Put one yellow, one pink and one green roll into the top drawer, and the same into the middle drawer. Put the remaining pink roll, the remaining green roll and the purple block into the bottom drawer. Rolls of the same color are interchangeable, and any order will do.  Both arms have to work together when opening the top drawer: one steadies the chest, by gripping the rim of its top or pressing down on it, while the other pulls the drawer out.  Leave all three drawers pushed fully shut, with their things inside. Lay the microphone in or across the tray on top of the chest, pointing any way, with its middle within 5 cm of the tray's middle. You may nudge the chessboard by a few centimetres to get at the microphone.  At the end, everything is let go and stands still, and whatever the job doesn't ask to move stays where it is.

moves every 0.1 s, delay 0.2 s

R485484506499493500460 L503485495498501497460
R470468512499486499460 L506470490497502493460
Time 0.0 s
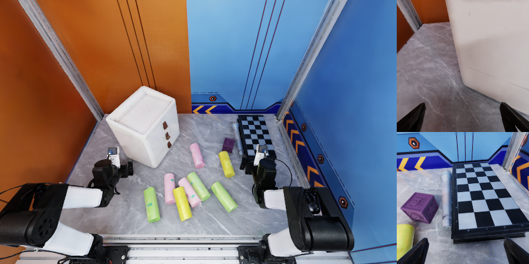C549 R570674359509537593600502490093 L410679359490543590599509507093

R460460519500482499472 L509459488496503491460
R455462521501479499492 L511459491495503491460
R457480517497480499500 L511475489491504491460
R457491513495480499500 L512486486487505492476
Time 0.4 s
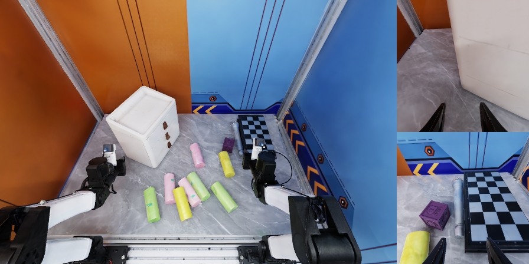C549 R563664363498535594600501501049 L411668357493542591600504506033

R454490514496479499500 L514486485487506493494
R455489514497480499500 L514479488489506494500
R454488513498480499500 L514473489491507494500
R453487513498479499500 L514472489492507495500
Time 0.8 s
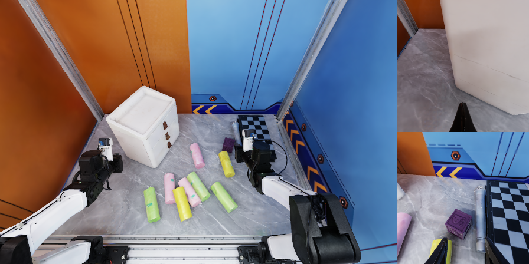C549 R551659368481537591598501520047 L414660354499548587600498502000

R455488511499480499500 L515474489492507496500
R453489510499480499500 L515472490492508497500
R452489508499479499500 L517470491493509497500
R453489507499480500500 L517470491494509497500
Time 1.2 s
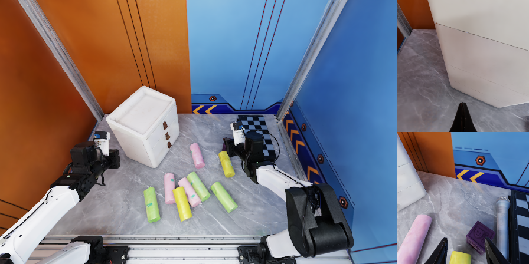C549 R538655373465538585593501538047 L416650353506553585600494497000

R452489506500479500500 L518470492494510499500
R451489504500479500500 L519470493494511500500
R452491503500479500500 L518471495495512500500
R451491501500479500500 L518473498495512501500
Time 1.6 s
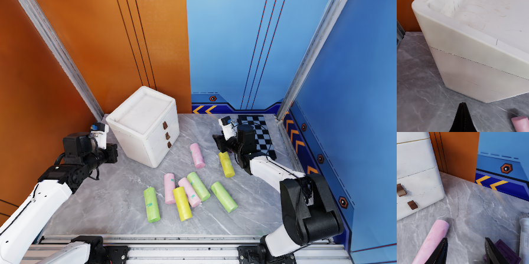C549 R525652376450539577584501554047 L420639352512556582599492491000

R451491499501479501500 L519476500494513502500
R453491498501480501500 L519476502495513502500
R451492496501479501500 L519475505496513503500
R451492496501479501500 L519477507497514503500
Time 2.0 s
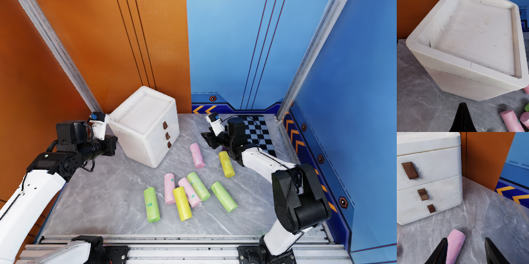C549 R511649378436538566572501569047 L424629354519558579598492482000

R452493495501480501500 L520478508497514504500
R466496495500485501500 L516487504498511503500
R472498494500487501500 L514491504498509502500
R475498495500489501500 L512494504498508502500
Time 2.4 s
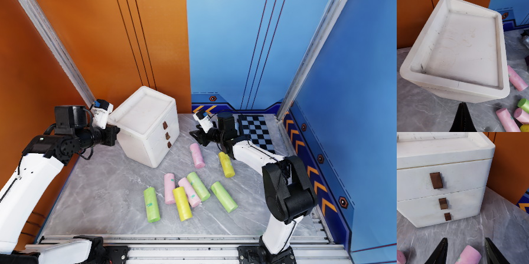C549 R497647378424536554558501581047 L428621358526560576596494472000

R473497497500489501500 L512492508499508502500
R474497496500490501500 L512492508500508502500
R478497496500491501500 L511492505501507502500
R482498496500493501500 L510493504501507501500
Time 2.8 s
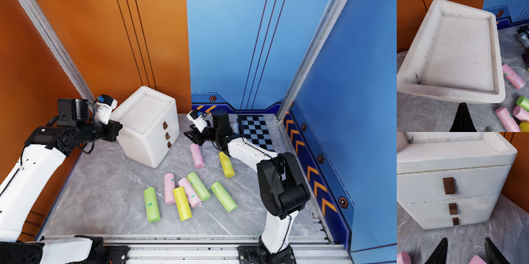C549 R491647377419536547551501586047 L430620360528562573594496467000

R484498497500493501500 L510492503501506501500
R484499498500494500500 L509492504500506501500
R483499498500494500500 L509493504500505501500
R483499497500494501500 L509493504500505500500
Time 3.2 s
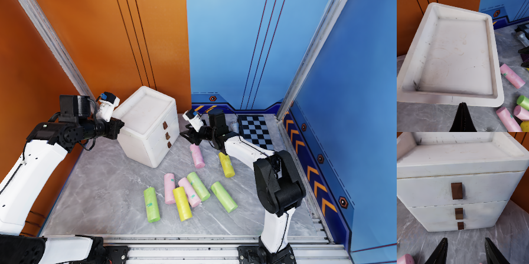C549 R487646377417535543546501589047 L432619362530562572593497463000

R487499497500494501500 L508495501500505500500
R490499498500495501500 L507496500500504500500
R493499499500497500500 L507496499500504500500
R494498499 L506496499501503500500
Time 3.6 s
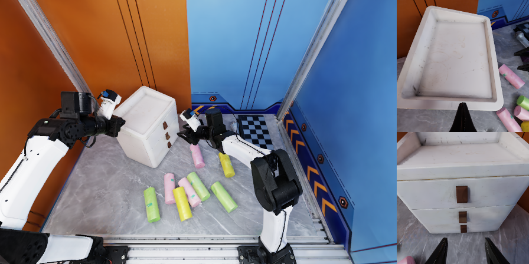C549 R484646376415535540543501590047 L432618363531563572592498462000

R494499499 L506496500501503500500
R494498499 L506496500501503500500
R494498499 L505496500
R496500498 L504497500
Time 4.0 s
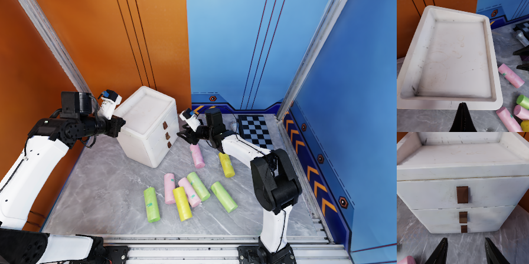C549 R484646376415535540543501590047 L433618363532563571592498461000

R498502499 L502499500
hold
hold
hold
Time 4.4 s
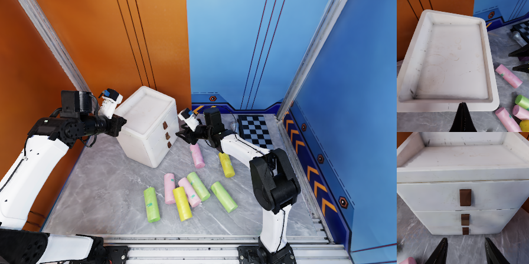C549 R482646376415535538541501591047 L434617363533562571591499459000

hold
hold
R494500503 L501513500
R487502507501500501500 L501528500
R482504509 L502534500
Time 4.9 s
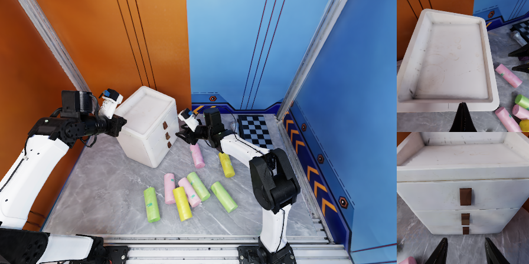C549 R482646376415535538541501591047 L434617363533562571591499459000

R480507510 L502528499
R481505512 L501511501505500499500
R482502514502503501500 L499506500506500499500
R483499514502503501500 L498509497503499499500
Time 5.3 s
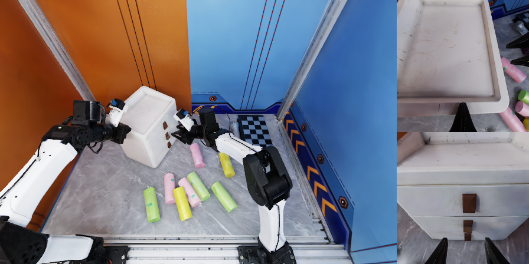C549 R476648378413535535538501592047 L435628363534565568591497458000

R485499512501503501500 L497511495
R488498511501503501500 L496513494
R494499509500504500500 L495514494
R496500508500504500500 L495515493
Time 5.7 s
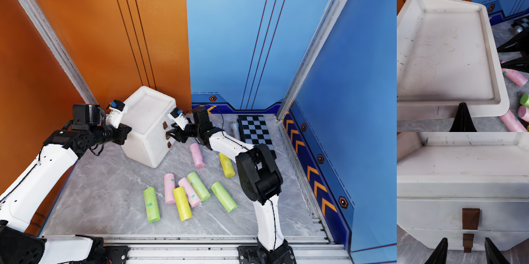C549 R470649381413534535538500593047 L436628364535561572590499457000

R495502508499504500500 L495517492497499501500
R494503507499503500500 L495518492496499501500
R493504507498503500500 L495520491496499501500
R493504507498503499500 L495521490495499501500
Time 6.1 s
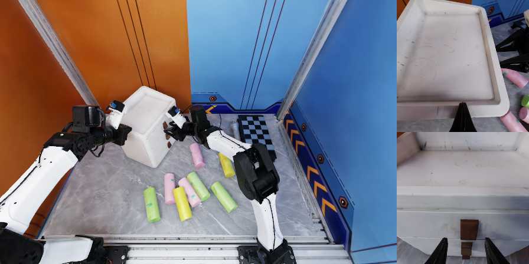C549 R468647382413533536538499592047 L436628364535559573590500457000

R496503506498503499500 L495521490495499501500
R499503504498504499500 L495521490494499501500
R501504503498504499500 L495521490493499501500
R502505503498504499500 L495521490493499501500
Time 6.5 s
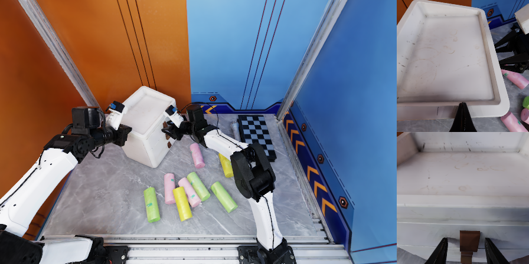C549 R465647383413533536538499593047 L436628364535557574590501457000

R502504503498503500500 L495521490493499501500
R502504503498503500500 L495521491492499501500
R502504502 L495520492492498501500
R501504502 L495521492492498501500
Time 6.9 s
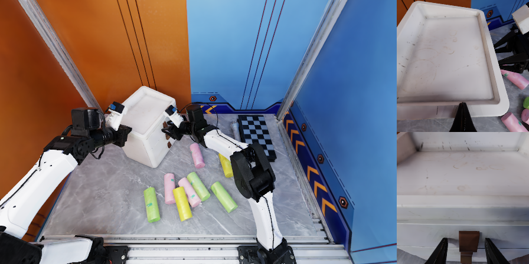C549 R465648384413534537539500592047 L436628363536556575590501456000

R501503501 L495519493492498501500
R501503500 L496519493492498501500
R500503500 L495519494492498501500
R500503499 L495519493492498501500
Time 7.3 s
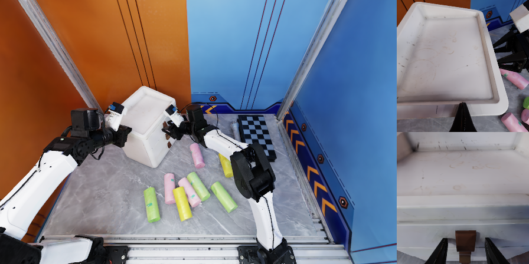C549 R466648384414534538541501591047 L436628363536555575590501456000

R500503499 L495519493492498501500
R500503499 L496519493492498501500
R500502499 L496519493491498501500
L495519494491498501500
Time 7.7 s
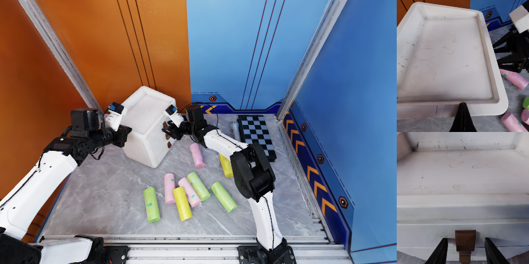C549 R466648384414534538541501591047 L436628363536555575590501456000

L495519494491498501500
L495519494492498501500
L496519494492498502500
L495519494492497502500
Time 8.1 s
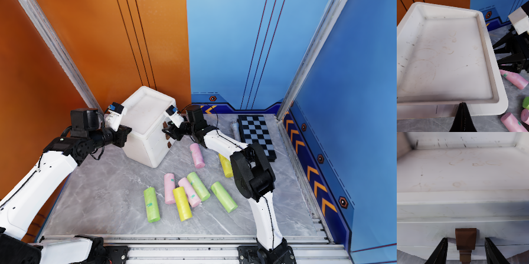C549 R466649384414535538541501591047 L436628363537555575590501456000

R500499500501500500460 L495519494492498502500
R499499500501500500460 L496519493492498501500
R500500500501500500474 L496519493492498501500
R500500500501500500481 L496519494492498502500
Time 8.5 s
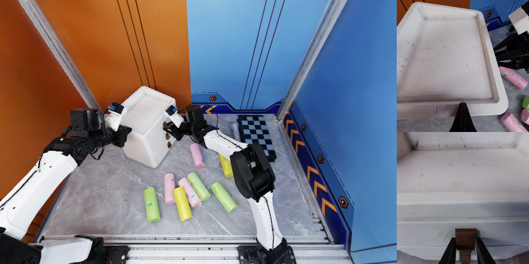C549 R466649384414534538541501591023 L436628363537555575590501456000

R500499500501500500481 L496519494491498502500
R500499500500500500481 L496519494491498501500
R513500494 L496519494491498501500
R527500488 L496519494491498502500
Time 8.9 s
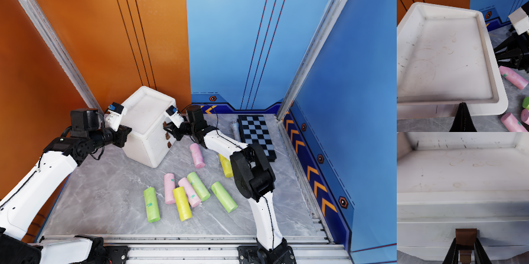C549 R466649384414534538541501591020 L436628363537555575590501456000

R539500482 L496519494491498502500
R544500478499499497490 L496519494491498502500
R544500477499499497490 L496519494491498502500
R544500477499498497490 L496519494492498502500
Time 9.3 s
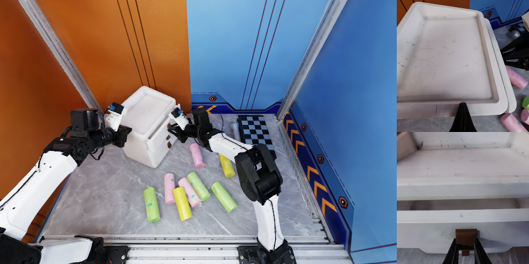C549 R472649381414532539542501591020 L436628363537555575590500456000

R545500477499498497490 L496518494492498502500
R545500477 L496519494491498502500
R545500477 L496519494491498502500
R546500476 L496519494491498502500
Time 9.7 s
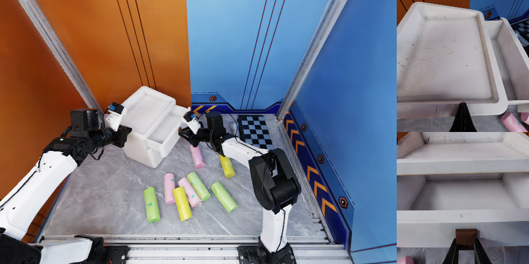C549 R485649375414533539542501591020 L436628363537555575590500456000

R539500479 L496519494492498502500
R533500482 L496519494492498502500
R521499488 L496519494492498502500
R514499491 L496519494491498502500
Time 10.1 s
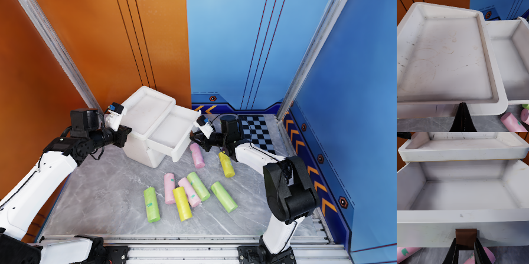C549 R498649369414533539542501591020 L436628363537555575590500456000

R509499494 L497508497491498502500
R508499494 L498499499491498502500
R508499494 L499495500492498501500
R508499494 L499490500495498501500
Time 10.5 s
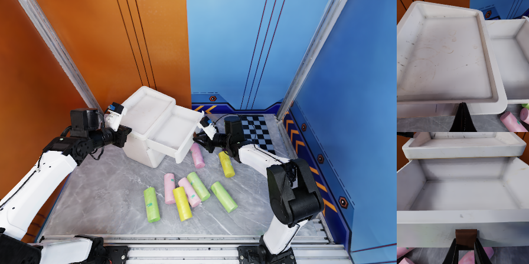C549 R500649368414533539541501591020 L436628362537557574590500456000

R506499495 L499485501498498501500
R503499496 L499480503
R500499497 L499475507504498500500
R499499498 L500468510507498500500
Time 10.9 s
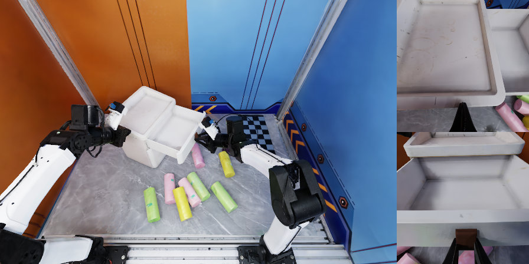C549 R502649367414534538541501591020 L435629360535565567590496457000

R498499498 L501465512509499499500
R498499498 L501464513510499499500
R498499498 L501465513510499499500
R498499498 L502467512510499499500
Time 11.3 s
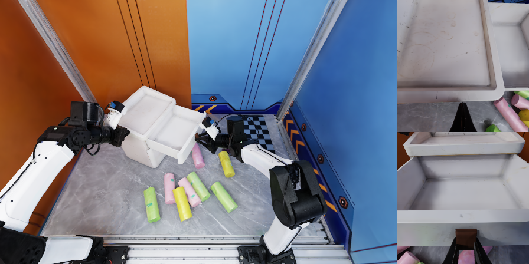C549 R503649367414535538541501591020 L435628359534568565590496457000

R499499499 L502469513511499499500
L502472513511499499500
L502473514511499499500
L502473514511499499500
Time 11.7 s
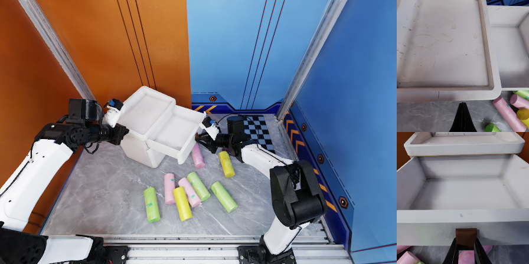C549 R503649367414535538541501591020 L434626359534569564590495457000

L501472514511499499500
L501474513510499499500
L501480511508499499500
L501489508506499499500
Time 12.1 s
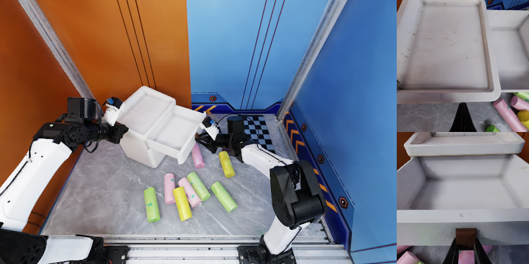C549 R503649367414535538541501591020 L434623360534567567591497458000

L501496505
L502500502
L502502500
L502504498
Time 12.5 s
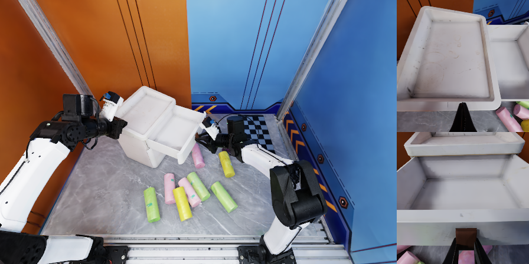C549 R503649367414535538541501591020 L434619363533561572591499459000

L501504498
L500504498
L500504498
L500504498
L500503498
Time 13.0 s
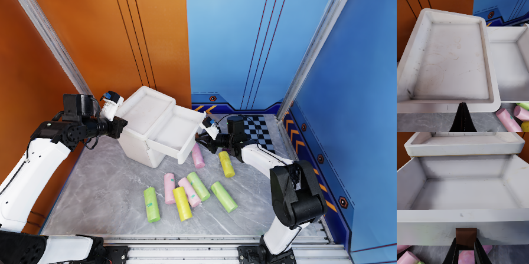C549 R503649367414535538541501591020 L435619363533561572591499459000

hold
hold
hold
hold
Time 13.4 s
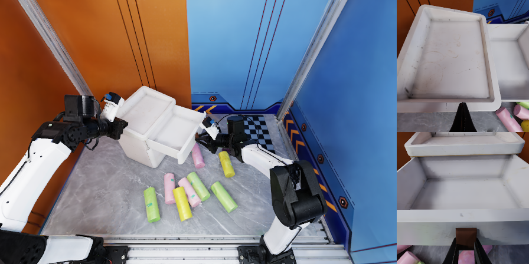C549 R503649367414534538541501591020 L435620363533562571591499459000

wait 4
R500500500501501500527
R500500500501501500527
R500499501500501500522
R500494504
R500493505
R500493505
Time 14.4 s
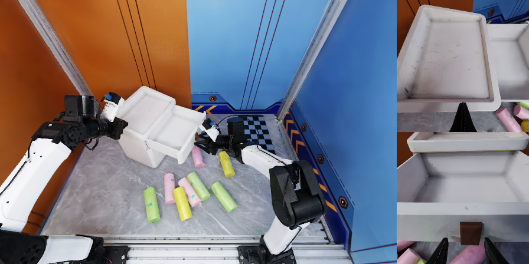C549 R503650366414535536539501592045 L435620363533562571591499459000

R500494504
R500493504
R513490498
R526487491
R528501483497507500500
R526522477492512499500
R513543477485515498500
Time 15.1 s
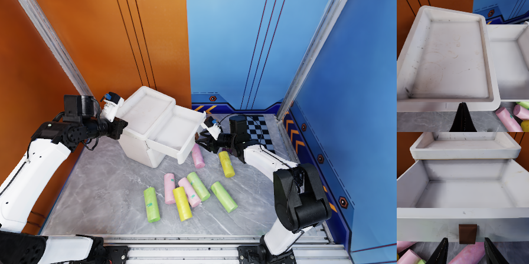C549 R506645366414533540542499591046 L435619363533562571591499459000

R505548485483519498500
R500543493483522499500
R500538496484524499500
R503534500485525500500
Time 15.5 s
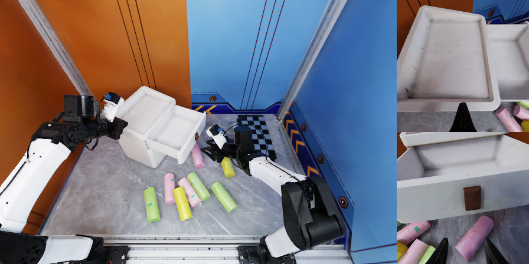C549 R510654358421539547554508584046 L435619363533562571591499459000

R505532501486526500500
R505532501486527500500
R505533500486528500500
R505532501487527500500
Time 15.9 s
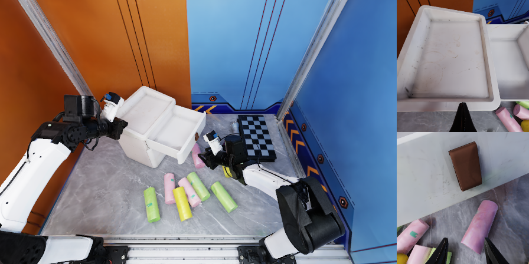C549 R508663356432548556570519569046 L435619363533562571591499459000

R507532502488526499500
R509532502490522499500
R509532502491519498500
R508531501492516498500
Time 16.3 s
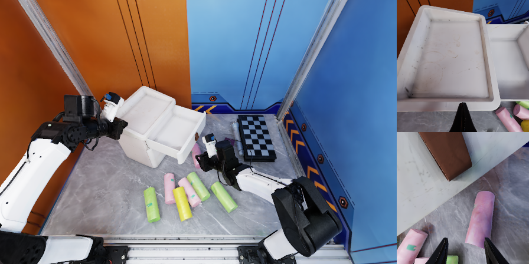C549 R506667356444553564582527550046 L435619363533562571591499459000

R507529500493514497500
R505528500494512497500
R505526501494511497500
R505525501494510497500
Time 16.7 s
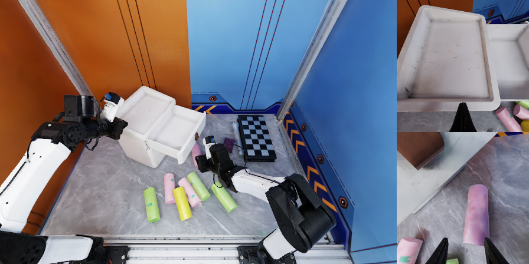C549 R506671356453557568588529537046 L435619363533562571591499459000

R505520502496508498500
R504515502497506498500
R504512502498504498500
R503512501498503498500
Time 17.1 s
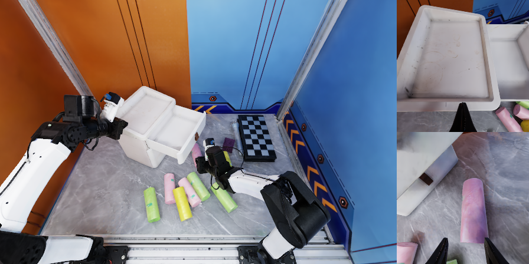C549 R507675356459559569591530529046 L435619363533562571591499459000

R502512501499502497500
R502512501499501497500
R502510501
R501505501
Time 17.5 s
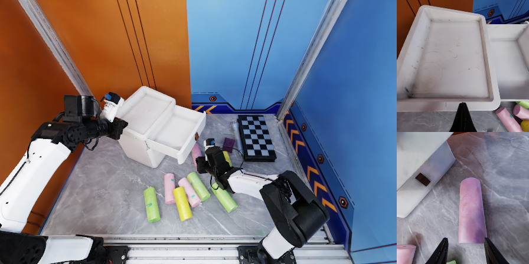C549 R507676356460560569592530527046 L435619363533562571591499459000

hold
hold
hold
hold
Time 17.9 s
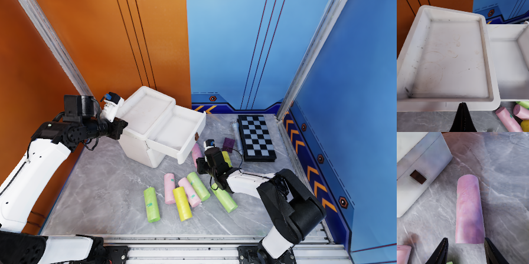C549 R507678356462561569592529526046 L435619363533562571591499459000

hold
R496510505499501499513
R492519512499501499513
R493517511499501499506
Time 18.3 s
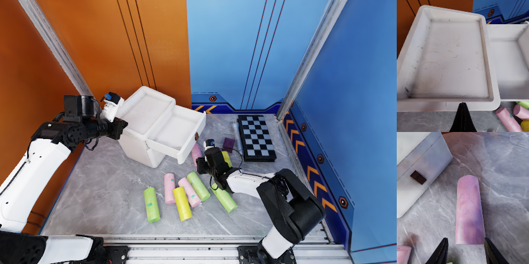C549 R507678357462561570592529526049 L435619363533562571591499459000

R493515512
R493509513
R491508515503501502500
R494506511
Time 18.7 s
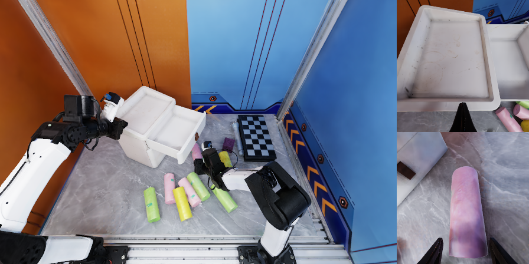C549 R506685359464564568593527525058 L435619363533562571591499459000

R495504509
R495502509
R495503509
R496505507
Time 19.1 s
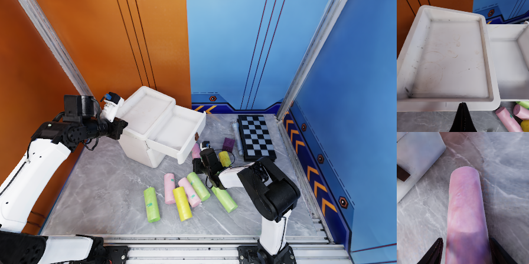C549 R504689363464563569593527524058 L435619363533562571591499459000

R497505506
R497505507
R497504507
R498503505
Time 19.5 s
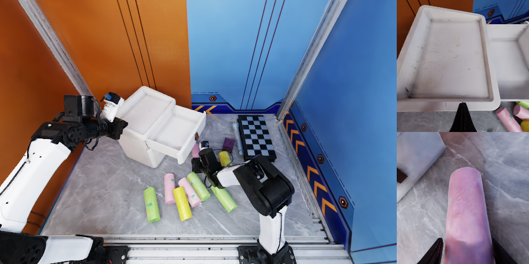C549 R503691364464562569593527525058 L435619363533562571591499459000

R499501504
R499500502
R500500502
hold
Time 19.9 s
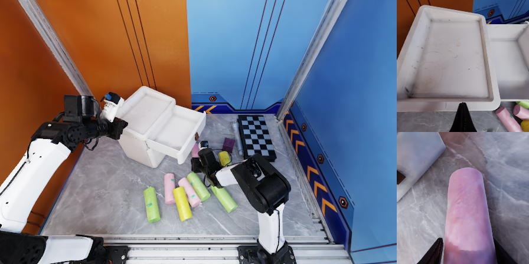C549 R502692365463562570593527525058 L435619363533562571591499459000

hold
R500500501499500501460 L504501492497499499540
R500500501499500501460 L508501483494497498540
R501500501499500500460 L510506475492495497540
R500500500499500500461 L509508472491493497519
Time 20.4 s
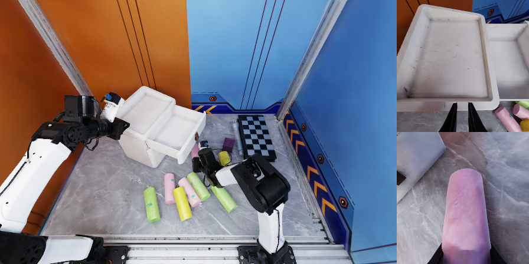C549 R502692366463561570593527525041 L436620362534563570591498458027

R500500499499500500461 L506513472491491497510
R500501499499500500461 L505517474490490497500
R504491492 L504520476490489498500
R507481486 L504520477490489498500
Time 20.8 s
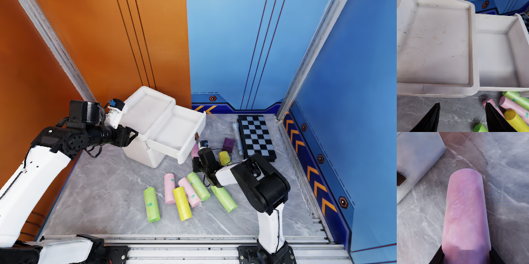C549 R502692366463562570593527525040 L441622353535567566592491461057

R511470478 L503518478491489499500
R515460473 L502518478491489499500
R512465477 L499513484493490499500
R515470477500501500490 L498514485493490500500
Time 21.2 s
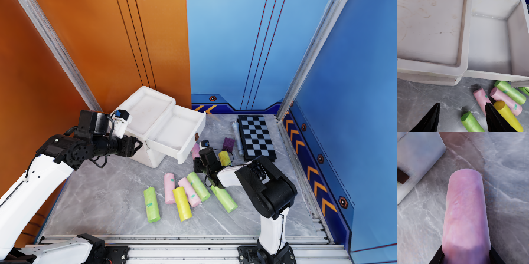C549 R504687363464562569593527524040 L445628345532573561594485468057

R519476474499503499490 L498516484493490500500
R520481473498503499490 L499516484494491500500
R525475476499508500490 L499517483493490501500
R528473479500511500490 L499516483494489501500
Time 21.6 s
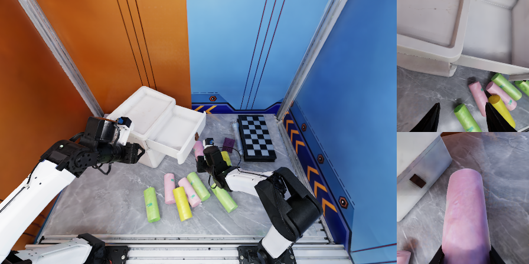C549 R507676357463560571593528524040 L447633339530577557595482475057

R529479481500512500490 L499514485494490501500
R529476485500515500490 L497516484494490501500
R530475487500517501490 L496517484494489502500
R528476490500517501490 L497516485495490502500
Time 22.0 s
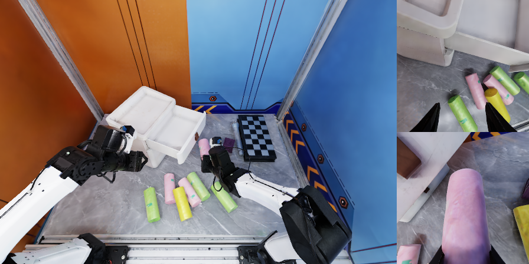C549 R513666353468558575594530517040 L449638333527580553596480481057

R521466496502518503490 L497516485495490503500
R515458502503519505490 L496516486495489503500
R510453506504518506490 L495516485495489503500
R506452509505518507490 L494517485495489503500
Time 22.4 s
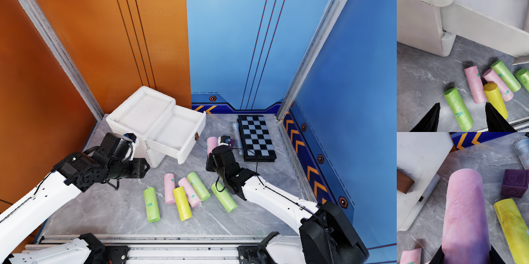C549 R520659351478558578595532502040 L451643328524583550597480488057

R503454511505517507490 L494516485496489504500
R499455512504516507490 L494516486496489504500
R500470509502513504490 L493512490498490504500
R496477511501512504490 L492512490498490504500
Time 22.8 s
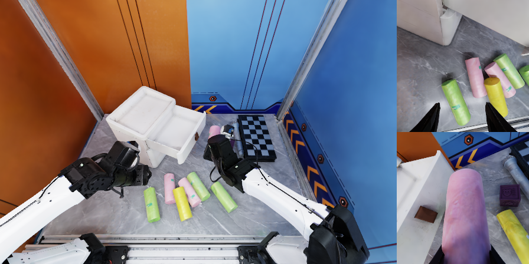C549 R518643355486552584591540491040 L452648322519586547598481495057

R492479512501511504490 L493513489498490505500
R485473517502511505490 L494515486498490505500
R490476512502509504490 L493512490498491505500
R487478512502509504490 L491513490498490505500
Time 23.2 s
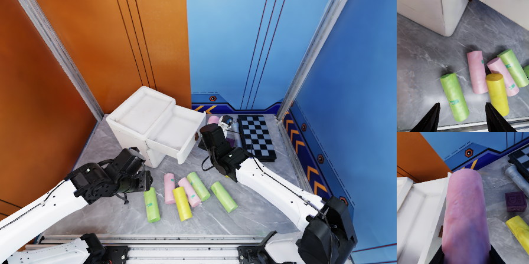C549 R514634360491550586587546483040 L453652318516588545598482501057

R484481513502509504490 L492513490499489506500
R477480518502509505490 L493517486498489507500
R485487511502507503490 L491513490499491507500
R484490511502507503490 L490514492500490507500
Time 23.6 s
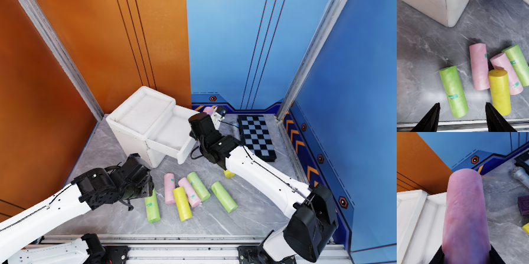C549 R507627367493548588583551479040 L454656314512589543598483507057

R481492512502507504490 L490516491500489508500
R470489518502507505490 L492520487499489509500
R479493512502506503490 L491515492500491508500
R479499510501506503490 L491515491501490508500
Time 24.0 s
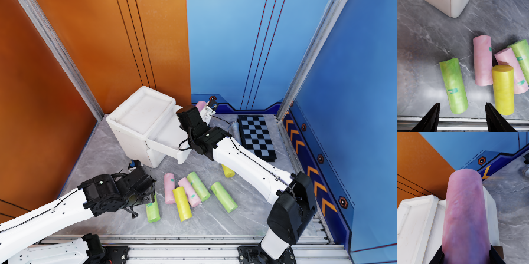C549 R498623372494546589579556476040 L455660309508590543598486512057

R478502510501506503490 L491516490502489509500
R474501513502505504490 L493518488502489510500
R474506511502504503490 L492519488503488510500
R480508507501504502490 L492517489504488509500
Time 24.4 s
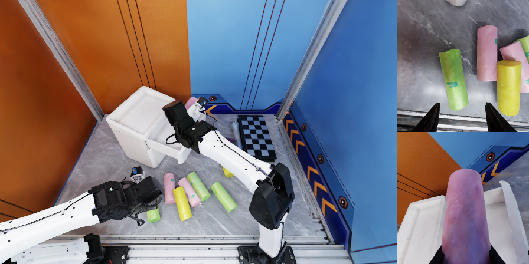C549 R489623377494544589575561475040 L456664305503591542598488518057

R484506506501504502490 L491515491505489509500
R490502504502504502490 L490511495505490509500
R493503502502504501490 L489510497505491508500
R495504501502504500490 L490509499505492508500
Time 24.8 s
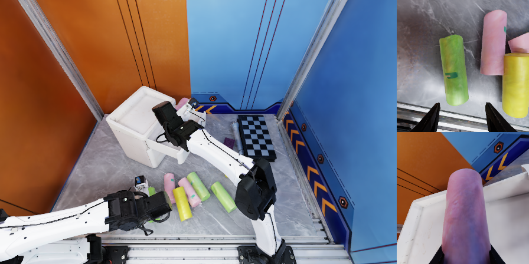C549 R480626381493544589573564474040 L458670300497590543597492524057

R495503502502503500490 L490509499505494508500
R495503502502503500490 L491508499505495508500
R495502502502503501490 L491507500505495508500
R495501502503503501490 L492507500505495508500
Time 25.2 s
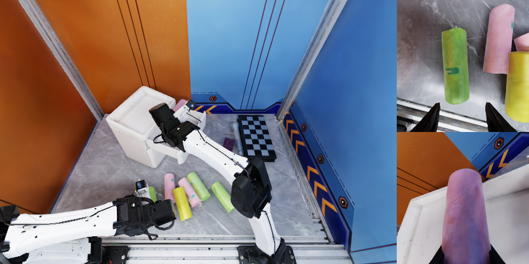C549 R478629381494545589572564473040 L459673298493589544596493529057

R494500502503502501490 L492507501505495508500
R496498501503502501490 L491504502505496507500
R498497501503502501490 L490501504505497506500
R499495501503502501490 L490500505504498506500
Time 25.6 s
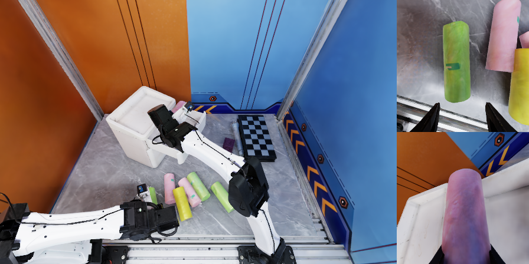C549 R477631382494545589572564472040 L460675296490589545595495531057

R499494501503502500490 L489500505504499506500
R499495500503502500490 L489500505504499506500
R499495500503502500490 L489500505503499507500
R500496500502502500490 L491500504503499506500
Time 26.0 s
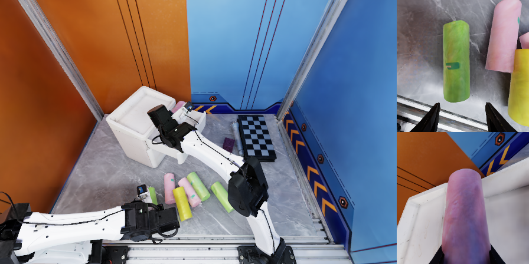C549 R476631382494545589571565473040 L460675296489588546594494532057

R500498500 L492500502502499505500
L494499501501500503500
L496499500
L498500499
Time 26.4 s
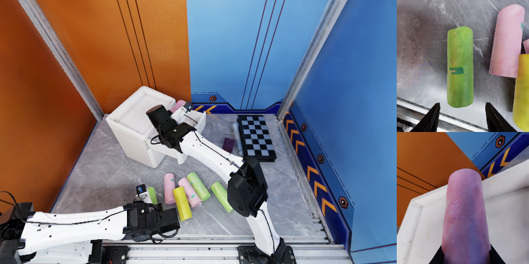C549 R476630382495543590571565473040 L458675297486586548594497533057

hold
hold
hold
hold
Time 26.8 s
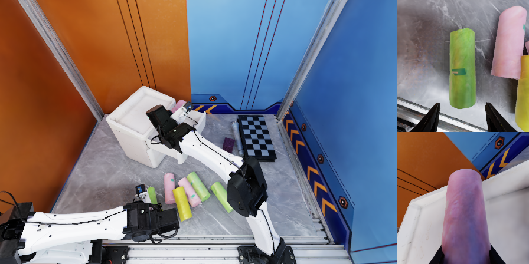C549 R476630382496543590571565473040 L457675297484586549594498533057

hold
R498512500499499499490 L498510505500500500518
R496525501497499497490 L496521510500500500518
R497533505495499496490 L497528513500500499510
R499540507494499495490 L501527515
R502537508494499495490 L507523514501501497500
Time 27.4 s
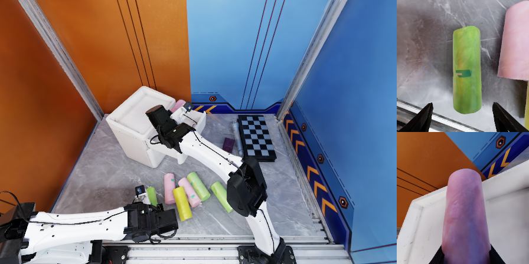C549 R475631383495542590570566473040 L455679297482586548594501533075

R503526506495499497490 L510515511501501496500
R503520503495498497490 L509512510501501496500
R504519502495498497490 L507511510501501496500
R504519503495498497490 L505512509
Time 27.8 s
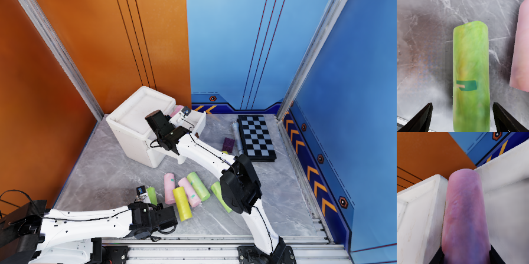C549 R474639384497546589573562471040 L454686300482586548594501533076

R505521503494499497490 L504512508
R505522503494499496490 L505511508
R506521502494499496490 L505510508
R506518502494499497490 L505510507
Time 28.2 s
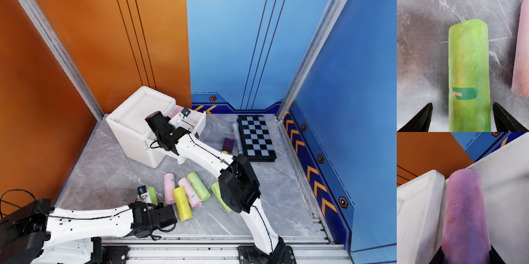C549 R473642384497548588574560470040 L454689302484586548595500532076

R506513501495499498490 L505508506
R506510501496499498490 L504506505
R506508501496499498490 L504504505
R507508502496500498490 L504503504
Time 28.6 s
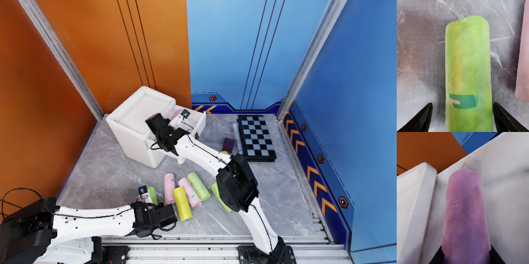C549 R473646384497550587575558469040 L454691302484586548595500532076

R506508501496499498490 L503503503
R506508502497499499490 L503503503
R506507501497500499490 L502503503
R504506500 L502502503
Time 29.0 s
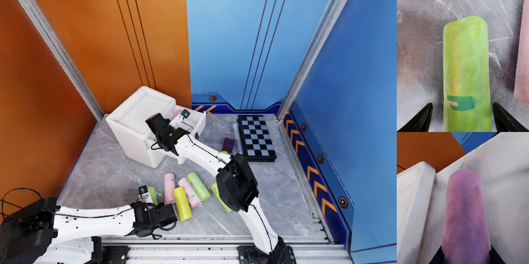C549 R474646384498551586575558468040 L454691303485586549595499532076

R502505498 L502501502
R500503498
R499502499
hold
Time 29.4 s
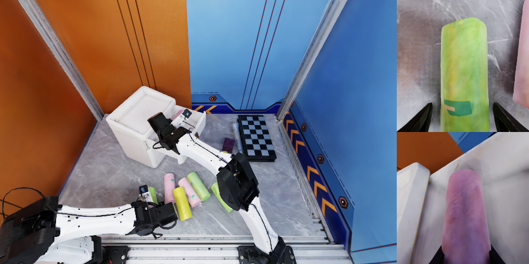C549 R475647385498552585576556467040 L454692304485586549595498532076

hold
hold
R500501500500500500519 L501500499499500500460
R500501500500500500519 L501500499499500500460
R500501500500500500516 L500500499500499500460
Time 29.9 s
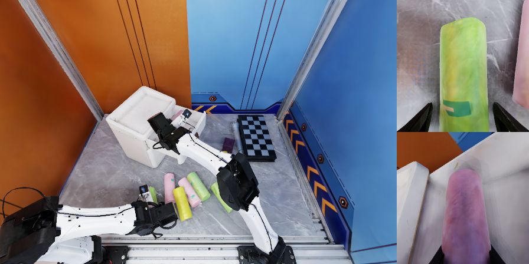C549 R475648385498553585576556467041 L454692304485586549595498532066

L500499499500500500460
L500499499500500500460
L500499499500500500460
L500499499500500500460
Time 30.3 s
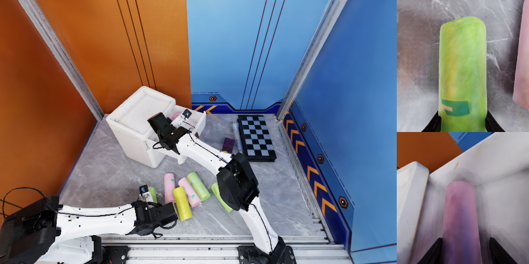C549 R475648385498553585576556467058 L454692304485586549595498532040

L500499500
L500499500
R499491499503500502500 L500499500
R500481499505500503500 L500500500
R499469495507500505500 L501488497
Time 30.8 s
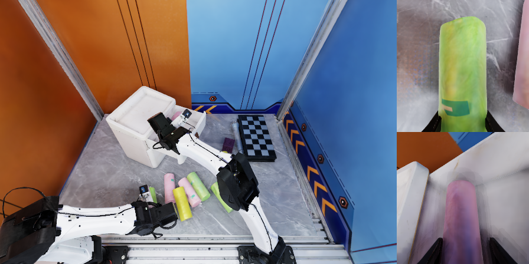C549 R475648385498553585576556467058 L454692304485586549595498532040

R500456490508500505500 L502476494499499500490
R504441488510501506500 L503457493
R506427487512501508500 L504444492501499497490
R509431488511501507500 L497443496501499495490
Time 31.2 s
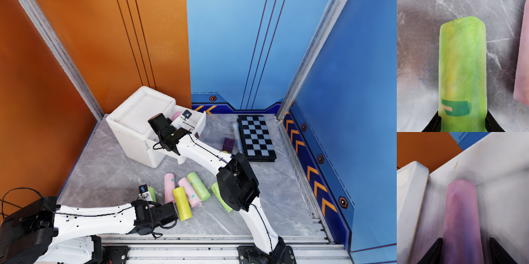C549 R475647385497551586575558468058 L454689303484587547595500533040

R512441489509500505500 L488449500499499495490
R513453490507500502500 L483455504498500495490
R510466491505500500500 L486469504499501497490
R513470490504500499500 L491468506499503496490
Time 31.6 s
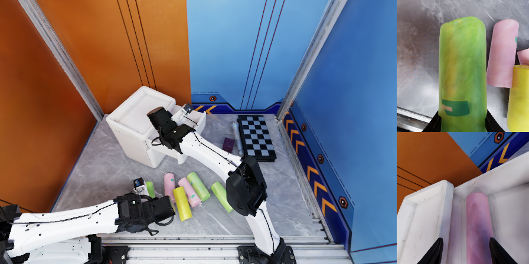C549 R476633382494545589571564473058 L456672302491587548594492533040

R517470487503499498500 L495465508500505494490
R521465483503499498500 L497456513500506491490
R519464486504499499500 L500464510501506492490
R523465483503498498500 L503465510502508493490
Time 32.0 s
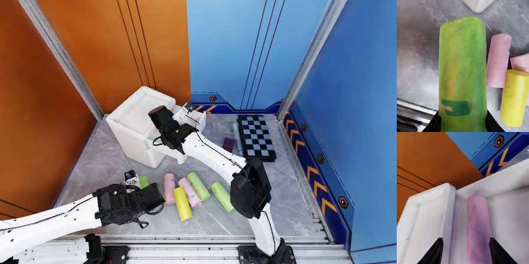C549 R478630380494544589573563474058 L453662304495589546593488534040

R528469480502497496500 L505465511501509494490
R532472476501496494500 L507457516502510492490
R525473482502497495500 L507464514503508493490
R528475482501496495500 L511467515504510494490
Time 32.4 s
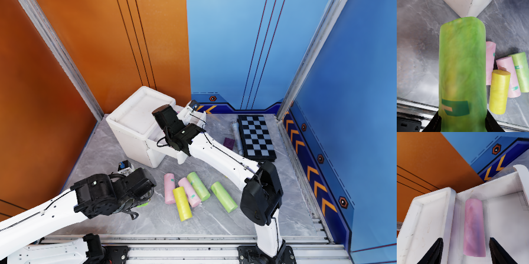C549 R483625375493544590575562476058 L452651308503589545594482529040

R531481480500495493500 L513468517503511494490
R538487475499495491500 L516460523504512493490
R529484481500496494500 L515469519505510494490
R528486481500495494500 L517471520505511495490
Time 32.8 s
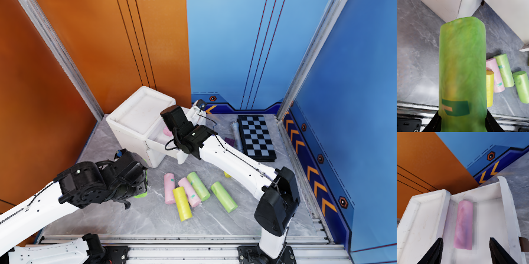C549 R491622370493545589579557477058 L454640312511588545594476523040

R529492480499493492500 L519473523505512495490
R535500477497493490500 L522466531506512493490
R536501477498492489500 L525465535508514493490
R534502477498491489500 L527466536508515493490
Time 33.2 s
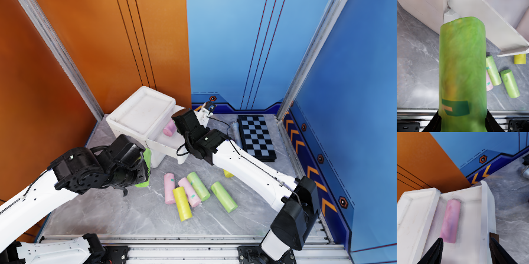C549 R500623365494548588584550479058 L458632318518587545595473514040

R532507478497491489500 L529469537508515494490
R529510481497490489500 L530473539509515494490
R527514482497490489500 L529476541509515494490
R526516483496490489500 L529477543510515494490
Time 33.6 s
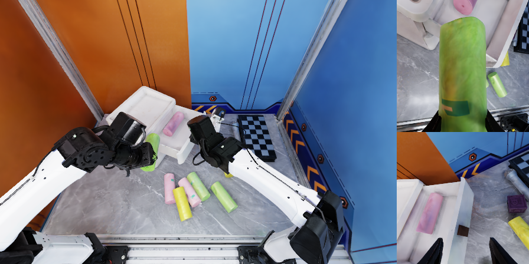C549 R511627359494552585590539482058 L464625328527585545595469503040

R516506488499492493500 L524479534509512494490
R514506491499491494500 L525481535510512494490
R515510491499491494500 L526483538510512493490
R520517490498490493500 L529483547511512493490
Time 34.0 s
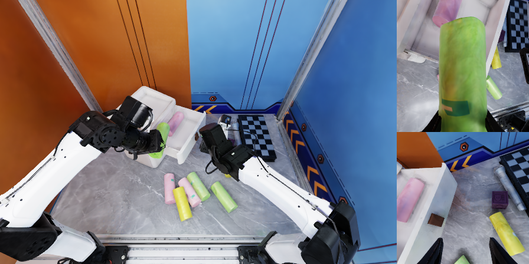C549 R519636354495559581595527487058 L470622338533584543594467492040

R513508492499492495500 L524486539510510494490
R510507494500491495500 L524489539511510494490
R510510496499490495500 L524491540511511493490
R516519494498489494500 L527490548512512493490
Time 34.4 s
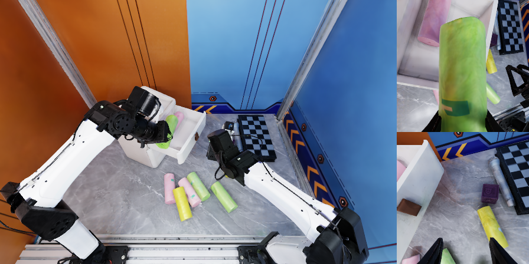C549 R525644352495564577598518491058 L476622348538583541593466483040

R517524496497488493500 L528494550512512493490
R514525497497487493500 L527498547512512493490
R510520500498487495500 L523497539511510493490
R509521503498487496500 L521495536511509493490
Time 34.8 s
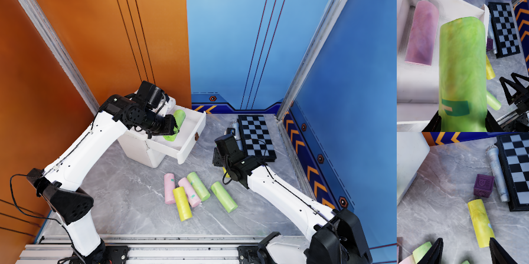C549 R531655350495570571600509497058 L481625359543581540590465474040

R508523505498487496500 L520493534512508493490
R506526506497487496500 L518493532511508493490
R502517505499489497500 L515491526510506494490
R499511506500490499500 L513491524510505494490
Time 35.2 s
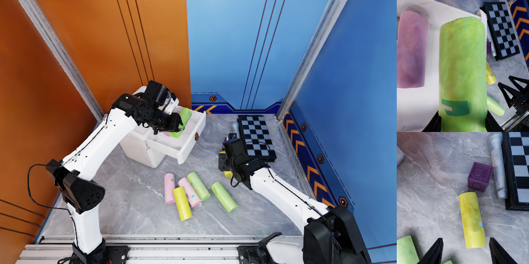C549 R537665349494575566600503506058 L485630366547580538587464467040

R499507508501492500500 L512490521510504494490
R500509508501493500500 L511491520510504494490
R500510507500494500500 L511493520509503495490
R499507505501494500500 L510496520508503495490
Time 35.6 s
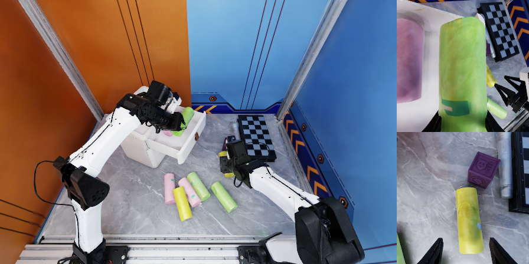C549 R538671351491578562599501513058 L487631369549579538586464464040

R499504506501495501500 L509497519507503495490
R500503505502496501500 L509496519507503495490
R500503505501496501500 L509495518507503495490
R500504504501496501500 L509494518508502495490
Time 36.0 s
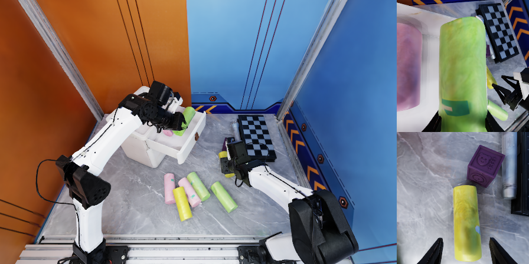C549 R539675352491579561599500516058 L488632370550578538585464462040

R499502504501496501500 L509492517508502495490
R498499503501497501500 L509490516508502495490
R498497502502497501500 L508491515507502495490
R498496502502498501500 L507491515507502495490
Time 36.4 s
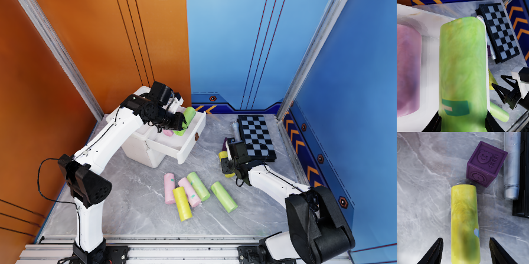C549 R540677352490580560598499517058 L488633371550578537585464462040

R498496502 L507490514508502495490
R498496501 L507490514508502495490
R499496501 L506491513507501496490
R499497501 L505494509505501497490
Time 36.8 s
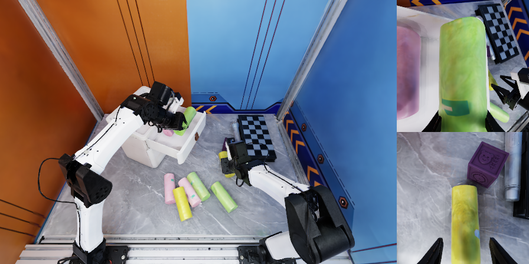C549 R540677353489579560598499518058 L489633372551577538584463461040

R500497500 L504497506503501498490
R499497500 L502499503
R500497500 L501501501
R500497501 L500502500
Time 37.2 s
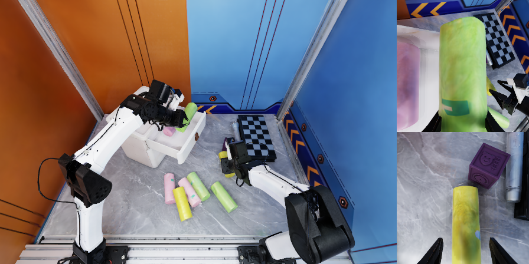C549 R540677353488579560598500519058 L490631375554573541583463458040

R500497500 L499503500
R500497500 L499503499
R500497500 L499503499
L499502499
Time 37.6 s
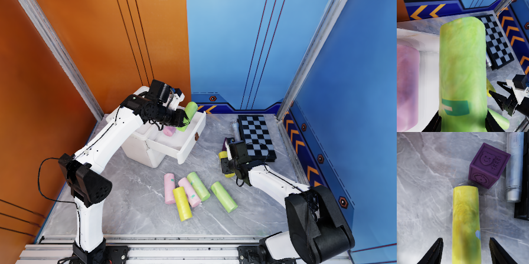C549 R540677353488579560598500520058 L490631375555572542582462457040

hold
hold
hold
R500512505500501500518 L499513500498499502490
R500522511500501500518 L499526500496499503490
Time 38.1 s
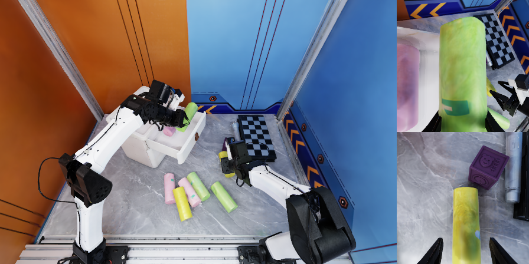C549 R540676353488578561598500520058 L490631375555573541582462458040

R500530515500501500510 L501533505495499504490
R499533515 L503528509496499503490
R498526513 L504520513498499502490
R498515511 L503509510
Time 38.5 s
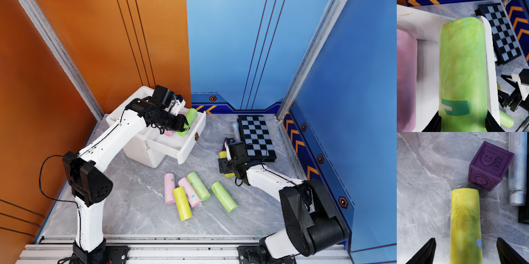C549 R540682355488579561598500519076 L490640375552577537584463460040

R498512510 L502501507501499500490
R499513508 L501496505502499500490
R499516507 L501497505
R499516506 L501500505501500501490
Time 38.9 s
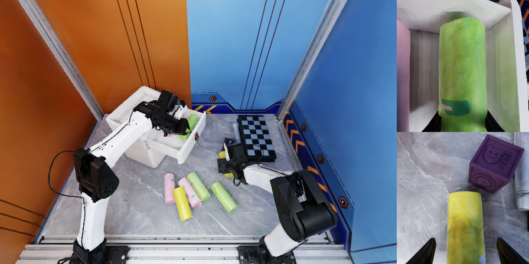C549 R539686358488578562598500518076 L491648376550580533585463462040

R499514506 L500502504
R499513506 L500505503500499501490
R499513506 L499504502499499501490
R499512506 L499503502
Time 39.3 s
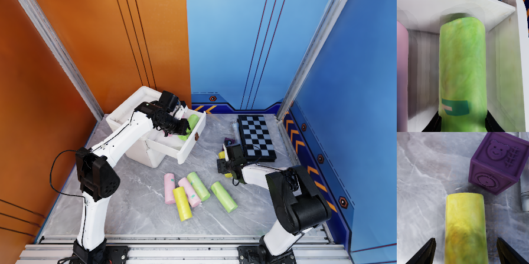C549 R539689360488578562598500518076 L491649377549581533585463462040

R499509504 L499503502
R499506504 L499501501
R499505503
R499506503 L499498501
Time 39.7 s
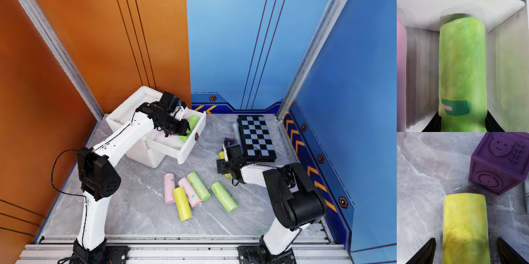C549 R539691360488578562598500518076 L491651377549581532585464462040

R499506502 L499498501
R500505502 L499498501
R500501503 L499498501
R499499503 L499498501
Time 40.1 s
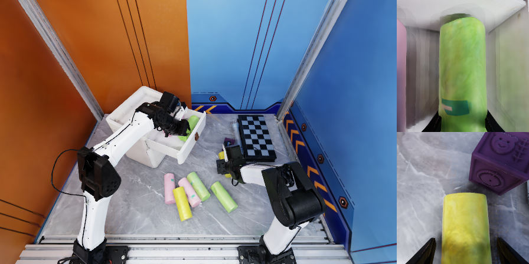C549 R539693360489578561598500518076 L491651377549581532585464462040

R499498503
R499498502 L499498501
R499499501
hold
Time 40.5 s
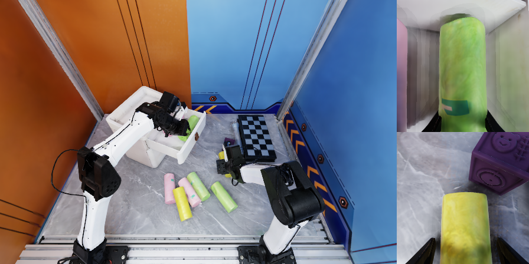C549 R539693361488578561598500519076 L491651377549581532585464462040

hold
hold
hold
R500500500499500500460 L501501500500500501519
R500500500499500500460 L501501500500500501519
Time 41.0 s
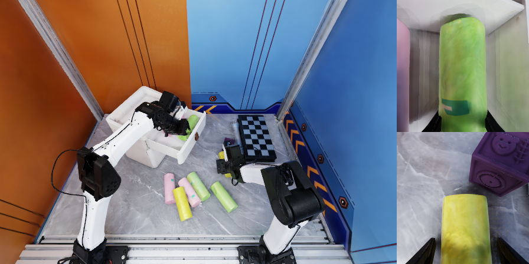C549 R539693361488578561598500519076 L491650378549581533585464462040

R500500500499500500460 L501501500500500500516
R500501498499500500460 L501502498
R501501498499500500461 L500502498
R501501498499500500461 L500502498
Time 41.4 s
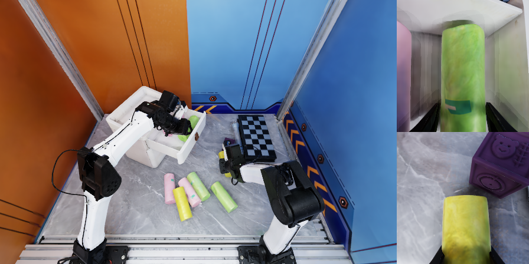C549 R539692362488578562598500519039 L491650378548581533585464462058

R500501499499500500461 L500502498
R500500499 L500502498
L500502498
L501495498501501500500
L501487498503501498500
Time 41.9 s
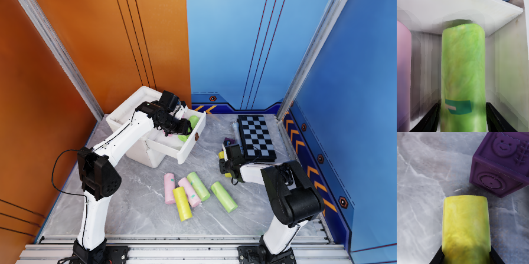C549 R538692361488578561598500519039 L491650378548581533586464462058

L501479499504500497500
L501472499506500496500
L500464495507500496500
L498456492508501495500
L497449490510501494500
L497446490510501494500
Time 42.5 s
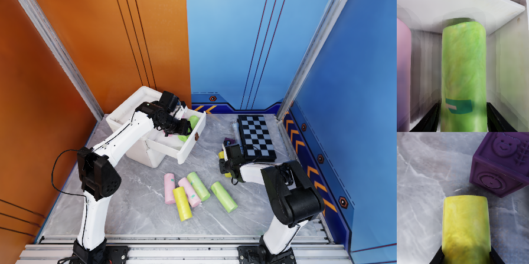C549 R538692361488578561598500519039 L490649378549581533585464462058

L499447491509501494500
L500448494508501494500
R501488495 L497453489507501496500
R502476492 L493457483506501497500
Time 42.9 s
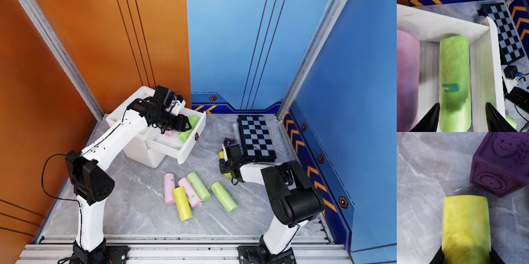C549 R538692361488578561598500519039 L489639376551577538584464460058

R502463488 L489465477504502499500
R500451489503499500490 L486468475503502500500
R499451491504499500490 L486473476503502500500
R495453491504496499490 L485478476502502501500
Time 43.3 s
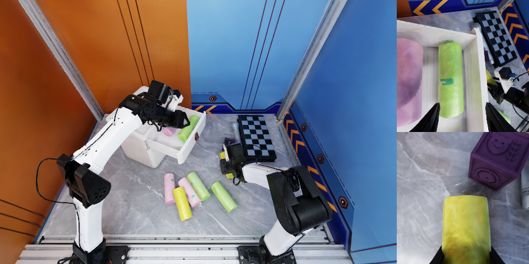C549 R539687358489580559598500519039 L488631373553574541583463459058

R492456489503494498490 L484482475502502502500
R487456487503491497490 L482481475503503502500
R488464490503492498490 L485482480503502502500
R486463492504491498490 L483481481504502502500
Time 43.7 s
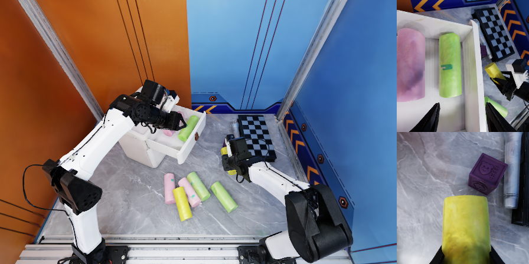C549 R539673355487578561598499521039 L485628367552576540583464458058

R485462492504490497490 L481483481504502502500
R480456491505488496490 L478486478503502503500
R483460494506489498490 L481485482504501503500
R482460495506489497490 L482485482504501503500
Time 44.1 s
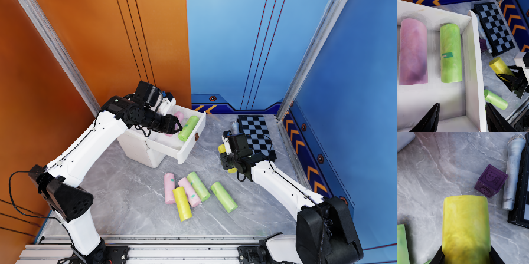C549 R535663352484578560595496530039 L481626362551577538584466457058

R482461494505488497490 L480487481504501503500
R477456494506486496490 L478490478503501504500
R481462496506489497490 L480489482504501503500
R480462497506488497490 L481489483504501503500
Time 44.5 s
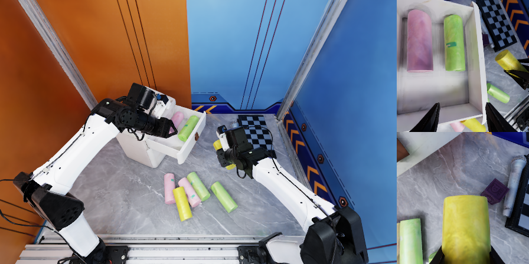C549 R530652351479577561591493540039 L476625356549578538584468456058

R478462497506487496490 L480491483504501503500
R473457499506485496490 L478493481503501503500
R476467500505488497490 L481492484503501503500
R474475502504487496490 L481491484504501503500
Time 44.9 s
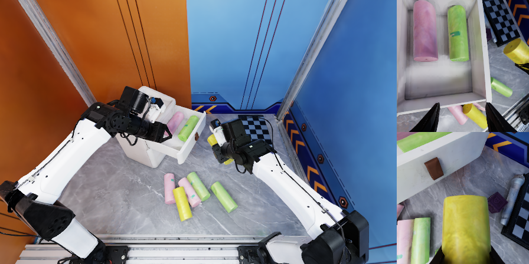C549 R524640350475575562585488550039 L472625352548579538585471456058

R472479503503487495490 L480493483504502503500
R465473505504485495490 L477497480503501504500
R471476505504487496490 L481494484503501503500
R470479506504487496490 L482495485503501504500
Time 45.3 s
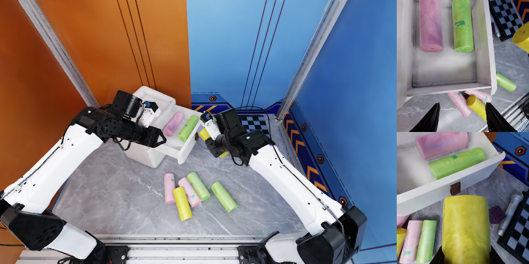C549 R516631351470574560578483560039 L466626347545580539585473456058

R467483508504487495490 L481497485503501504500
R459482512504485495490 L477501482503501505500
R466487509504488496490 L480498485503501504500
R466492510503488497490 L480497485504501504500
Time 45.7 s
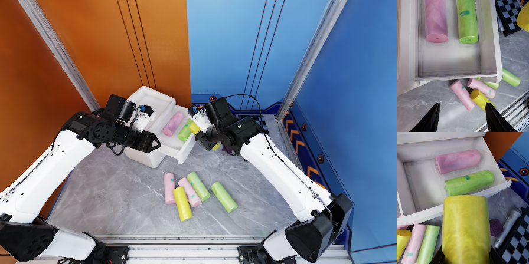C549 R507624354465573559569477569039 L462627343543582539586476455058

R464496510503488496490 L480498486504501504500
R455496515504486496490 L477502484503501505500
R462498511504489497490 L482499488503501504500
R464504511503489497490 L480501487503501505500
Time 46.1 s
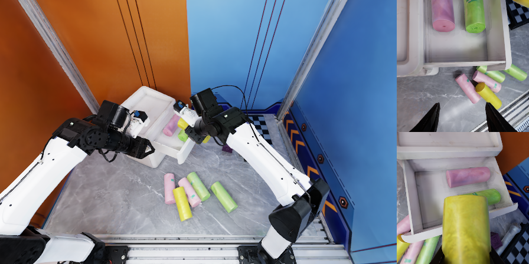C549 R496621358462574556559473576039 L456629339540583539587479455058

R464507512503490497490 L476505485503500506500
R463505514504490498490 L475506484503500506500
R464510511503491498490 L473505486504500507500
R470511508502492499490 L474504489504500507500
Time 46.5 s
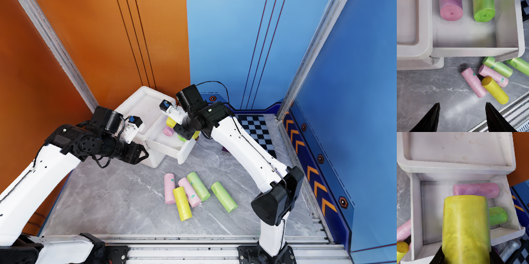C549 R486623362459574553550470581039 L450632335536585539588483456058

R474508507503493500490 L475506490504500507500
R481504505503495500490 L482503493503501505500
R482502505503496501490 L484501495503501505500
R482501505503496502490 L486499498504501504500
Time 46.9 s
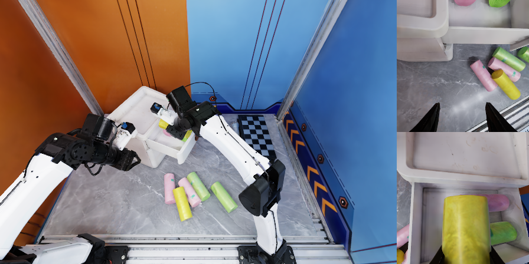C549 R479628365458576550543468584039 L443635332530586541590489457058

R483503505503496502490 L485500497503500504500
R484504505503497501490 L486499497503500504500
R483504505503497502490 L488497498504500504500
R482503506503497502490 L489498498504500504500
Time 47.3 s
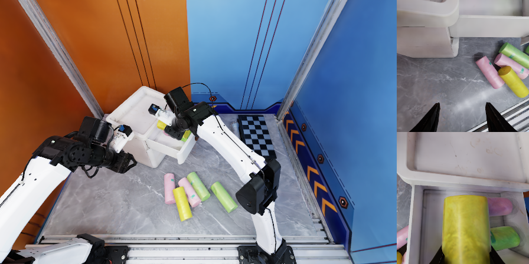C549 R477629365458576549541468585039 L439637331527587541590492457058

R482502506504497502490 L488499498504500504500
R483500507504497503490 L489498499504500503500
R485498505504498503490 L492496500504500502500
R486496505504498503490 L495494500504501501500
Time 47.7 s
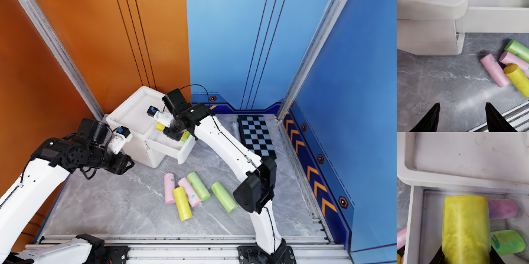C549 R475632366458577548539468586039 L437638331524588541591495458058

R487495505504498503490 L497493500504501501500
R487495505504498503490 L497494500504501501500
R488496504504498503490 L497493499503501500500
R489497504503499503490 L498493499503501500500
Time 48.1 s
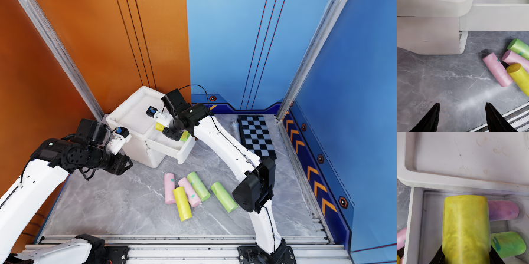C549 R475632366458577548539467586039 L436639331523588542591496458058

R493497503502499502490 L498494499
R496499502 L499496500
L500498500
hold
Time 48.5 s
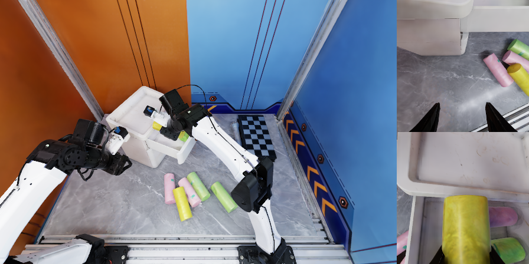C549 R472631367455575549538466586039 L435637331523587543591497458058

hold
hold
R501508499494500503490
R501517499489500506490
R502526499484500508490
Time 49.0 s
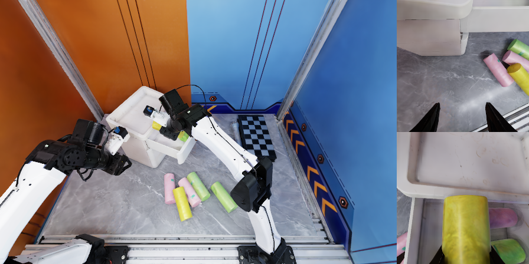C549 R471631367455574549538466586039 L435637331523587544590498457058

R503533499481501507490
R505534500482501505490
R504532498483501504490
R504527495484501504490
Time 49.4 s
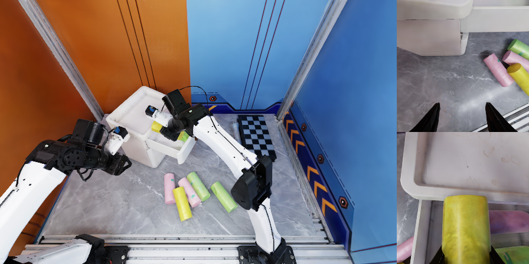C549 R470635367448575541539478590039 L435637331523587544590498457058

R504524494485501504490
R505523495486501503490
R506521496488501502490
R506522496487501502490
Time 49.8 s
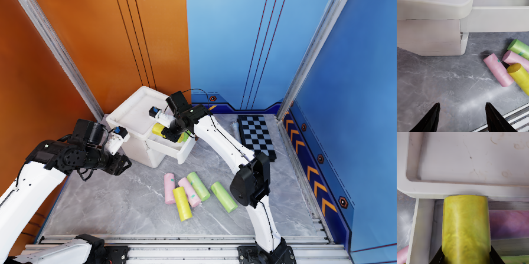C549 R470639366444576532539490592039 L435637331523587544590498457058

R506522496485501502490
R506523496483501503490
R506520496485501502490
R506513495489501501490
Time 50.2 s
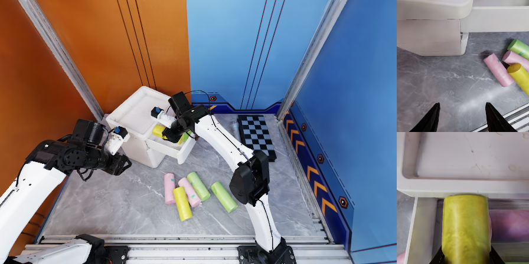C549 R470643366441576526539499592039 L435637331523587544590498457058

R506505494492501501490
R505502495494501500490
R506502496495502500490
R507503497495502499490
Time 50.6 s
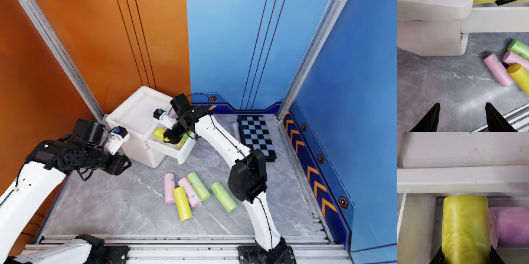C549 R470646366440577520539506592039 L435637331523587544590498457058

R507504497496502499490
R506504498497501499490
R503503498
R501502498
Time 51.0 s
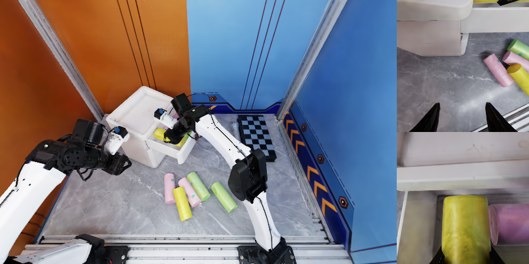C549 R471646366440578519540509591039 L435637331523587544590498457058

R501502498
R500502498
hold
hold
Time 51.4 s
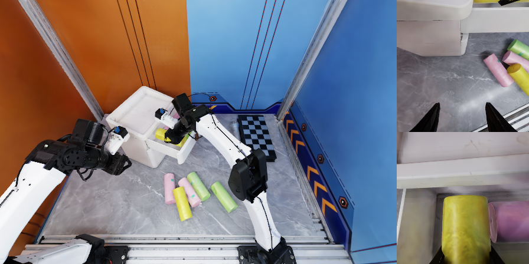C549 R471647366440578518540510591039 L435637331523587544590498457058

hold
R500497500
R500497500
R500496500
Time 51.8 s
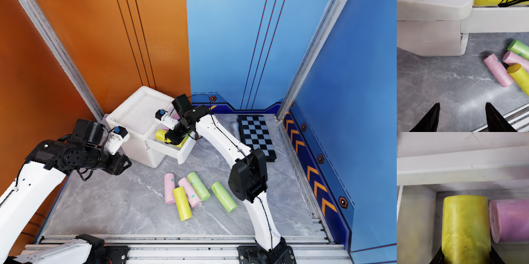C549 R471648365440578517540511591039 L435637331523587544590498457058

R499496500
R499496501
R500496501
R500496501
R500496501
R500496501
R500496501
R500496501
R500496501501500500520 L505502497499498501500
R500496501501500500519 L510504494498496501500
R500496501501500500517 L515508492497494501500
R500497501 L516513491496493500500
R501492501507500497500 L514517491495491500500
R502487501514501493500 L513521491494490501500
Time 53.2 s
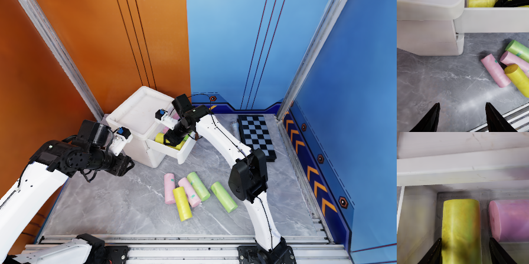C549 R471647365440578517540511591057 L439637329522587544591498459058

R502476503521501491500 L514523491494489501500
R500470501524500489500 L515523492495489501500
R499467503524500488500 L514524493495488501500
R501468505524501487500 L513524493496488502500
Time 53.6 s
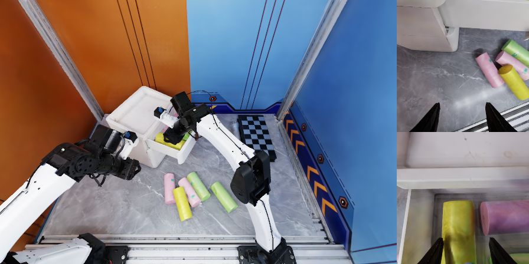C549 R472641366444578528541496591057 L444640326519589542594496465058

R514469506519503492500 L513523493496488502500
R527472503513503496500 L513523492497488502500
R538476501507503503500 L511521493497489502500
R542481501504503508500 L509519493498490502500
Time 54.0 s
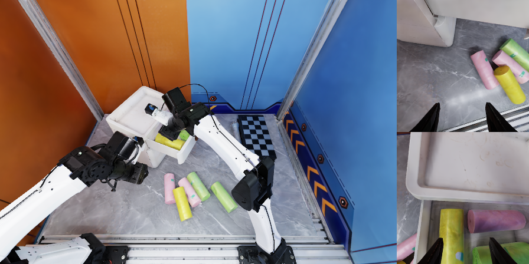C549 R472629365449574545539473588057 L450645324516590540596495473058

R543488502502502511500 L507518494498490502500
R538497498501499514500 L507518493498491502500
R532503494500497516500 L507518493498491503500
R530506491500495518500 L507518493498491503500
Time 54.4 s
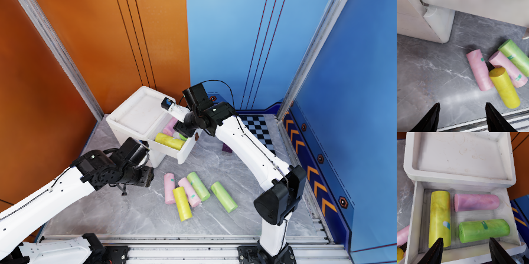C549 R488621364447568551545471585057 L454648322513591540598495480058

R515503495501495514500 L503516495498493503500
R513508495501494515500 L503515494498493503500
R514515494501494517500 L503516493498493503500
R521526489499493518500 L506517491498493504500
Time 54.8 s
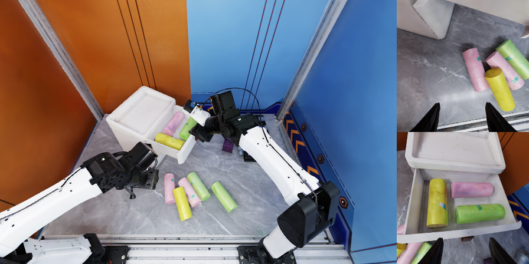C549 R500622361438560551549478584057 L458651320511591540599494486058

R522529494499494518500 L506518491498493504500
R515528498501492519500 L506518492499492504500
R510532498501490520500 L506517492499492504500
R503523499500491515500 L502514494499493504500
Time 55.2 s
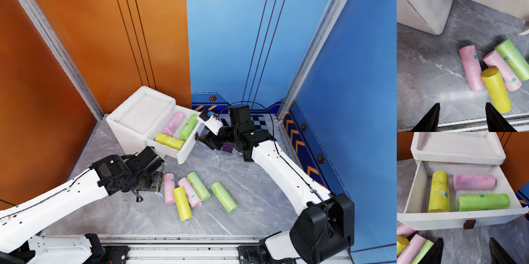C549 R509631358429551549549486586057 L462653318509592539599494490058

R496522506500492513500 L502514493499493504500
R489524515500491512500 L503513493500493503500
R490539517496492511500 L505513492500493503500
R482542518493494508500 L508515491500492504500
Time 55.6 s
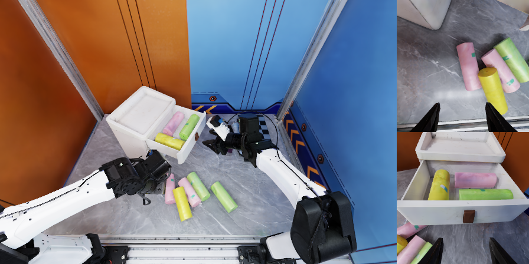C549 R512636359420539546546491588057 L465655317507592539600494496058

R474531518494496506500 L509516490500491504500
R466515518497497504500 L511516489500490504500
R460507517498497503500 L512512490501489503500
R460504519 L513510491502488502500
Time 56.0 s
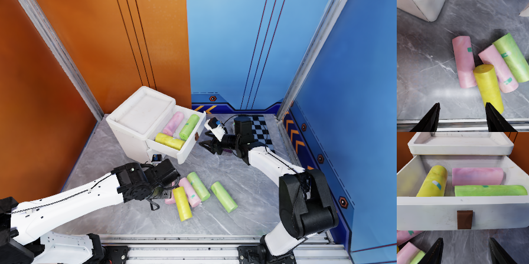C549 R508646365416535541543498590057 L469659313504592538600496501058

R463508520 L512510490502488502500
R463512521497502501500 L511511490502488503500
R463513521497502501500 L510512490502489503500
R462513521497502500500 L510512490502489504500
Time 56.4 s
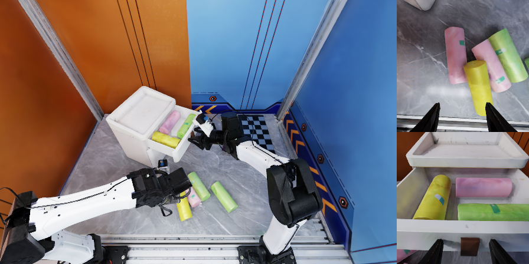C549 R495644370414533538540497592057 L476662310501592539599494510058

R462513521497502500500 L509513489502489504500
R462513521497502500500 L509513489502489505500
R463516520497502499500 L507513489502489505500
R465518519496502499500 L504513490501489506500
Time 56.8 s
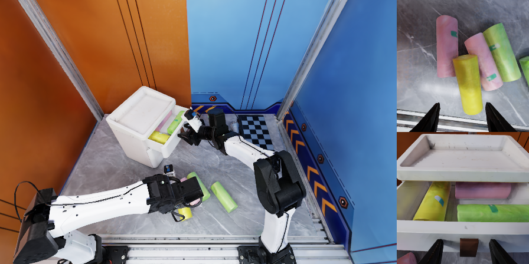C549 R484644375413532538540497592057 L483665307499592540598493518058

R469520516495502499500 L501512491501490506500
R474522513494502498500 L498511493501492506500
R483523509494501498500 L494509494501494507500
R485524508494501498500 L493508495501495507500
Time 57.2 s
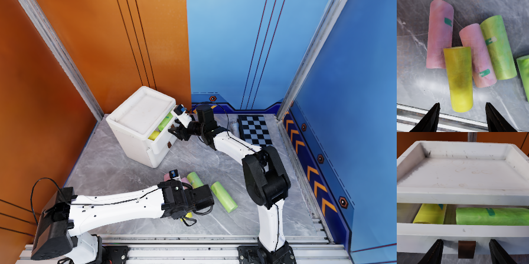C549 R473642380413530539540496592057 L488668304496592540596492527058

R486525507494501498500 L493508496501496507500
R485525507495501498500 L492508496501497507500
R485526506494501497500 L492509496501498508500
R486526505494501497500 L492508496501498508500
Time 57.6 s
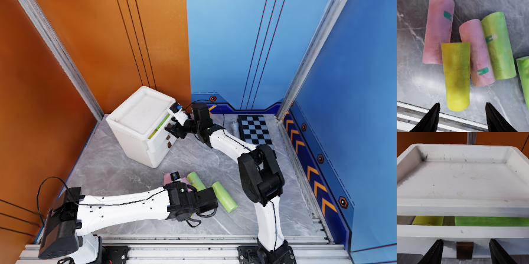C549 R470641383413530540540496591057 L490670303495592539595492532058

R486526505494501497500 L492508496501498508500
R486527505494500498500 L491508496501498508500
R488527504494500498500 L490507497501498508500
R490527503495500498500 L489506497501499508500
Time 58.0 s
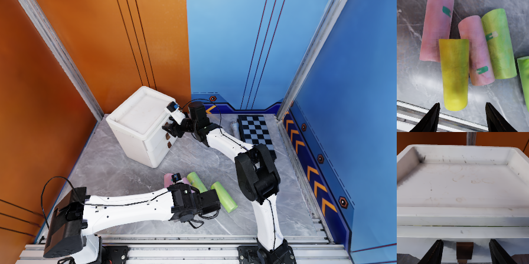C549 R467641384413530540541496591057 L491671303494592539594492533058

R493527502495501497500 L489505497501500508500
R493527502494501497500 L488504497501500508500
R493527502494500497500 L488504498501500508500
R494527502494500498500 L488505498501500508500
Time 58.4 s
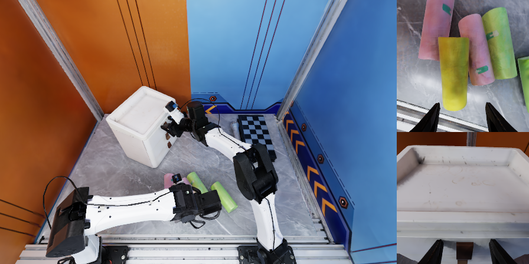C549 R466641384413530540541496591057 L492671303494592539593492535058

R495526501495500498500 L489504498501500507500
R497520499496500498500 L492503498501500505500
R497514498497500498500 L495501499
R498513498 L497501500
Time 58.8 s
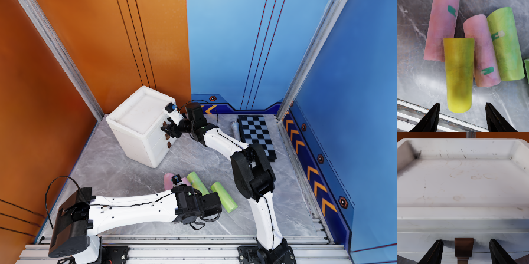C549 R465645385414532539541498591057 L490672302489591540594496535058

R498513498 L498502500
R498511498
R498508498
R498505498
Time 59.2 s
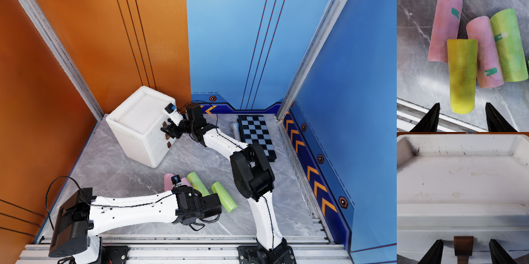C549 R465646385414533539541499591057 L489672302487591540594498535058

R499503498
R499502499
hold
hold
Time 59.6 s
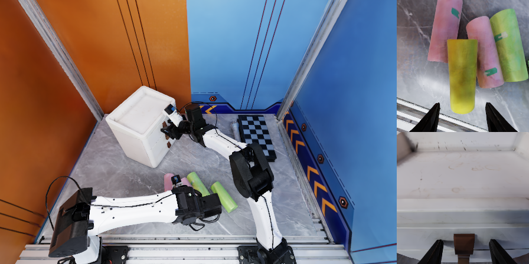C549 R465648385414534539541500591058 L489672302487591540594498535057

hold
hold
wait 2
R510508494500500500489
R520514489500500500489
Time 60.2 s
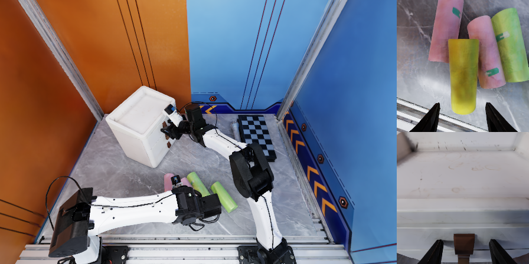C549 R465648385414534539541500591058 L489673302487591540594498535057

R520523490501500501493
R517510498505500503500
R509481507510500507500
R506480510511500507500
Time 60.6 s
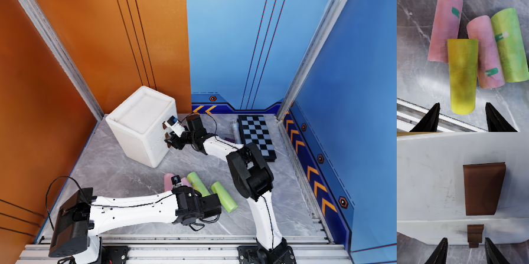C549 R467664379416542535541506591046 L489673302487591540594498535057

R507489509509500506500
R508500507507500504500
R508500507505500503500
R505499509505500503500
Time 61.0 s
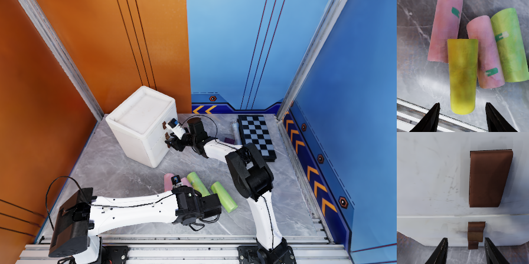C549 R467665379415538537541503591046 L489673302487591540594498535057

R502495511505500503500
R501493512505500503500
R501491513505501503500
R501485513506501504500
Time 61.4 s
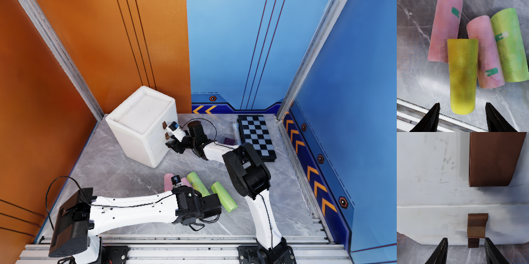C549 R467670380415538537541503591046 L489673302487591540594498535057

R498478514507501504500
R496475515507501504500
R494475516506501504500
R497478514505501504500
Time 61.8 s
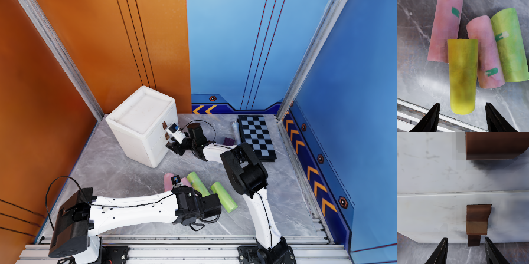C549 R467673380415539536541503591046 L489673302487591540594498535057

R501481512504502503500
R504483510504502502500
R505483511504502502500
R505483510504502502500
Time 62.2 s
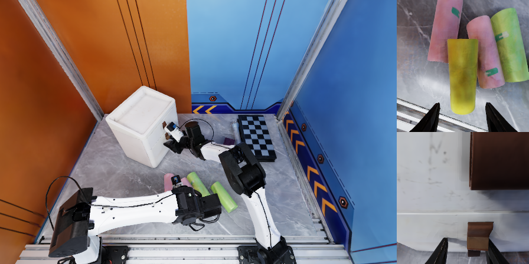C549 R464671381415537536540502592046 L489673302487591540594498535057

R505482510504501503500
R505483510504501502500
R503485508504501502500
R503488505503501502500
R503491504
R503492503
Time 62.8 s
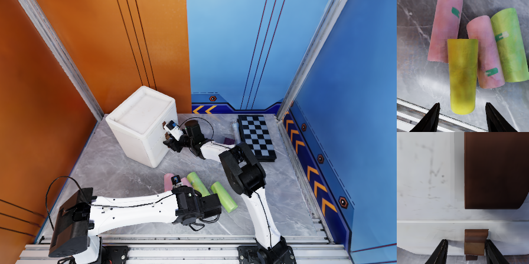C549 R464669382414535537540501592046 L489673302487591540594498535057

R502493502
R501494500
R500495499
R500495499
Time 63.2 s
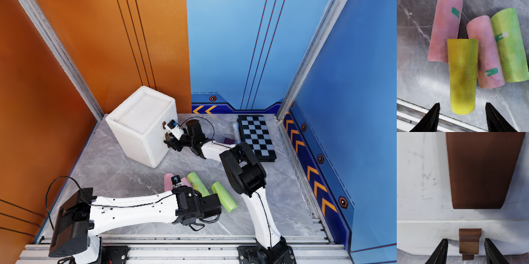C549 R465669383414534538541500591046 L489673302487591540594498535057

R500496499
R500496499
R500497499
R500497498
R500498499
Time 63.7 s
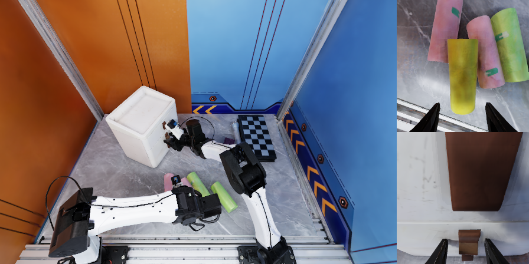C549 R465668384414534539541500591046 L489673302487591540594498535057

hold
R500503499
R500504499
R500504499
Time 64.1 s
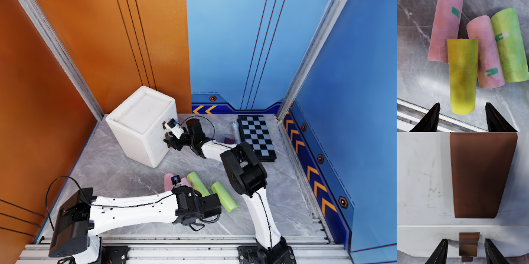C549 R465667384414533539541499591046 L489673302487591540594498535057

R500504499
R501504501499500499460 L498504501500500500508
R502504503499500499460 L497508502500501500508
R502503503499500499476 L496511503500501499505
R501504501499499499481 L498510503
R501503501499499499481 L501509505
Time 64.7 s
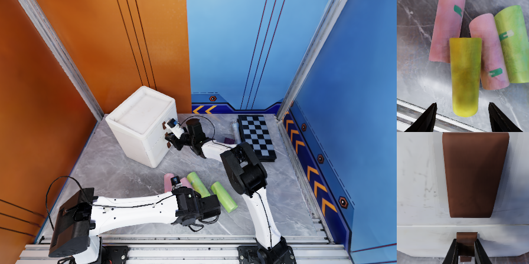C549 R465667384414533539542499591020 L487675302486591540594500534065

R501504501499499499481 L502507507501501497500
R514504495 L503507508501500497500
R528504489 L503507508501500497500
R529504488 L503505507
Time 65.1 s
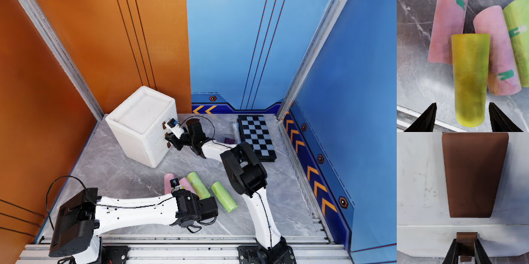C549 R465667384414533539542499591020 L486679302486591540594500534066

R533505486 L502507507
R535505486 L502509507
R530505487 L501508506
R533504486 L501510506
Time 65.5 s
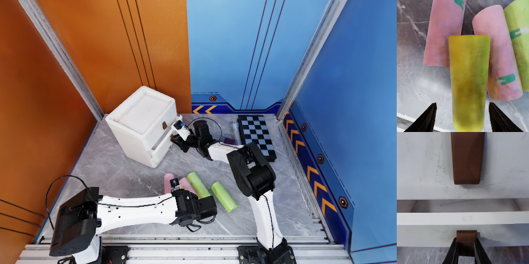C549 R474666380414534539541500591020 L486681303487591540594498534066

R535505486 L501511506
R530505487 L501511506
R530505487 L501511506
R529504488 L501510506
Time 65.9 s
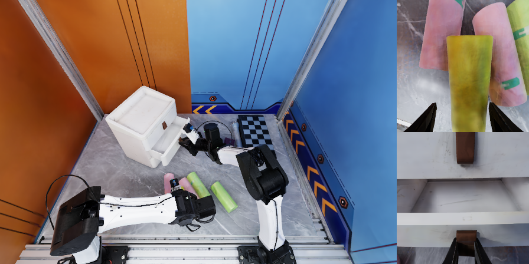C549 R484666375414534539541501591020 L486684304488591540594498534066

R530504488 L501510506
R521504491 L501508505
R517505493 L501507505
R516505494 L501507504
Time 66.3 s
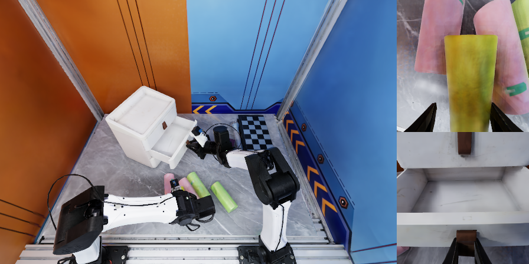C549 R492666371414533539541501591020 L486686305488591540594498534066

R517504493 L500507505
R516504494 L500507504
R514504495 L500506504
R512504495 L500505504
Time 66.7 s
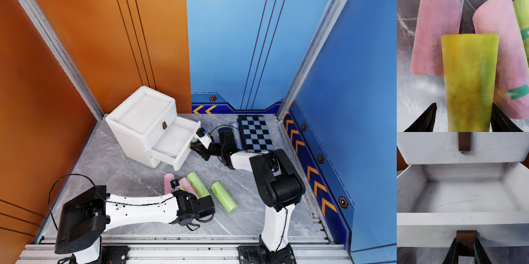C549 R497666369414533539541501591020 L486687305488591540594497534066

R512504496 L500505504
R512504496 L500505504
R510504496 L500505504
R508504497 L500505504
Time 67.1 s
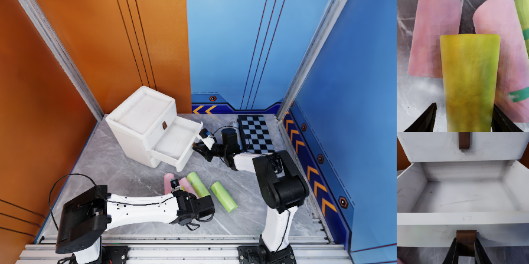C549 R500666368414533538541501591020 L486688305488591541594497534066

R506504498 L499504503
R505504499 L499504503
R504504499 L499503503
R503504499 L500503503
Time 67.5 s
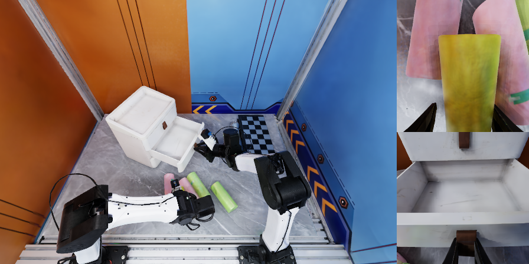C549 R501666367414533538541501591020 L486689306488591541594497534066

R502503500 L500502502
R501503500 L500502501
R501503500
R501503500
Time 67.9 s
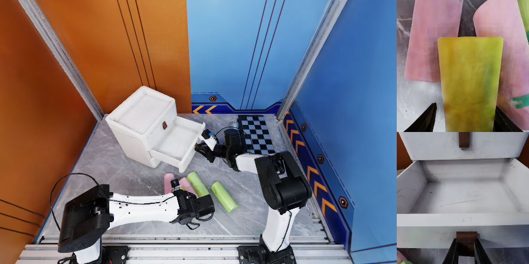C549 R502666367414533538541501591020 L486689306488591540594498534066

R501503500
R501503500
R501503500
R501503500
R501503500
R500502500
R500502500
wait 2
R499501500501500499527 L500500500500500500460
R499501500501500499527 L500500500500500500460
R499501500499500500522 L500500500500500500460
R498498500496500502500 L500499500500500500460
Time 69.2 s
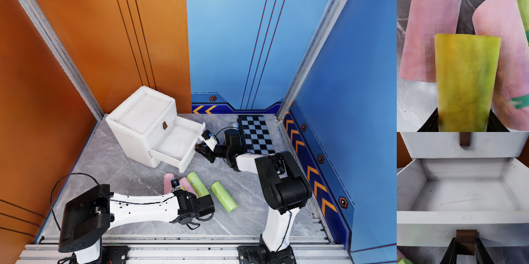C549 R502667367414534539540498591034 L486689306488591540594497534044

R497498499496500503500 L500499500500500500460
R498497500496500503500 L500499500500500500460
R497497500497500503500
R497497500498500502500
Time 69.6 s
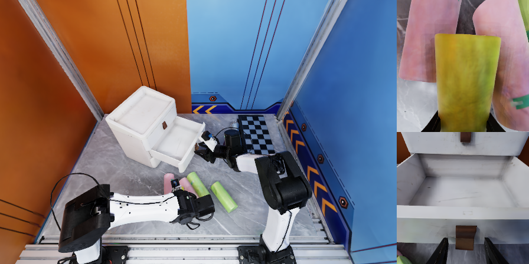C549 R503668367415535539541497591045 L486690306488591540594498534041

R510493494
R523489489
R535491492496504498500 L501487498
R540493498493508496500 L501475496
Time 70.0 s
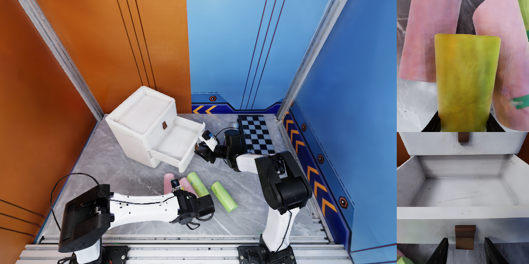C549 R504668367415535539542500591045 L486690306488591540594498534041

R533499504490509494500 L500460495
R527506507488510492500 L501448494502501498490
R521506510489510492500 L499447495503500496490
R520504513491510492500 L490448500505502495490
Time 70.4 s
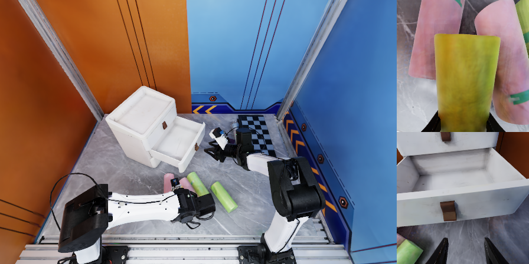C549 R515666367419539543550507587045 L485686306485591539594500534040

R521504514491510492500 L482452505507503496490
R523504515490511492500 L476453511509504496490
R518505511492509494500 L478464511509504498490
R518509510490509494500 L477466518509505500490
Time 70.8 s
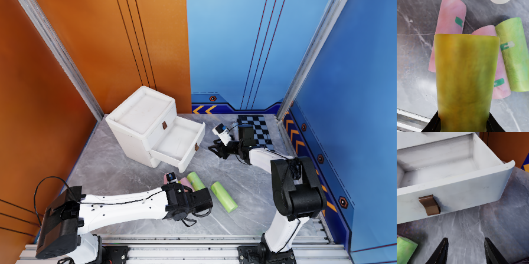C549 R521666371426548546558511581045 L484672306491590542595494532040

R518513510489510493500 L479466522510507502490
R521512514488511493500 L478462527510508502490
R518511511490509494500 L482467522509507501490
R519513510489510494500 L486467525509509503490
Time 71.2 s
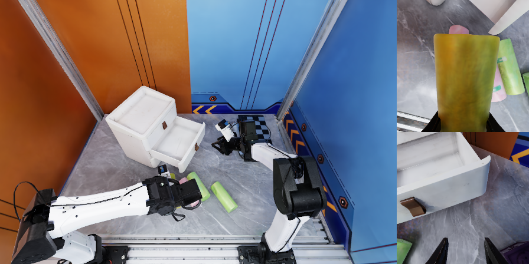C549 R525666375432555548565514575045 L478664310494588547596491528040

R519514509488510493500 L491466529508512504490
R521513512488511492500 L492461536508513505490
R518511509490509493500 L497462531508511502490
R519512508490510493500 L501464532507513503490
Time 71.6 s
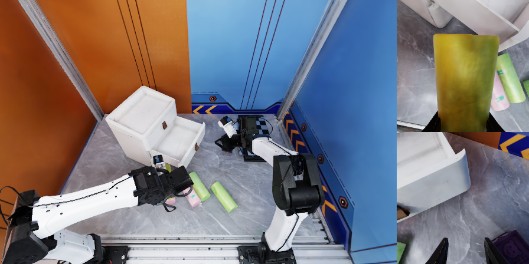C549 R530667378439563549572517567045 L472657318494586550598495521040

R520513508489510493500 L502468534506514506490
R522512511488511493500 L503467542505515507490
R519511509490509494500 L505475534504513505490
R520511508489510493500 L507481533502514506490
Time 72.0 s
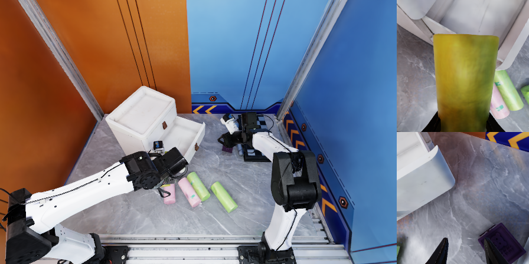C549 R534667382447569549578518559045 L470649328495585553599499510040

R522512507487511492500 L509483534500516506490
R523512509487512492500 L511482540501515505490
R527513509486513490500 L509485543501516505490
R529515508485515490500 L509488543500517506490
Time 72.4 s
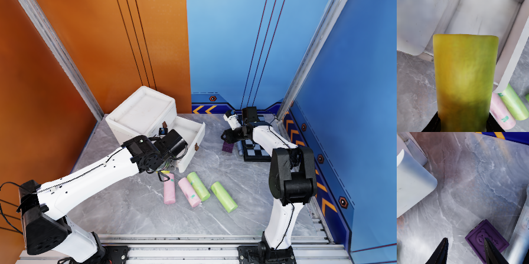C549 R539668386455576547585519550045 L471645339494585553600508499040

R525514505486513491500 L509489535500515504490
R528515504485514490500 L510492537500515504490
R529515504484515489500 L509494535500515503490
R525514503487512490500 L509493530501512502490
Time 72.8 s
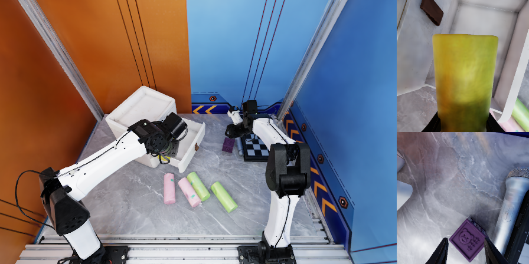C549 R545668390466583544591517537045 L471645352494586551598515487040

R525516500487512490500 L507495527501511501490
R524517498486512490500 L507495523501510500490
R524516501487512490500 L508494524502509499490
R520514499490509492500 L507493519502507499490
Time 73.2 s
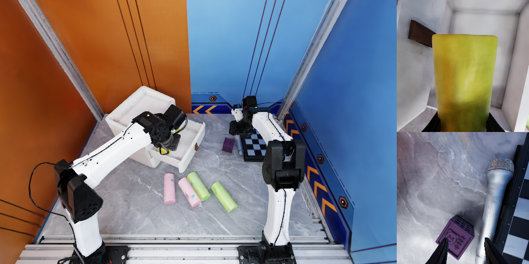C549 R551669394478589540596513524045 L471647361495587548595519476040

R518516495490508492500 L508494517503506498490
R516515495491508493500 L508493515503506498490
R515514499492507493500 L508493515503505498490
R514515499493506493500 L508493516503504497490
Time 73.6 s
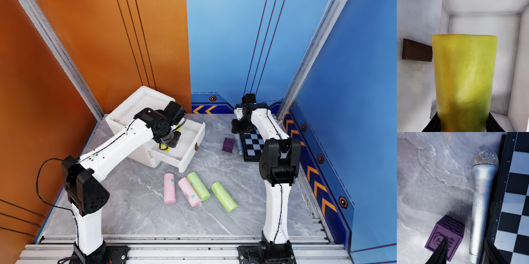C549 R555671395487593535599509515045 L471648365495588546593521470040

R513515498493506493500 L507494516503504497490
R513515498493506494500 L506494515503504497490
R513513499493505494500 L507493515504504497490
R510512498494504495500 L508492512504503497490
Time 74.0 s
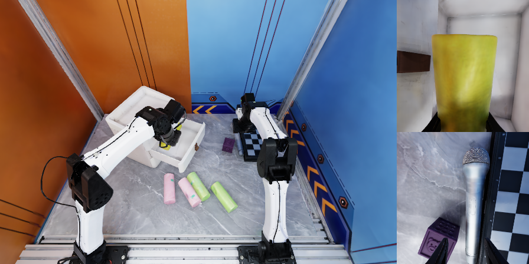C549 R557673396492594532599506509045 L471649368496589545592521466040

R509511495495502496500 L508490510505502496490
R507510494495502496500 L508489509505501496490
R506509495496501497500 L508489509505501496490
R506509495496501497500 L508488508505501496490
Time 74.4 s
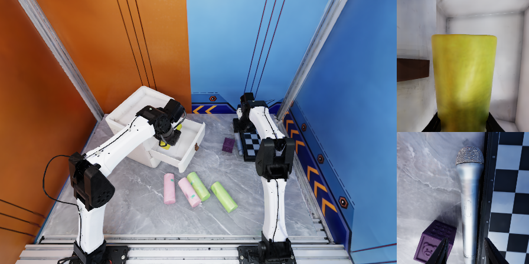C549 R558674397495595530600504505045 L471651369496589544591522464040

R506508496497500497500 L508488509505501496490
R505508497497500497500 L508489508505500496490
R504506498 L506493506504500497490
R503504499 L504497504
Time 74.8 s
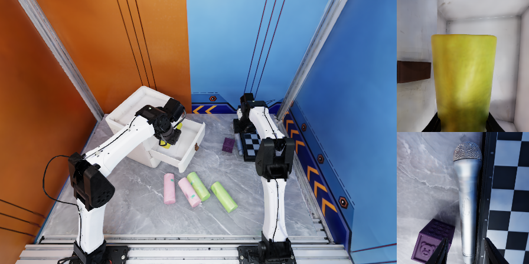C549 R559675396496596528600502504045 L472649370498589546591521464040

L502499502
R500497501
R500497501
R499498501
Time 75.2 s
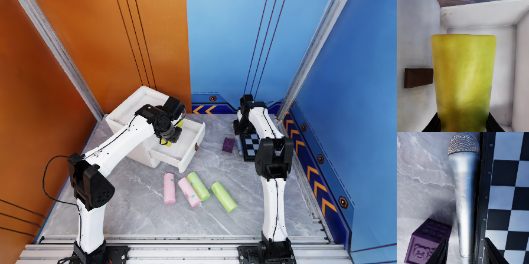C549 R560677396498597526600501504045 L473648371499587548591520465040

R499498501
R499498501
R499498501
R499498501
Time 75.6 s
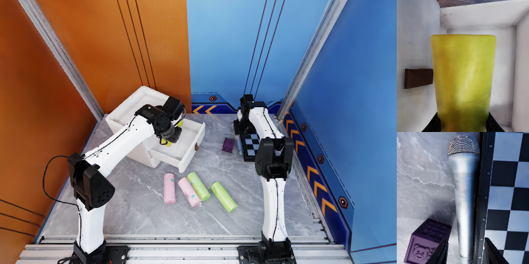C549 R560676396498597526600501504045 L473648371499587549591520465040

R499498501
R499498501
R499498501
R499498501
R499498501
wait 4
R493507508 L499507500498500501490
R487515516 L498513500496500501490
R490524516 L497519500495500502490
R492536507497500500500 L495521500494499503490
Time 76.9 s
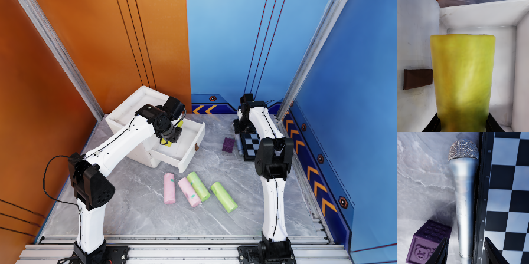C549 R560675398498596529600501504045 L473648371499588548591520465040

R494540500495501500500 L492522499494499503490
R497537503 L490522497493499503490
R500530504 L489522494492499504490
R503526502 L488524491491499505490
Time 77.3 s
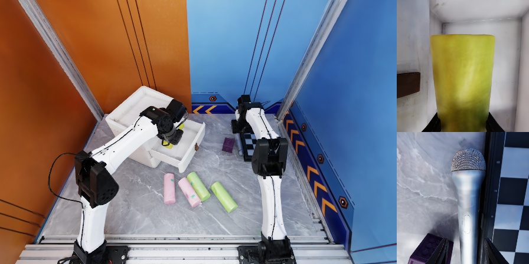C549 R559681402498596529600501505045 L473653372498589545591520464040

R506522499 L487528488490500506490
R508520499 L487529488489500506490
R505523499 L488528489489500506490
R505526499497500500500 L490526492489500506490
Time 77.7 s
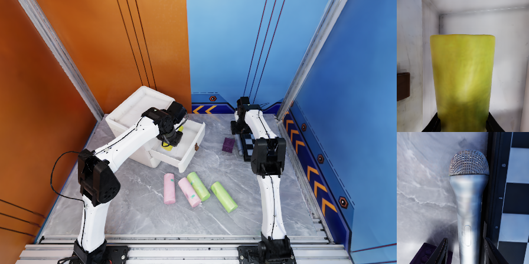C549 R559684403498596529600501505045 L472658371496591540591521463040

R504527498496500500500 L491523492490500505490
R503527497496500500500 L493514494493500504490
R503528496495500500500 L493508495494500503490
R504529496495500500500 L493506496495500503490
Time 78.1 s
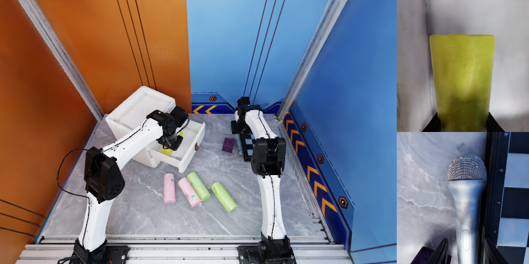C549 R559685405498595531600501505045 L470665370491594533590522462040

R504531496495501500500 L493509496494500503490
R504532496495501500500 L493512494493500504490
R504533496495501500500 L492511494494500504490
R504532494494501500500 L493507494495500503490
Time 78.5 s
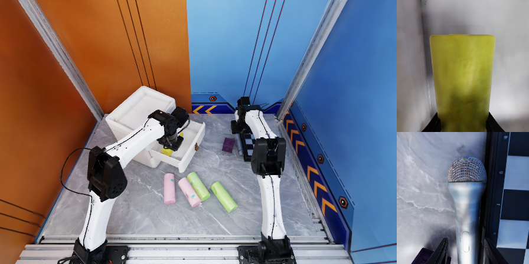C549 R559685405498595532600501505045 L471667370490595530589522461040

R504533493493501500500 L493504494496500502490
R504532492493501500500 L493502495496500502490
R504533492493501500500 L493502495497500502490
R504532492493501500500 L493502495497500502490
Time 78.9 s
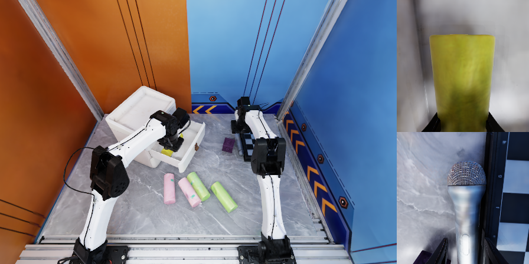C549 R559685406498594533600500505045 L470669370489595528589522461040

R504532492493501500500 L494503496497499502490
R503532491493501500500 L495503496
R504532491493501500500 L497502497
R503532491493501500500 L499502499
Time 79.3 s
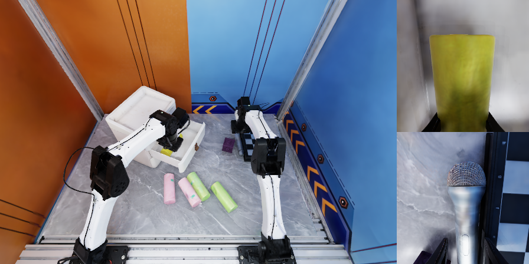C549 R559685406498594533600500505045 L469669369488596527589522460040

R503532490492501500500
R503532490492501500500
R503532490492500500500
R503532490492500500500
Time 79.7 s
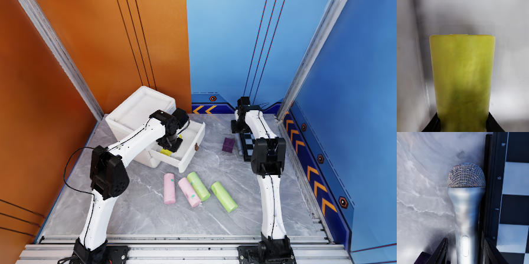C549 R559685407498594534600500505045 L469669369487596526589522460040

R503532490492501500500
R503532490492501500500
R500514485492501500500
R497496479492501500500
R492496479492500500500
R489496480493501500500
R491496481493501500500
R492499482493501500500
R493502484493501500500
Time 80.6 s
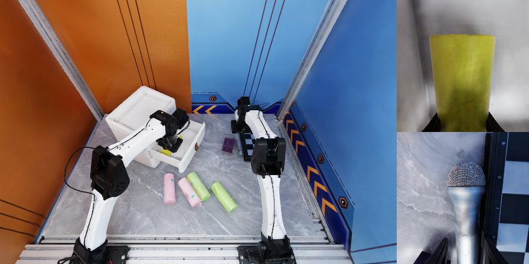C549 R559685406498594533600500504045 L469669369487596526589522460040

R493503485494500500500
R494505485494500500500
R495508487494500501500
R496511486493500501500
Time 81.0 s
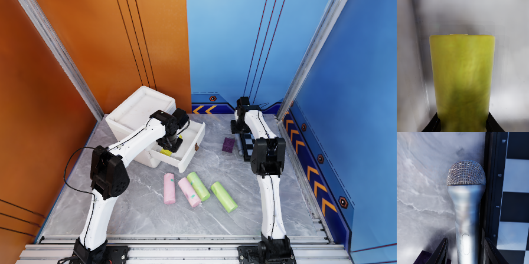C549 R559685406499594533600500504045 L469669369487596526589522460040

R496511486493500501500
R496511486493500501500
R496511486493500500500
R496511486493500500500
R496511486493500501500
R496510487494500501500
R496510488494500501500
R496510488494500500500
R496499489494500500500
R496488490494500501500
R494489492495500501500
R493490498
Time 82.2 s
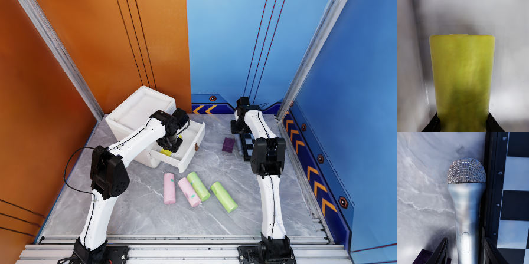C549 R559685404499595530600500504045 L469669369487596526589522460040

R494491501
R494489506504500500500
R495489508504500501500
R495489508504500501500
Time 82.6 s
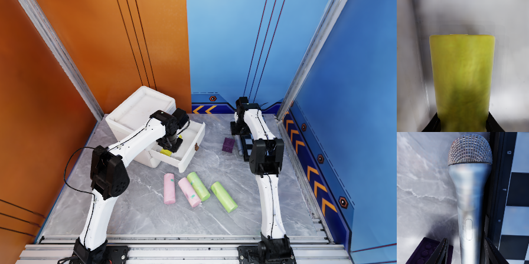C549 R558685401499597523600500504045 L469669369487596526589522460040

R496489509505500501500
R496489510506500500500
R497489510506500500500
R498489509505500500500
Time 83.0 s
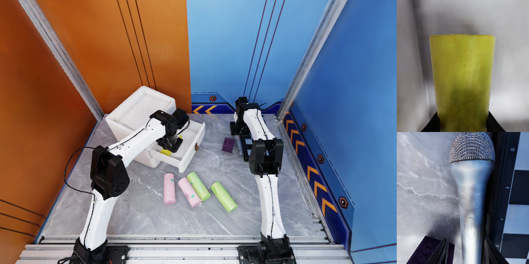C549 R558685400499597522600500504045 L469669369487596526589522460041

R500490508505500500500
R501491507504500500500
R501494503
R502495501
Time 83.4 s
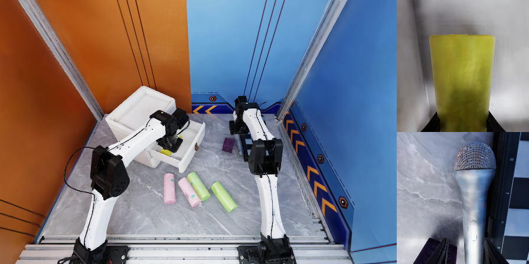C549 R557684402499597525600500504045 L469669369487596526589522460041

R502495501
R502496500
R501496500
R501496500
R501496500
R501496500
R501496500
R501496500
R501496500
R500496500
R500497500
R500498500
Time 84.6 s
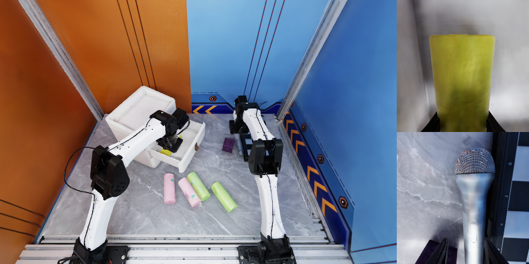C549 R557683403499596527600500504045 L469669369487596526589522460041

hold
hold
hold
hold
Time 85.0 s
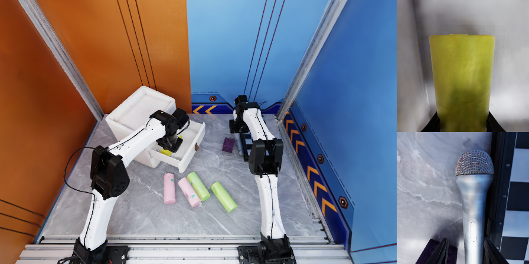C549 R557682403499596527600500504045 L469669369487596526589522460041

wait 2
R501507500
R502513501
R502517501
R502520501
R502516502
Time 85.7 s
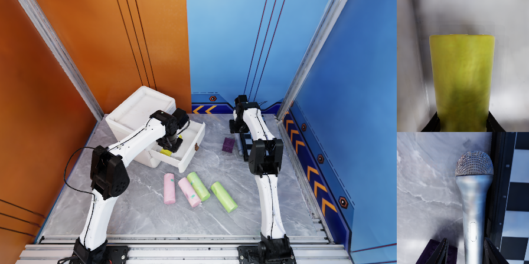C549 R557683403499596527600500504045 L469669369487596526589522460041

R502510503
R506507503
R510508501
R513508501
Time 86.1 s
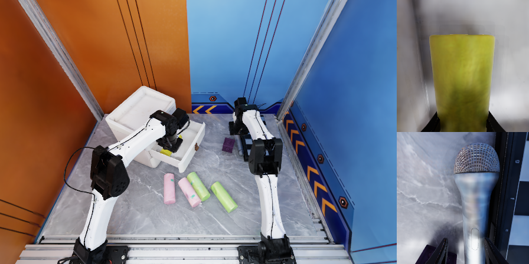C549 R557686403499596527600500504045 L469669369487596526589522460041

R514508501
R512510501
R513512501
R512515501
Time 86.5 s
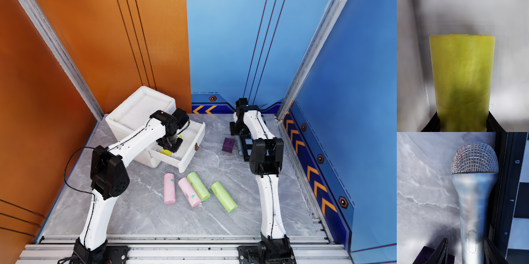C549 R557687403497596527600502505045 L469669369487596526589522460041

R511517501
R511518500
R510520500
R509522499498502498500
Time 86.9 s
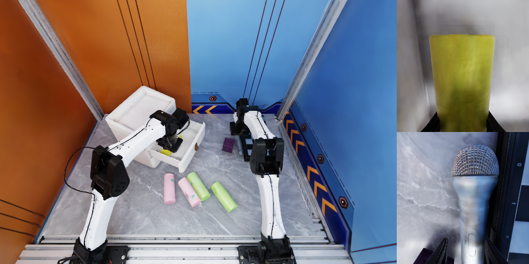C549 R558688404496596528600502506045 L469669369487596526589522460041

R509522498498502498500
R509522498497502498500
R509520497497502498500
R509519496497502498500
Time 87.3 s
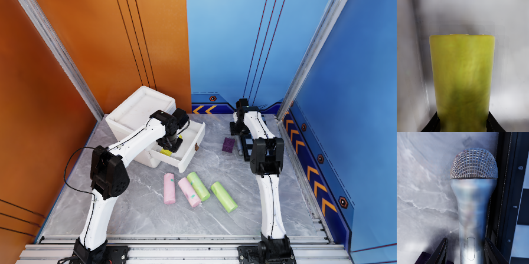C549 R558688405496595529600502506045 L469669369487596526589522460041

R509519496497502498500
R509519496497502498500
R509516496497502498500
R509513496497502498500
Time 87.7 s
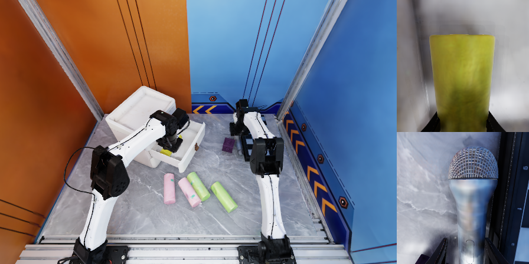C549 R558689405496595530600502506045 L469669369487596526589522460041

R508511497497501499500
R507510497497501499500
R504510497
R501509497
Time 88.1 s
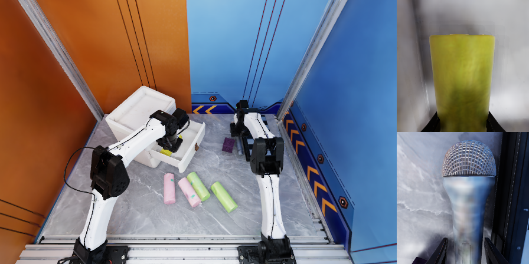C549 R559691405497596529600501505045 L469669369487596526589522460041

R499508497
R498506498
R497504498
R497501499
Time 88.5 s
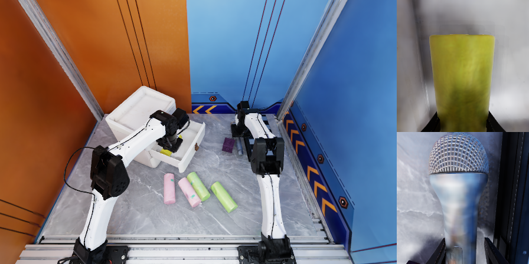C549 R560692404498596528600501504045 L469669369487596526589522460041

R497498501
R497496502
R497496502
R497496502
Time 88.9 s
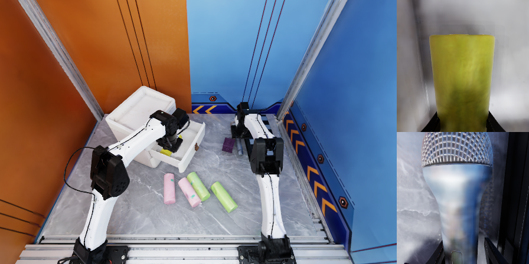C549 R560694403498597526600501504045 L469669369487596526589522460041

R497496502
R498496502
R498496502
R498496502
R498496502
R498497502502500500460 L500500500500500500517
R498497502501500500460 L500500500500500500517
R498497501501500500470 L500499500500500500516
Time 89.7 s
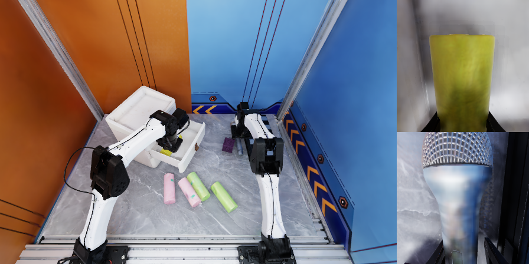C549 R560694403498597526600501504038 L469669369487596526589522460041

R498497501501500500469
R498497501501500500469
R499497501
R500498501
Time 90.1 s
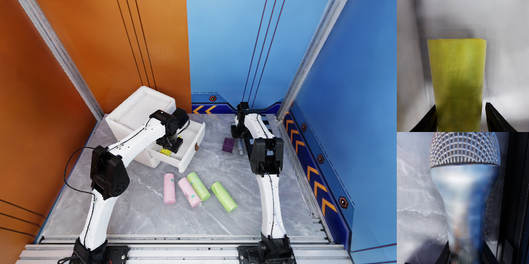C549 R560694403498597526600501504032 L469669369488596526589522460057

R500498501
R500498501 L500496500502500499500
R500498501 L499490500504500497500
R500498501 L499484500506500496500
R500498501 L498477500508500495500
R500498501 L501467503511500494500
R500498501 L503462505512500493500
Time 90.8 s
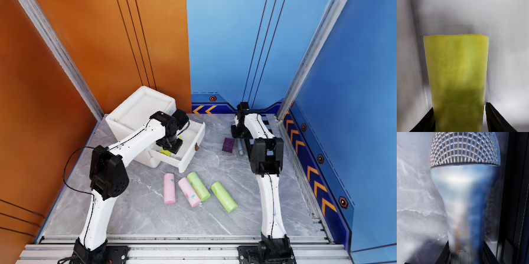C549 R560694403498597526600501504032 L468670369487596526589523461057

R500498501 L505462508512500493500
R500498501 L507466508512500494500
R500498501 L507465506511500494500
R501498501 L507460505512500493500
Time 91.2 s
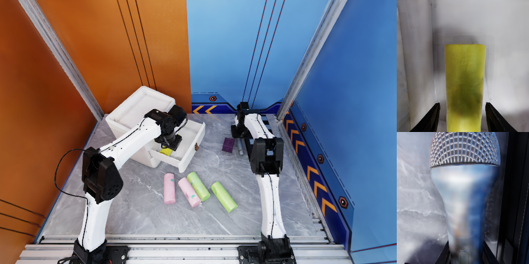C549 R560694404498597526600501504032 L469663370492594534590521462057

R500498501 L508452503513500492500
R500498501 L508446502514500492500
R500498501 L507449498513499492500
R500498501 L507457494511499493500
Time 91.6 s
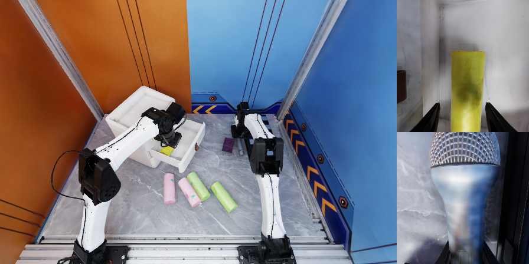C549 R560694404498597526600501504032 L470658371494592539591521464057

R500485500 L507466487509498494500
R501473499 L507473483507498495500
R498458498501501501490 L505480482505497495500
R496449496501501502490 L504482483504497495500
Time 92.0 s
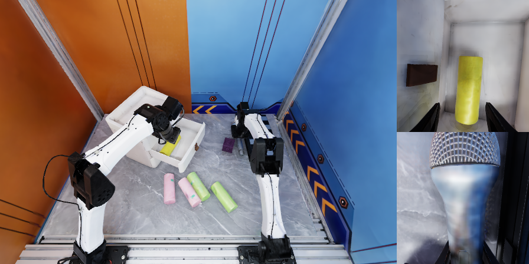C549 R561693404499597526600500504032 L470648371498589546593519468057

R494453492500501503490 L503484486504497495500
R486458486499503506490 L503485485504497495500
R478463483498505509490 L503485484504498496500
R470461483500506511490 L504485484504498495500
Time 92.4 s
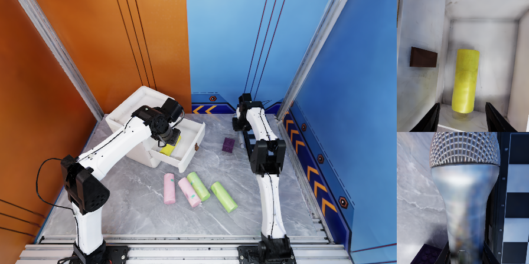C549 R561679406499595531600501503032 L471647366498588547594517471057

R470466487501504511490 L504485488505498496500
R467463488503504512490 L503486486505498495500
R465465488502505513490 L503487485504497495500
R463466487502506515490 L503487482504497495500
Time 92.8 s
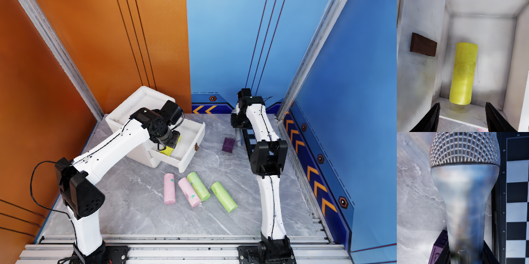C549 R555670403494594533600507497032 L471646363498588547595516473057

R469474490501505512490 L503486486504498495500
R467473488502504513490 L502488484504497495500
R465471489503505514490 L502489483504497495500
R461467487503506516490 L502490480504496495500
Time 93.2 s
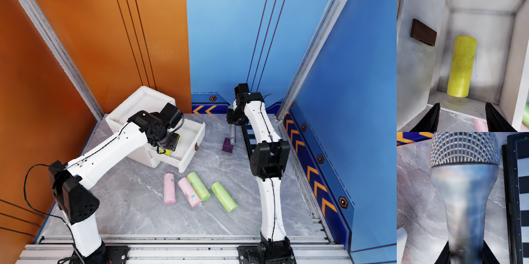C549 R547661400487592537598517492032 L471645359499588547596514476057

R466469493504504514490 L503489484504497495500
R464469493505504515490 L502490483504497494500
R463471492504505515490 L500492482504496494500
R460471489504506517490 L500494478503495494500
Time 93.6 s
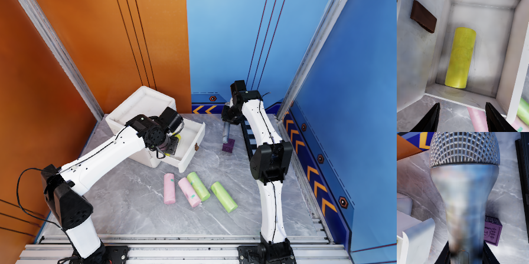C549 R538652397479589541595528487032 L470645354499588547597512480057

R465473493505504514490 L502491483504496495500
R463471493505503516490 L502493482504496494500
R461469494506504517490 L500496481503496494500
R458469492505505518490 L498499477502495494500
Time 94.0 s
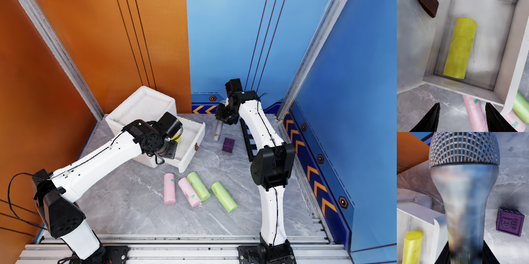C549 R529646393472585544590539482032 L470645349499588547598509484057

R464474494504503515490 L500495482503496494500
R462472495505503516490 L501497482503496494500
R461472495505503517490 L501499481503495493500
R457472493505504519490 L500503478502495493500
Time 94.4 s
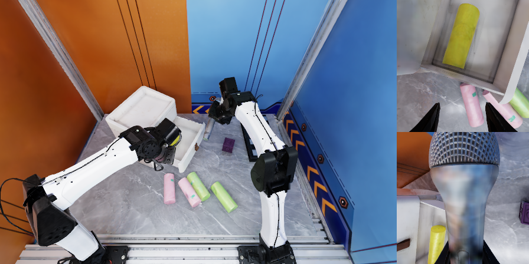C549 R519639391464579549584551480032 L469647343500588547599506488057

R464474495505502515490 L500500483503496494500
R462472497506502516490 L501500484503496494500
R460471499506502518490 L501502484502496494500
R455470497506503519490 L500506480502495494500
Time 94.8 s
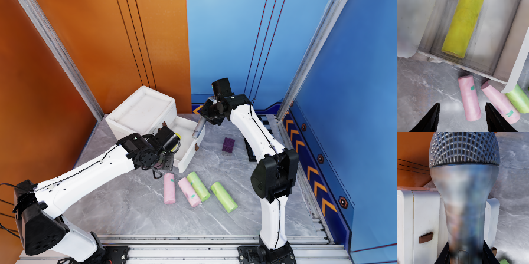C549 R509635388457573553576561477032 L468650338500589546600503493057

R463475498505501516490 L500503484502496494500
R461472499506501516490 L500504485502496494500
R461471501507502517490 L501504485502496493500
R456469501507503519490 L500509481501496493500
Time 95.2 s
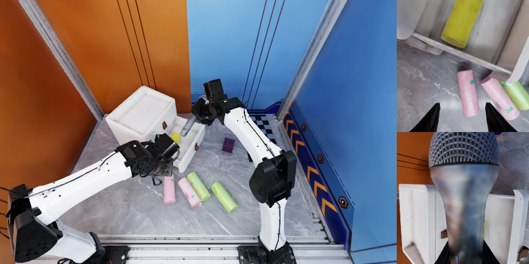C549 R498630387449565556566571477032 L467653333501589545600500497057

R464473500506501516490 L501505485501497494500
R462472501507501516490 L502506486500497494500
R462472504507502517490 L504508486500497493500
R456472505507503519490 L503513481499497493500
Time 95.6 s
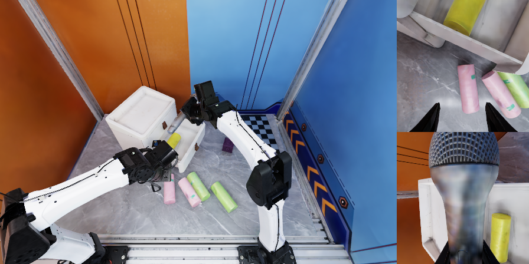C549 R487626386442556559555580477032 L466656329501589545600498502057

R463479505506502515490 L504509483499498494500
R460483507506502515490 L505508485499498493500
R459488512506503515490 L506510486499498492500
R453490515506504516490 L505515482498498492500
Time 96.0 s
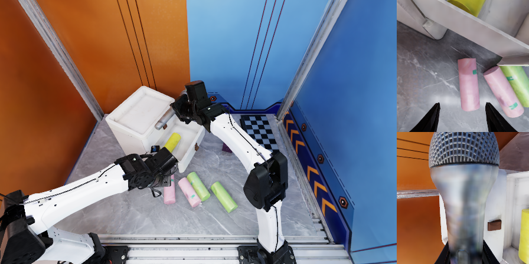C549 R476619385436545563542588480032 L466660326501590543600496506057

R460494513505503513490 L505510485498499493500
R459492512506503514490 L507510486498499493500
R463488513507503515490 L508511488498499493500
R462485515508504515490 L508514486498499493500
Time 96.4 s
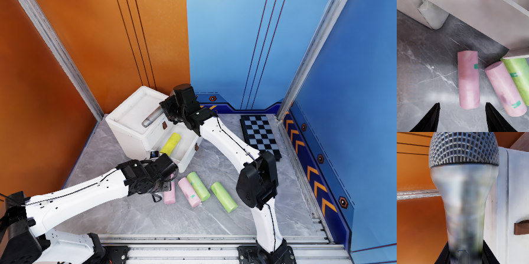C549 R465618386433536565531593481032 L466665322503591541599493510057

R464488512507503514490 L507513487498499494500
R469492510506503512490 L508511489498500494500
R474495509506502510490 L509509491498500494500
R479495510506502509490 L508510492498501495500
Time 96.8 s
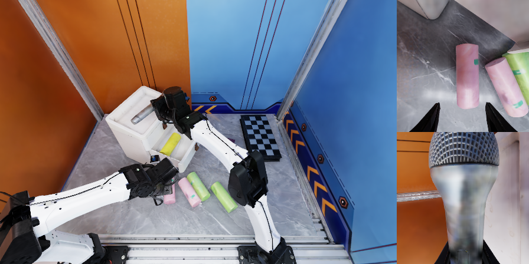C549 R456617388432526568520596483032 L467669320504592539599490512057

R481495510505502508490 L507510492498501496500
R482496509505502507490 L506511491497501497500
R482496507505501506490 L506512491497501497500
R482498506505501506490 L506513491497502497500
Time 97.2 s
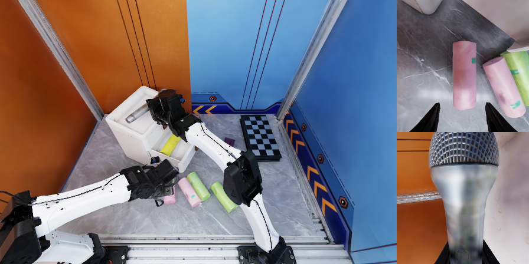C549 R451617389432521570514598485032 L468671320507592539598486514057

R482499505505501506490 L505513491497502498500
R484500505504500505490 L505511491497502498500
R487499505504500504490 L504508492498502499500
R490498505504500503490 L503507492
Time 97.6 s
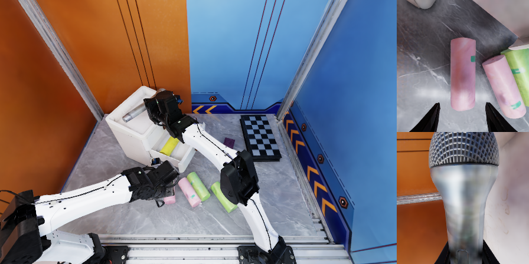C549 R448617390432518572511598486032 L469673319509592538598485514057

R491497505504500503490 L502507492
R491497504504500503490 L502507492
R491498504503499503490 L502507492
R492500503502499502490 L501505493
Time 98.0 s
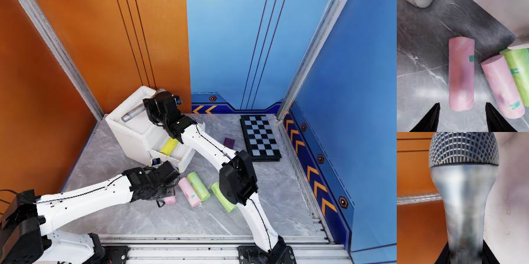C549 R448617390433516572509599487032 L470673319509592538598484514057

R494501501 L501502496
R496501499
R498499499
R500498499
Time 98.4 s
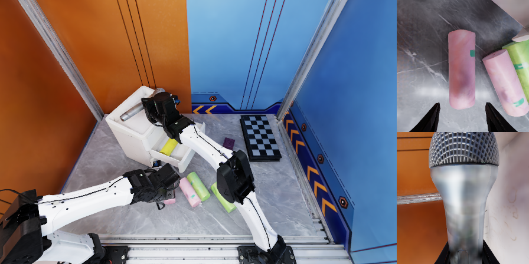C549 R446617391432514572508599488032 L470675317509593536598485513057

hold
hold
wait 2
R497506499499500498490 L501511503500500500518
R494511498498500497490 L503522505500500500518
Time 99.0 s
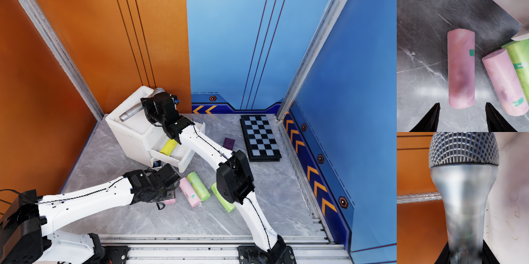C549 R445616391432513572507599489032 L470675317510593536598485513057

R493515497496500496490 L503530508500500500509
R493519497494500494490 L504530510
R495522498493501493490 L505524511
R499520500494501494490 L505513510
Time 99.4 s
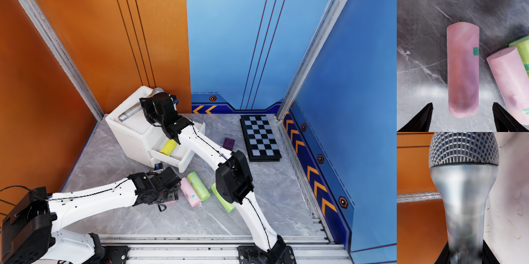C549 R444616390431513571507599489032 L470682317509593535598486513075

R501519501494501494490 L504510510
R502518501494501494490 L502510510
R501517501495501494490 L500512509
R502517501495501494490 L498513508
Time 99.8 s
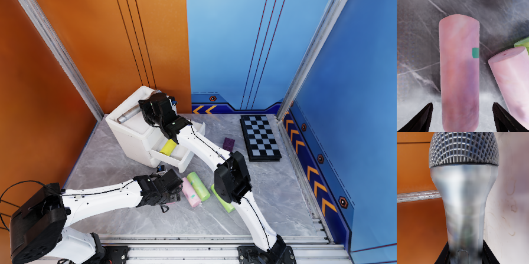C549 R443619390431517571510598486032 L472686318511593536598484513075

R502517501495501494490 L498512507
R501516501495501494490 L499512507
R501516501495501494490 L499512507
R502516501495501495490 L498509507
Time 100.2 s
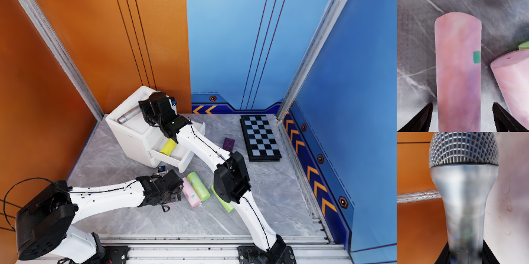C549 R443620390432521570513598484032 L472689319511593536598484513075

R502515501496501495490 L498506506
R502515501496501496490 L497504505
R502513501497501496490 L497504504
R502512501497501497490 L497504504
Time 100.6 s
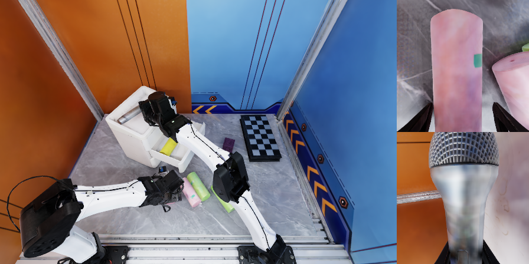C549 R443620390432523570514597482032 L473691320511593536598483513075

R502511501498501497490 L496504504
R501508501 L497503503
R501505501 L499501502
R501503501
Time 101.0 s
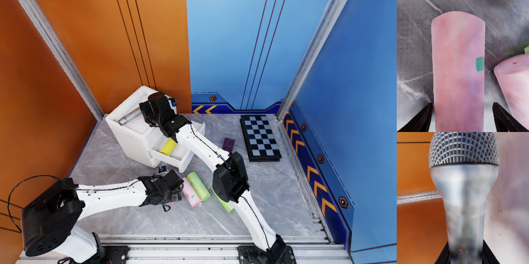C549 R443623390433526569516597480032 L472692321510593536598484513075

hold
hold
hold
R500499500500500500519
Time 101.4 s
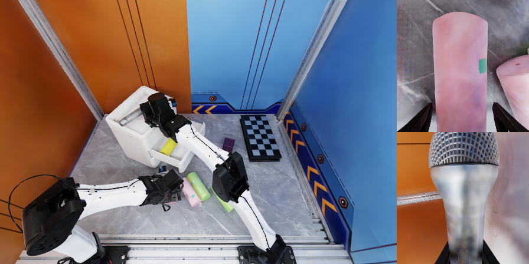C549 R443624390434527570517596479032 L472692321510593536598485513075

R500500500500500500519
R500499500500500500518
hold
hold
hold
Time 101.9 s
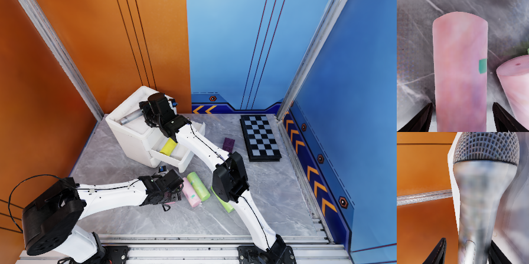C549 R443624390434527570517596479050 L472692321510593536598485513075

hold
hold
R500503500
R504502496499500499500
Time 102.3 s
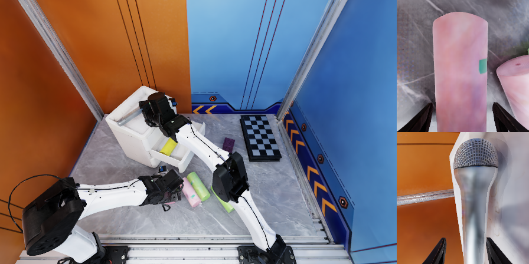C549 R443623390434526570517596479050 L472692321510593536598485513075

R508500492498500498500
R513499486495500495500
R518488481495500495500
R518487481495500495500
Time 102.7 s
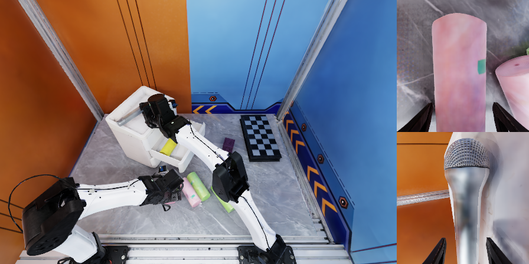C549 R443625390434528570518596478050 L472692321510593536598484513075

R518485481496500496500
R516485483497500497500
R516489484496500497500
R515490485497500497500
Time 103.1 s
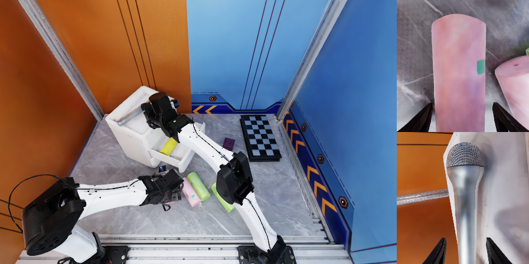C549 R447623386435533569521595475050 L472692321510593536598484513075

R514490485497500497500
R514490485497500497500
R514488486497500498500
R513489487498500498500
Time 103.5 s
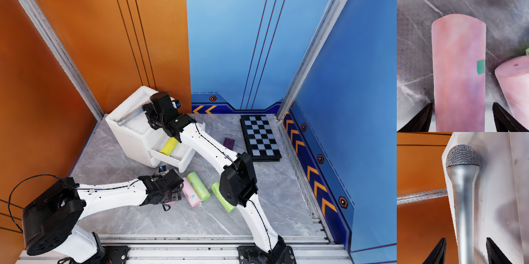C549 R449623384436536568523593473050 L472692321510593536598484513075

R511490489
R510492490
R509493491
R509493491
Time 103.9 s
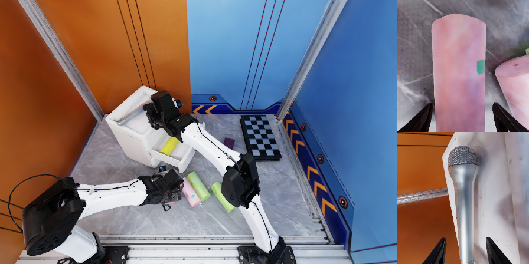C549 R450621383436537567524593472050 L472692321510593536598484513075

R508490492
R508490492
R507489493
R505492495
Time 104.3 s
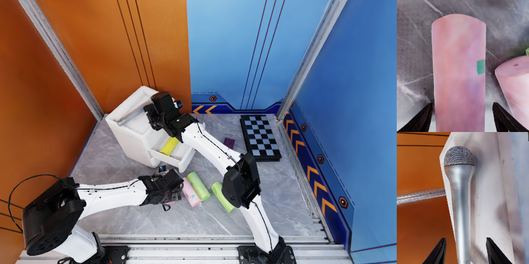C549 R451622382436538567525592471050 L472692321510593536598484513075

R502499498
R500506501
R499509501
R499508502
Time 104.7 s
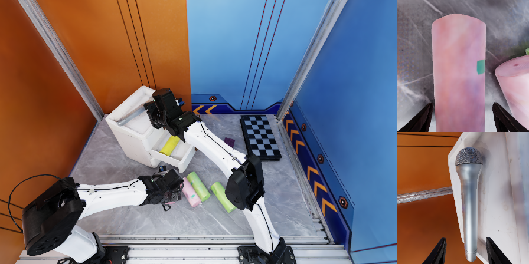C549 R452617380436537567524593472050 L472692321510593536598484513075

R499506502
R499504502
R499504502
R499504502
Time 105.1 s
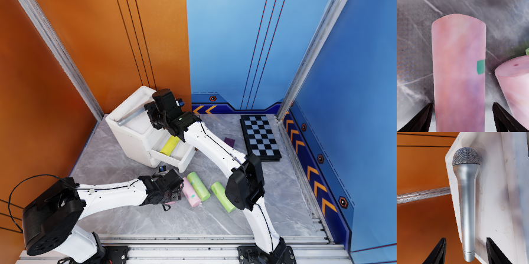C549 R452618380436538567525593472050 L472692321510593536598484513075

R498504501
R498504501
R498504501
R499504502
R499504502
R499503502
R498503501
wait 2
R500497500
R500496500
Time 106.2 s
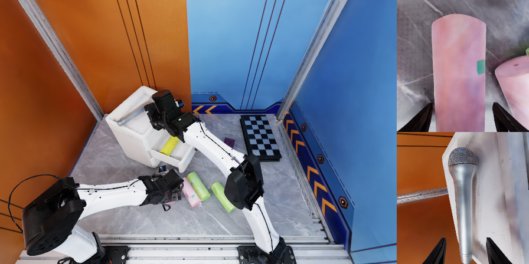C549 R452620380436539567525592471050 L472692321510593536598484513075

R500497500
R507488496501499498500 L500500500500500500460
R514480492503499495500 L500500500500500500460
R526477485505497490500 L500500500500500500460
R536473477507495486500 L500500500500500500460
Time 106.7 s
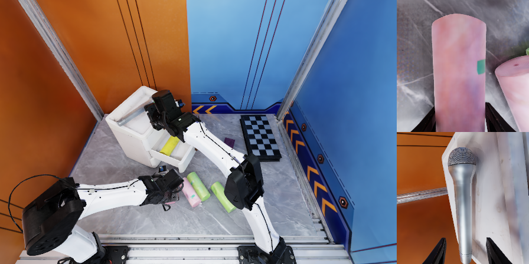C549 R452620380437539567527592471050 L472692321510593536598484513048

R546471472509494484500 L500500500500500500462
R550472471511494483500 L500500500500500500462
R549481471511493482500 L499488497500500500462
R546492471509492480500 L498477493
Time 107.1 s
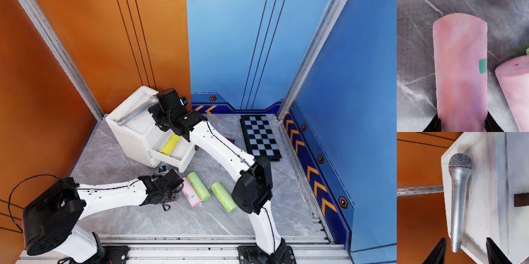C549 R461617375439545566540589477050 L472692321510593536598485513039

R533498479506494485500 L498477494
R532501479505494486500 L499466492
R534503477506494485500 L499459490
R531503477505494487500 L499462489
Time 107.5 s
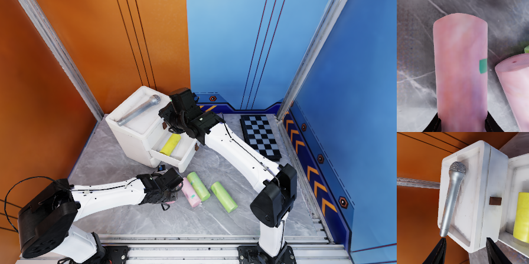C549 R472615368442549566556582488050 L471689320509593535598486513039

R534499475506494487500 L497460488
R536499473507493487500 L493462486501501500490
R532502476505494489500 L493469487
R533505475505493488500 L492467488502503500490
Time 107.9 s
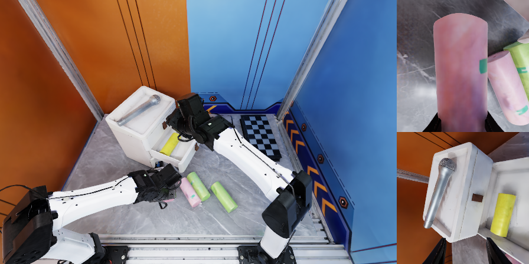C549 R480619362446554564567574495050 L471678318510593535598484513039

R533507474506493487500 L490466489502504500490
R530509475504493488500 L490469491502504501490
R531509474505493488500 L490463492502506500490
R532511474505492488500 L489460493502508501490
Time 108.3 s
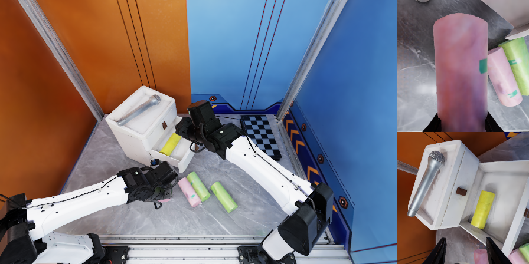C549 R489622356449558563576565503050 L469669316511593535598484512039

R530513474504493488500 L489463493502509501490
R528513475505492489500 L489459496502511501490
R527514474505492489500 L489457499502512501490
R529518473504492488500 L490455502502513502490
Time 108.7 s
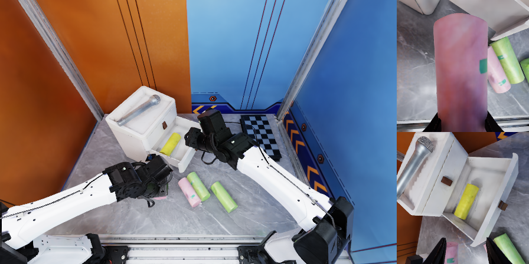C549 R498627349452562562583555510050 L467658315513592536599484506039

R528516475504492489500 L496456509502515502490
R527517475504492490500 L500460515501517503490
R527520474503492489500 L504466521500518504490
R519515480502494492500 L504480514499515505490
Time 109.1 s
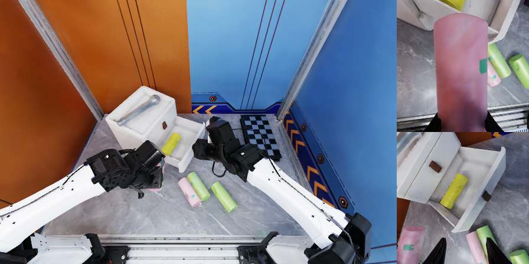C549 R506633342454565561588544519050 L466643318517591537599483496039

R518515481502493492500 L508489517499514504490
R519519480502493492500 L511492522499514504490
R524524475502493491500 L515491534501514503490
R518516480502494494500 L513493527501512502490
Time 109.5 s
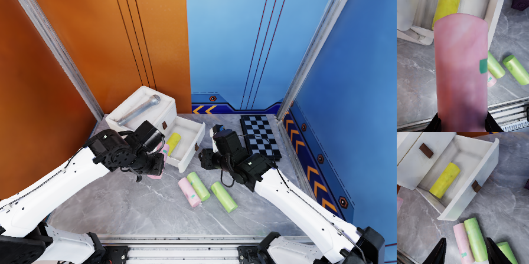C549 R512639337457568559590535526050 L468636325518592534598487484039

R516515481503494494500 L513498526501511501490
R517519481502493493500 L513501528501511501490
R520526477502492492500 L516503537501511501490
R516518482502494494500 L513504529501509501490
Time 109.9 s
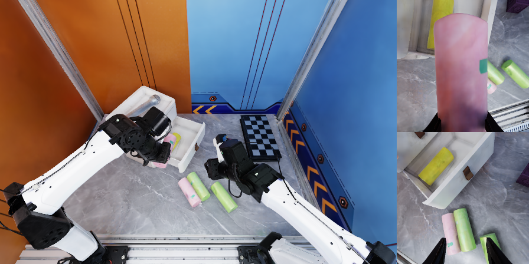C549 R517646331459571558591526532050 L472635336519593531596489475039

R515519482502493494500 L513508528501509500490
R515522481502493493500 L512510528501509500490
R518529478502492492500 L514511535502509499490
R519531477502491492500 L513515535502508500490
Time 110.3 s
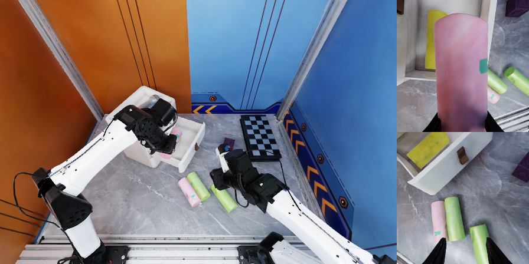C549 R522653326461573556590518538050 L476638346519594529595491469039

R518530479503491492500 L512515529502507500490
R515527481502492493500 L512511524503506499490
R509518487502494495500 L510504517503505498490
R507515491502495497500 L509501515504504497490
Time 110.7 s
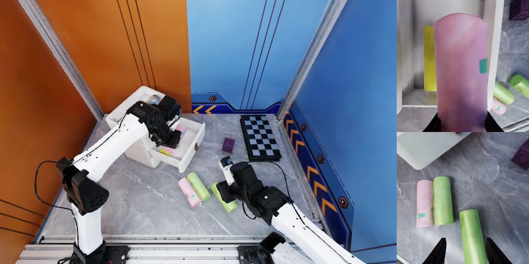C549 R529663319465577553588509546050 L478645356518595527593492464039

R506515492502496498500 L508501513503504497490
R507516492501496498500 L507503513503503497490
R506514492501497498500 L507504512503503497490
R504511494502497499500 L507504511503503498490
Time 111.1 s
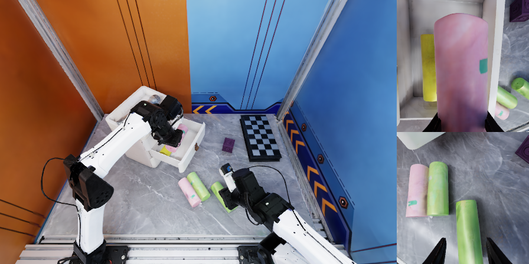C549 R531669316466578552586504551050 L479647359519594527592492462039

R503510494 L507503510503503498490
R503509495501498500500 L507504509502502498490
R503508495 L506504509502502498490
R503508495501498500500 L506502509502502498490
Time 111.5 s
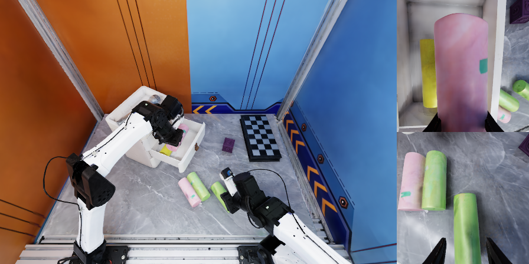C549 R533673314467579552585501553050 L479648361519594527592492461039

R503508495 L506500509503502498490
R502505496 L506499508503502498490
R501503497 L506498507503502498490
R501502498 L506498506503502497490
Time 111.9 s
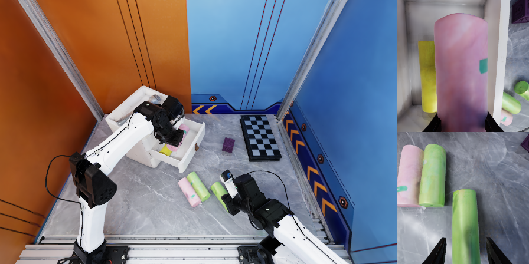C549 R533675314467579552584499555050 L480650362519595526592492461038

R501502497 L506497506503501497490
R501502497 L505498506502501498490
R500502497 L504499504
R500501498 L503499503
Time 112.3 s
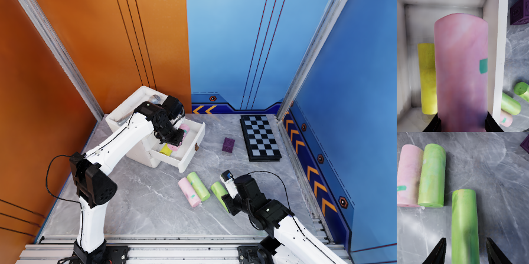C549 R534675314467579552584499555050 L480650363520594527591492460038

L501499502
L501499501
hold
hold
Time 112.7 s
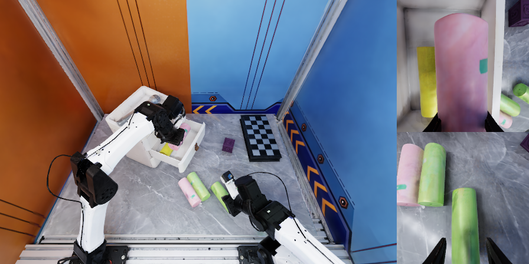C549 R534675313466578552584499555050 L481650363521594528591492459038

hold
hold
R497512505500500500526 L500512499
R494522510500500500526 L501523499
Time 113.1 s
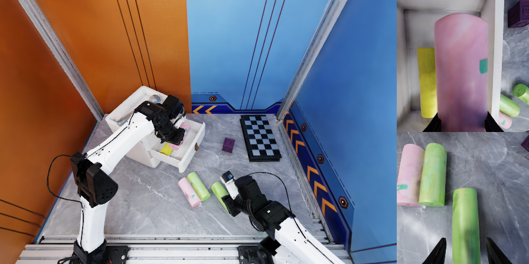C549 R534675313466578552583500555050 L481649364521594528591491459038

R492528514500500500514 L499531495
R491525516 L497524492
R490514517504500502500 L498509493504500497490
R491502516506500503500 L500491496507500496490
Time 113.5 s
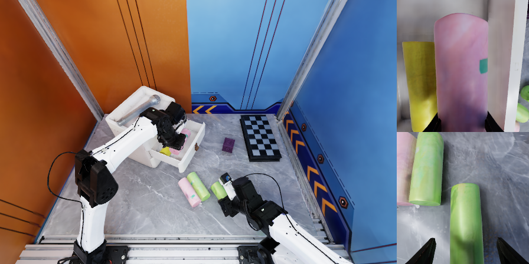C549 R533683314468581549583500555076 L481661363518595524591492460038

R491499515506500503500 L502485498507500495490
R493502512504500502500 L502487499507500496490
R494507509 L501494497504500497490
R495508507 L500498495503500498490
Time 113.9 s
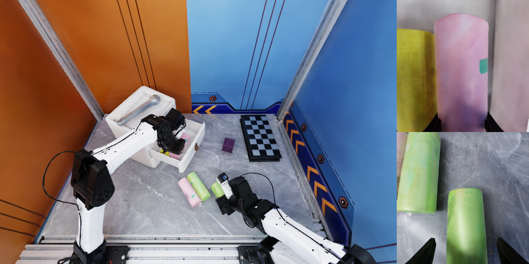C549 R531687317467580551583500555076 L480665362520595525591492459038

R495507507 L500497495503500498490
R496506507 L500496495503500498490
R496506507 L499495495503500498490
R497504506 L500491495503500498490
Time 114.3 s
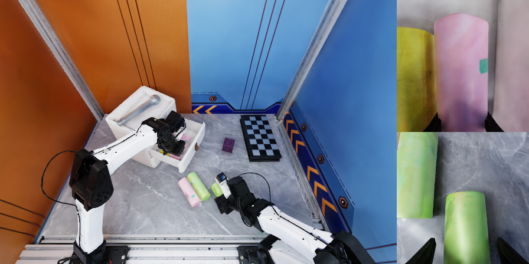C549 R530690319467580551584500555076 L480668362520594526591492459038

R497501504 L500488495503500498490
R498500503 L500486495503500498490
R498500502 L499486495
L499487494
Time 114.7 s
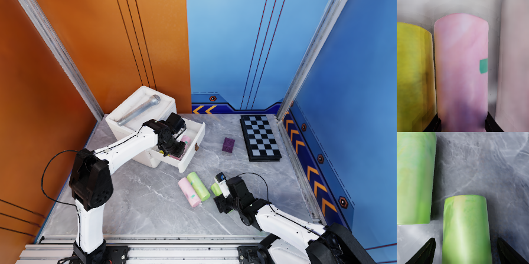C549 R530691320466579551584500555076 L480670362520594526591492459038

L499488495
L500492497
hold
L500504499
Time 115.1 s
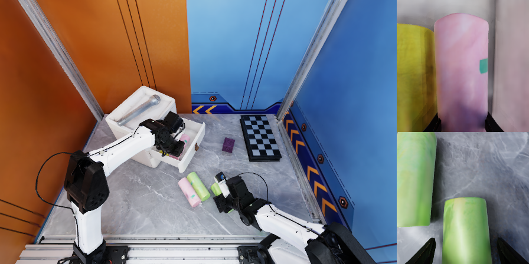C549 R529691320466579552584500555076 L480666361522593529591491459038

L499505499
L500504499
L500503500
hold
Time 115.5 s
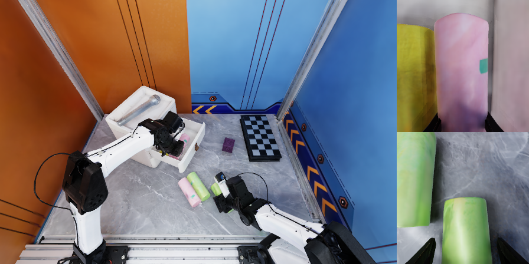C549 R529692320466579552584500555076 L479666361522593529591491459038

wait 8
R500500500500500500460 L500501500499500501520
R500500500500500500460 L500501500499500501520
R500500500500500500460 L501501500499500501518
R500499500501500500460
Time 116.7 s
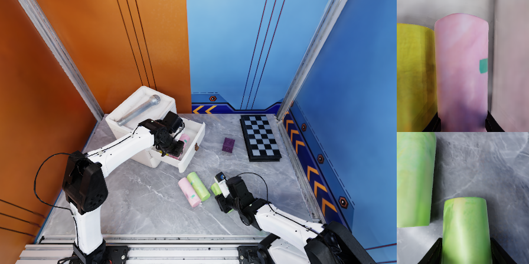C549 R529692320466579552584500555049 L480666361522593529591491459048

R500500500500500500462
R500499500500500500462
R500499500500500500462 L500502499
L500502499
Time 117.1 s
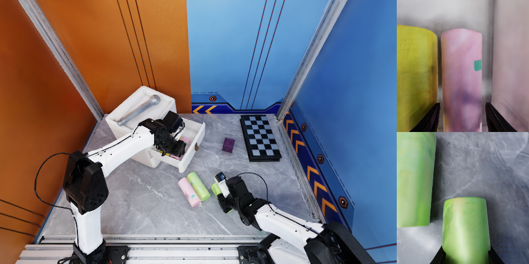C549 R529692320466579552584500555039 L480666361522593529591491459057

hold
L500494499
L500487499
L501480501
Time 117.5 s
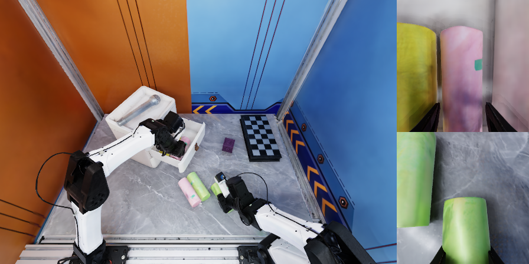C549 R529692320466579552584500555039 L480666361521594528591491459057

L502478502
L502478505
L501480505
R502488497 L499478502
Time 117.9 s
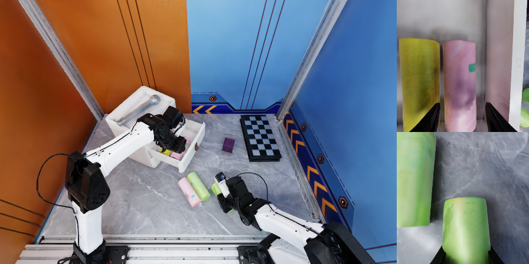C549 R529692320466579552584500555038 L481659363523593530591491459057

R504476494 L496475497
R505462493 L493477492497501502500
R505455493501499500490 L491479488497501502500
R506463491 L490487487497501503500
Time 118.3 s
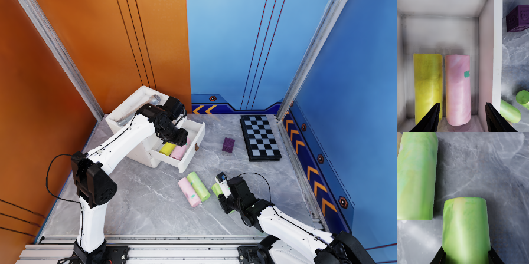C549 R530687319466578552584500555038 L483650365524592531591491459057

R504470495497498496490 L489488485497501503500
R500473502497496494490 L488486484498502502500
R495468510499495494490 L487481482
R495475509500495496490 L490480485
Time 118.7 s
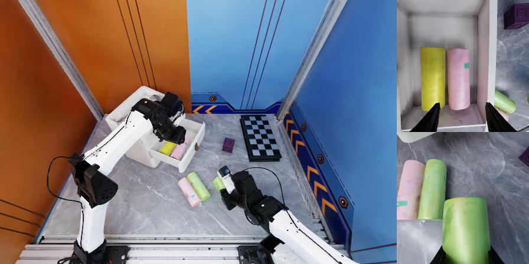C549 R530673319464576555583499555039 L481646362522593528591491459057

R493475513501495496490 L488475482502502500500
R491475516501494495490 L487473479502503500500
R487469523502493495490 L484474476502504500500
R489474519503494497490 L486479479502503500500
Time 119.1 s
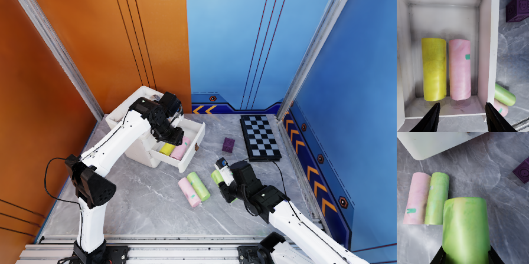C549 R528664323465577554581496558039 L479643359520594526591492459057

R489476520504493496490 L486483478501503501500
R488478522503493495490 L486484478501503501500
R484473529504492495490 L484485475501504501500
R487477524504494497490 L486486479501503501500
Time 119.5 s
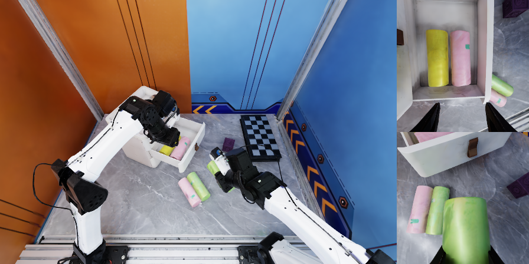C549 R524655329465576554578492562039 L476639354521594526590492458057

R486479524504494497490 L486485478502503501500
R485481526504493496490 L486487478502504501500
R481478534504492495490 L483489474501504501500
R485482527504493496490 L485489480502503501500
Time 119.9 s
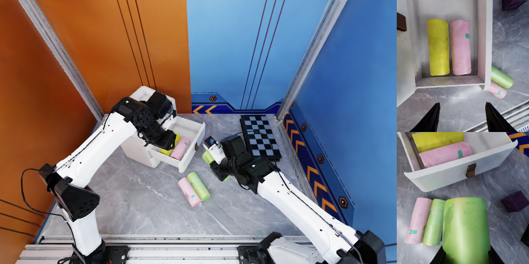C549 R520648337464576555574487566039 L472636348520595525590492456057

R485485527504493496490 L485489480502503501500
R484487529504493496490 L484491478502503501500
R479485536505492495490 L482493475501504502500
R484489529504493496490 L485492479502503501500
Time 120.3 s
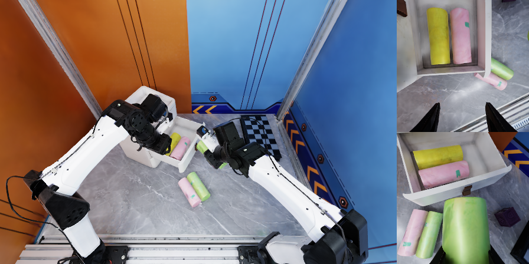C549 R514642346464575556569482570039 L469635343520595524589493455057

R484491529504493496490 L486492480503503501500
R482493531504492496490 L484495478502503501500
R477492539505491495490 L482497476502504501500
R482496531504493496490 L485495482502503501500
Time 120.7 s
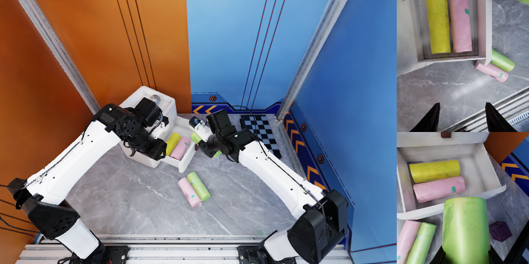C549 R509638355464574556564476573039 L465634337519595523588494453057

R482500530504493496490 L486496482503503501500
R481502531504492496490 L485498481502503501500
R476501540506491495490 L483502477502503501500
R481503531505492496490 L486499482503503501500
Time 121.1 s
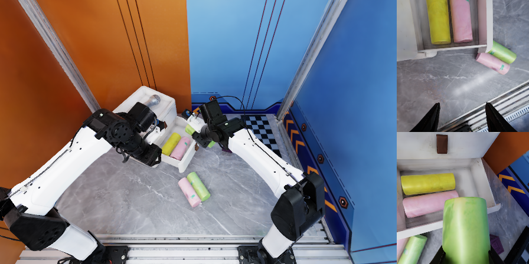C549 R503637366463574557559471576039 L462634331519596522587494452057

R482507530504492496490 L486499481503503500500
R481508531505492496490 L485501480503504501500
R478507536506492496490 L483504478502504501500
R479513535505492496490 L481506475502504501500
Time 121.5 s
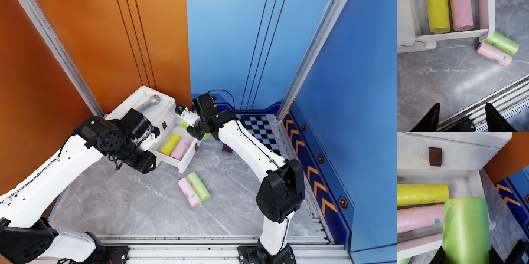C549 R497638375463573558552465578040 L458635325518596521587495450057

R479516533505491496490 L479509472502504501500
R481516530505492496490 L478512471502504501500
R483516526504492497490 L481511475503504501500
R485513522504493498490 L485509480503504501500
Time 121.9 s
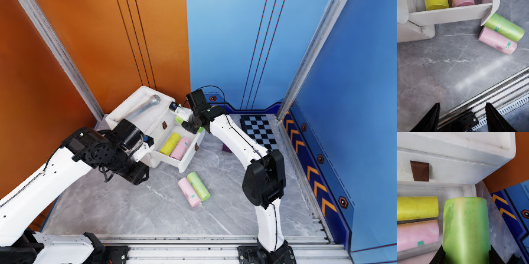C549 R491641386462572559546459579040 L452638317517597519585496448057

R489509515503495499490 L491506489503503500500
R491508513503495499490 L492506492503503500500
R491507512503496500490 L492507492503502500500
R491508513503496500490 L491507491502502501500
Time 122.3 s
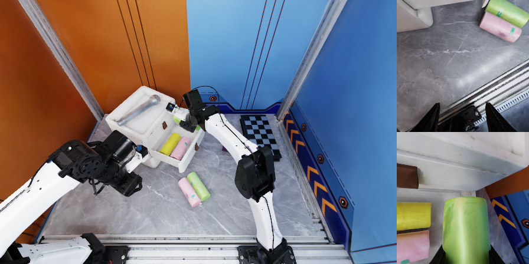C549 R489645391462572559541456580040 L448640310517597519584496446057

R491510512503496500490 L491506491502502500500
R491510513503496500490 L492505493502502500500
R491508513503496501490 L492506492502502501500
R490507513503497501490 L492506492502502500500
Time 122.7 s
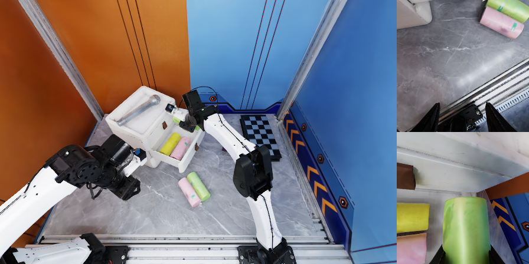C549 R488647392463572558539455580040 L446642308516597519584496445057

R491506512503497501490 L493505493502502500500
R492504510503497502490 L494504495502502500500
R493503509503497502490 L496502498
R493503508503497502490 L497503498
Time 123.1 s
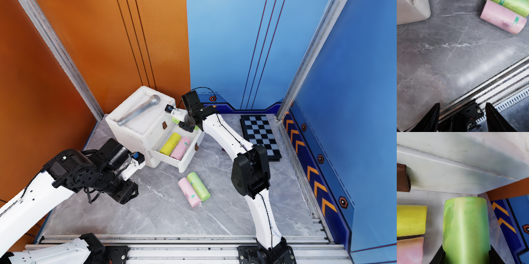C549 R487648394463572558538454581040 L445643306516597519583497445057

R494504507502498502490 L497503498
R494504507502498502490 L497503498
R495505506 L497501499
R497505504
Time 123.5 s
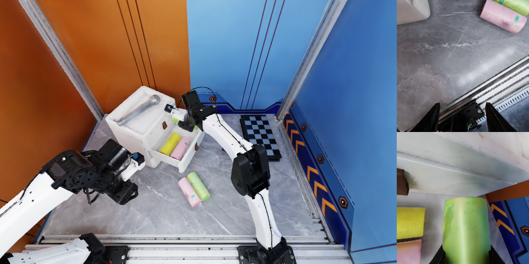C549 R486648395462571559537453580040 L445644306516597519583497444057

R499503502
hold
hold
hold
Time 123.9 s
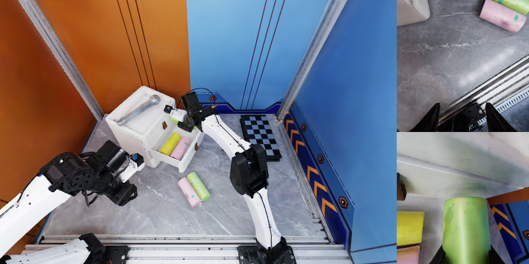C549 R485649396460570559537453580040 L444644305517597520582497443057

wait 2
R500511498497500500490
R499521496495501501490
R499529496494501502490
R500531496494501502490
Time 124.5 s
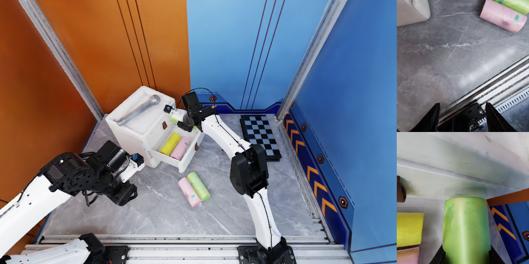C549 R484650396459570559536453580040 L444644306517597520582498443057

R500524499495501503490
R499513501497501503490
R498511502497501503490
R500514501496502503490
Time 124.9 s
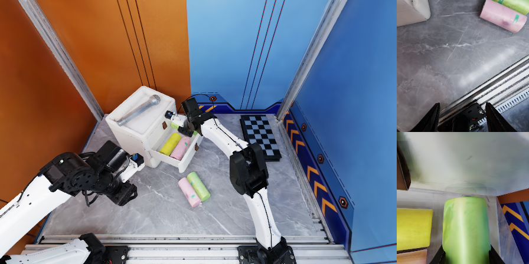C549 R484658394459573555536458583040 L444644306517597520582498443057

R501518501495502503490
R503519501494502502490
R503519501494502502490
R503518501494502502490
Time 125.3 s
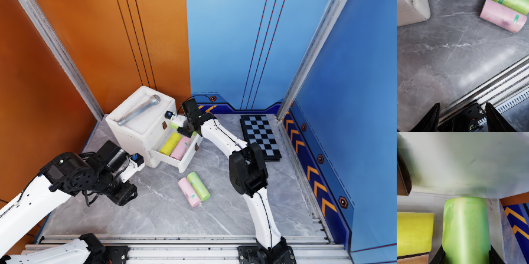C549 R483659394457572554537460584040 L444644306517597520582498443057

R503516500495501502490
R503513500496501501490
R502511500496501501490
R502509500497502501490
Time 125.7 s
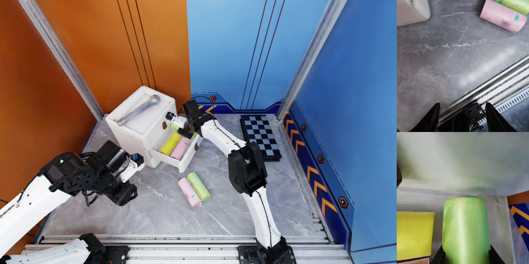C549 R484662394456573552538463585039 L444644306517597520582498443057

R502509500497502500490
R503508500497502500490
R503508500497502500490
R503507500
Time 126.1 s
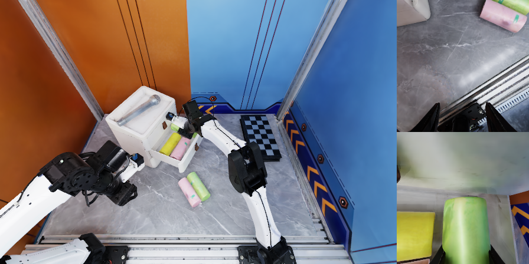C549 R483663394455573551538464585040 L444644306517597520582498443057

R502505500
R502503500
R501502499
hold
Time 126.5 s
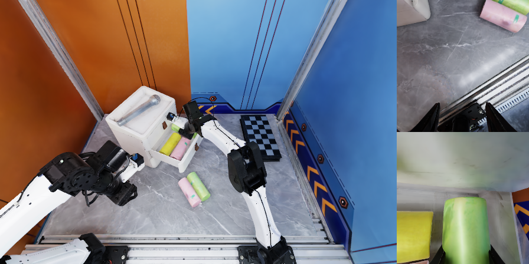C549 R484665394456574551540465585040 L444644306517597520582498443057

hold
hold
hold
hold
hold
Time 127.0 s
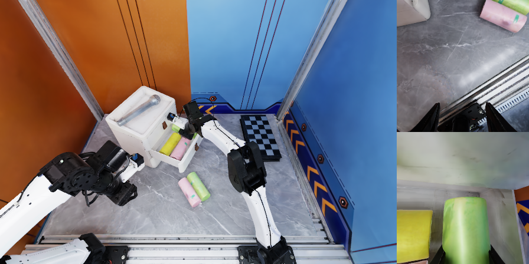C549 R484665394456575550540466585040 L444644306517597520582498443057

R499498500
R499498500
R499498500501499500519
R499498501501499500519
R499498501501499500518
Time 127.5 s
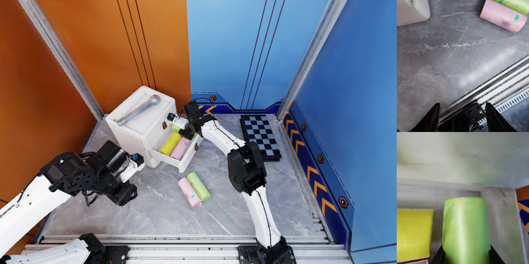C549 R485665394457575550540466585040 L444644306517597520582498443057

R499498501
hold
hold
hold
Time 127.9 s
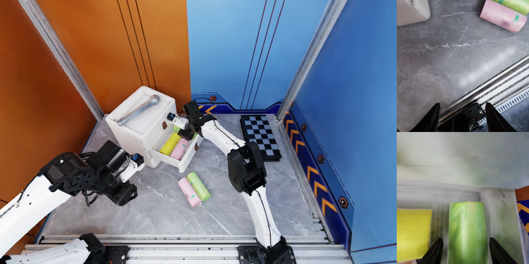C549 R484665394456575550540466585058 L444644306517597520582498443057

hold
hold
R500487500504500499500
R499475500508500497500
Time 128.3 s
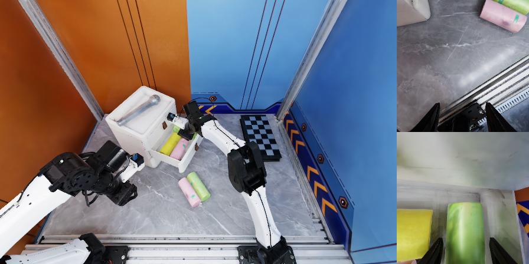C549 R484665394456575550539466585058 L444644306517597520582498443057

R500458501511501496500
R501441502513502495500
R505433498512501499500
R512435493510501502500
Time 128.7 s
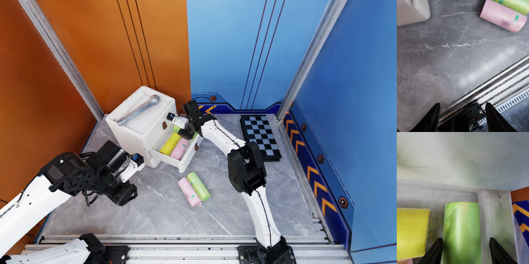C549 R485663395458574553538462584058 L444644306517597520582498443057

R527447484506500506500
R535456479504500511500
R535467481502499512500
R533472482503499516500
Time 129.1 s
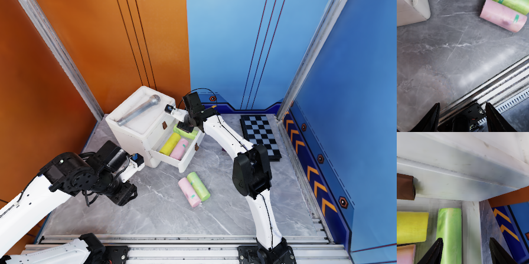C549 R486648393455569558538456582058 L444644306517597520582498443057

R528476478503497519500
R524482473502496519500
R521483472503495520500
R519485471504495521500
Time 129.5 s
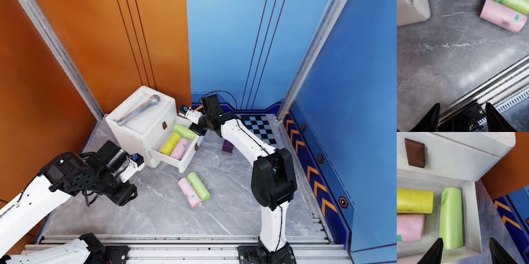C549 R499645386448564556542463583058 L444644305517597520582498443057

R518490469503495521500
R515496469502495521500
R513500470502494521500
R511505468501494520500
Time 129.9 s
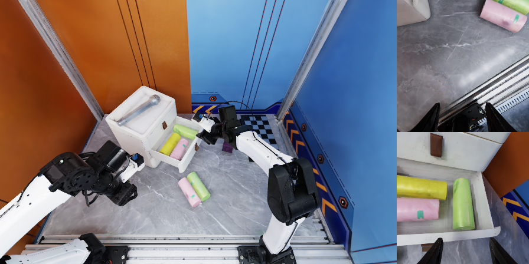C549 R507648377436556553545472585058 L444644306517597520582498443057

R508510470500493519500
R504513473499493519500
R501515475498493519500
R492518485497494517500
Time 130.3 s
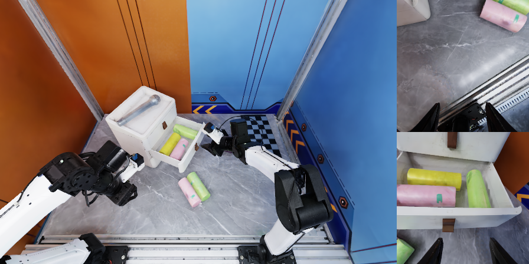C549 R512656367425547547546484588058 L444644306517597520582498443057

R483523495495495514500
R483522501495497511500
R477514504496498507500
R470501506499499505500
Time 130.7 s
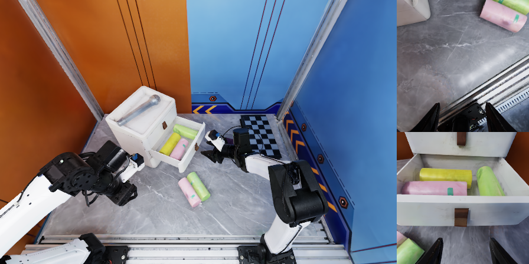C549 R511664365417538542543495590058 L444644306517597520582498443057

R463494510501499504500
R463492516502501503500
R467495519501503502500
R468497520500504501500
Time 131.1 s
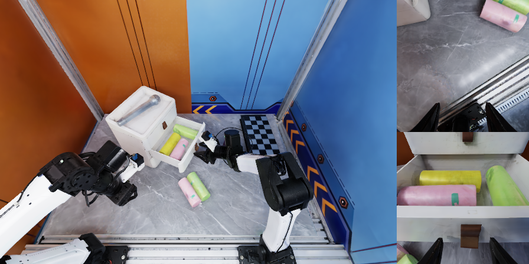C549 R501667366414535537540500592058 L444644305517597520582498443057

R467497519500504500500
R467497519500504500500
R467498518500504500500
R468500517499503500500
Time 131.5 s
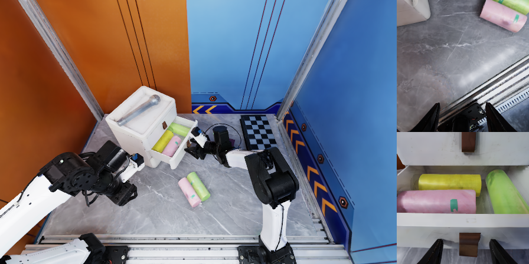C549 R490667372414534537539499592058 L444644305517597520582498443057

R468502517498503500500
R468502516498503500500
R479502511498504500500
R481503509498504499500
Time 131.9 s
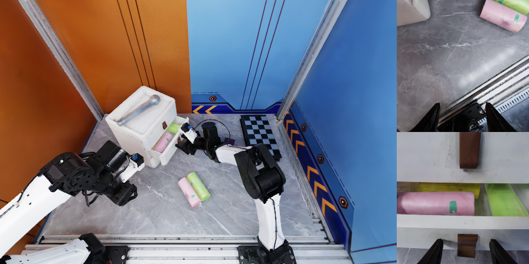C549 R479666378413533537539498592058 L444644305517597520582498443057

R482503509498504499500
R480503511498503499500
R485504507498503499500
R488505505497503499500
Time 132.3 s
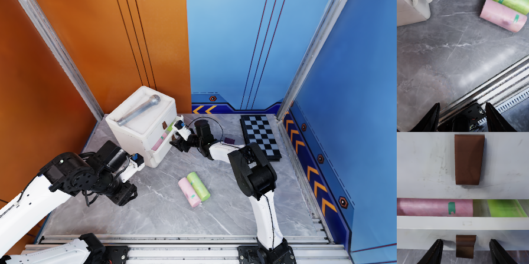C549 R472665381414533538540498592058 L444644305517597520582498443057

R490505504497503499500
R489505504498502499500
R489505504498502499500
R490505503498502499500
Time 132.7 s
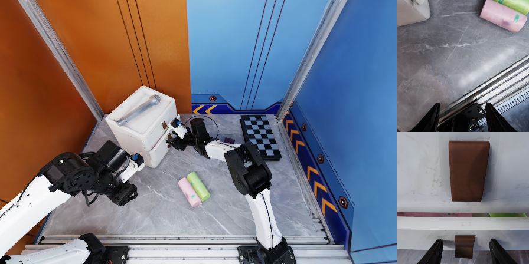C549 R468665383414533539540498592058 L444644305517597520582498443057

R490505503498503499500
R490505503498503500500
R492505502498502500500
R495505501498502499500
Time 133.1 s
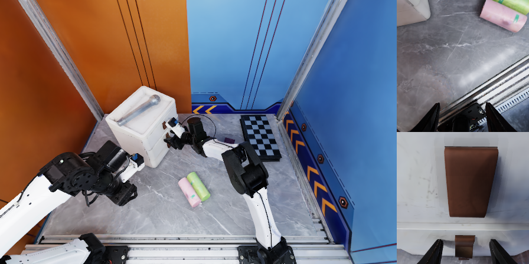C549 R465665384414533539540498591058 L444644305517597520582498443057

R497505500
R497505500
R497505500
R497505500
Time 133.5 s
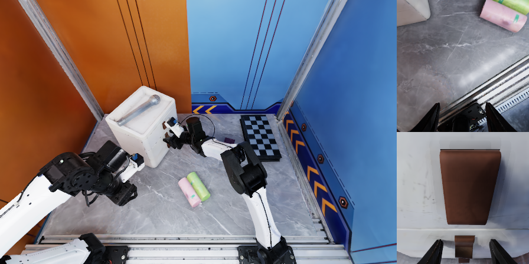C549 R465665385414533539541498591058 L444644305517597520582498443057

R497504500
R496504499
R496504499
R507510494499501500488
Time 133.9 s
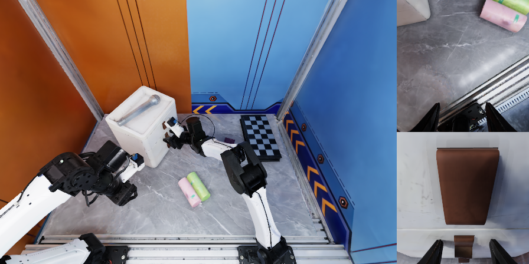C549 R465666385414534539541499591058 L444644305517597520582498443057

R518516489499501500488
R519528489500501500493
R517530494
R510520501504500503500
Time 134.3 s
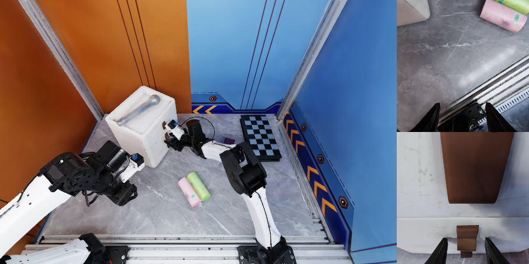C549 R466672383415536538542501591047 L444644305517597520582498443057

R508520504504500503500
R509523502503499502500
R510516501
R507510502
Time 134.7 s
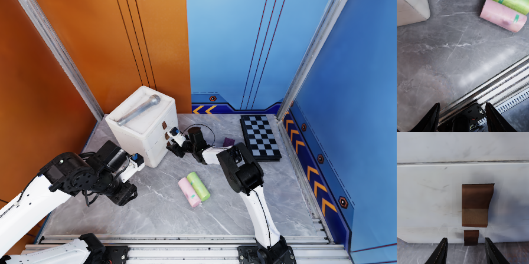C549 R467680381415536539542501591047 L444644305517597520582498443057

R504505504
R502504505
R500504505
R500498506
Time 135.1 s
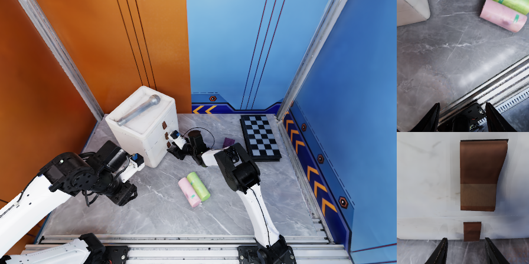C549 R467685381415536539542501591047 L444644305517597520582498443057

R500493507503500502500
R498491508503500502500
R497492508
R498494506
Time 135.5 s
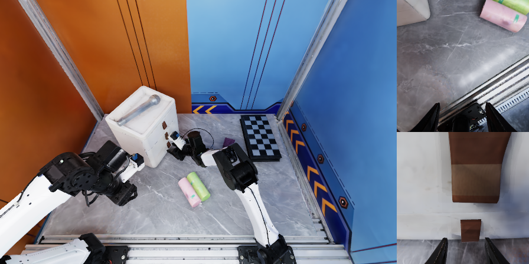C549 R466687383415536539542501591047 L444644305517597520582498443057

R501497502
R503499501
R504499501
R504499501
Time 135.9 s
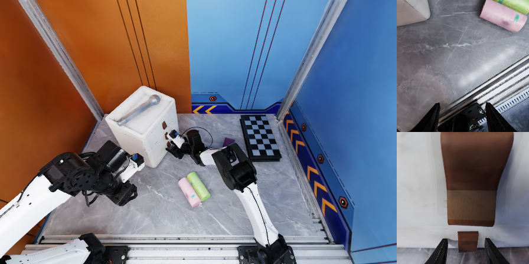C549 R464686384415534539541499591047 L444644305517597520582498443057

R504499501
R504499501
R504499501
R503499501
R502499500
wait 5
R500498500
R500497500
R500497500
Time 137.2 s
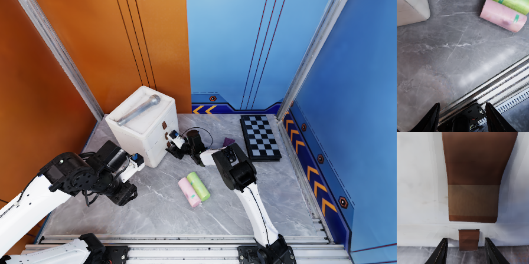C549 R464687384415535539541500591046 L444644305517597520582498443057

R500498500
R500498500
R500497500
R500498500
R500498500
R500498501
R500498501
R501498502500500500460 L509502504501508501500
R501498503500500500460 L519504507501515503500
R501498503500500500475 L527510510501522504500
R499498501500499500481 L533513513502526503500
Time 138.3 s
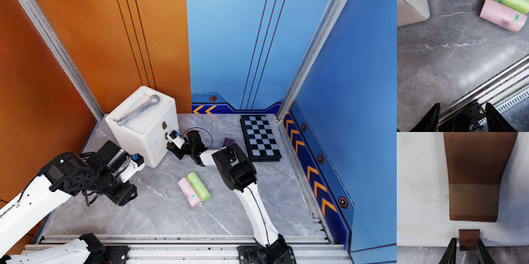C549 R465686384415534539541499591022 L445645306516597519581498441057

R499498501500499500481 L533513514504528502500
R499498501500500500481 L533514513505529501500
R506498498 L533516511505529501500
R513498495 L533518509504529501500
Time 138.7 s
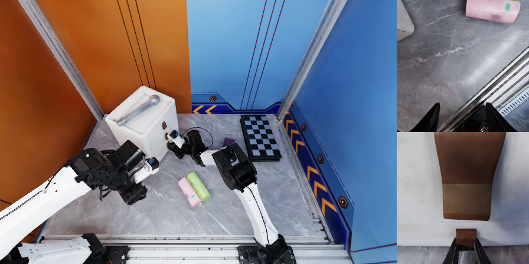C549 R465686384415534539542499591020 L452650308515598515565501424057

R519499491 L532520507503529502500
R523499490 L531520505503530502500
R523499490 L530520504503530502500
R523499490 L530519503503530502500
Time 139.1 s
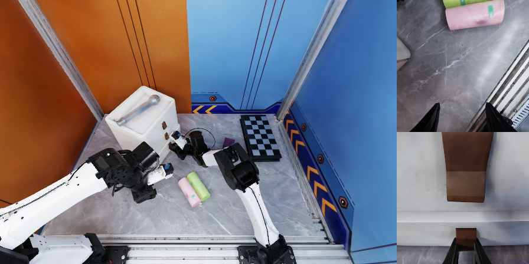C549 R468686382415534539542499591020 L460655311515598513542506410057

R523499490 L529519502503530502500
R523499490 L529518502502530502500
R523499490 L529516502503530502500
R523499490 L529515502503530502500
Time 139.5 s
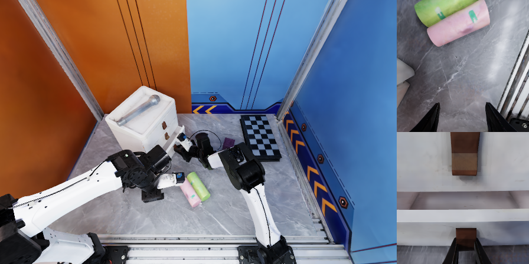C549 R475686379414534539542500591020 L468661312515598511516509402057

R523499490 L531511502503530501500
R523499490 L532508504504530500500
R523499490 L532507504504530500500
R523499490 L530508503504530500500
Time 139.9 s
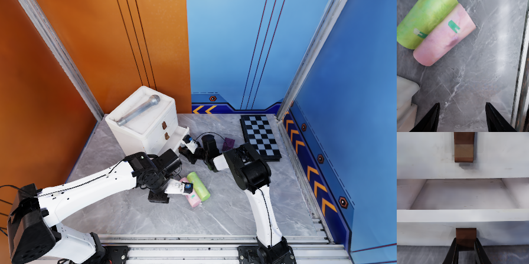C549 R482686376414534539541500591020 L474666313512599508488510401057

R523499490 L529508503503531501500
R523499490 L529508503503531501500
R523499490 L529507504503530501500
R523499490 L529507503503530502500
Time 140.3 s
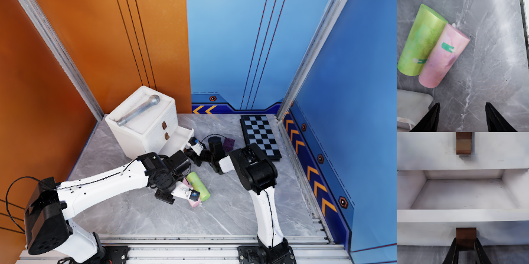C549 R488686373414534539541500591020 L481670314512599507461512409057

R522499491 L527506502503529502500
R520499492 L524506502503526502500
R517499493 L519505501502523502500
R512499495 L513504500501516501500
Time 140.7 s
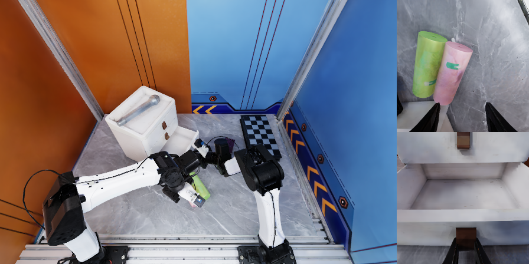C549 R495686370414534539541500591020 L488672316512599507438513423057

R510499496 L512504500501514501500
R509499496 L511504500501513501500
R511499496 L514505501501513501500
R512499495 L514506501501513502500
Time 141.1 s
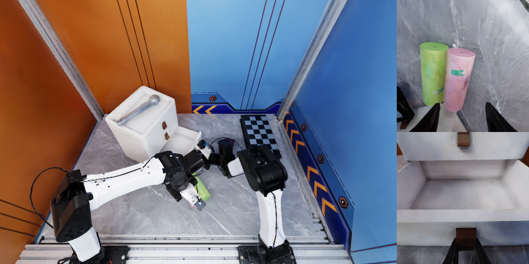C549 R498686369414534539541500591020 L491672317512599507427514433057

R512499495 L514506501501513502500
R509499496 L511505499501510502500
R506499498 L508504498500507501500
R504499499 L506503497500505501500
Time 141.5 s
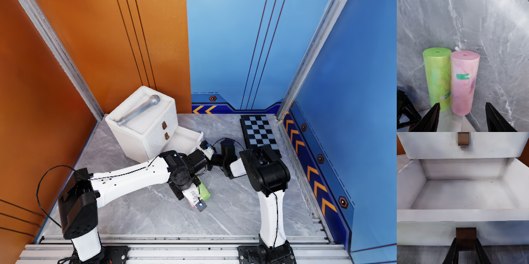C549 R501686368414534539541500591020 L494673318512599507420514441057

R503499499 L505503498499504501500
R503499499 L505503498499503501500
R503498499 L505503497
R503499499 L504503497
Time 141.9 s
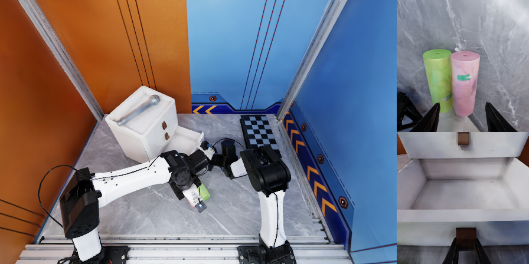C549 R501686367414534539541500591020 L494674318511599508418514444057

R502499500 L502502496
L500501498
hold
hold
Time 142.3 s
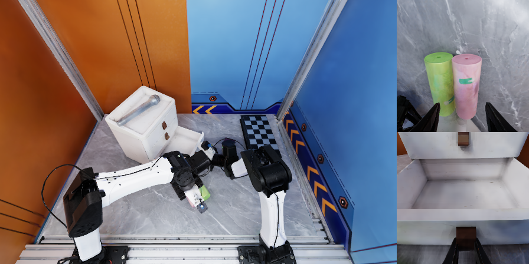C549 R502686367414533539541500591020 L496674318511599507417513446057

hold
hold
hold
hold
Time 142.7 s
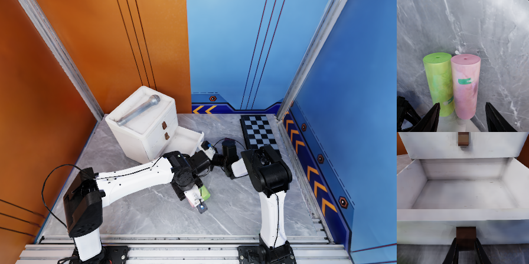C549 R502686367414534539541500591020 L495674318510599507417512446057

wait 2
L497512499500500499508
L495524497500500499508
L495533498
L500530500
L506523505502500497500
L507517505502500497500
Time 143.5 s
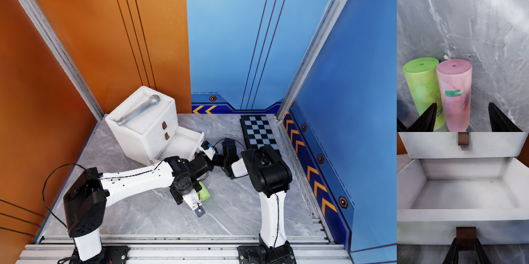C549 R502686367414534539541500591020 L493681316508600505417510446065

L504517503
L502517501
L501517501
L500517501
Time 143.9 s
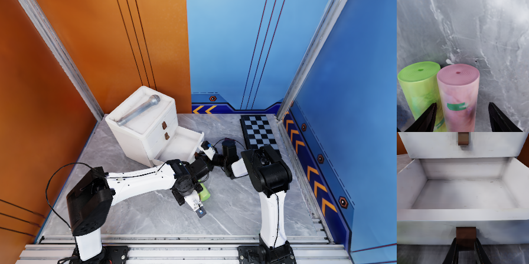C549 R502686367414534539541500591020 L495686317511599507417513446065

L500516501
L500516500
L499516500
L499513500
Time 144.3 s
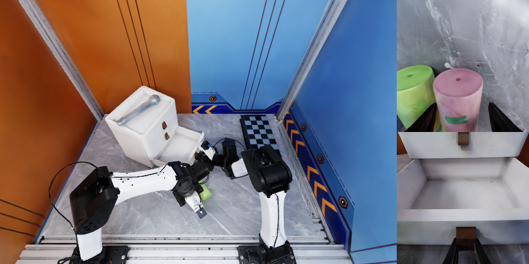C549 R502686367414534539541500591020 L495689318511599507417513446065

L499510500
L499508500
L498507500
L498507499
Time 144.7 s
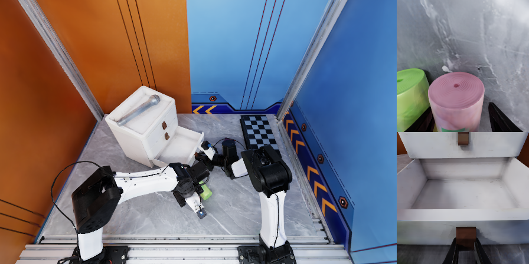C549 R502686367414534539541500591020 L495691318511599507417513446065

L498506499
L499504499
hold
hold
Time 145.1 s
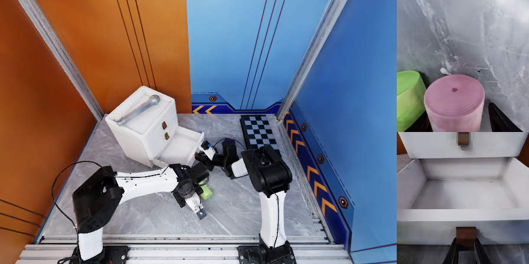C549 R502686367414534539541500591020 L495693318511599507417513446065

hold
hold
R500500500500499499527 L499500500499500501460
R500500500500499499527 L499500500499500501460
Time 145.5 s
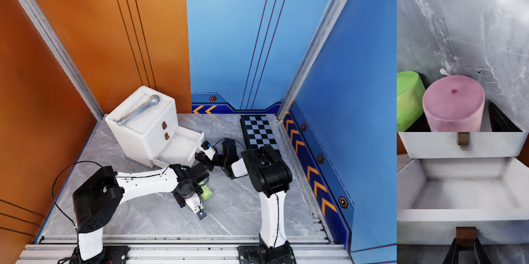C549 R502686367414534539541500591020 L495693317512599507417514446065

R500500500500500499523 L499500500499500501460
L500500499500500501461
L500500499500500501461
L500500500500500501461
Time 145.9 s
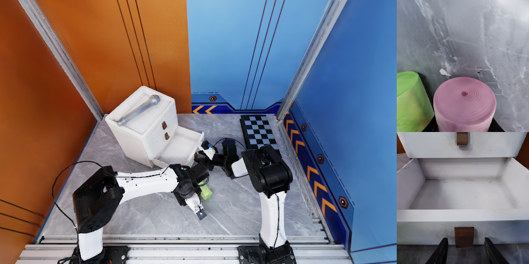C549 R502686367415534540542499591046 L495693317512599507417514446040

hold
hold
hold
R506498497
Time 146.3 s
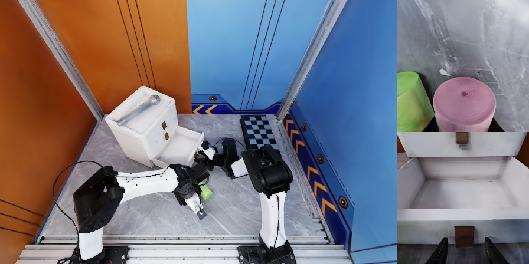C549 R502686367415535539542499591046 L495693317511599507417513446040

R512495494
R520493489 L498487500
R526494484 L497475499
R527495483497498496500 L496461499
R524496485496497492500 L499448500502500497490
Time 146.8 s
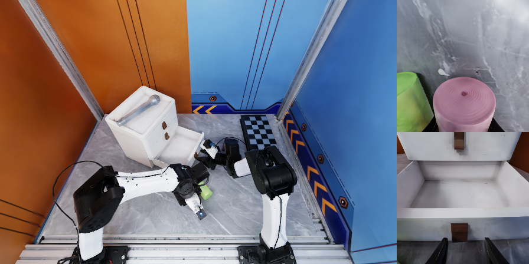C549 R506683367415534541543497590046 L494693317509599506417511446039

R517498487495496492500 L500449501503500496490
R516500491494496490500 L500444502503500495490
R518502497492496488500 L498443504503499496490
R521500502492497486500 L498447512503496496490
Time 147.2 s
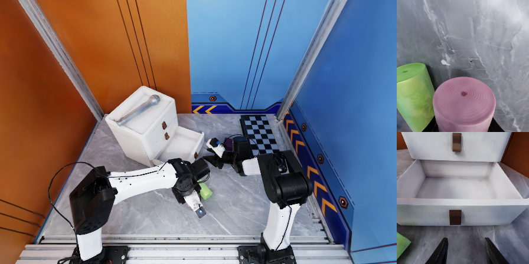C549 R513678366418539542543494590046 L494684316508600504417509446039

R524498503492498485500 L497451520503493496490
R526500503490498484500 L496457531503489496490
R527504503489498484500 L495464538503486497490
R520509498489499488500 L495478528501489499490
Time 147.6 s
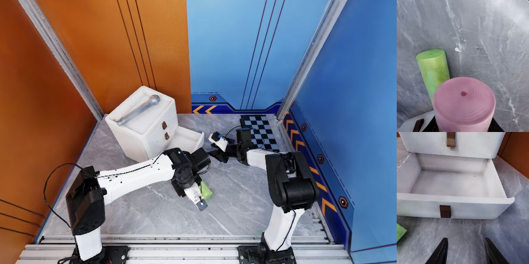C549 R519673370422549539540491591046 L495672320509599506418511443039

R519513496489499489500 L493489529500489500490
R519518494487499489500 L491492532500488501490
R519514499489499489500 L493489537502486499490
R521514503489499489500 L491488543503485498490
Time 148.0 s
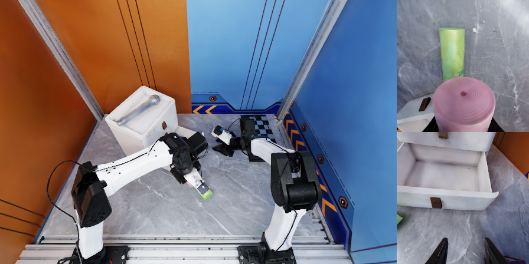C549 R525669373428559536537489592046 L494665330510599507425512435039

R522519501487499489500 L488490543503484498490
R522522500486499489500 L488492545503484499490
R526522501485499489500 L485495546503483499490
R527522501485499488500 L483497544503484499490
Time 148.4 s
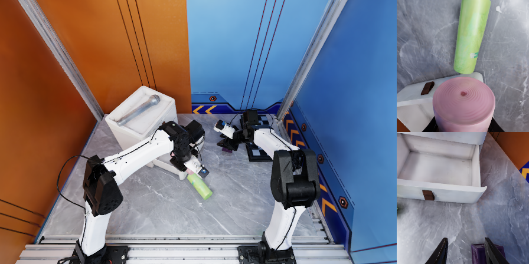C549 R531665377434567535536487593046 L492664343510599509435513425039

R524522499486499490500 L485497534503487499490
R525525497485499490500 L486497530503488499490
R524526497485498490500 L488497526503490499490
R524526499485499491500 L490497524503491499490
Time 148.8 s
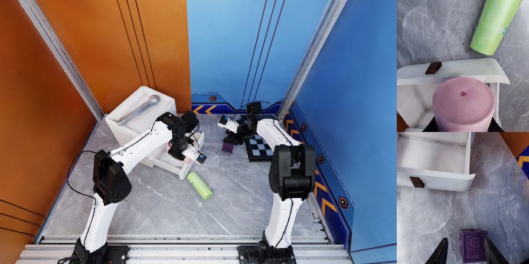C549 R538664381441575531534488593046 L487666356508599511447513416039

R521528496486499492500 L490499521503492499490
R518529493486499494500 L491499517504493499490
R514528492487499495500 L493498514504494499490
R512527494488499496500 L495498514504495499490
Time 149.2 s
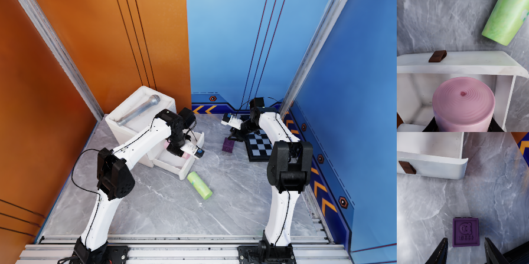C549 R544665384448581527532490594046 L484667361507599511453513413039

R511526494489500497500 L496499514504496499490
R511525495490500497500 L496500515504496499490
R511525495490500497500 L496499516504495499490
R509524496490500497500 L497497516505496498490
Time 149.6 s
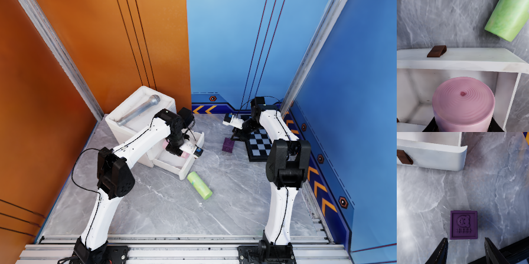C549 R547666385451584523531492595046 L483669362506599511456512411039

R507523495491500498500 L498494515505496498490
R504523493491500499500 L499492512505497498490
R503522492491500500500 L500492511505497498490
R503521493492500500500 L500492510505498498490
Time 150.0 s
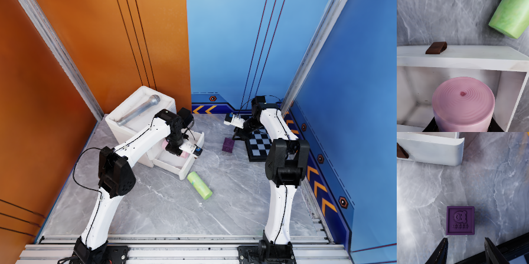C549 R549667386453586521531493595046 L482670364506599510457512410039

R503521494492501500500 L500492510505498498490
R502522493492501500500 L500493509505498498490
R502519494493501500500 L499493507504498499490
R501512496496501500500 L500494504
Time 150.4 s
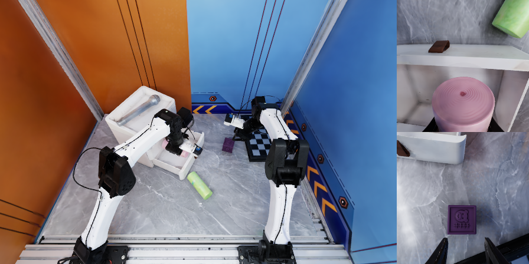C549 R550669385453586519530495595046 L482670365506599512458513410039

R501505497 L500494501
R500501498 L500495500
R500501498 L501495500
R500501498 L500495500
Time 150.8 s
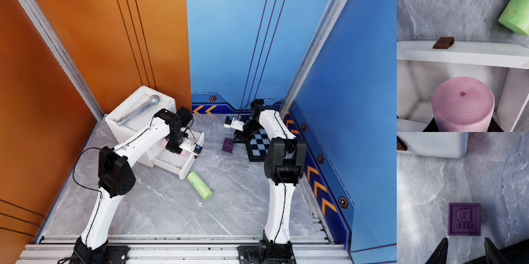C549 R550672385454587517531498595046 L482670366506599514460515410039

L500495499
L501495499
R500497500 L500495499
R500497500 L500495499
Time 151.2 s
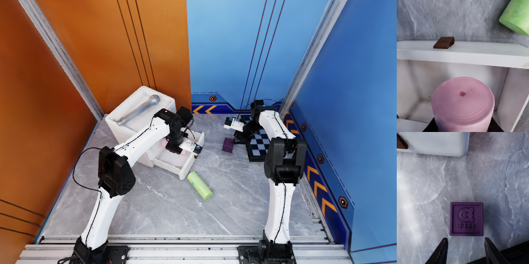C549 R550673384454587515531500595046 L482670366506599514460515410039

R500497500 L500495499
R500497500 L500496499
R500496501 L500498499
R500496501
R500496501 L500502499
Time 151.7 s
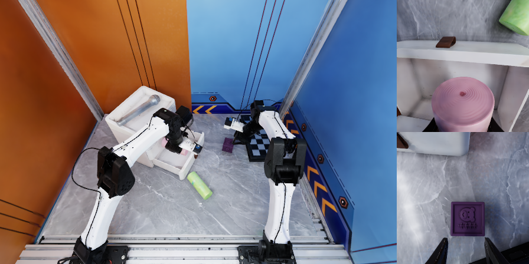C549 R550674384454587515531500595046 L482668366507599515460516410039

R500496501 L500503499
R500496501 L500503499
R499496501 L500503499
R499496501 L500503499
R500496501 L498514499
R500497501 L497526499
R499498501 L498535499
L502534503
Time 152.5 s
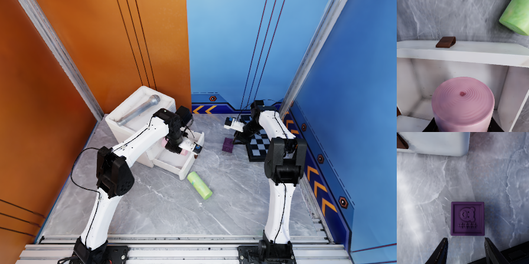C549 R550673384454587515531500595046 L481670366506599514460516410039

L505519507503501497490
L509512515504501497490
L511509519504501497490
L510513519503501498490
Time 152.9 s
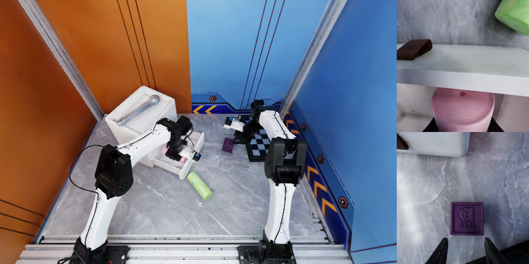C549 R550673384454587516531499595046 L480681364504599511459512409039

L507518515
L504526511
L503527509497501501490
L503524510
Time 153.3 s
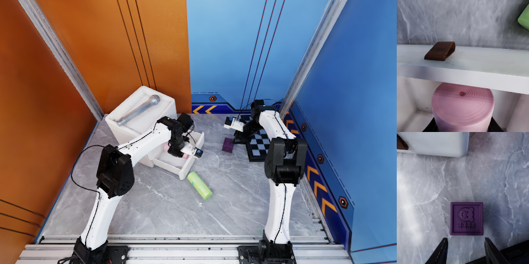C549 R550673384454587516531499595046 L483680368508598517460518410039

L503522510
L503521510
L503522510
L502523508497501501490
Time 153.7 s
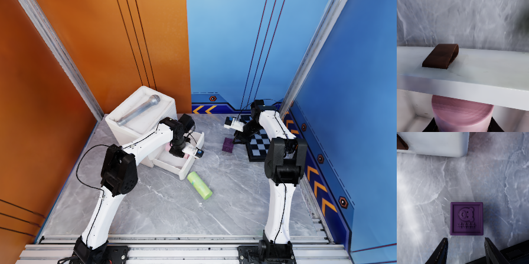C549 R550673384454587516531499595046 L484683371508598517460518410039

L501522505497501501490
L500520503497501501490
L499518501497501501490
L499518501497501501490
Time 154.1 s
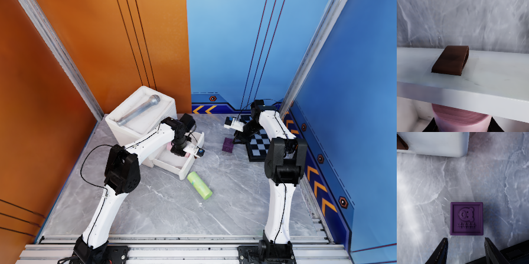C549 R550673384454587516531499595046 L485684373508598517460519410039

L499518501497501501490
L499518501497501501490
L499516501497500501490
L500510501
L502502501
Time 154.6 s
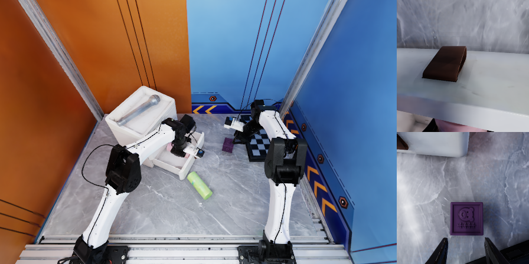C549 R550673384454587516531499595046 L484687373507599516460517410039

L502497500
L502496500
L501498499
L500498499
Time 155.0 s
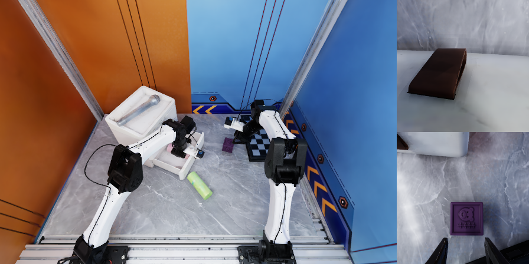C549 R550673384454587516531499595046 L485689373507599515460516410039

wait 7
L500499500500500500520
L500499500500500500520
L500499500500500500518
hold
hold
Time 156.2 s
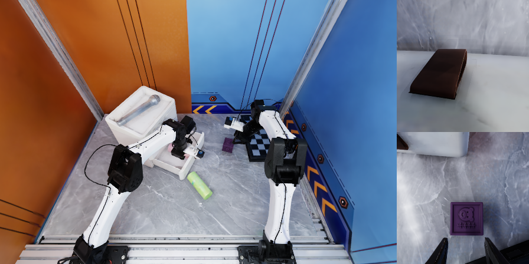C549 R550673384454587516531499595046 L485689373507599515460516410057

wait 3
L500488500
L500477500
L499465500
L497462497
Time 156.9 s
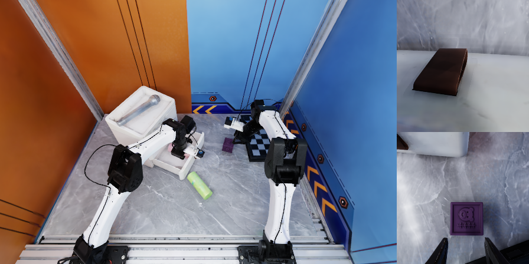C549 R550673384454587516531499595046 L485688374507599515460517410058

L492462491497500502500
L488466485495500504500
L491478472492503506500
L496490462489506508500
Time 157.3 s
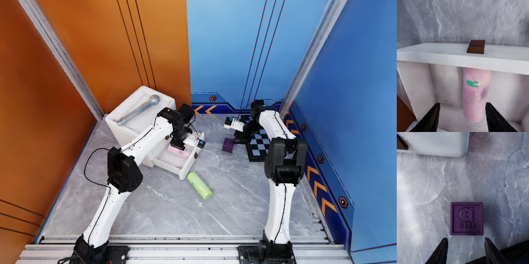C549 R550673384454587516531499595046 L486669376512597522461525411058

L505507453487510509500
L516507451490513508500
L523510451491515507500
L525503455494515505500
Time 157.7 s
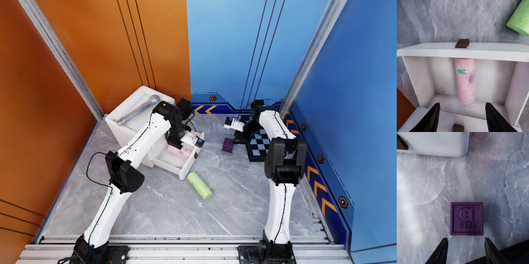C549 R550673384454587516531499595046 L486663368509598516456518412058

L524498458496515503500
L520499459496514503500
L518503458495514503500
L519506459496514503500
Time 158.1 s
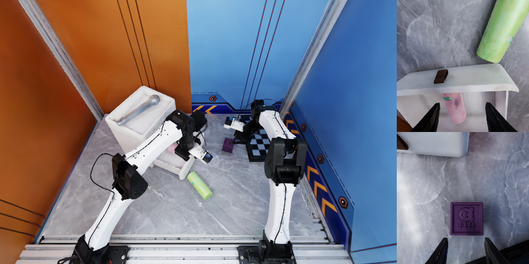C549 R550673384454587516531499595046 L494666355504600508442509419058

L518507462497513502500
L514504472498510501500
L511504478499508500500
L508504483499507499500
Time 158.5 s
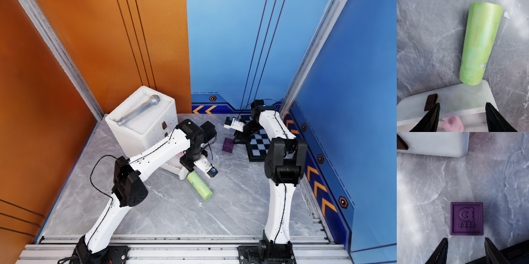C549 R550673384454587516531499595046 L500669342500600502431502427058

L505506482499507500500
L506504484499506500500
L507502485500506499500
L507501486500505499500
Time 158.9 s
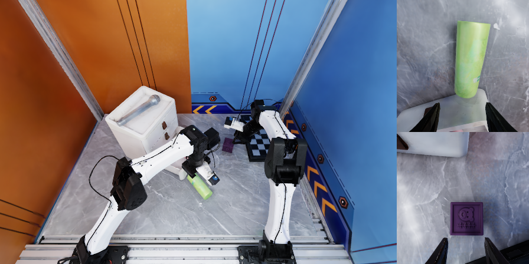C549 R550673384454587516531499595046 L502672337499600500427500432058

L504501487499504500500
L504501488499504500500
L504501488499504500500
L503502488499504500500
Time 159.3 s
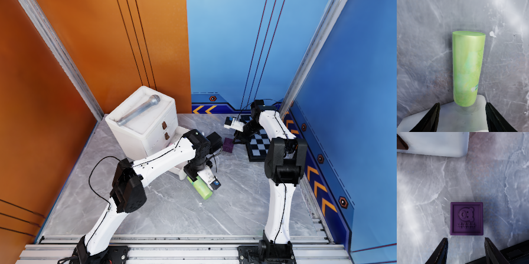C549 R550673384454587516531499595046 L503674334499600500425500434058

L502500490499503500500
L501498492
L500496494
L500496494
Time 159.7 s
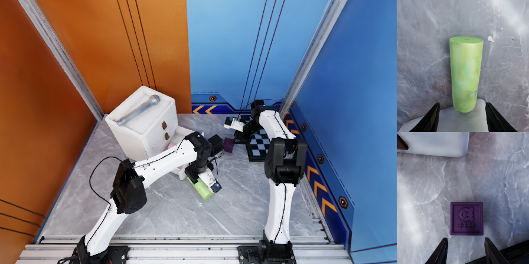C549 R550673384454587516531499595046 L504675333499600500423499436058

L500496494
L500497494
L500498495
L499500497
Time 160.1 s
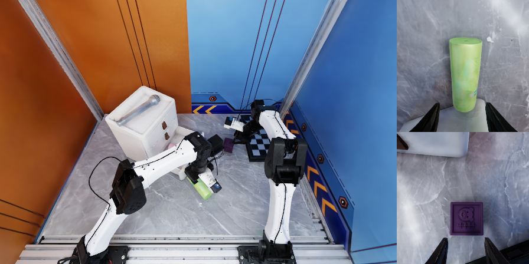C549 R550673384454587516531499595046 L504675332499600500423499436058

hold
hold
hold
hold
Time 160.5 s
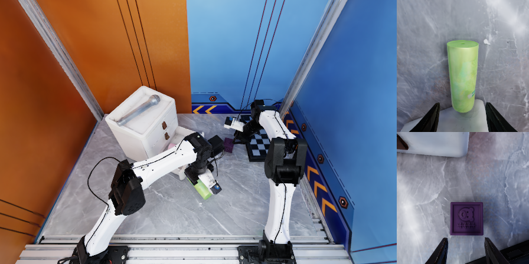C549 R550673384454587516531499595046 L504674331499600499422499437058

L500512501500500500518
L501524501500500500518
L501522501500500500509
L504522503
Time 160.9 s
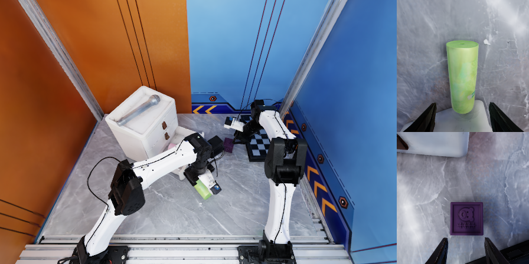C549 R550673384454587516531499595046 L504676331499600499422498437071

L506520504
L504523503
L504517503
L505514503
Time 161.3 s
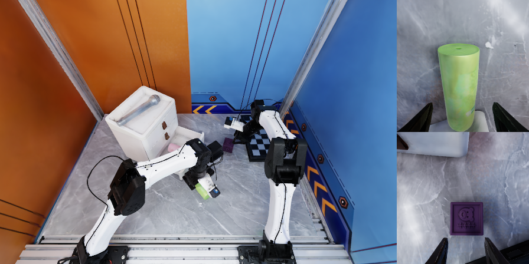C549 R550673384454587516531499595046 L503683330498600498422497437075

L504513503
L502515502
L501515501
L502514501
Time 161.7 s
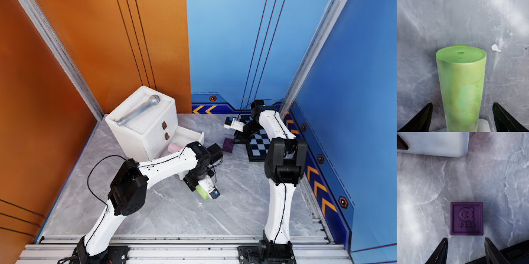C549 R550673384454587516531499595046 L504687331499600499422499437075

L501515501
L501515501
L501513501
L500512500
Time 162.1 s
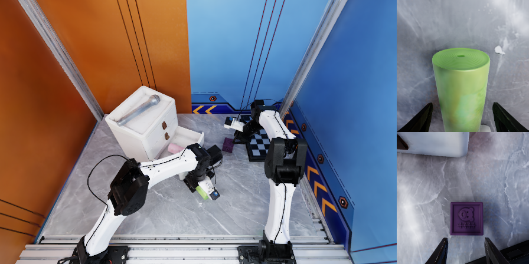C549 R550673384454587516531499595046 L504689331500600500422500437075

L500511500
L499511499
L499510499
L499510499
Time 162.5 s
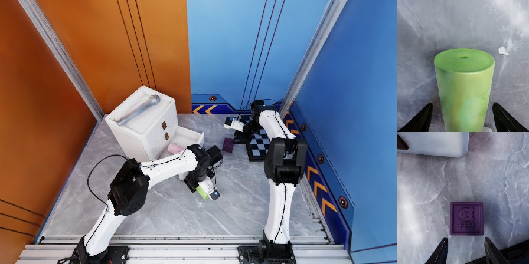C549 R550673384454587516531499595046 L505690331501600500422501437075

L499510499
L499510499
L499510499
L499508499
L499504500
hold
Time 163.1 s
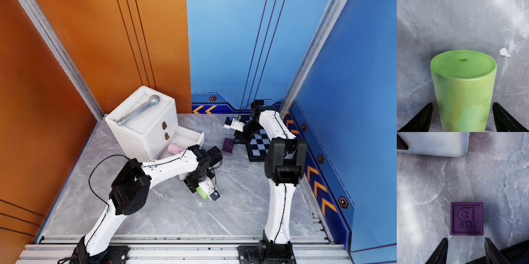C549 R550673384454587516531499595046 L504692331500600499422499437075

hold
hold
L500499500500500500460
L500499500500500500460
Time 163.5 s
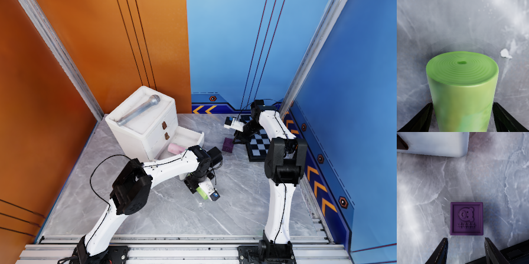C549 R550673384454587516531499595046 L504692331499600499422499437075

L500499500500500500460
L500499500500500500460
L500499500500500500461
L500499500500500500461
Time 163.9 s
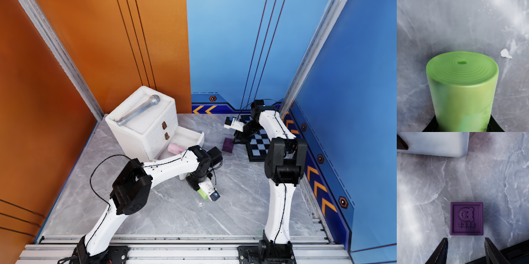C549 R550673384454587516531499595046 L504692331499600499422499437039

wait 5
L500487500
L500474500
L500458500
L499447499
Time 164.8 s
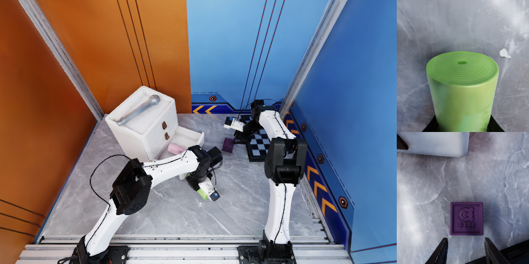C549 R550673384454587516531499595046 L504692331499600499422498437039

L494444499500499500490
L488445498500498501490
L475453505501494500490
L465459512502491499490
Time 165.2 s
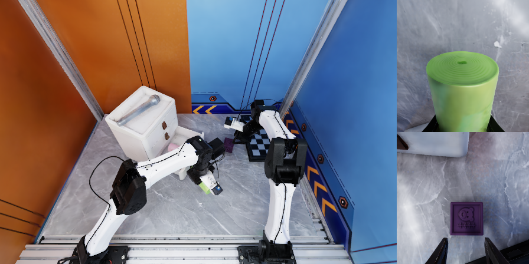C549 R550673384454587516531499595046 L506678332501600500422501437039

L457466521504487498490
L455469529507485496490
L465474526507486496490
L470480529508487495490
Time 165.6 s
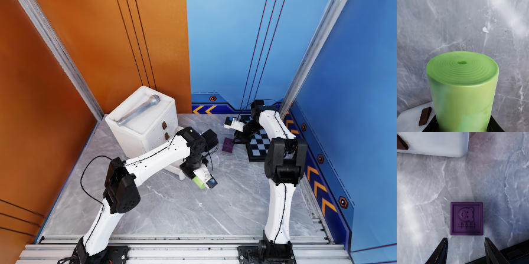C549 R550673384454587516531499595046 L498670335501600500427500432039

L472485532509486495490
L470488532509486495490
L469487538509485495490
L472486540510485495490
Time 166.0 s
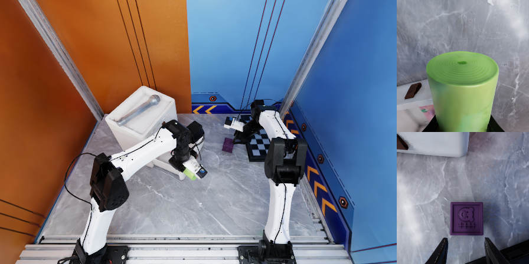C549 R550673384454587516531499595046 L487668342502600502436503423039

L478486535509487496490
L481488531508489497490
L485490527507491498490
L488491527506492498490
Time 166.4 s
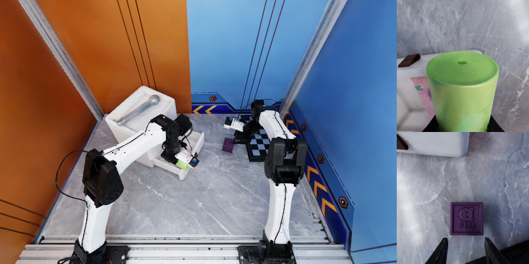C549 R550673384454587516531499595046 L479668352504600506448507415039

L491491523506493498490
L492497521505494499490
L493502517503495500490
L494504518503495500490
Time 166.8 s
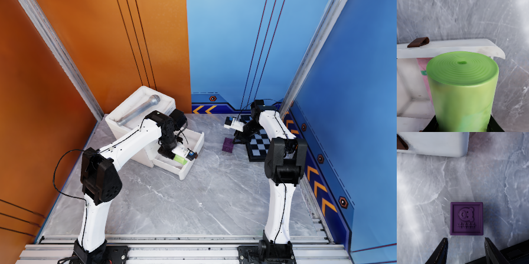C549 R550673384454587516531499595046 L476666357506599509453511413039

L494503519503495500490
L493501518503495499490
L493500518503495499490
L494499517503495499490
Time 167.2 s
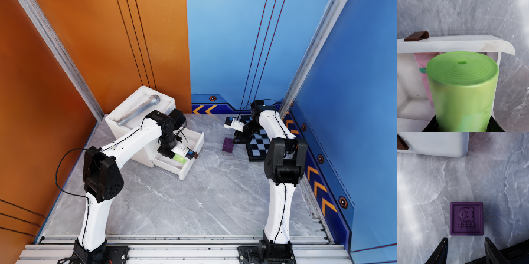C549 R550673384454587516531499595046 L474669359505599509455510411039

L496499515503496499490
L497498511503497499490
L497498509503497500490
L497497509503497500490
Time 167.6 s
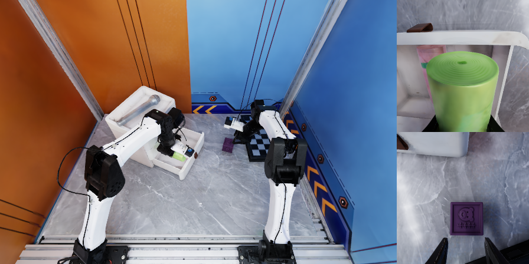C549 R550673384454587516531499595046 L473669362505599509457511410039

L497497509503497499490
L497497509503497500490
L498497508503498500490
L498498506502498500490
L499499504
L499500502
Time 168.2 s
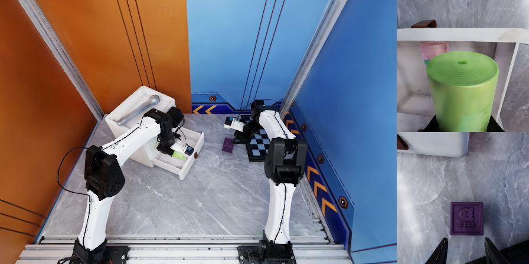C549 R550673384454587516531499595046 L473669363506599511458512410039

hold
hold
hold
hold
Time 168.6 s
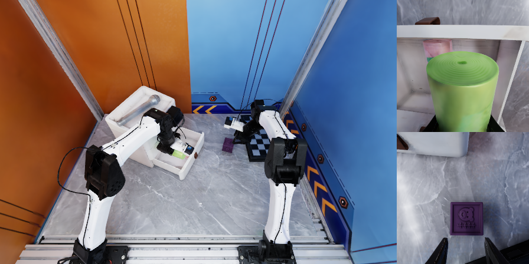C549 R550673384454587516531499595046 L473668364506599512459513410039

R497510503500500501530 L499513498498500501490
R493521506500501502530 L499526496496500502490
R493521505499501502515 L499526496496500502490
R492528504 L499531495494500503490
R489531503 L500529496494500503490
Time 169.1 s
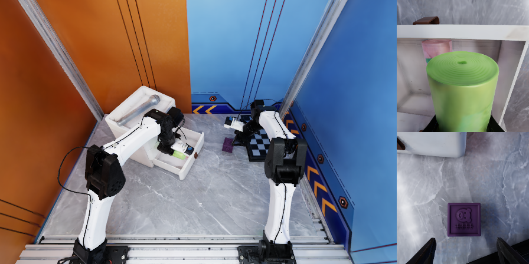C549 R550674385454587517532498595075 L473671364505599511459512409039

R487533502 L501527496494501502490
R488527501 L501520496496501502490
R490524502 L501516496496501501490
R491521502 L501513496497501501490
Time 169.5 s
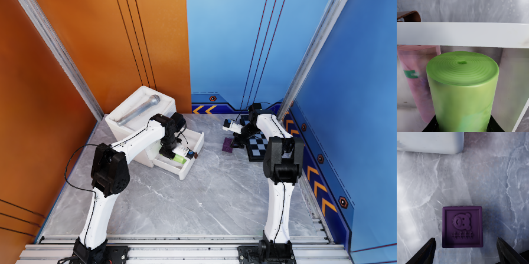C549 R549679386454587517533499595076 L473680364502600505459506409039

R492521500 L501513496496501501490
R491523499 L501514496496501501490
R491523498 L501512496497501500490
R491522498 L501510497497501500490
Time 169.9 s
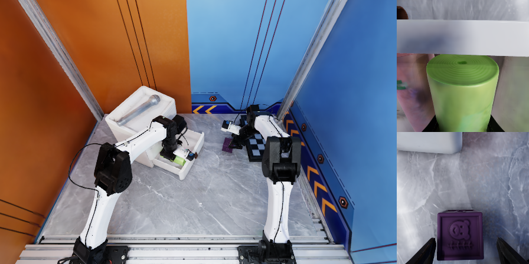C549 R548682387453587518533498594076 L472684364500600503459503409039

R491522498 L502509497
R492520498 L501509496497501500490
R494518498 L501507496
R495516497 L501504496
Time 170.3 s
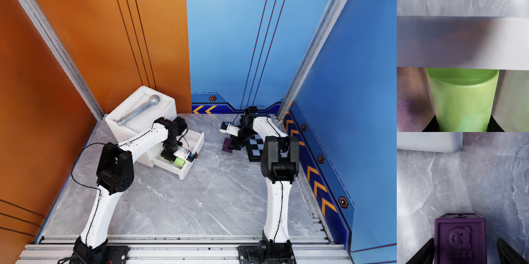C549 R547685388453586518533498594076 L472686364499600501459501409039

R495514496 L501502497
R495514496 L501502497
R495514496 L501502497
R495512496 L501502497
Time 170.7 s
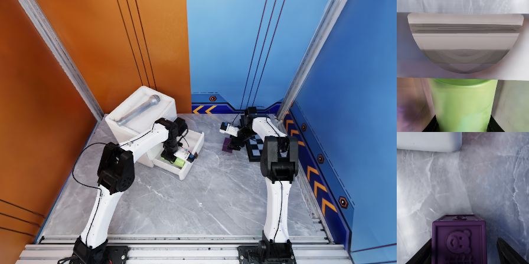C549 R546686388453586518533498594076 L472687364499600501459500409039

R496508497 L501501497
R498502499 L501501497
L500501497
R500498501 L500501498
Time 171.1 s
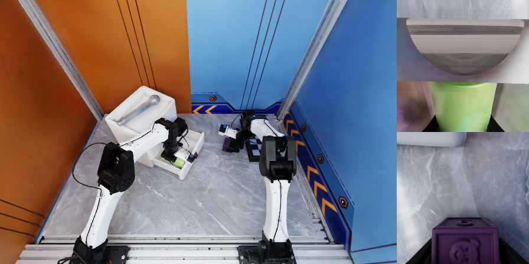C549 R545689387453587516532501595076 L473688364500600500459500409039

R500498500 L500501498
L499501498
L499501498
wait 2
L499501498
hold
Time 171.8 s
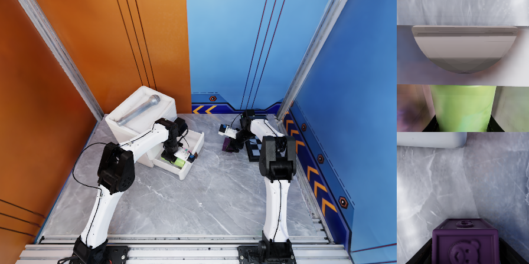C549 R545689387452587516532501595076 L473688363500600500459500409039

hold
hold
hold
hold
R501499501501500500460 L500499500500500500519
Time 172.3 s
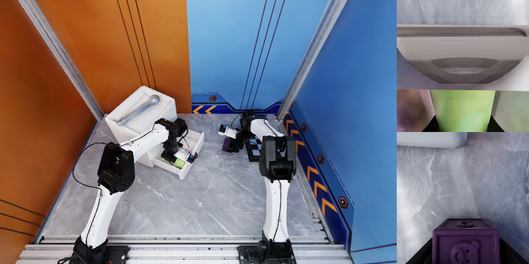C549 R545689387452587516532501595076 L473688363500600499459499409039

R501498501501500500460 L500499500500500500519
R500498501501500500460 L500499500500500500517
R500498501501500500460
R500498501501500500460
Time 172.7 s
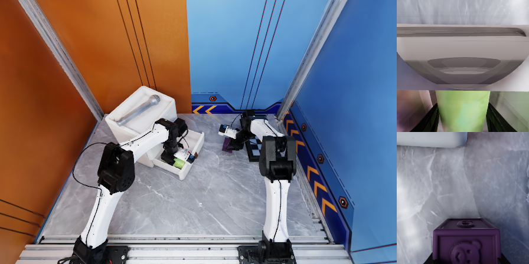C549 R545690387452587516532501595048 L473688363500600499459499409057

R500498501501500500460
hold
R500498501
R501498501 L501487501503500499500
L501475501505500498500
R502489500 L500460502508500496500
R504479498 L499445502511500495500
R507465497 L499434498513497494500
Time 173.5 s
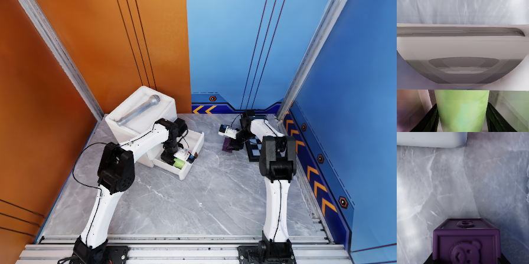C549 R545690387452586516532501595048 L472688363500600499459499409057

R508452496 L499431494513495494500
R499442498502502501490 L498444482509489495500
R489441497502505503490 L496459474506483496500
R484451495500505504490 L497474473503483497500
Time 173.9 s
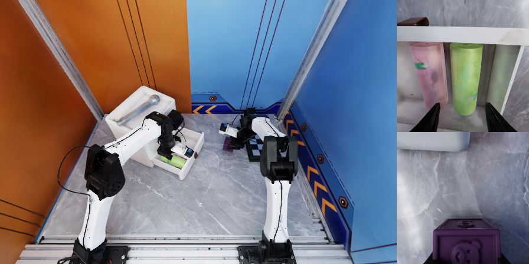C549 R546684386452587515532502595048 L472671362506599509461511409057

R474461494499506506490 L498478473503482497500
R463467495498506507490 L497478474504480496500
R461471496498506507490 L496478477504481496500
R458472498499506506490 L496475478505480495500
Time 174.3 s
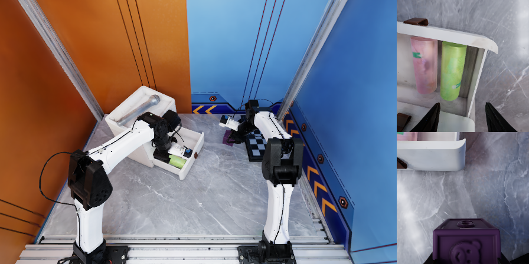C549 R542672386451585519538501593048 L470665352506599510475511404057

R457473501501506506490 L495476477506479494500
R463475503502506505490 L494480478505480495500
R462476504503506505490 L493480476505478494500
R461477505503505504490 L491480474505476493500
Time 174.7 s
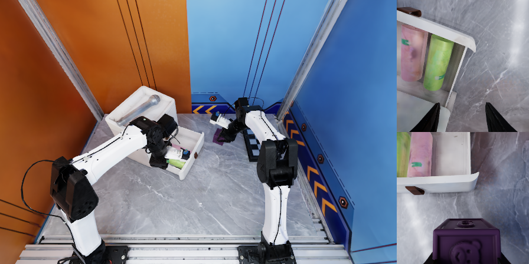C549 R529667384448583518541506591048 L467661343507599510493510401057

R461480506504505503490 L487482469504473493500
R461481506505504502490 L486481469505472493500
R463482510506503501490 L486482471505471492500
R466484512507503500490 L484484472504471492500
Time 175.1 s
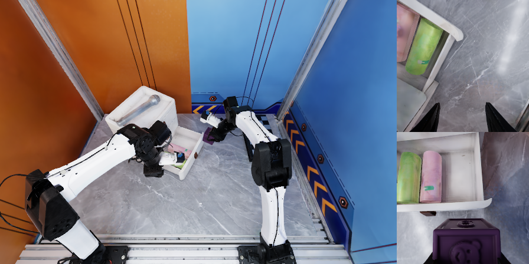C549 R517665383445581519543508590048 L463657332508599511515510402057

R469486515508503499490 L483486473503471492500
R470494515507503499490 L482487474503471492500
R471501514506503498490 L481487473502471492500
R471507515506502497490 L480487474501471492500
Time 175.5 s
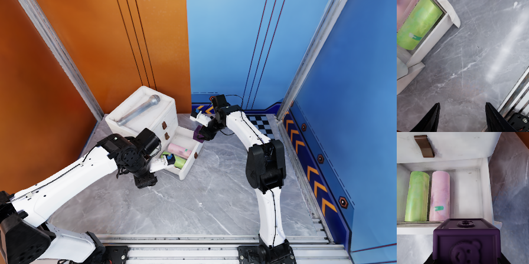C549 R505661383444579523543505590048 L457654322511598514541509409057

R473511515506502496490 L481486476501473493500
R476511515506502496490 L483487480501475493500
R481509515506502496490 L486489484501479494500
R486507516506502497490 L488490488501482495500
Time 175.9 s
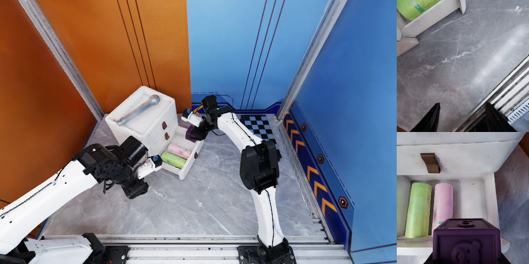C549 R496662384444579525542501591048 L451650313513598517563505423057

R490506516506502497490 L490490491501485495500
R492507514505502497490 L492491493501488496500
R491507513505502498490 L493492495502490496500
R491506512504501498490 L493492497502491497500
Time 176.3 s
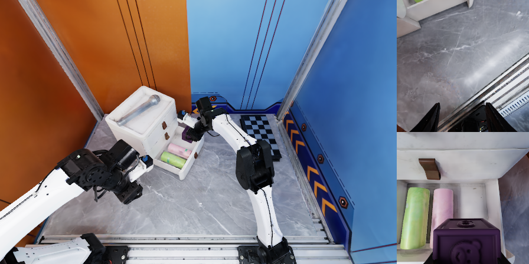C549 R492664385446580527541498591048 L447647308514597518574502433057

R491506512504501498490 L493491497502491496500
R491508512504501498490 L493491498503491497500
R492508511504501498490 L494491498503492496500
R493506511504501498490 L496492500504494497500
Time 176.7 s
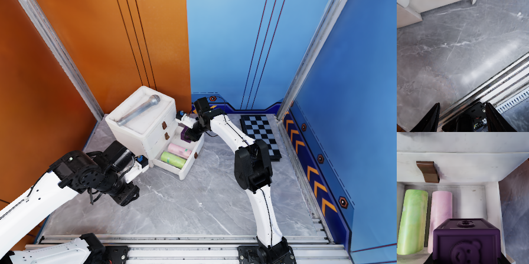C549 R491665385447580528541496591048 L445646306514597517579500438057

R495505510503502498490 L498493502504496497500
R496504510503502498490 L499495504504497498500
R496504510503502498490 L500495504504497498500
R496504510503502499490 L500495504504497498500
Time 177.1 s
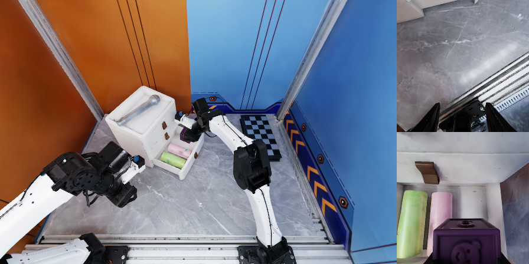C549 R490665386447580528541495591048 L444645304515597518581499441057

R497503508 L500495504504497498500
R498502505 L500495504504498498500
R499499504 L500496505503499499500
R499498502 L501498504
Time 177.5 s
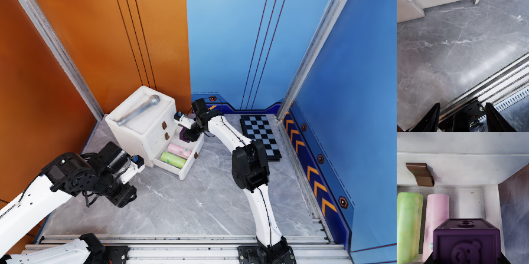C549 R489667387448580530542493591048 L444645304515597519582498443057

L501499504
L501499503
L500499502
L500500502
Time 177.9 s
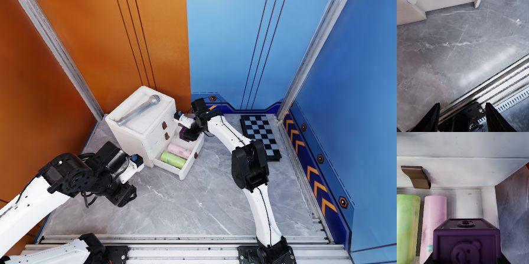C549 R489666388448580531543492590048 L444644305516597520582498443057

hold
R499511499498499498490
R498523500496499497490
R498522500496499497490
R500526498495499497490
R502523498495499497490
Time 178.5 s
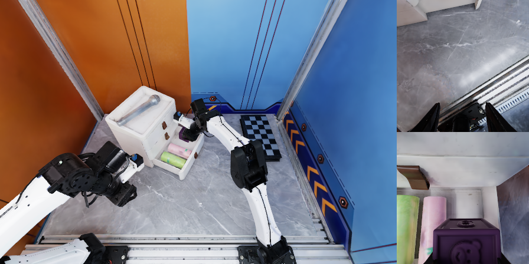C549 R488669389449580530542493590048 L444644305516596521582498443057

R502519498495499497490
R502515498496499497490
R503514497496499497490
R503513496496499497490
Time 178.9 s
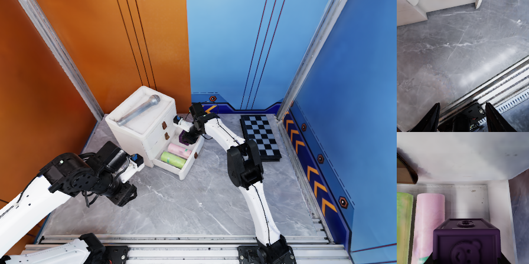C549 R487676389450582527542496591048 L444644305516597521582499443057

R502512497496499497490
R503513497495499497490
R503514496495499496490
R504514495495499496490
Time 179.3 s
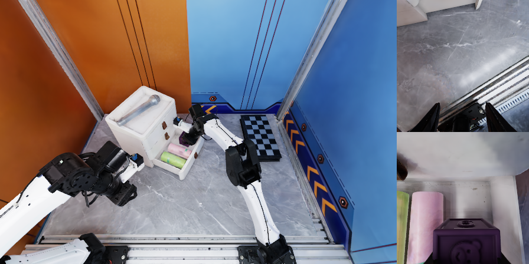C549 R487679390451584525542497591048 L444644305516597521582499443057

R504513494495499496490
R503510494496499497490
R503507495497499498490
R503505495497499498490
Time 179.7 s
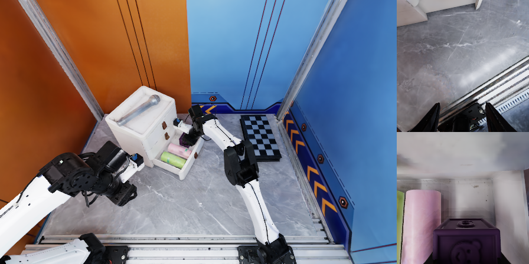C549 R487682390453585523542499591048 L444644305516597521582499443057

R503504495498499498490
R503504495498499498490
R503504495498499498490
R503504495498499498490
R502504496
R501503497
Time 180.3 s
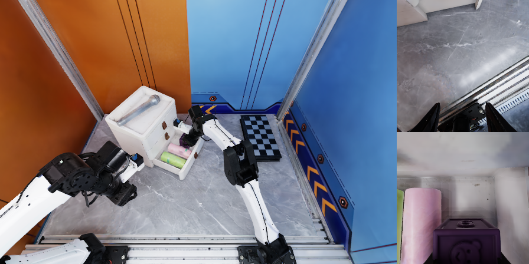C549 R488682389453586522542499591048 L444644305516597521582499443057

R501502499
hold
hold
hold
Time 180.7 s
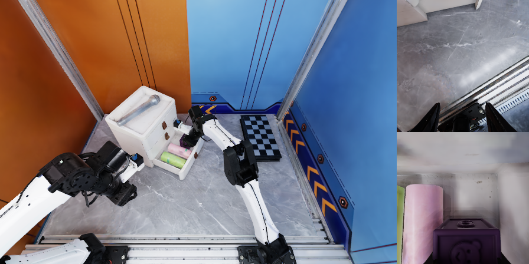C549 R488683388454587521541500591048 L444644305516597521582499443057

hold
hold
hold
hold
hold
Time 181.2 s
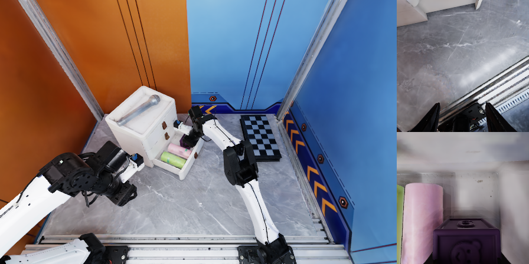C549 R488683388455587520541500591048 L444644305516597521582499443057

R500499500500500500519
R500499500500500500519
R500499501500500500516
hold
hold
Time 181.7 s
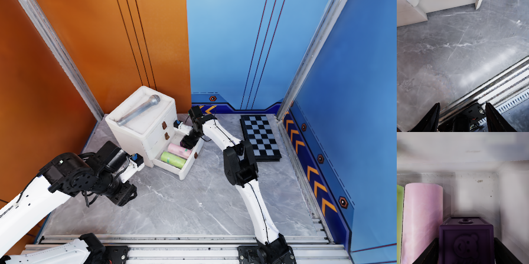C549 R488683388455587520541500591066 L444644305516597521582499443057

hold
hold
hold
R500488499503500502500
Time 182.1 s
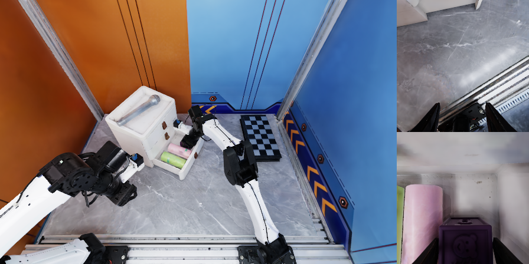C549 R488683389454587521541500591066 L444644305516597521582499443057

R500475499506500504500
R500458499509500506500
R498436501513500508500
R505420499515501513500
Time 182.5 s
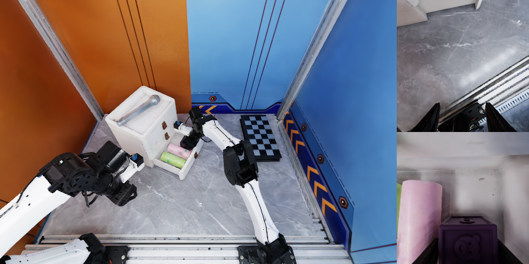C549 R489685387455587519541501591066 L444644305516597521582499443057

R514417493515501517500
R522439482511502519500
R528459480510502521500
R530475479508503522500
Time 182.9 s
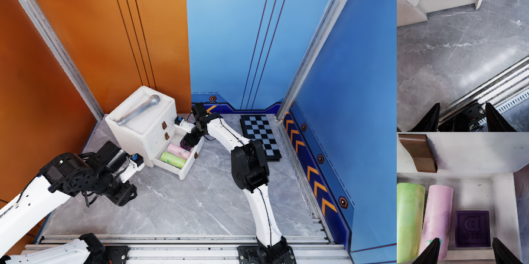C549 R491670383449582526541497591066 L444644305516597521582499443057

R516479489508501518500
R510481489510500519500
R509483487512499520500
R515490475511499521500
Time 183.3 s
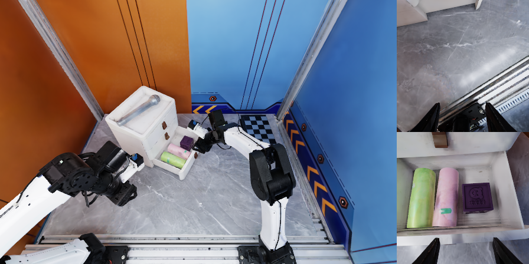C549 R502670375440574529545501589066 L444644305516597521582499443057

R511483486511500518500
R509484490513500518500
R506488490515498520500
R510499481515497521500
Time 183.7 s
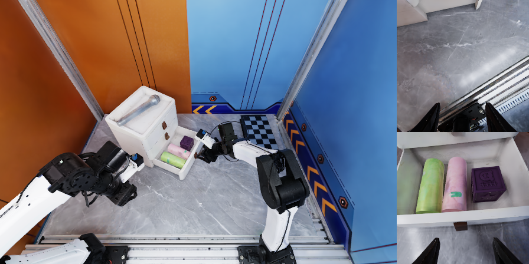C549 R507675367431565531546506589066 L444644305516597521582499443057

R507493488513498517500
R499495500516497517500
R491500509518496517500
R492512507516496516500
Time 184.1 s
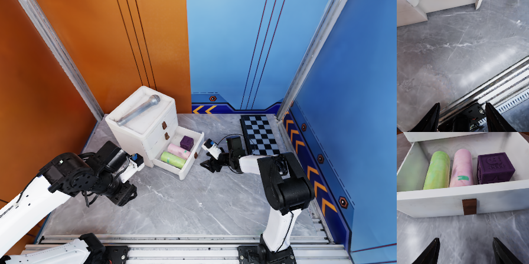C549 R511682361423553535545507589066 L444644305516597521582499443057

R484512508510497512500
R475497516510498510500
R466481522511499508500
R460477523510499507500
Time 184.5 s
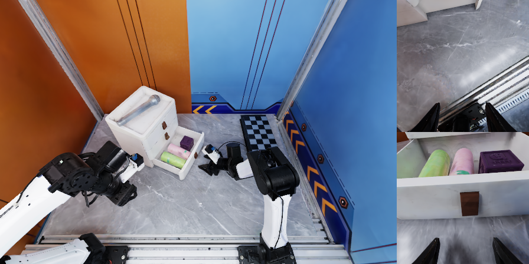C549 R508691363417543537543505590066 L444644305516597521582499443057

R462481520507500505500
R466487520504502503500
R467489520503502503500
R466489520502503502500
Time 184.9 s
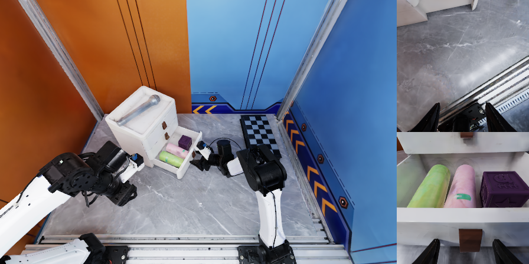C549 R496688369414537537540501592066 L444644305516597521582499443057

R466491519501503502500
R467493518501503502500
R467494517
R467494517
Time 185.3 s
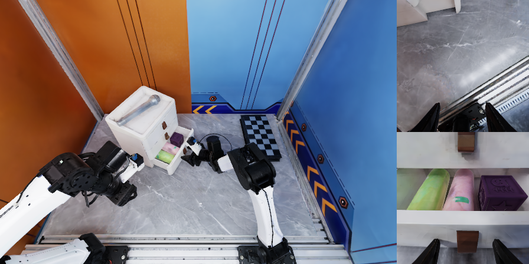C549 R485687375414535537540499592066 L444644305516597521582499443057

R469494516
R473494515
R478495512
R487495508
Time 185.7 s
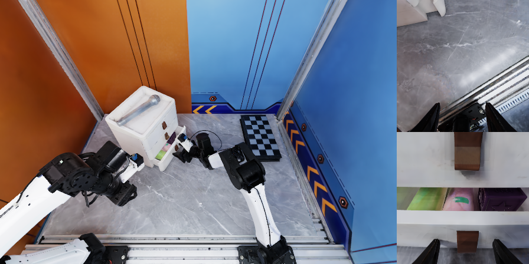C549 R474687380414535538540499592066 L444644305516597521582499443057

R489495507
R490496506
R489495507
R489496505
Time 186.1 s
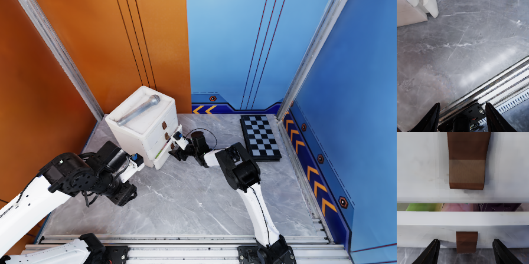C549 R469687382415535538541499591066 L444644305516597521582499443057

R490496505
R490496505
R490495505
R492495503
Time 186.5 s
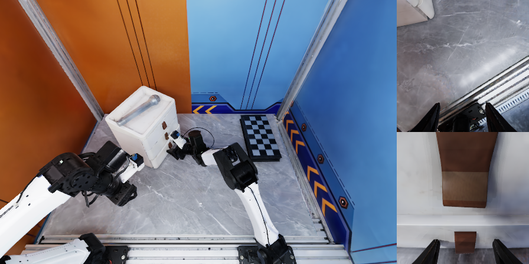C549 R466687384415535539541499591066 L444644305516597521582499443057

R495496502
R496495501
R497495501
R497495501
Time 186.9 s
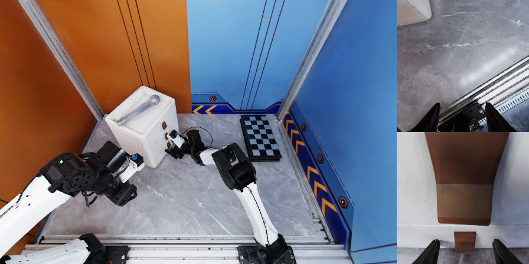C549 R464687385415535539541499591066 L444644305516597521582499443057

R497496501
R497495501
R498495501
R498495501
R498495501
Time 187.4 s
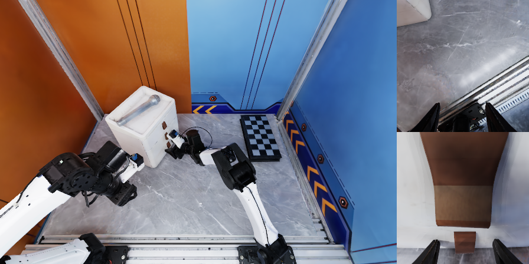C549 R464687385415535539542500591066 L444644305516597521582499443057

R511499495
R521501491
R526502488
R531479487
R534447491505499503500
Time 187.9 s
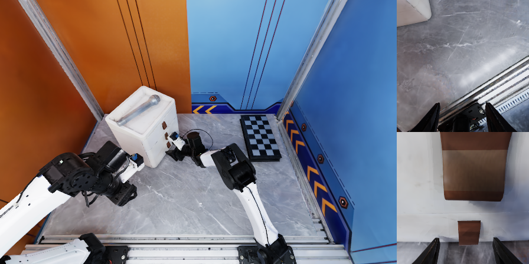C549 R466691382415537538542501591066 L444644305516597521582499443057

R528446495505499503500
R516455499506498503500
R508477497503498501500
R507494495
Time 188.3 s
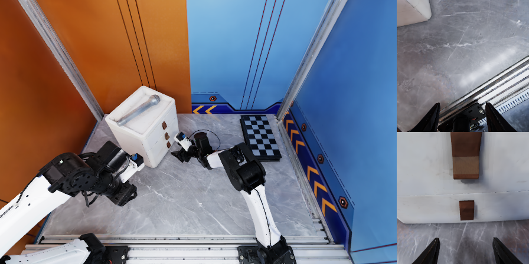C549 R474684380415535540543501590066 L444644305516597521582499443057

R507496495
R507496495
R504494495
R503491497
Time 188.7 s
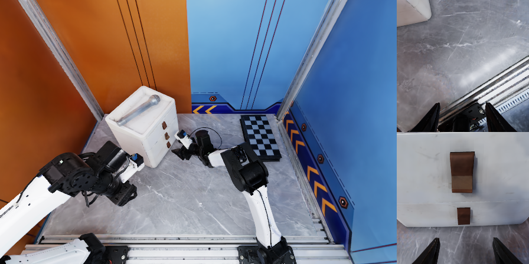C549 R475682380415534540543501590066 L444644305516597521582499443057

R502489500
R502493502
R502499502
R502503501
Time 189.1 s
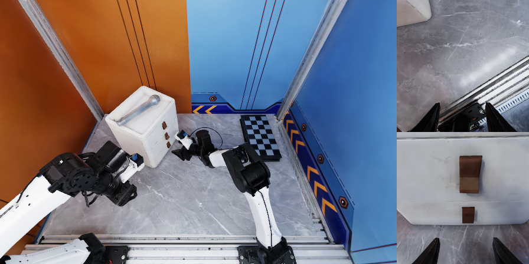C549 R475680378414534538541500591066 L444644305516597521582499443057

R501503501
R500503500
R500503500
R500503500
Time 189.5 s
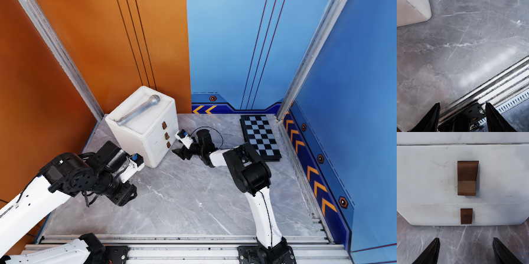C549 R475679379414534539541500591066 L444644305516597521582499443057

R500503500
R500503500
R500503500
R500503500
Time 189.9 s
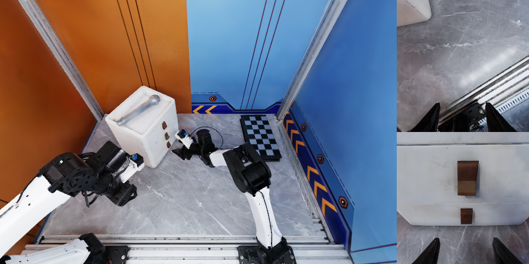C549 R475679379414534539541500591066 L444644305516597521582499443057

R500503500
R500503500
R500503500
R500502500
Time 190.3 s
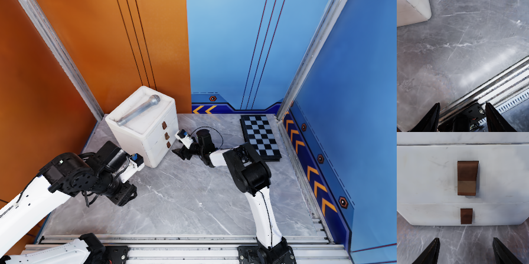C549 R475679379414534539541500591066 L444644305516597521582499443057

R500502500
R500503500
R500502500
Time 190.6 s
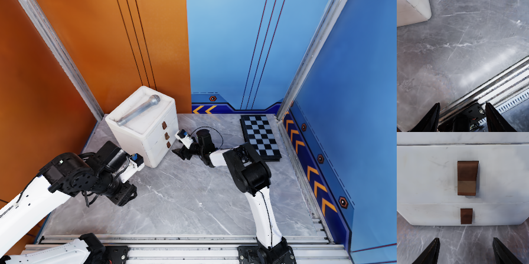C549 R475679379414534539541500591066 L444644305516597521582499443057

R500502500
R500502500
R500502500
R500502500
R500502500
R500502500
R500502500
R500502500
done
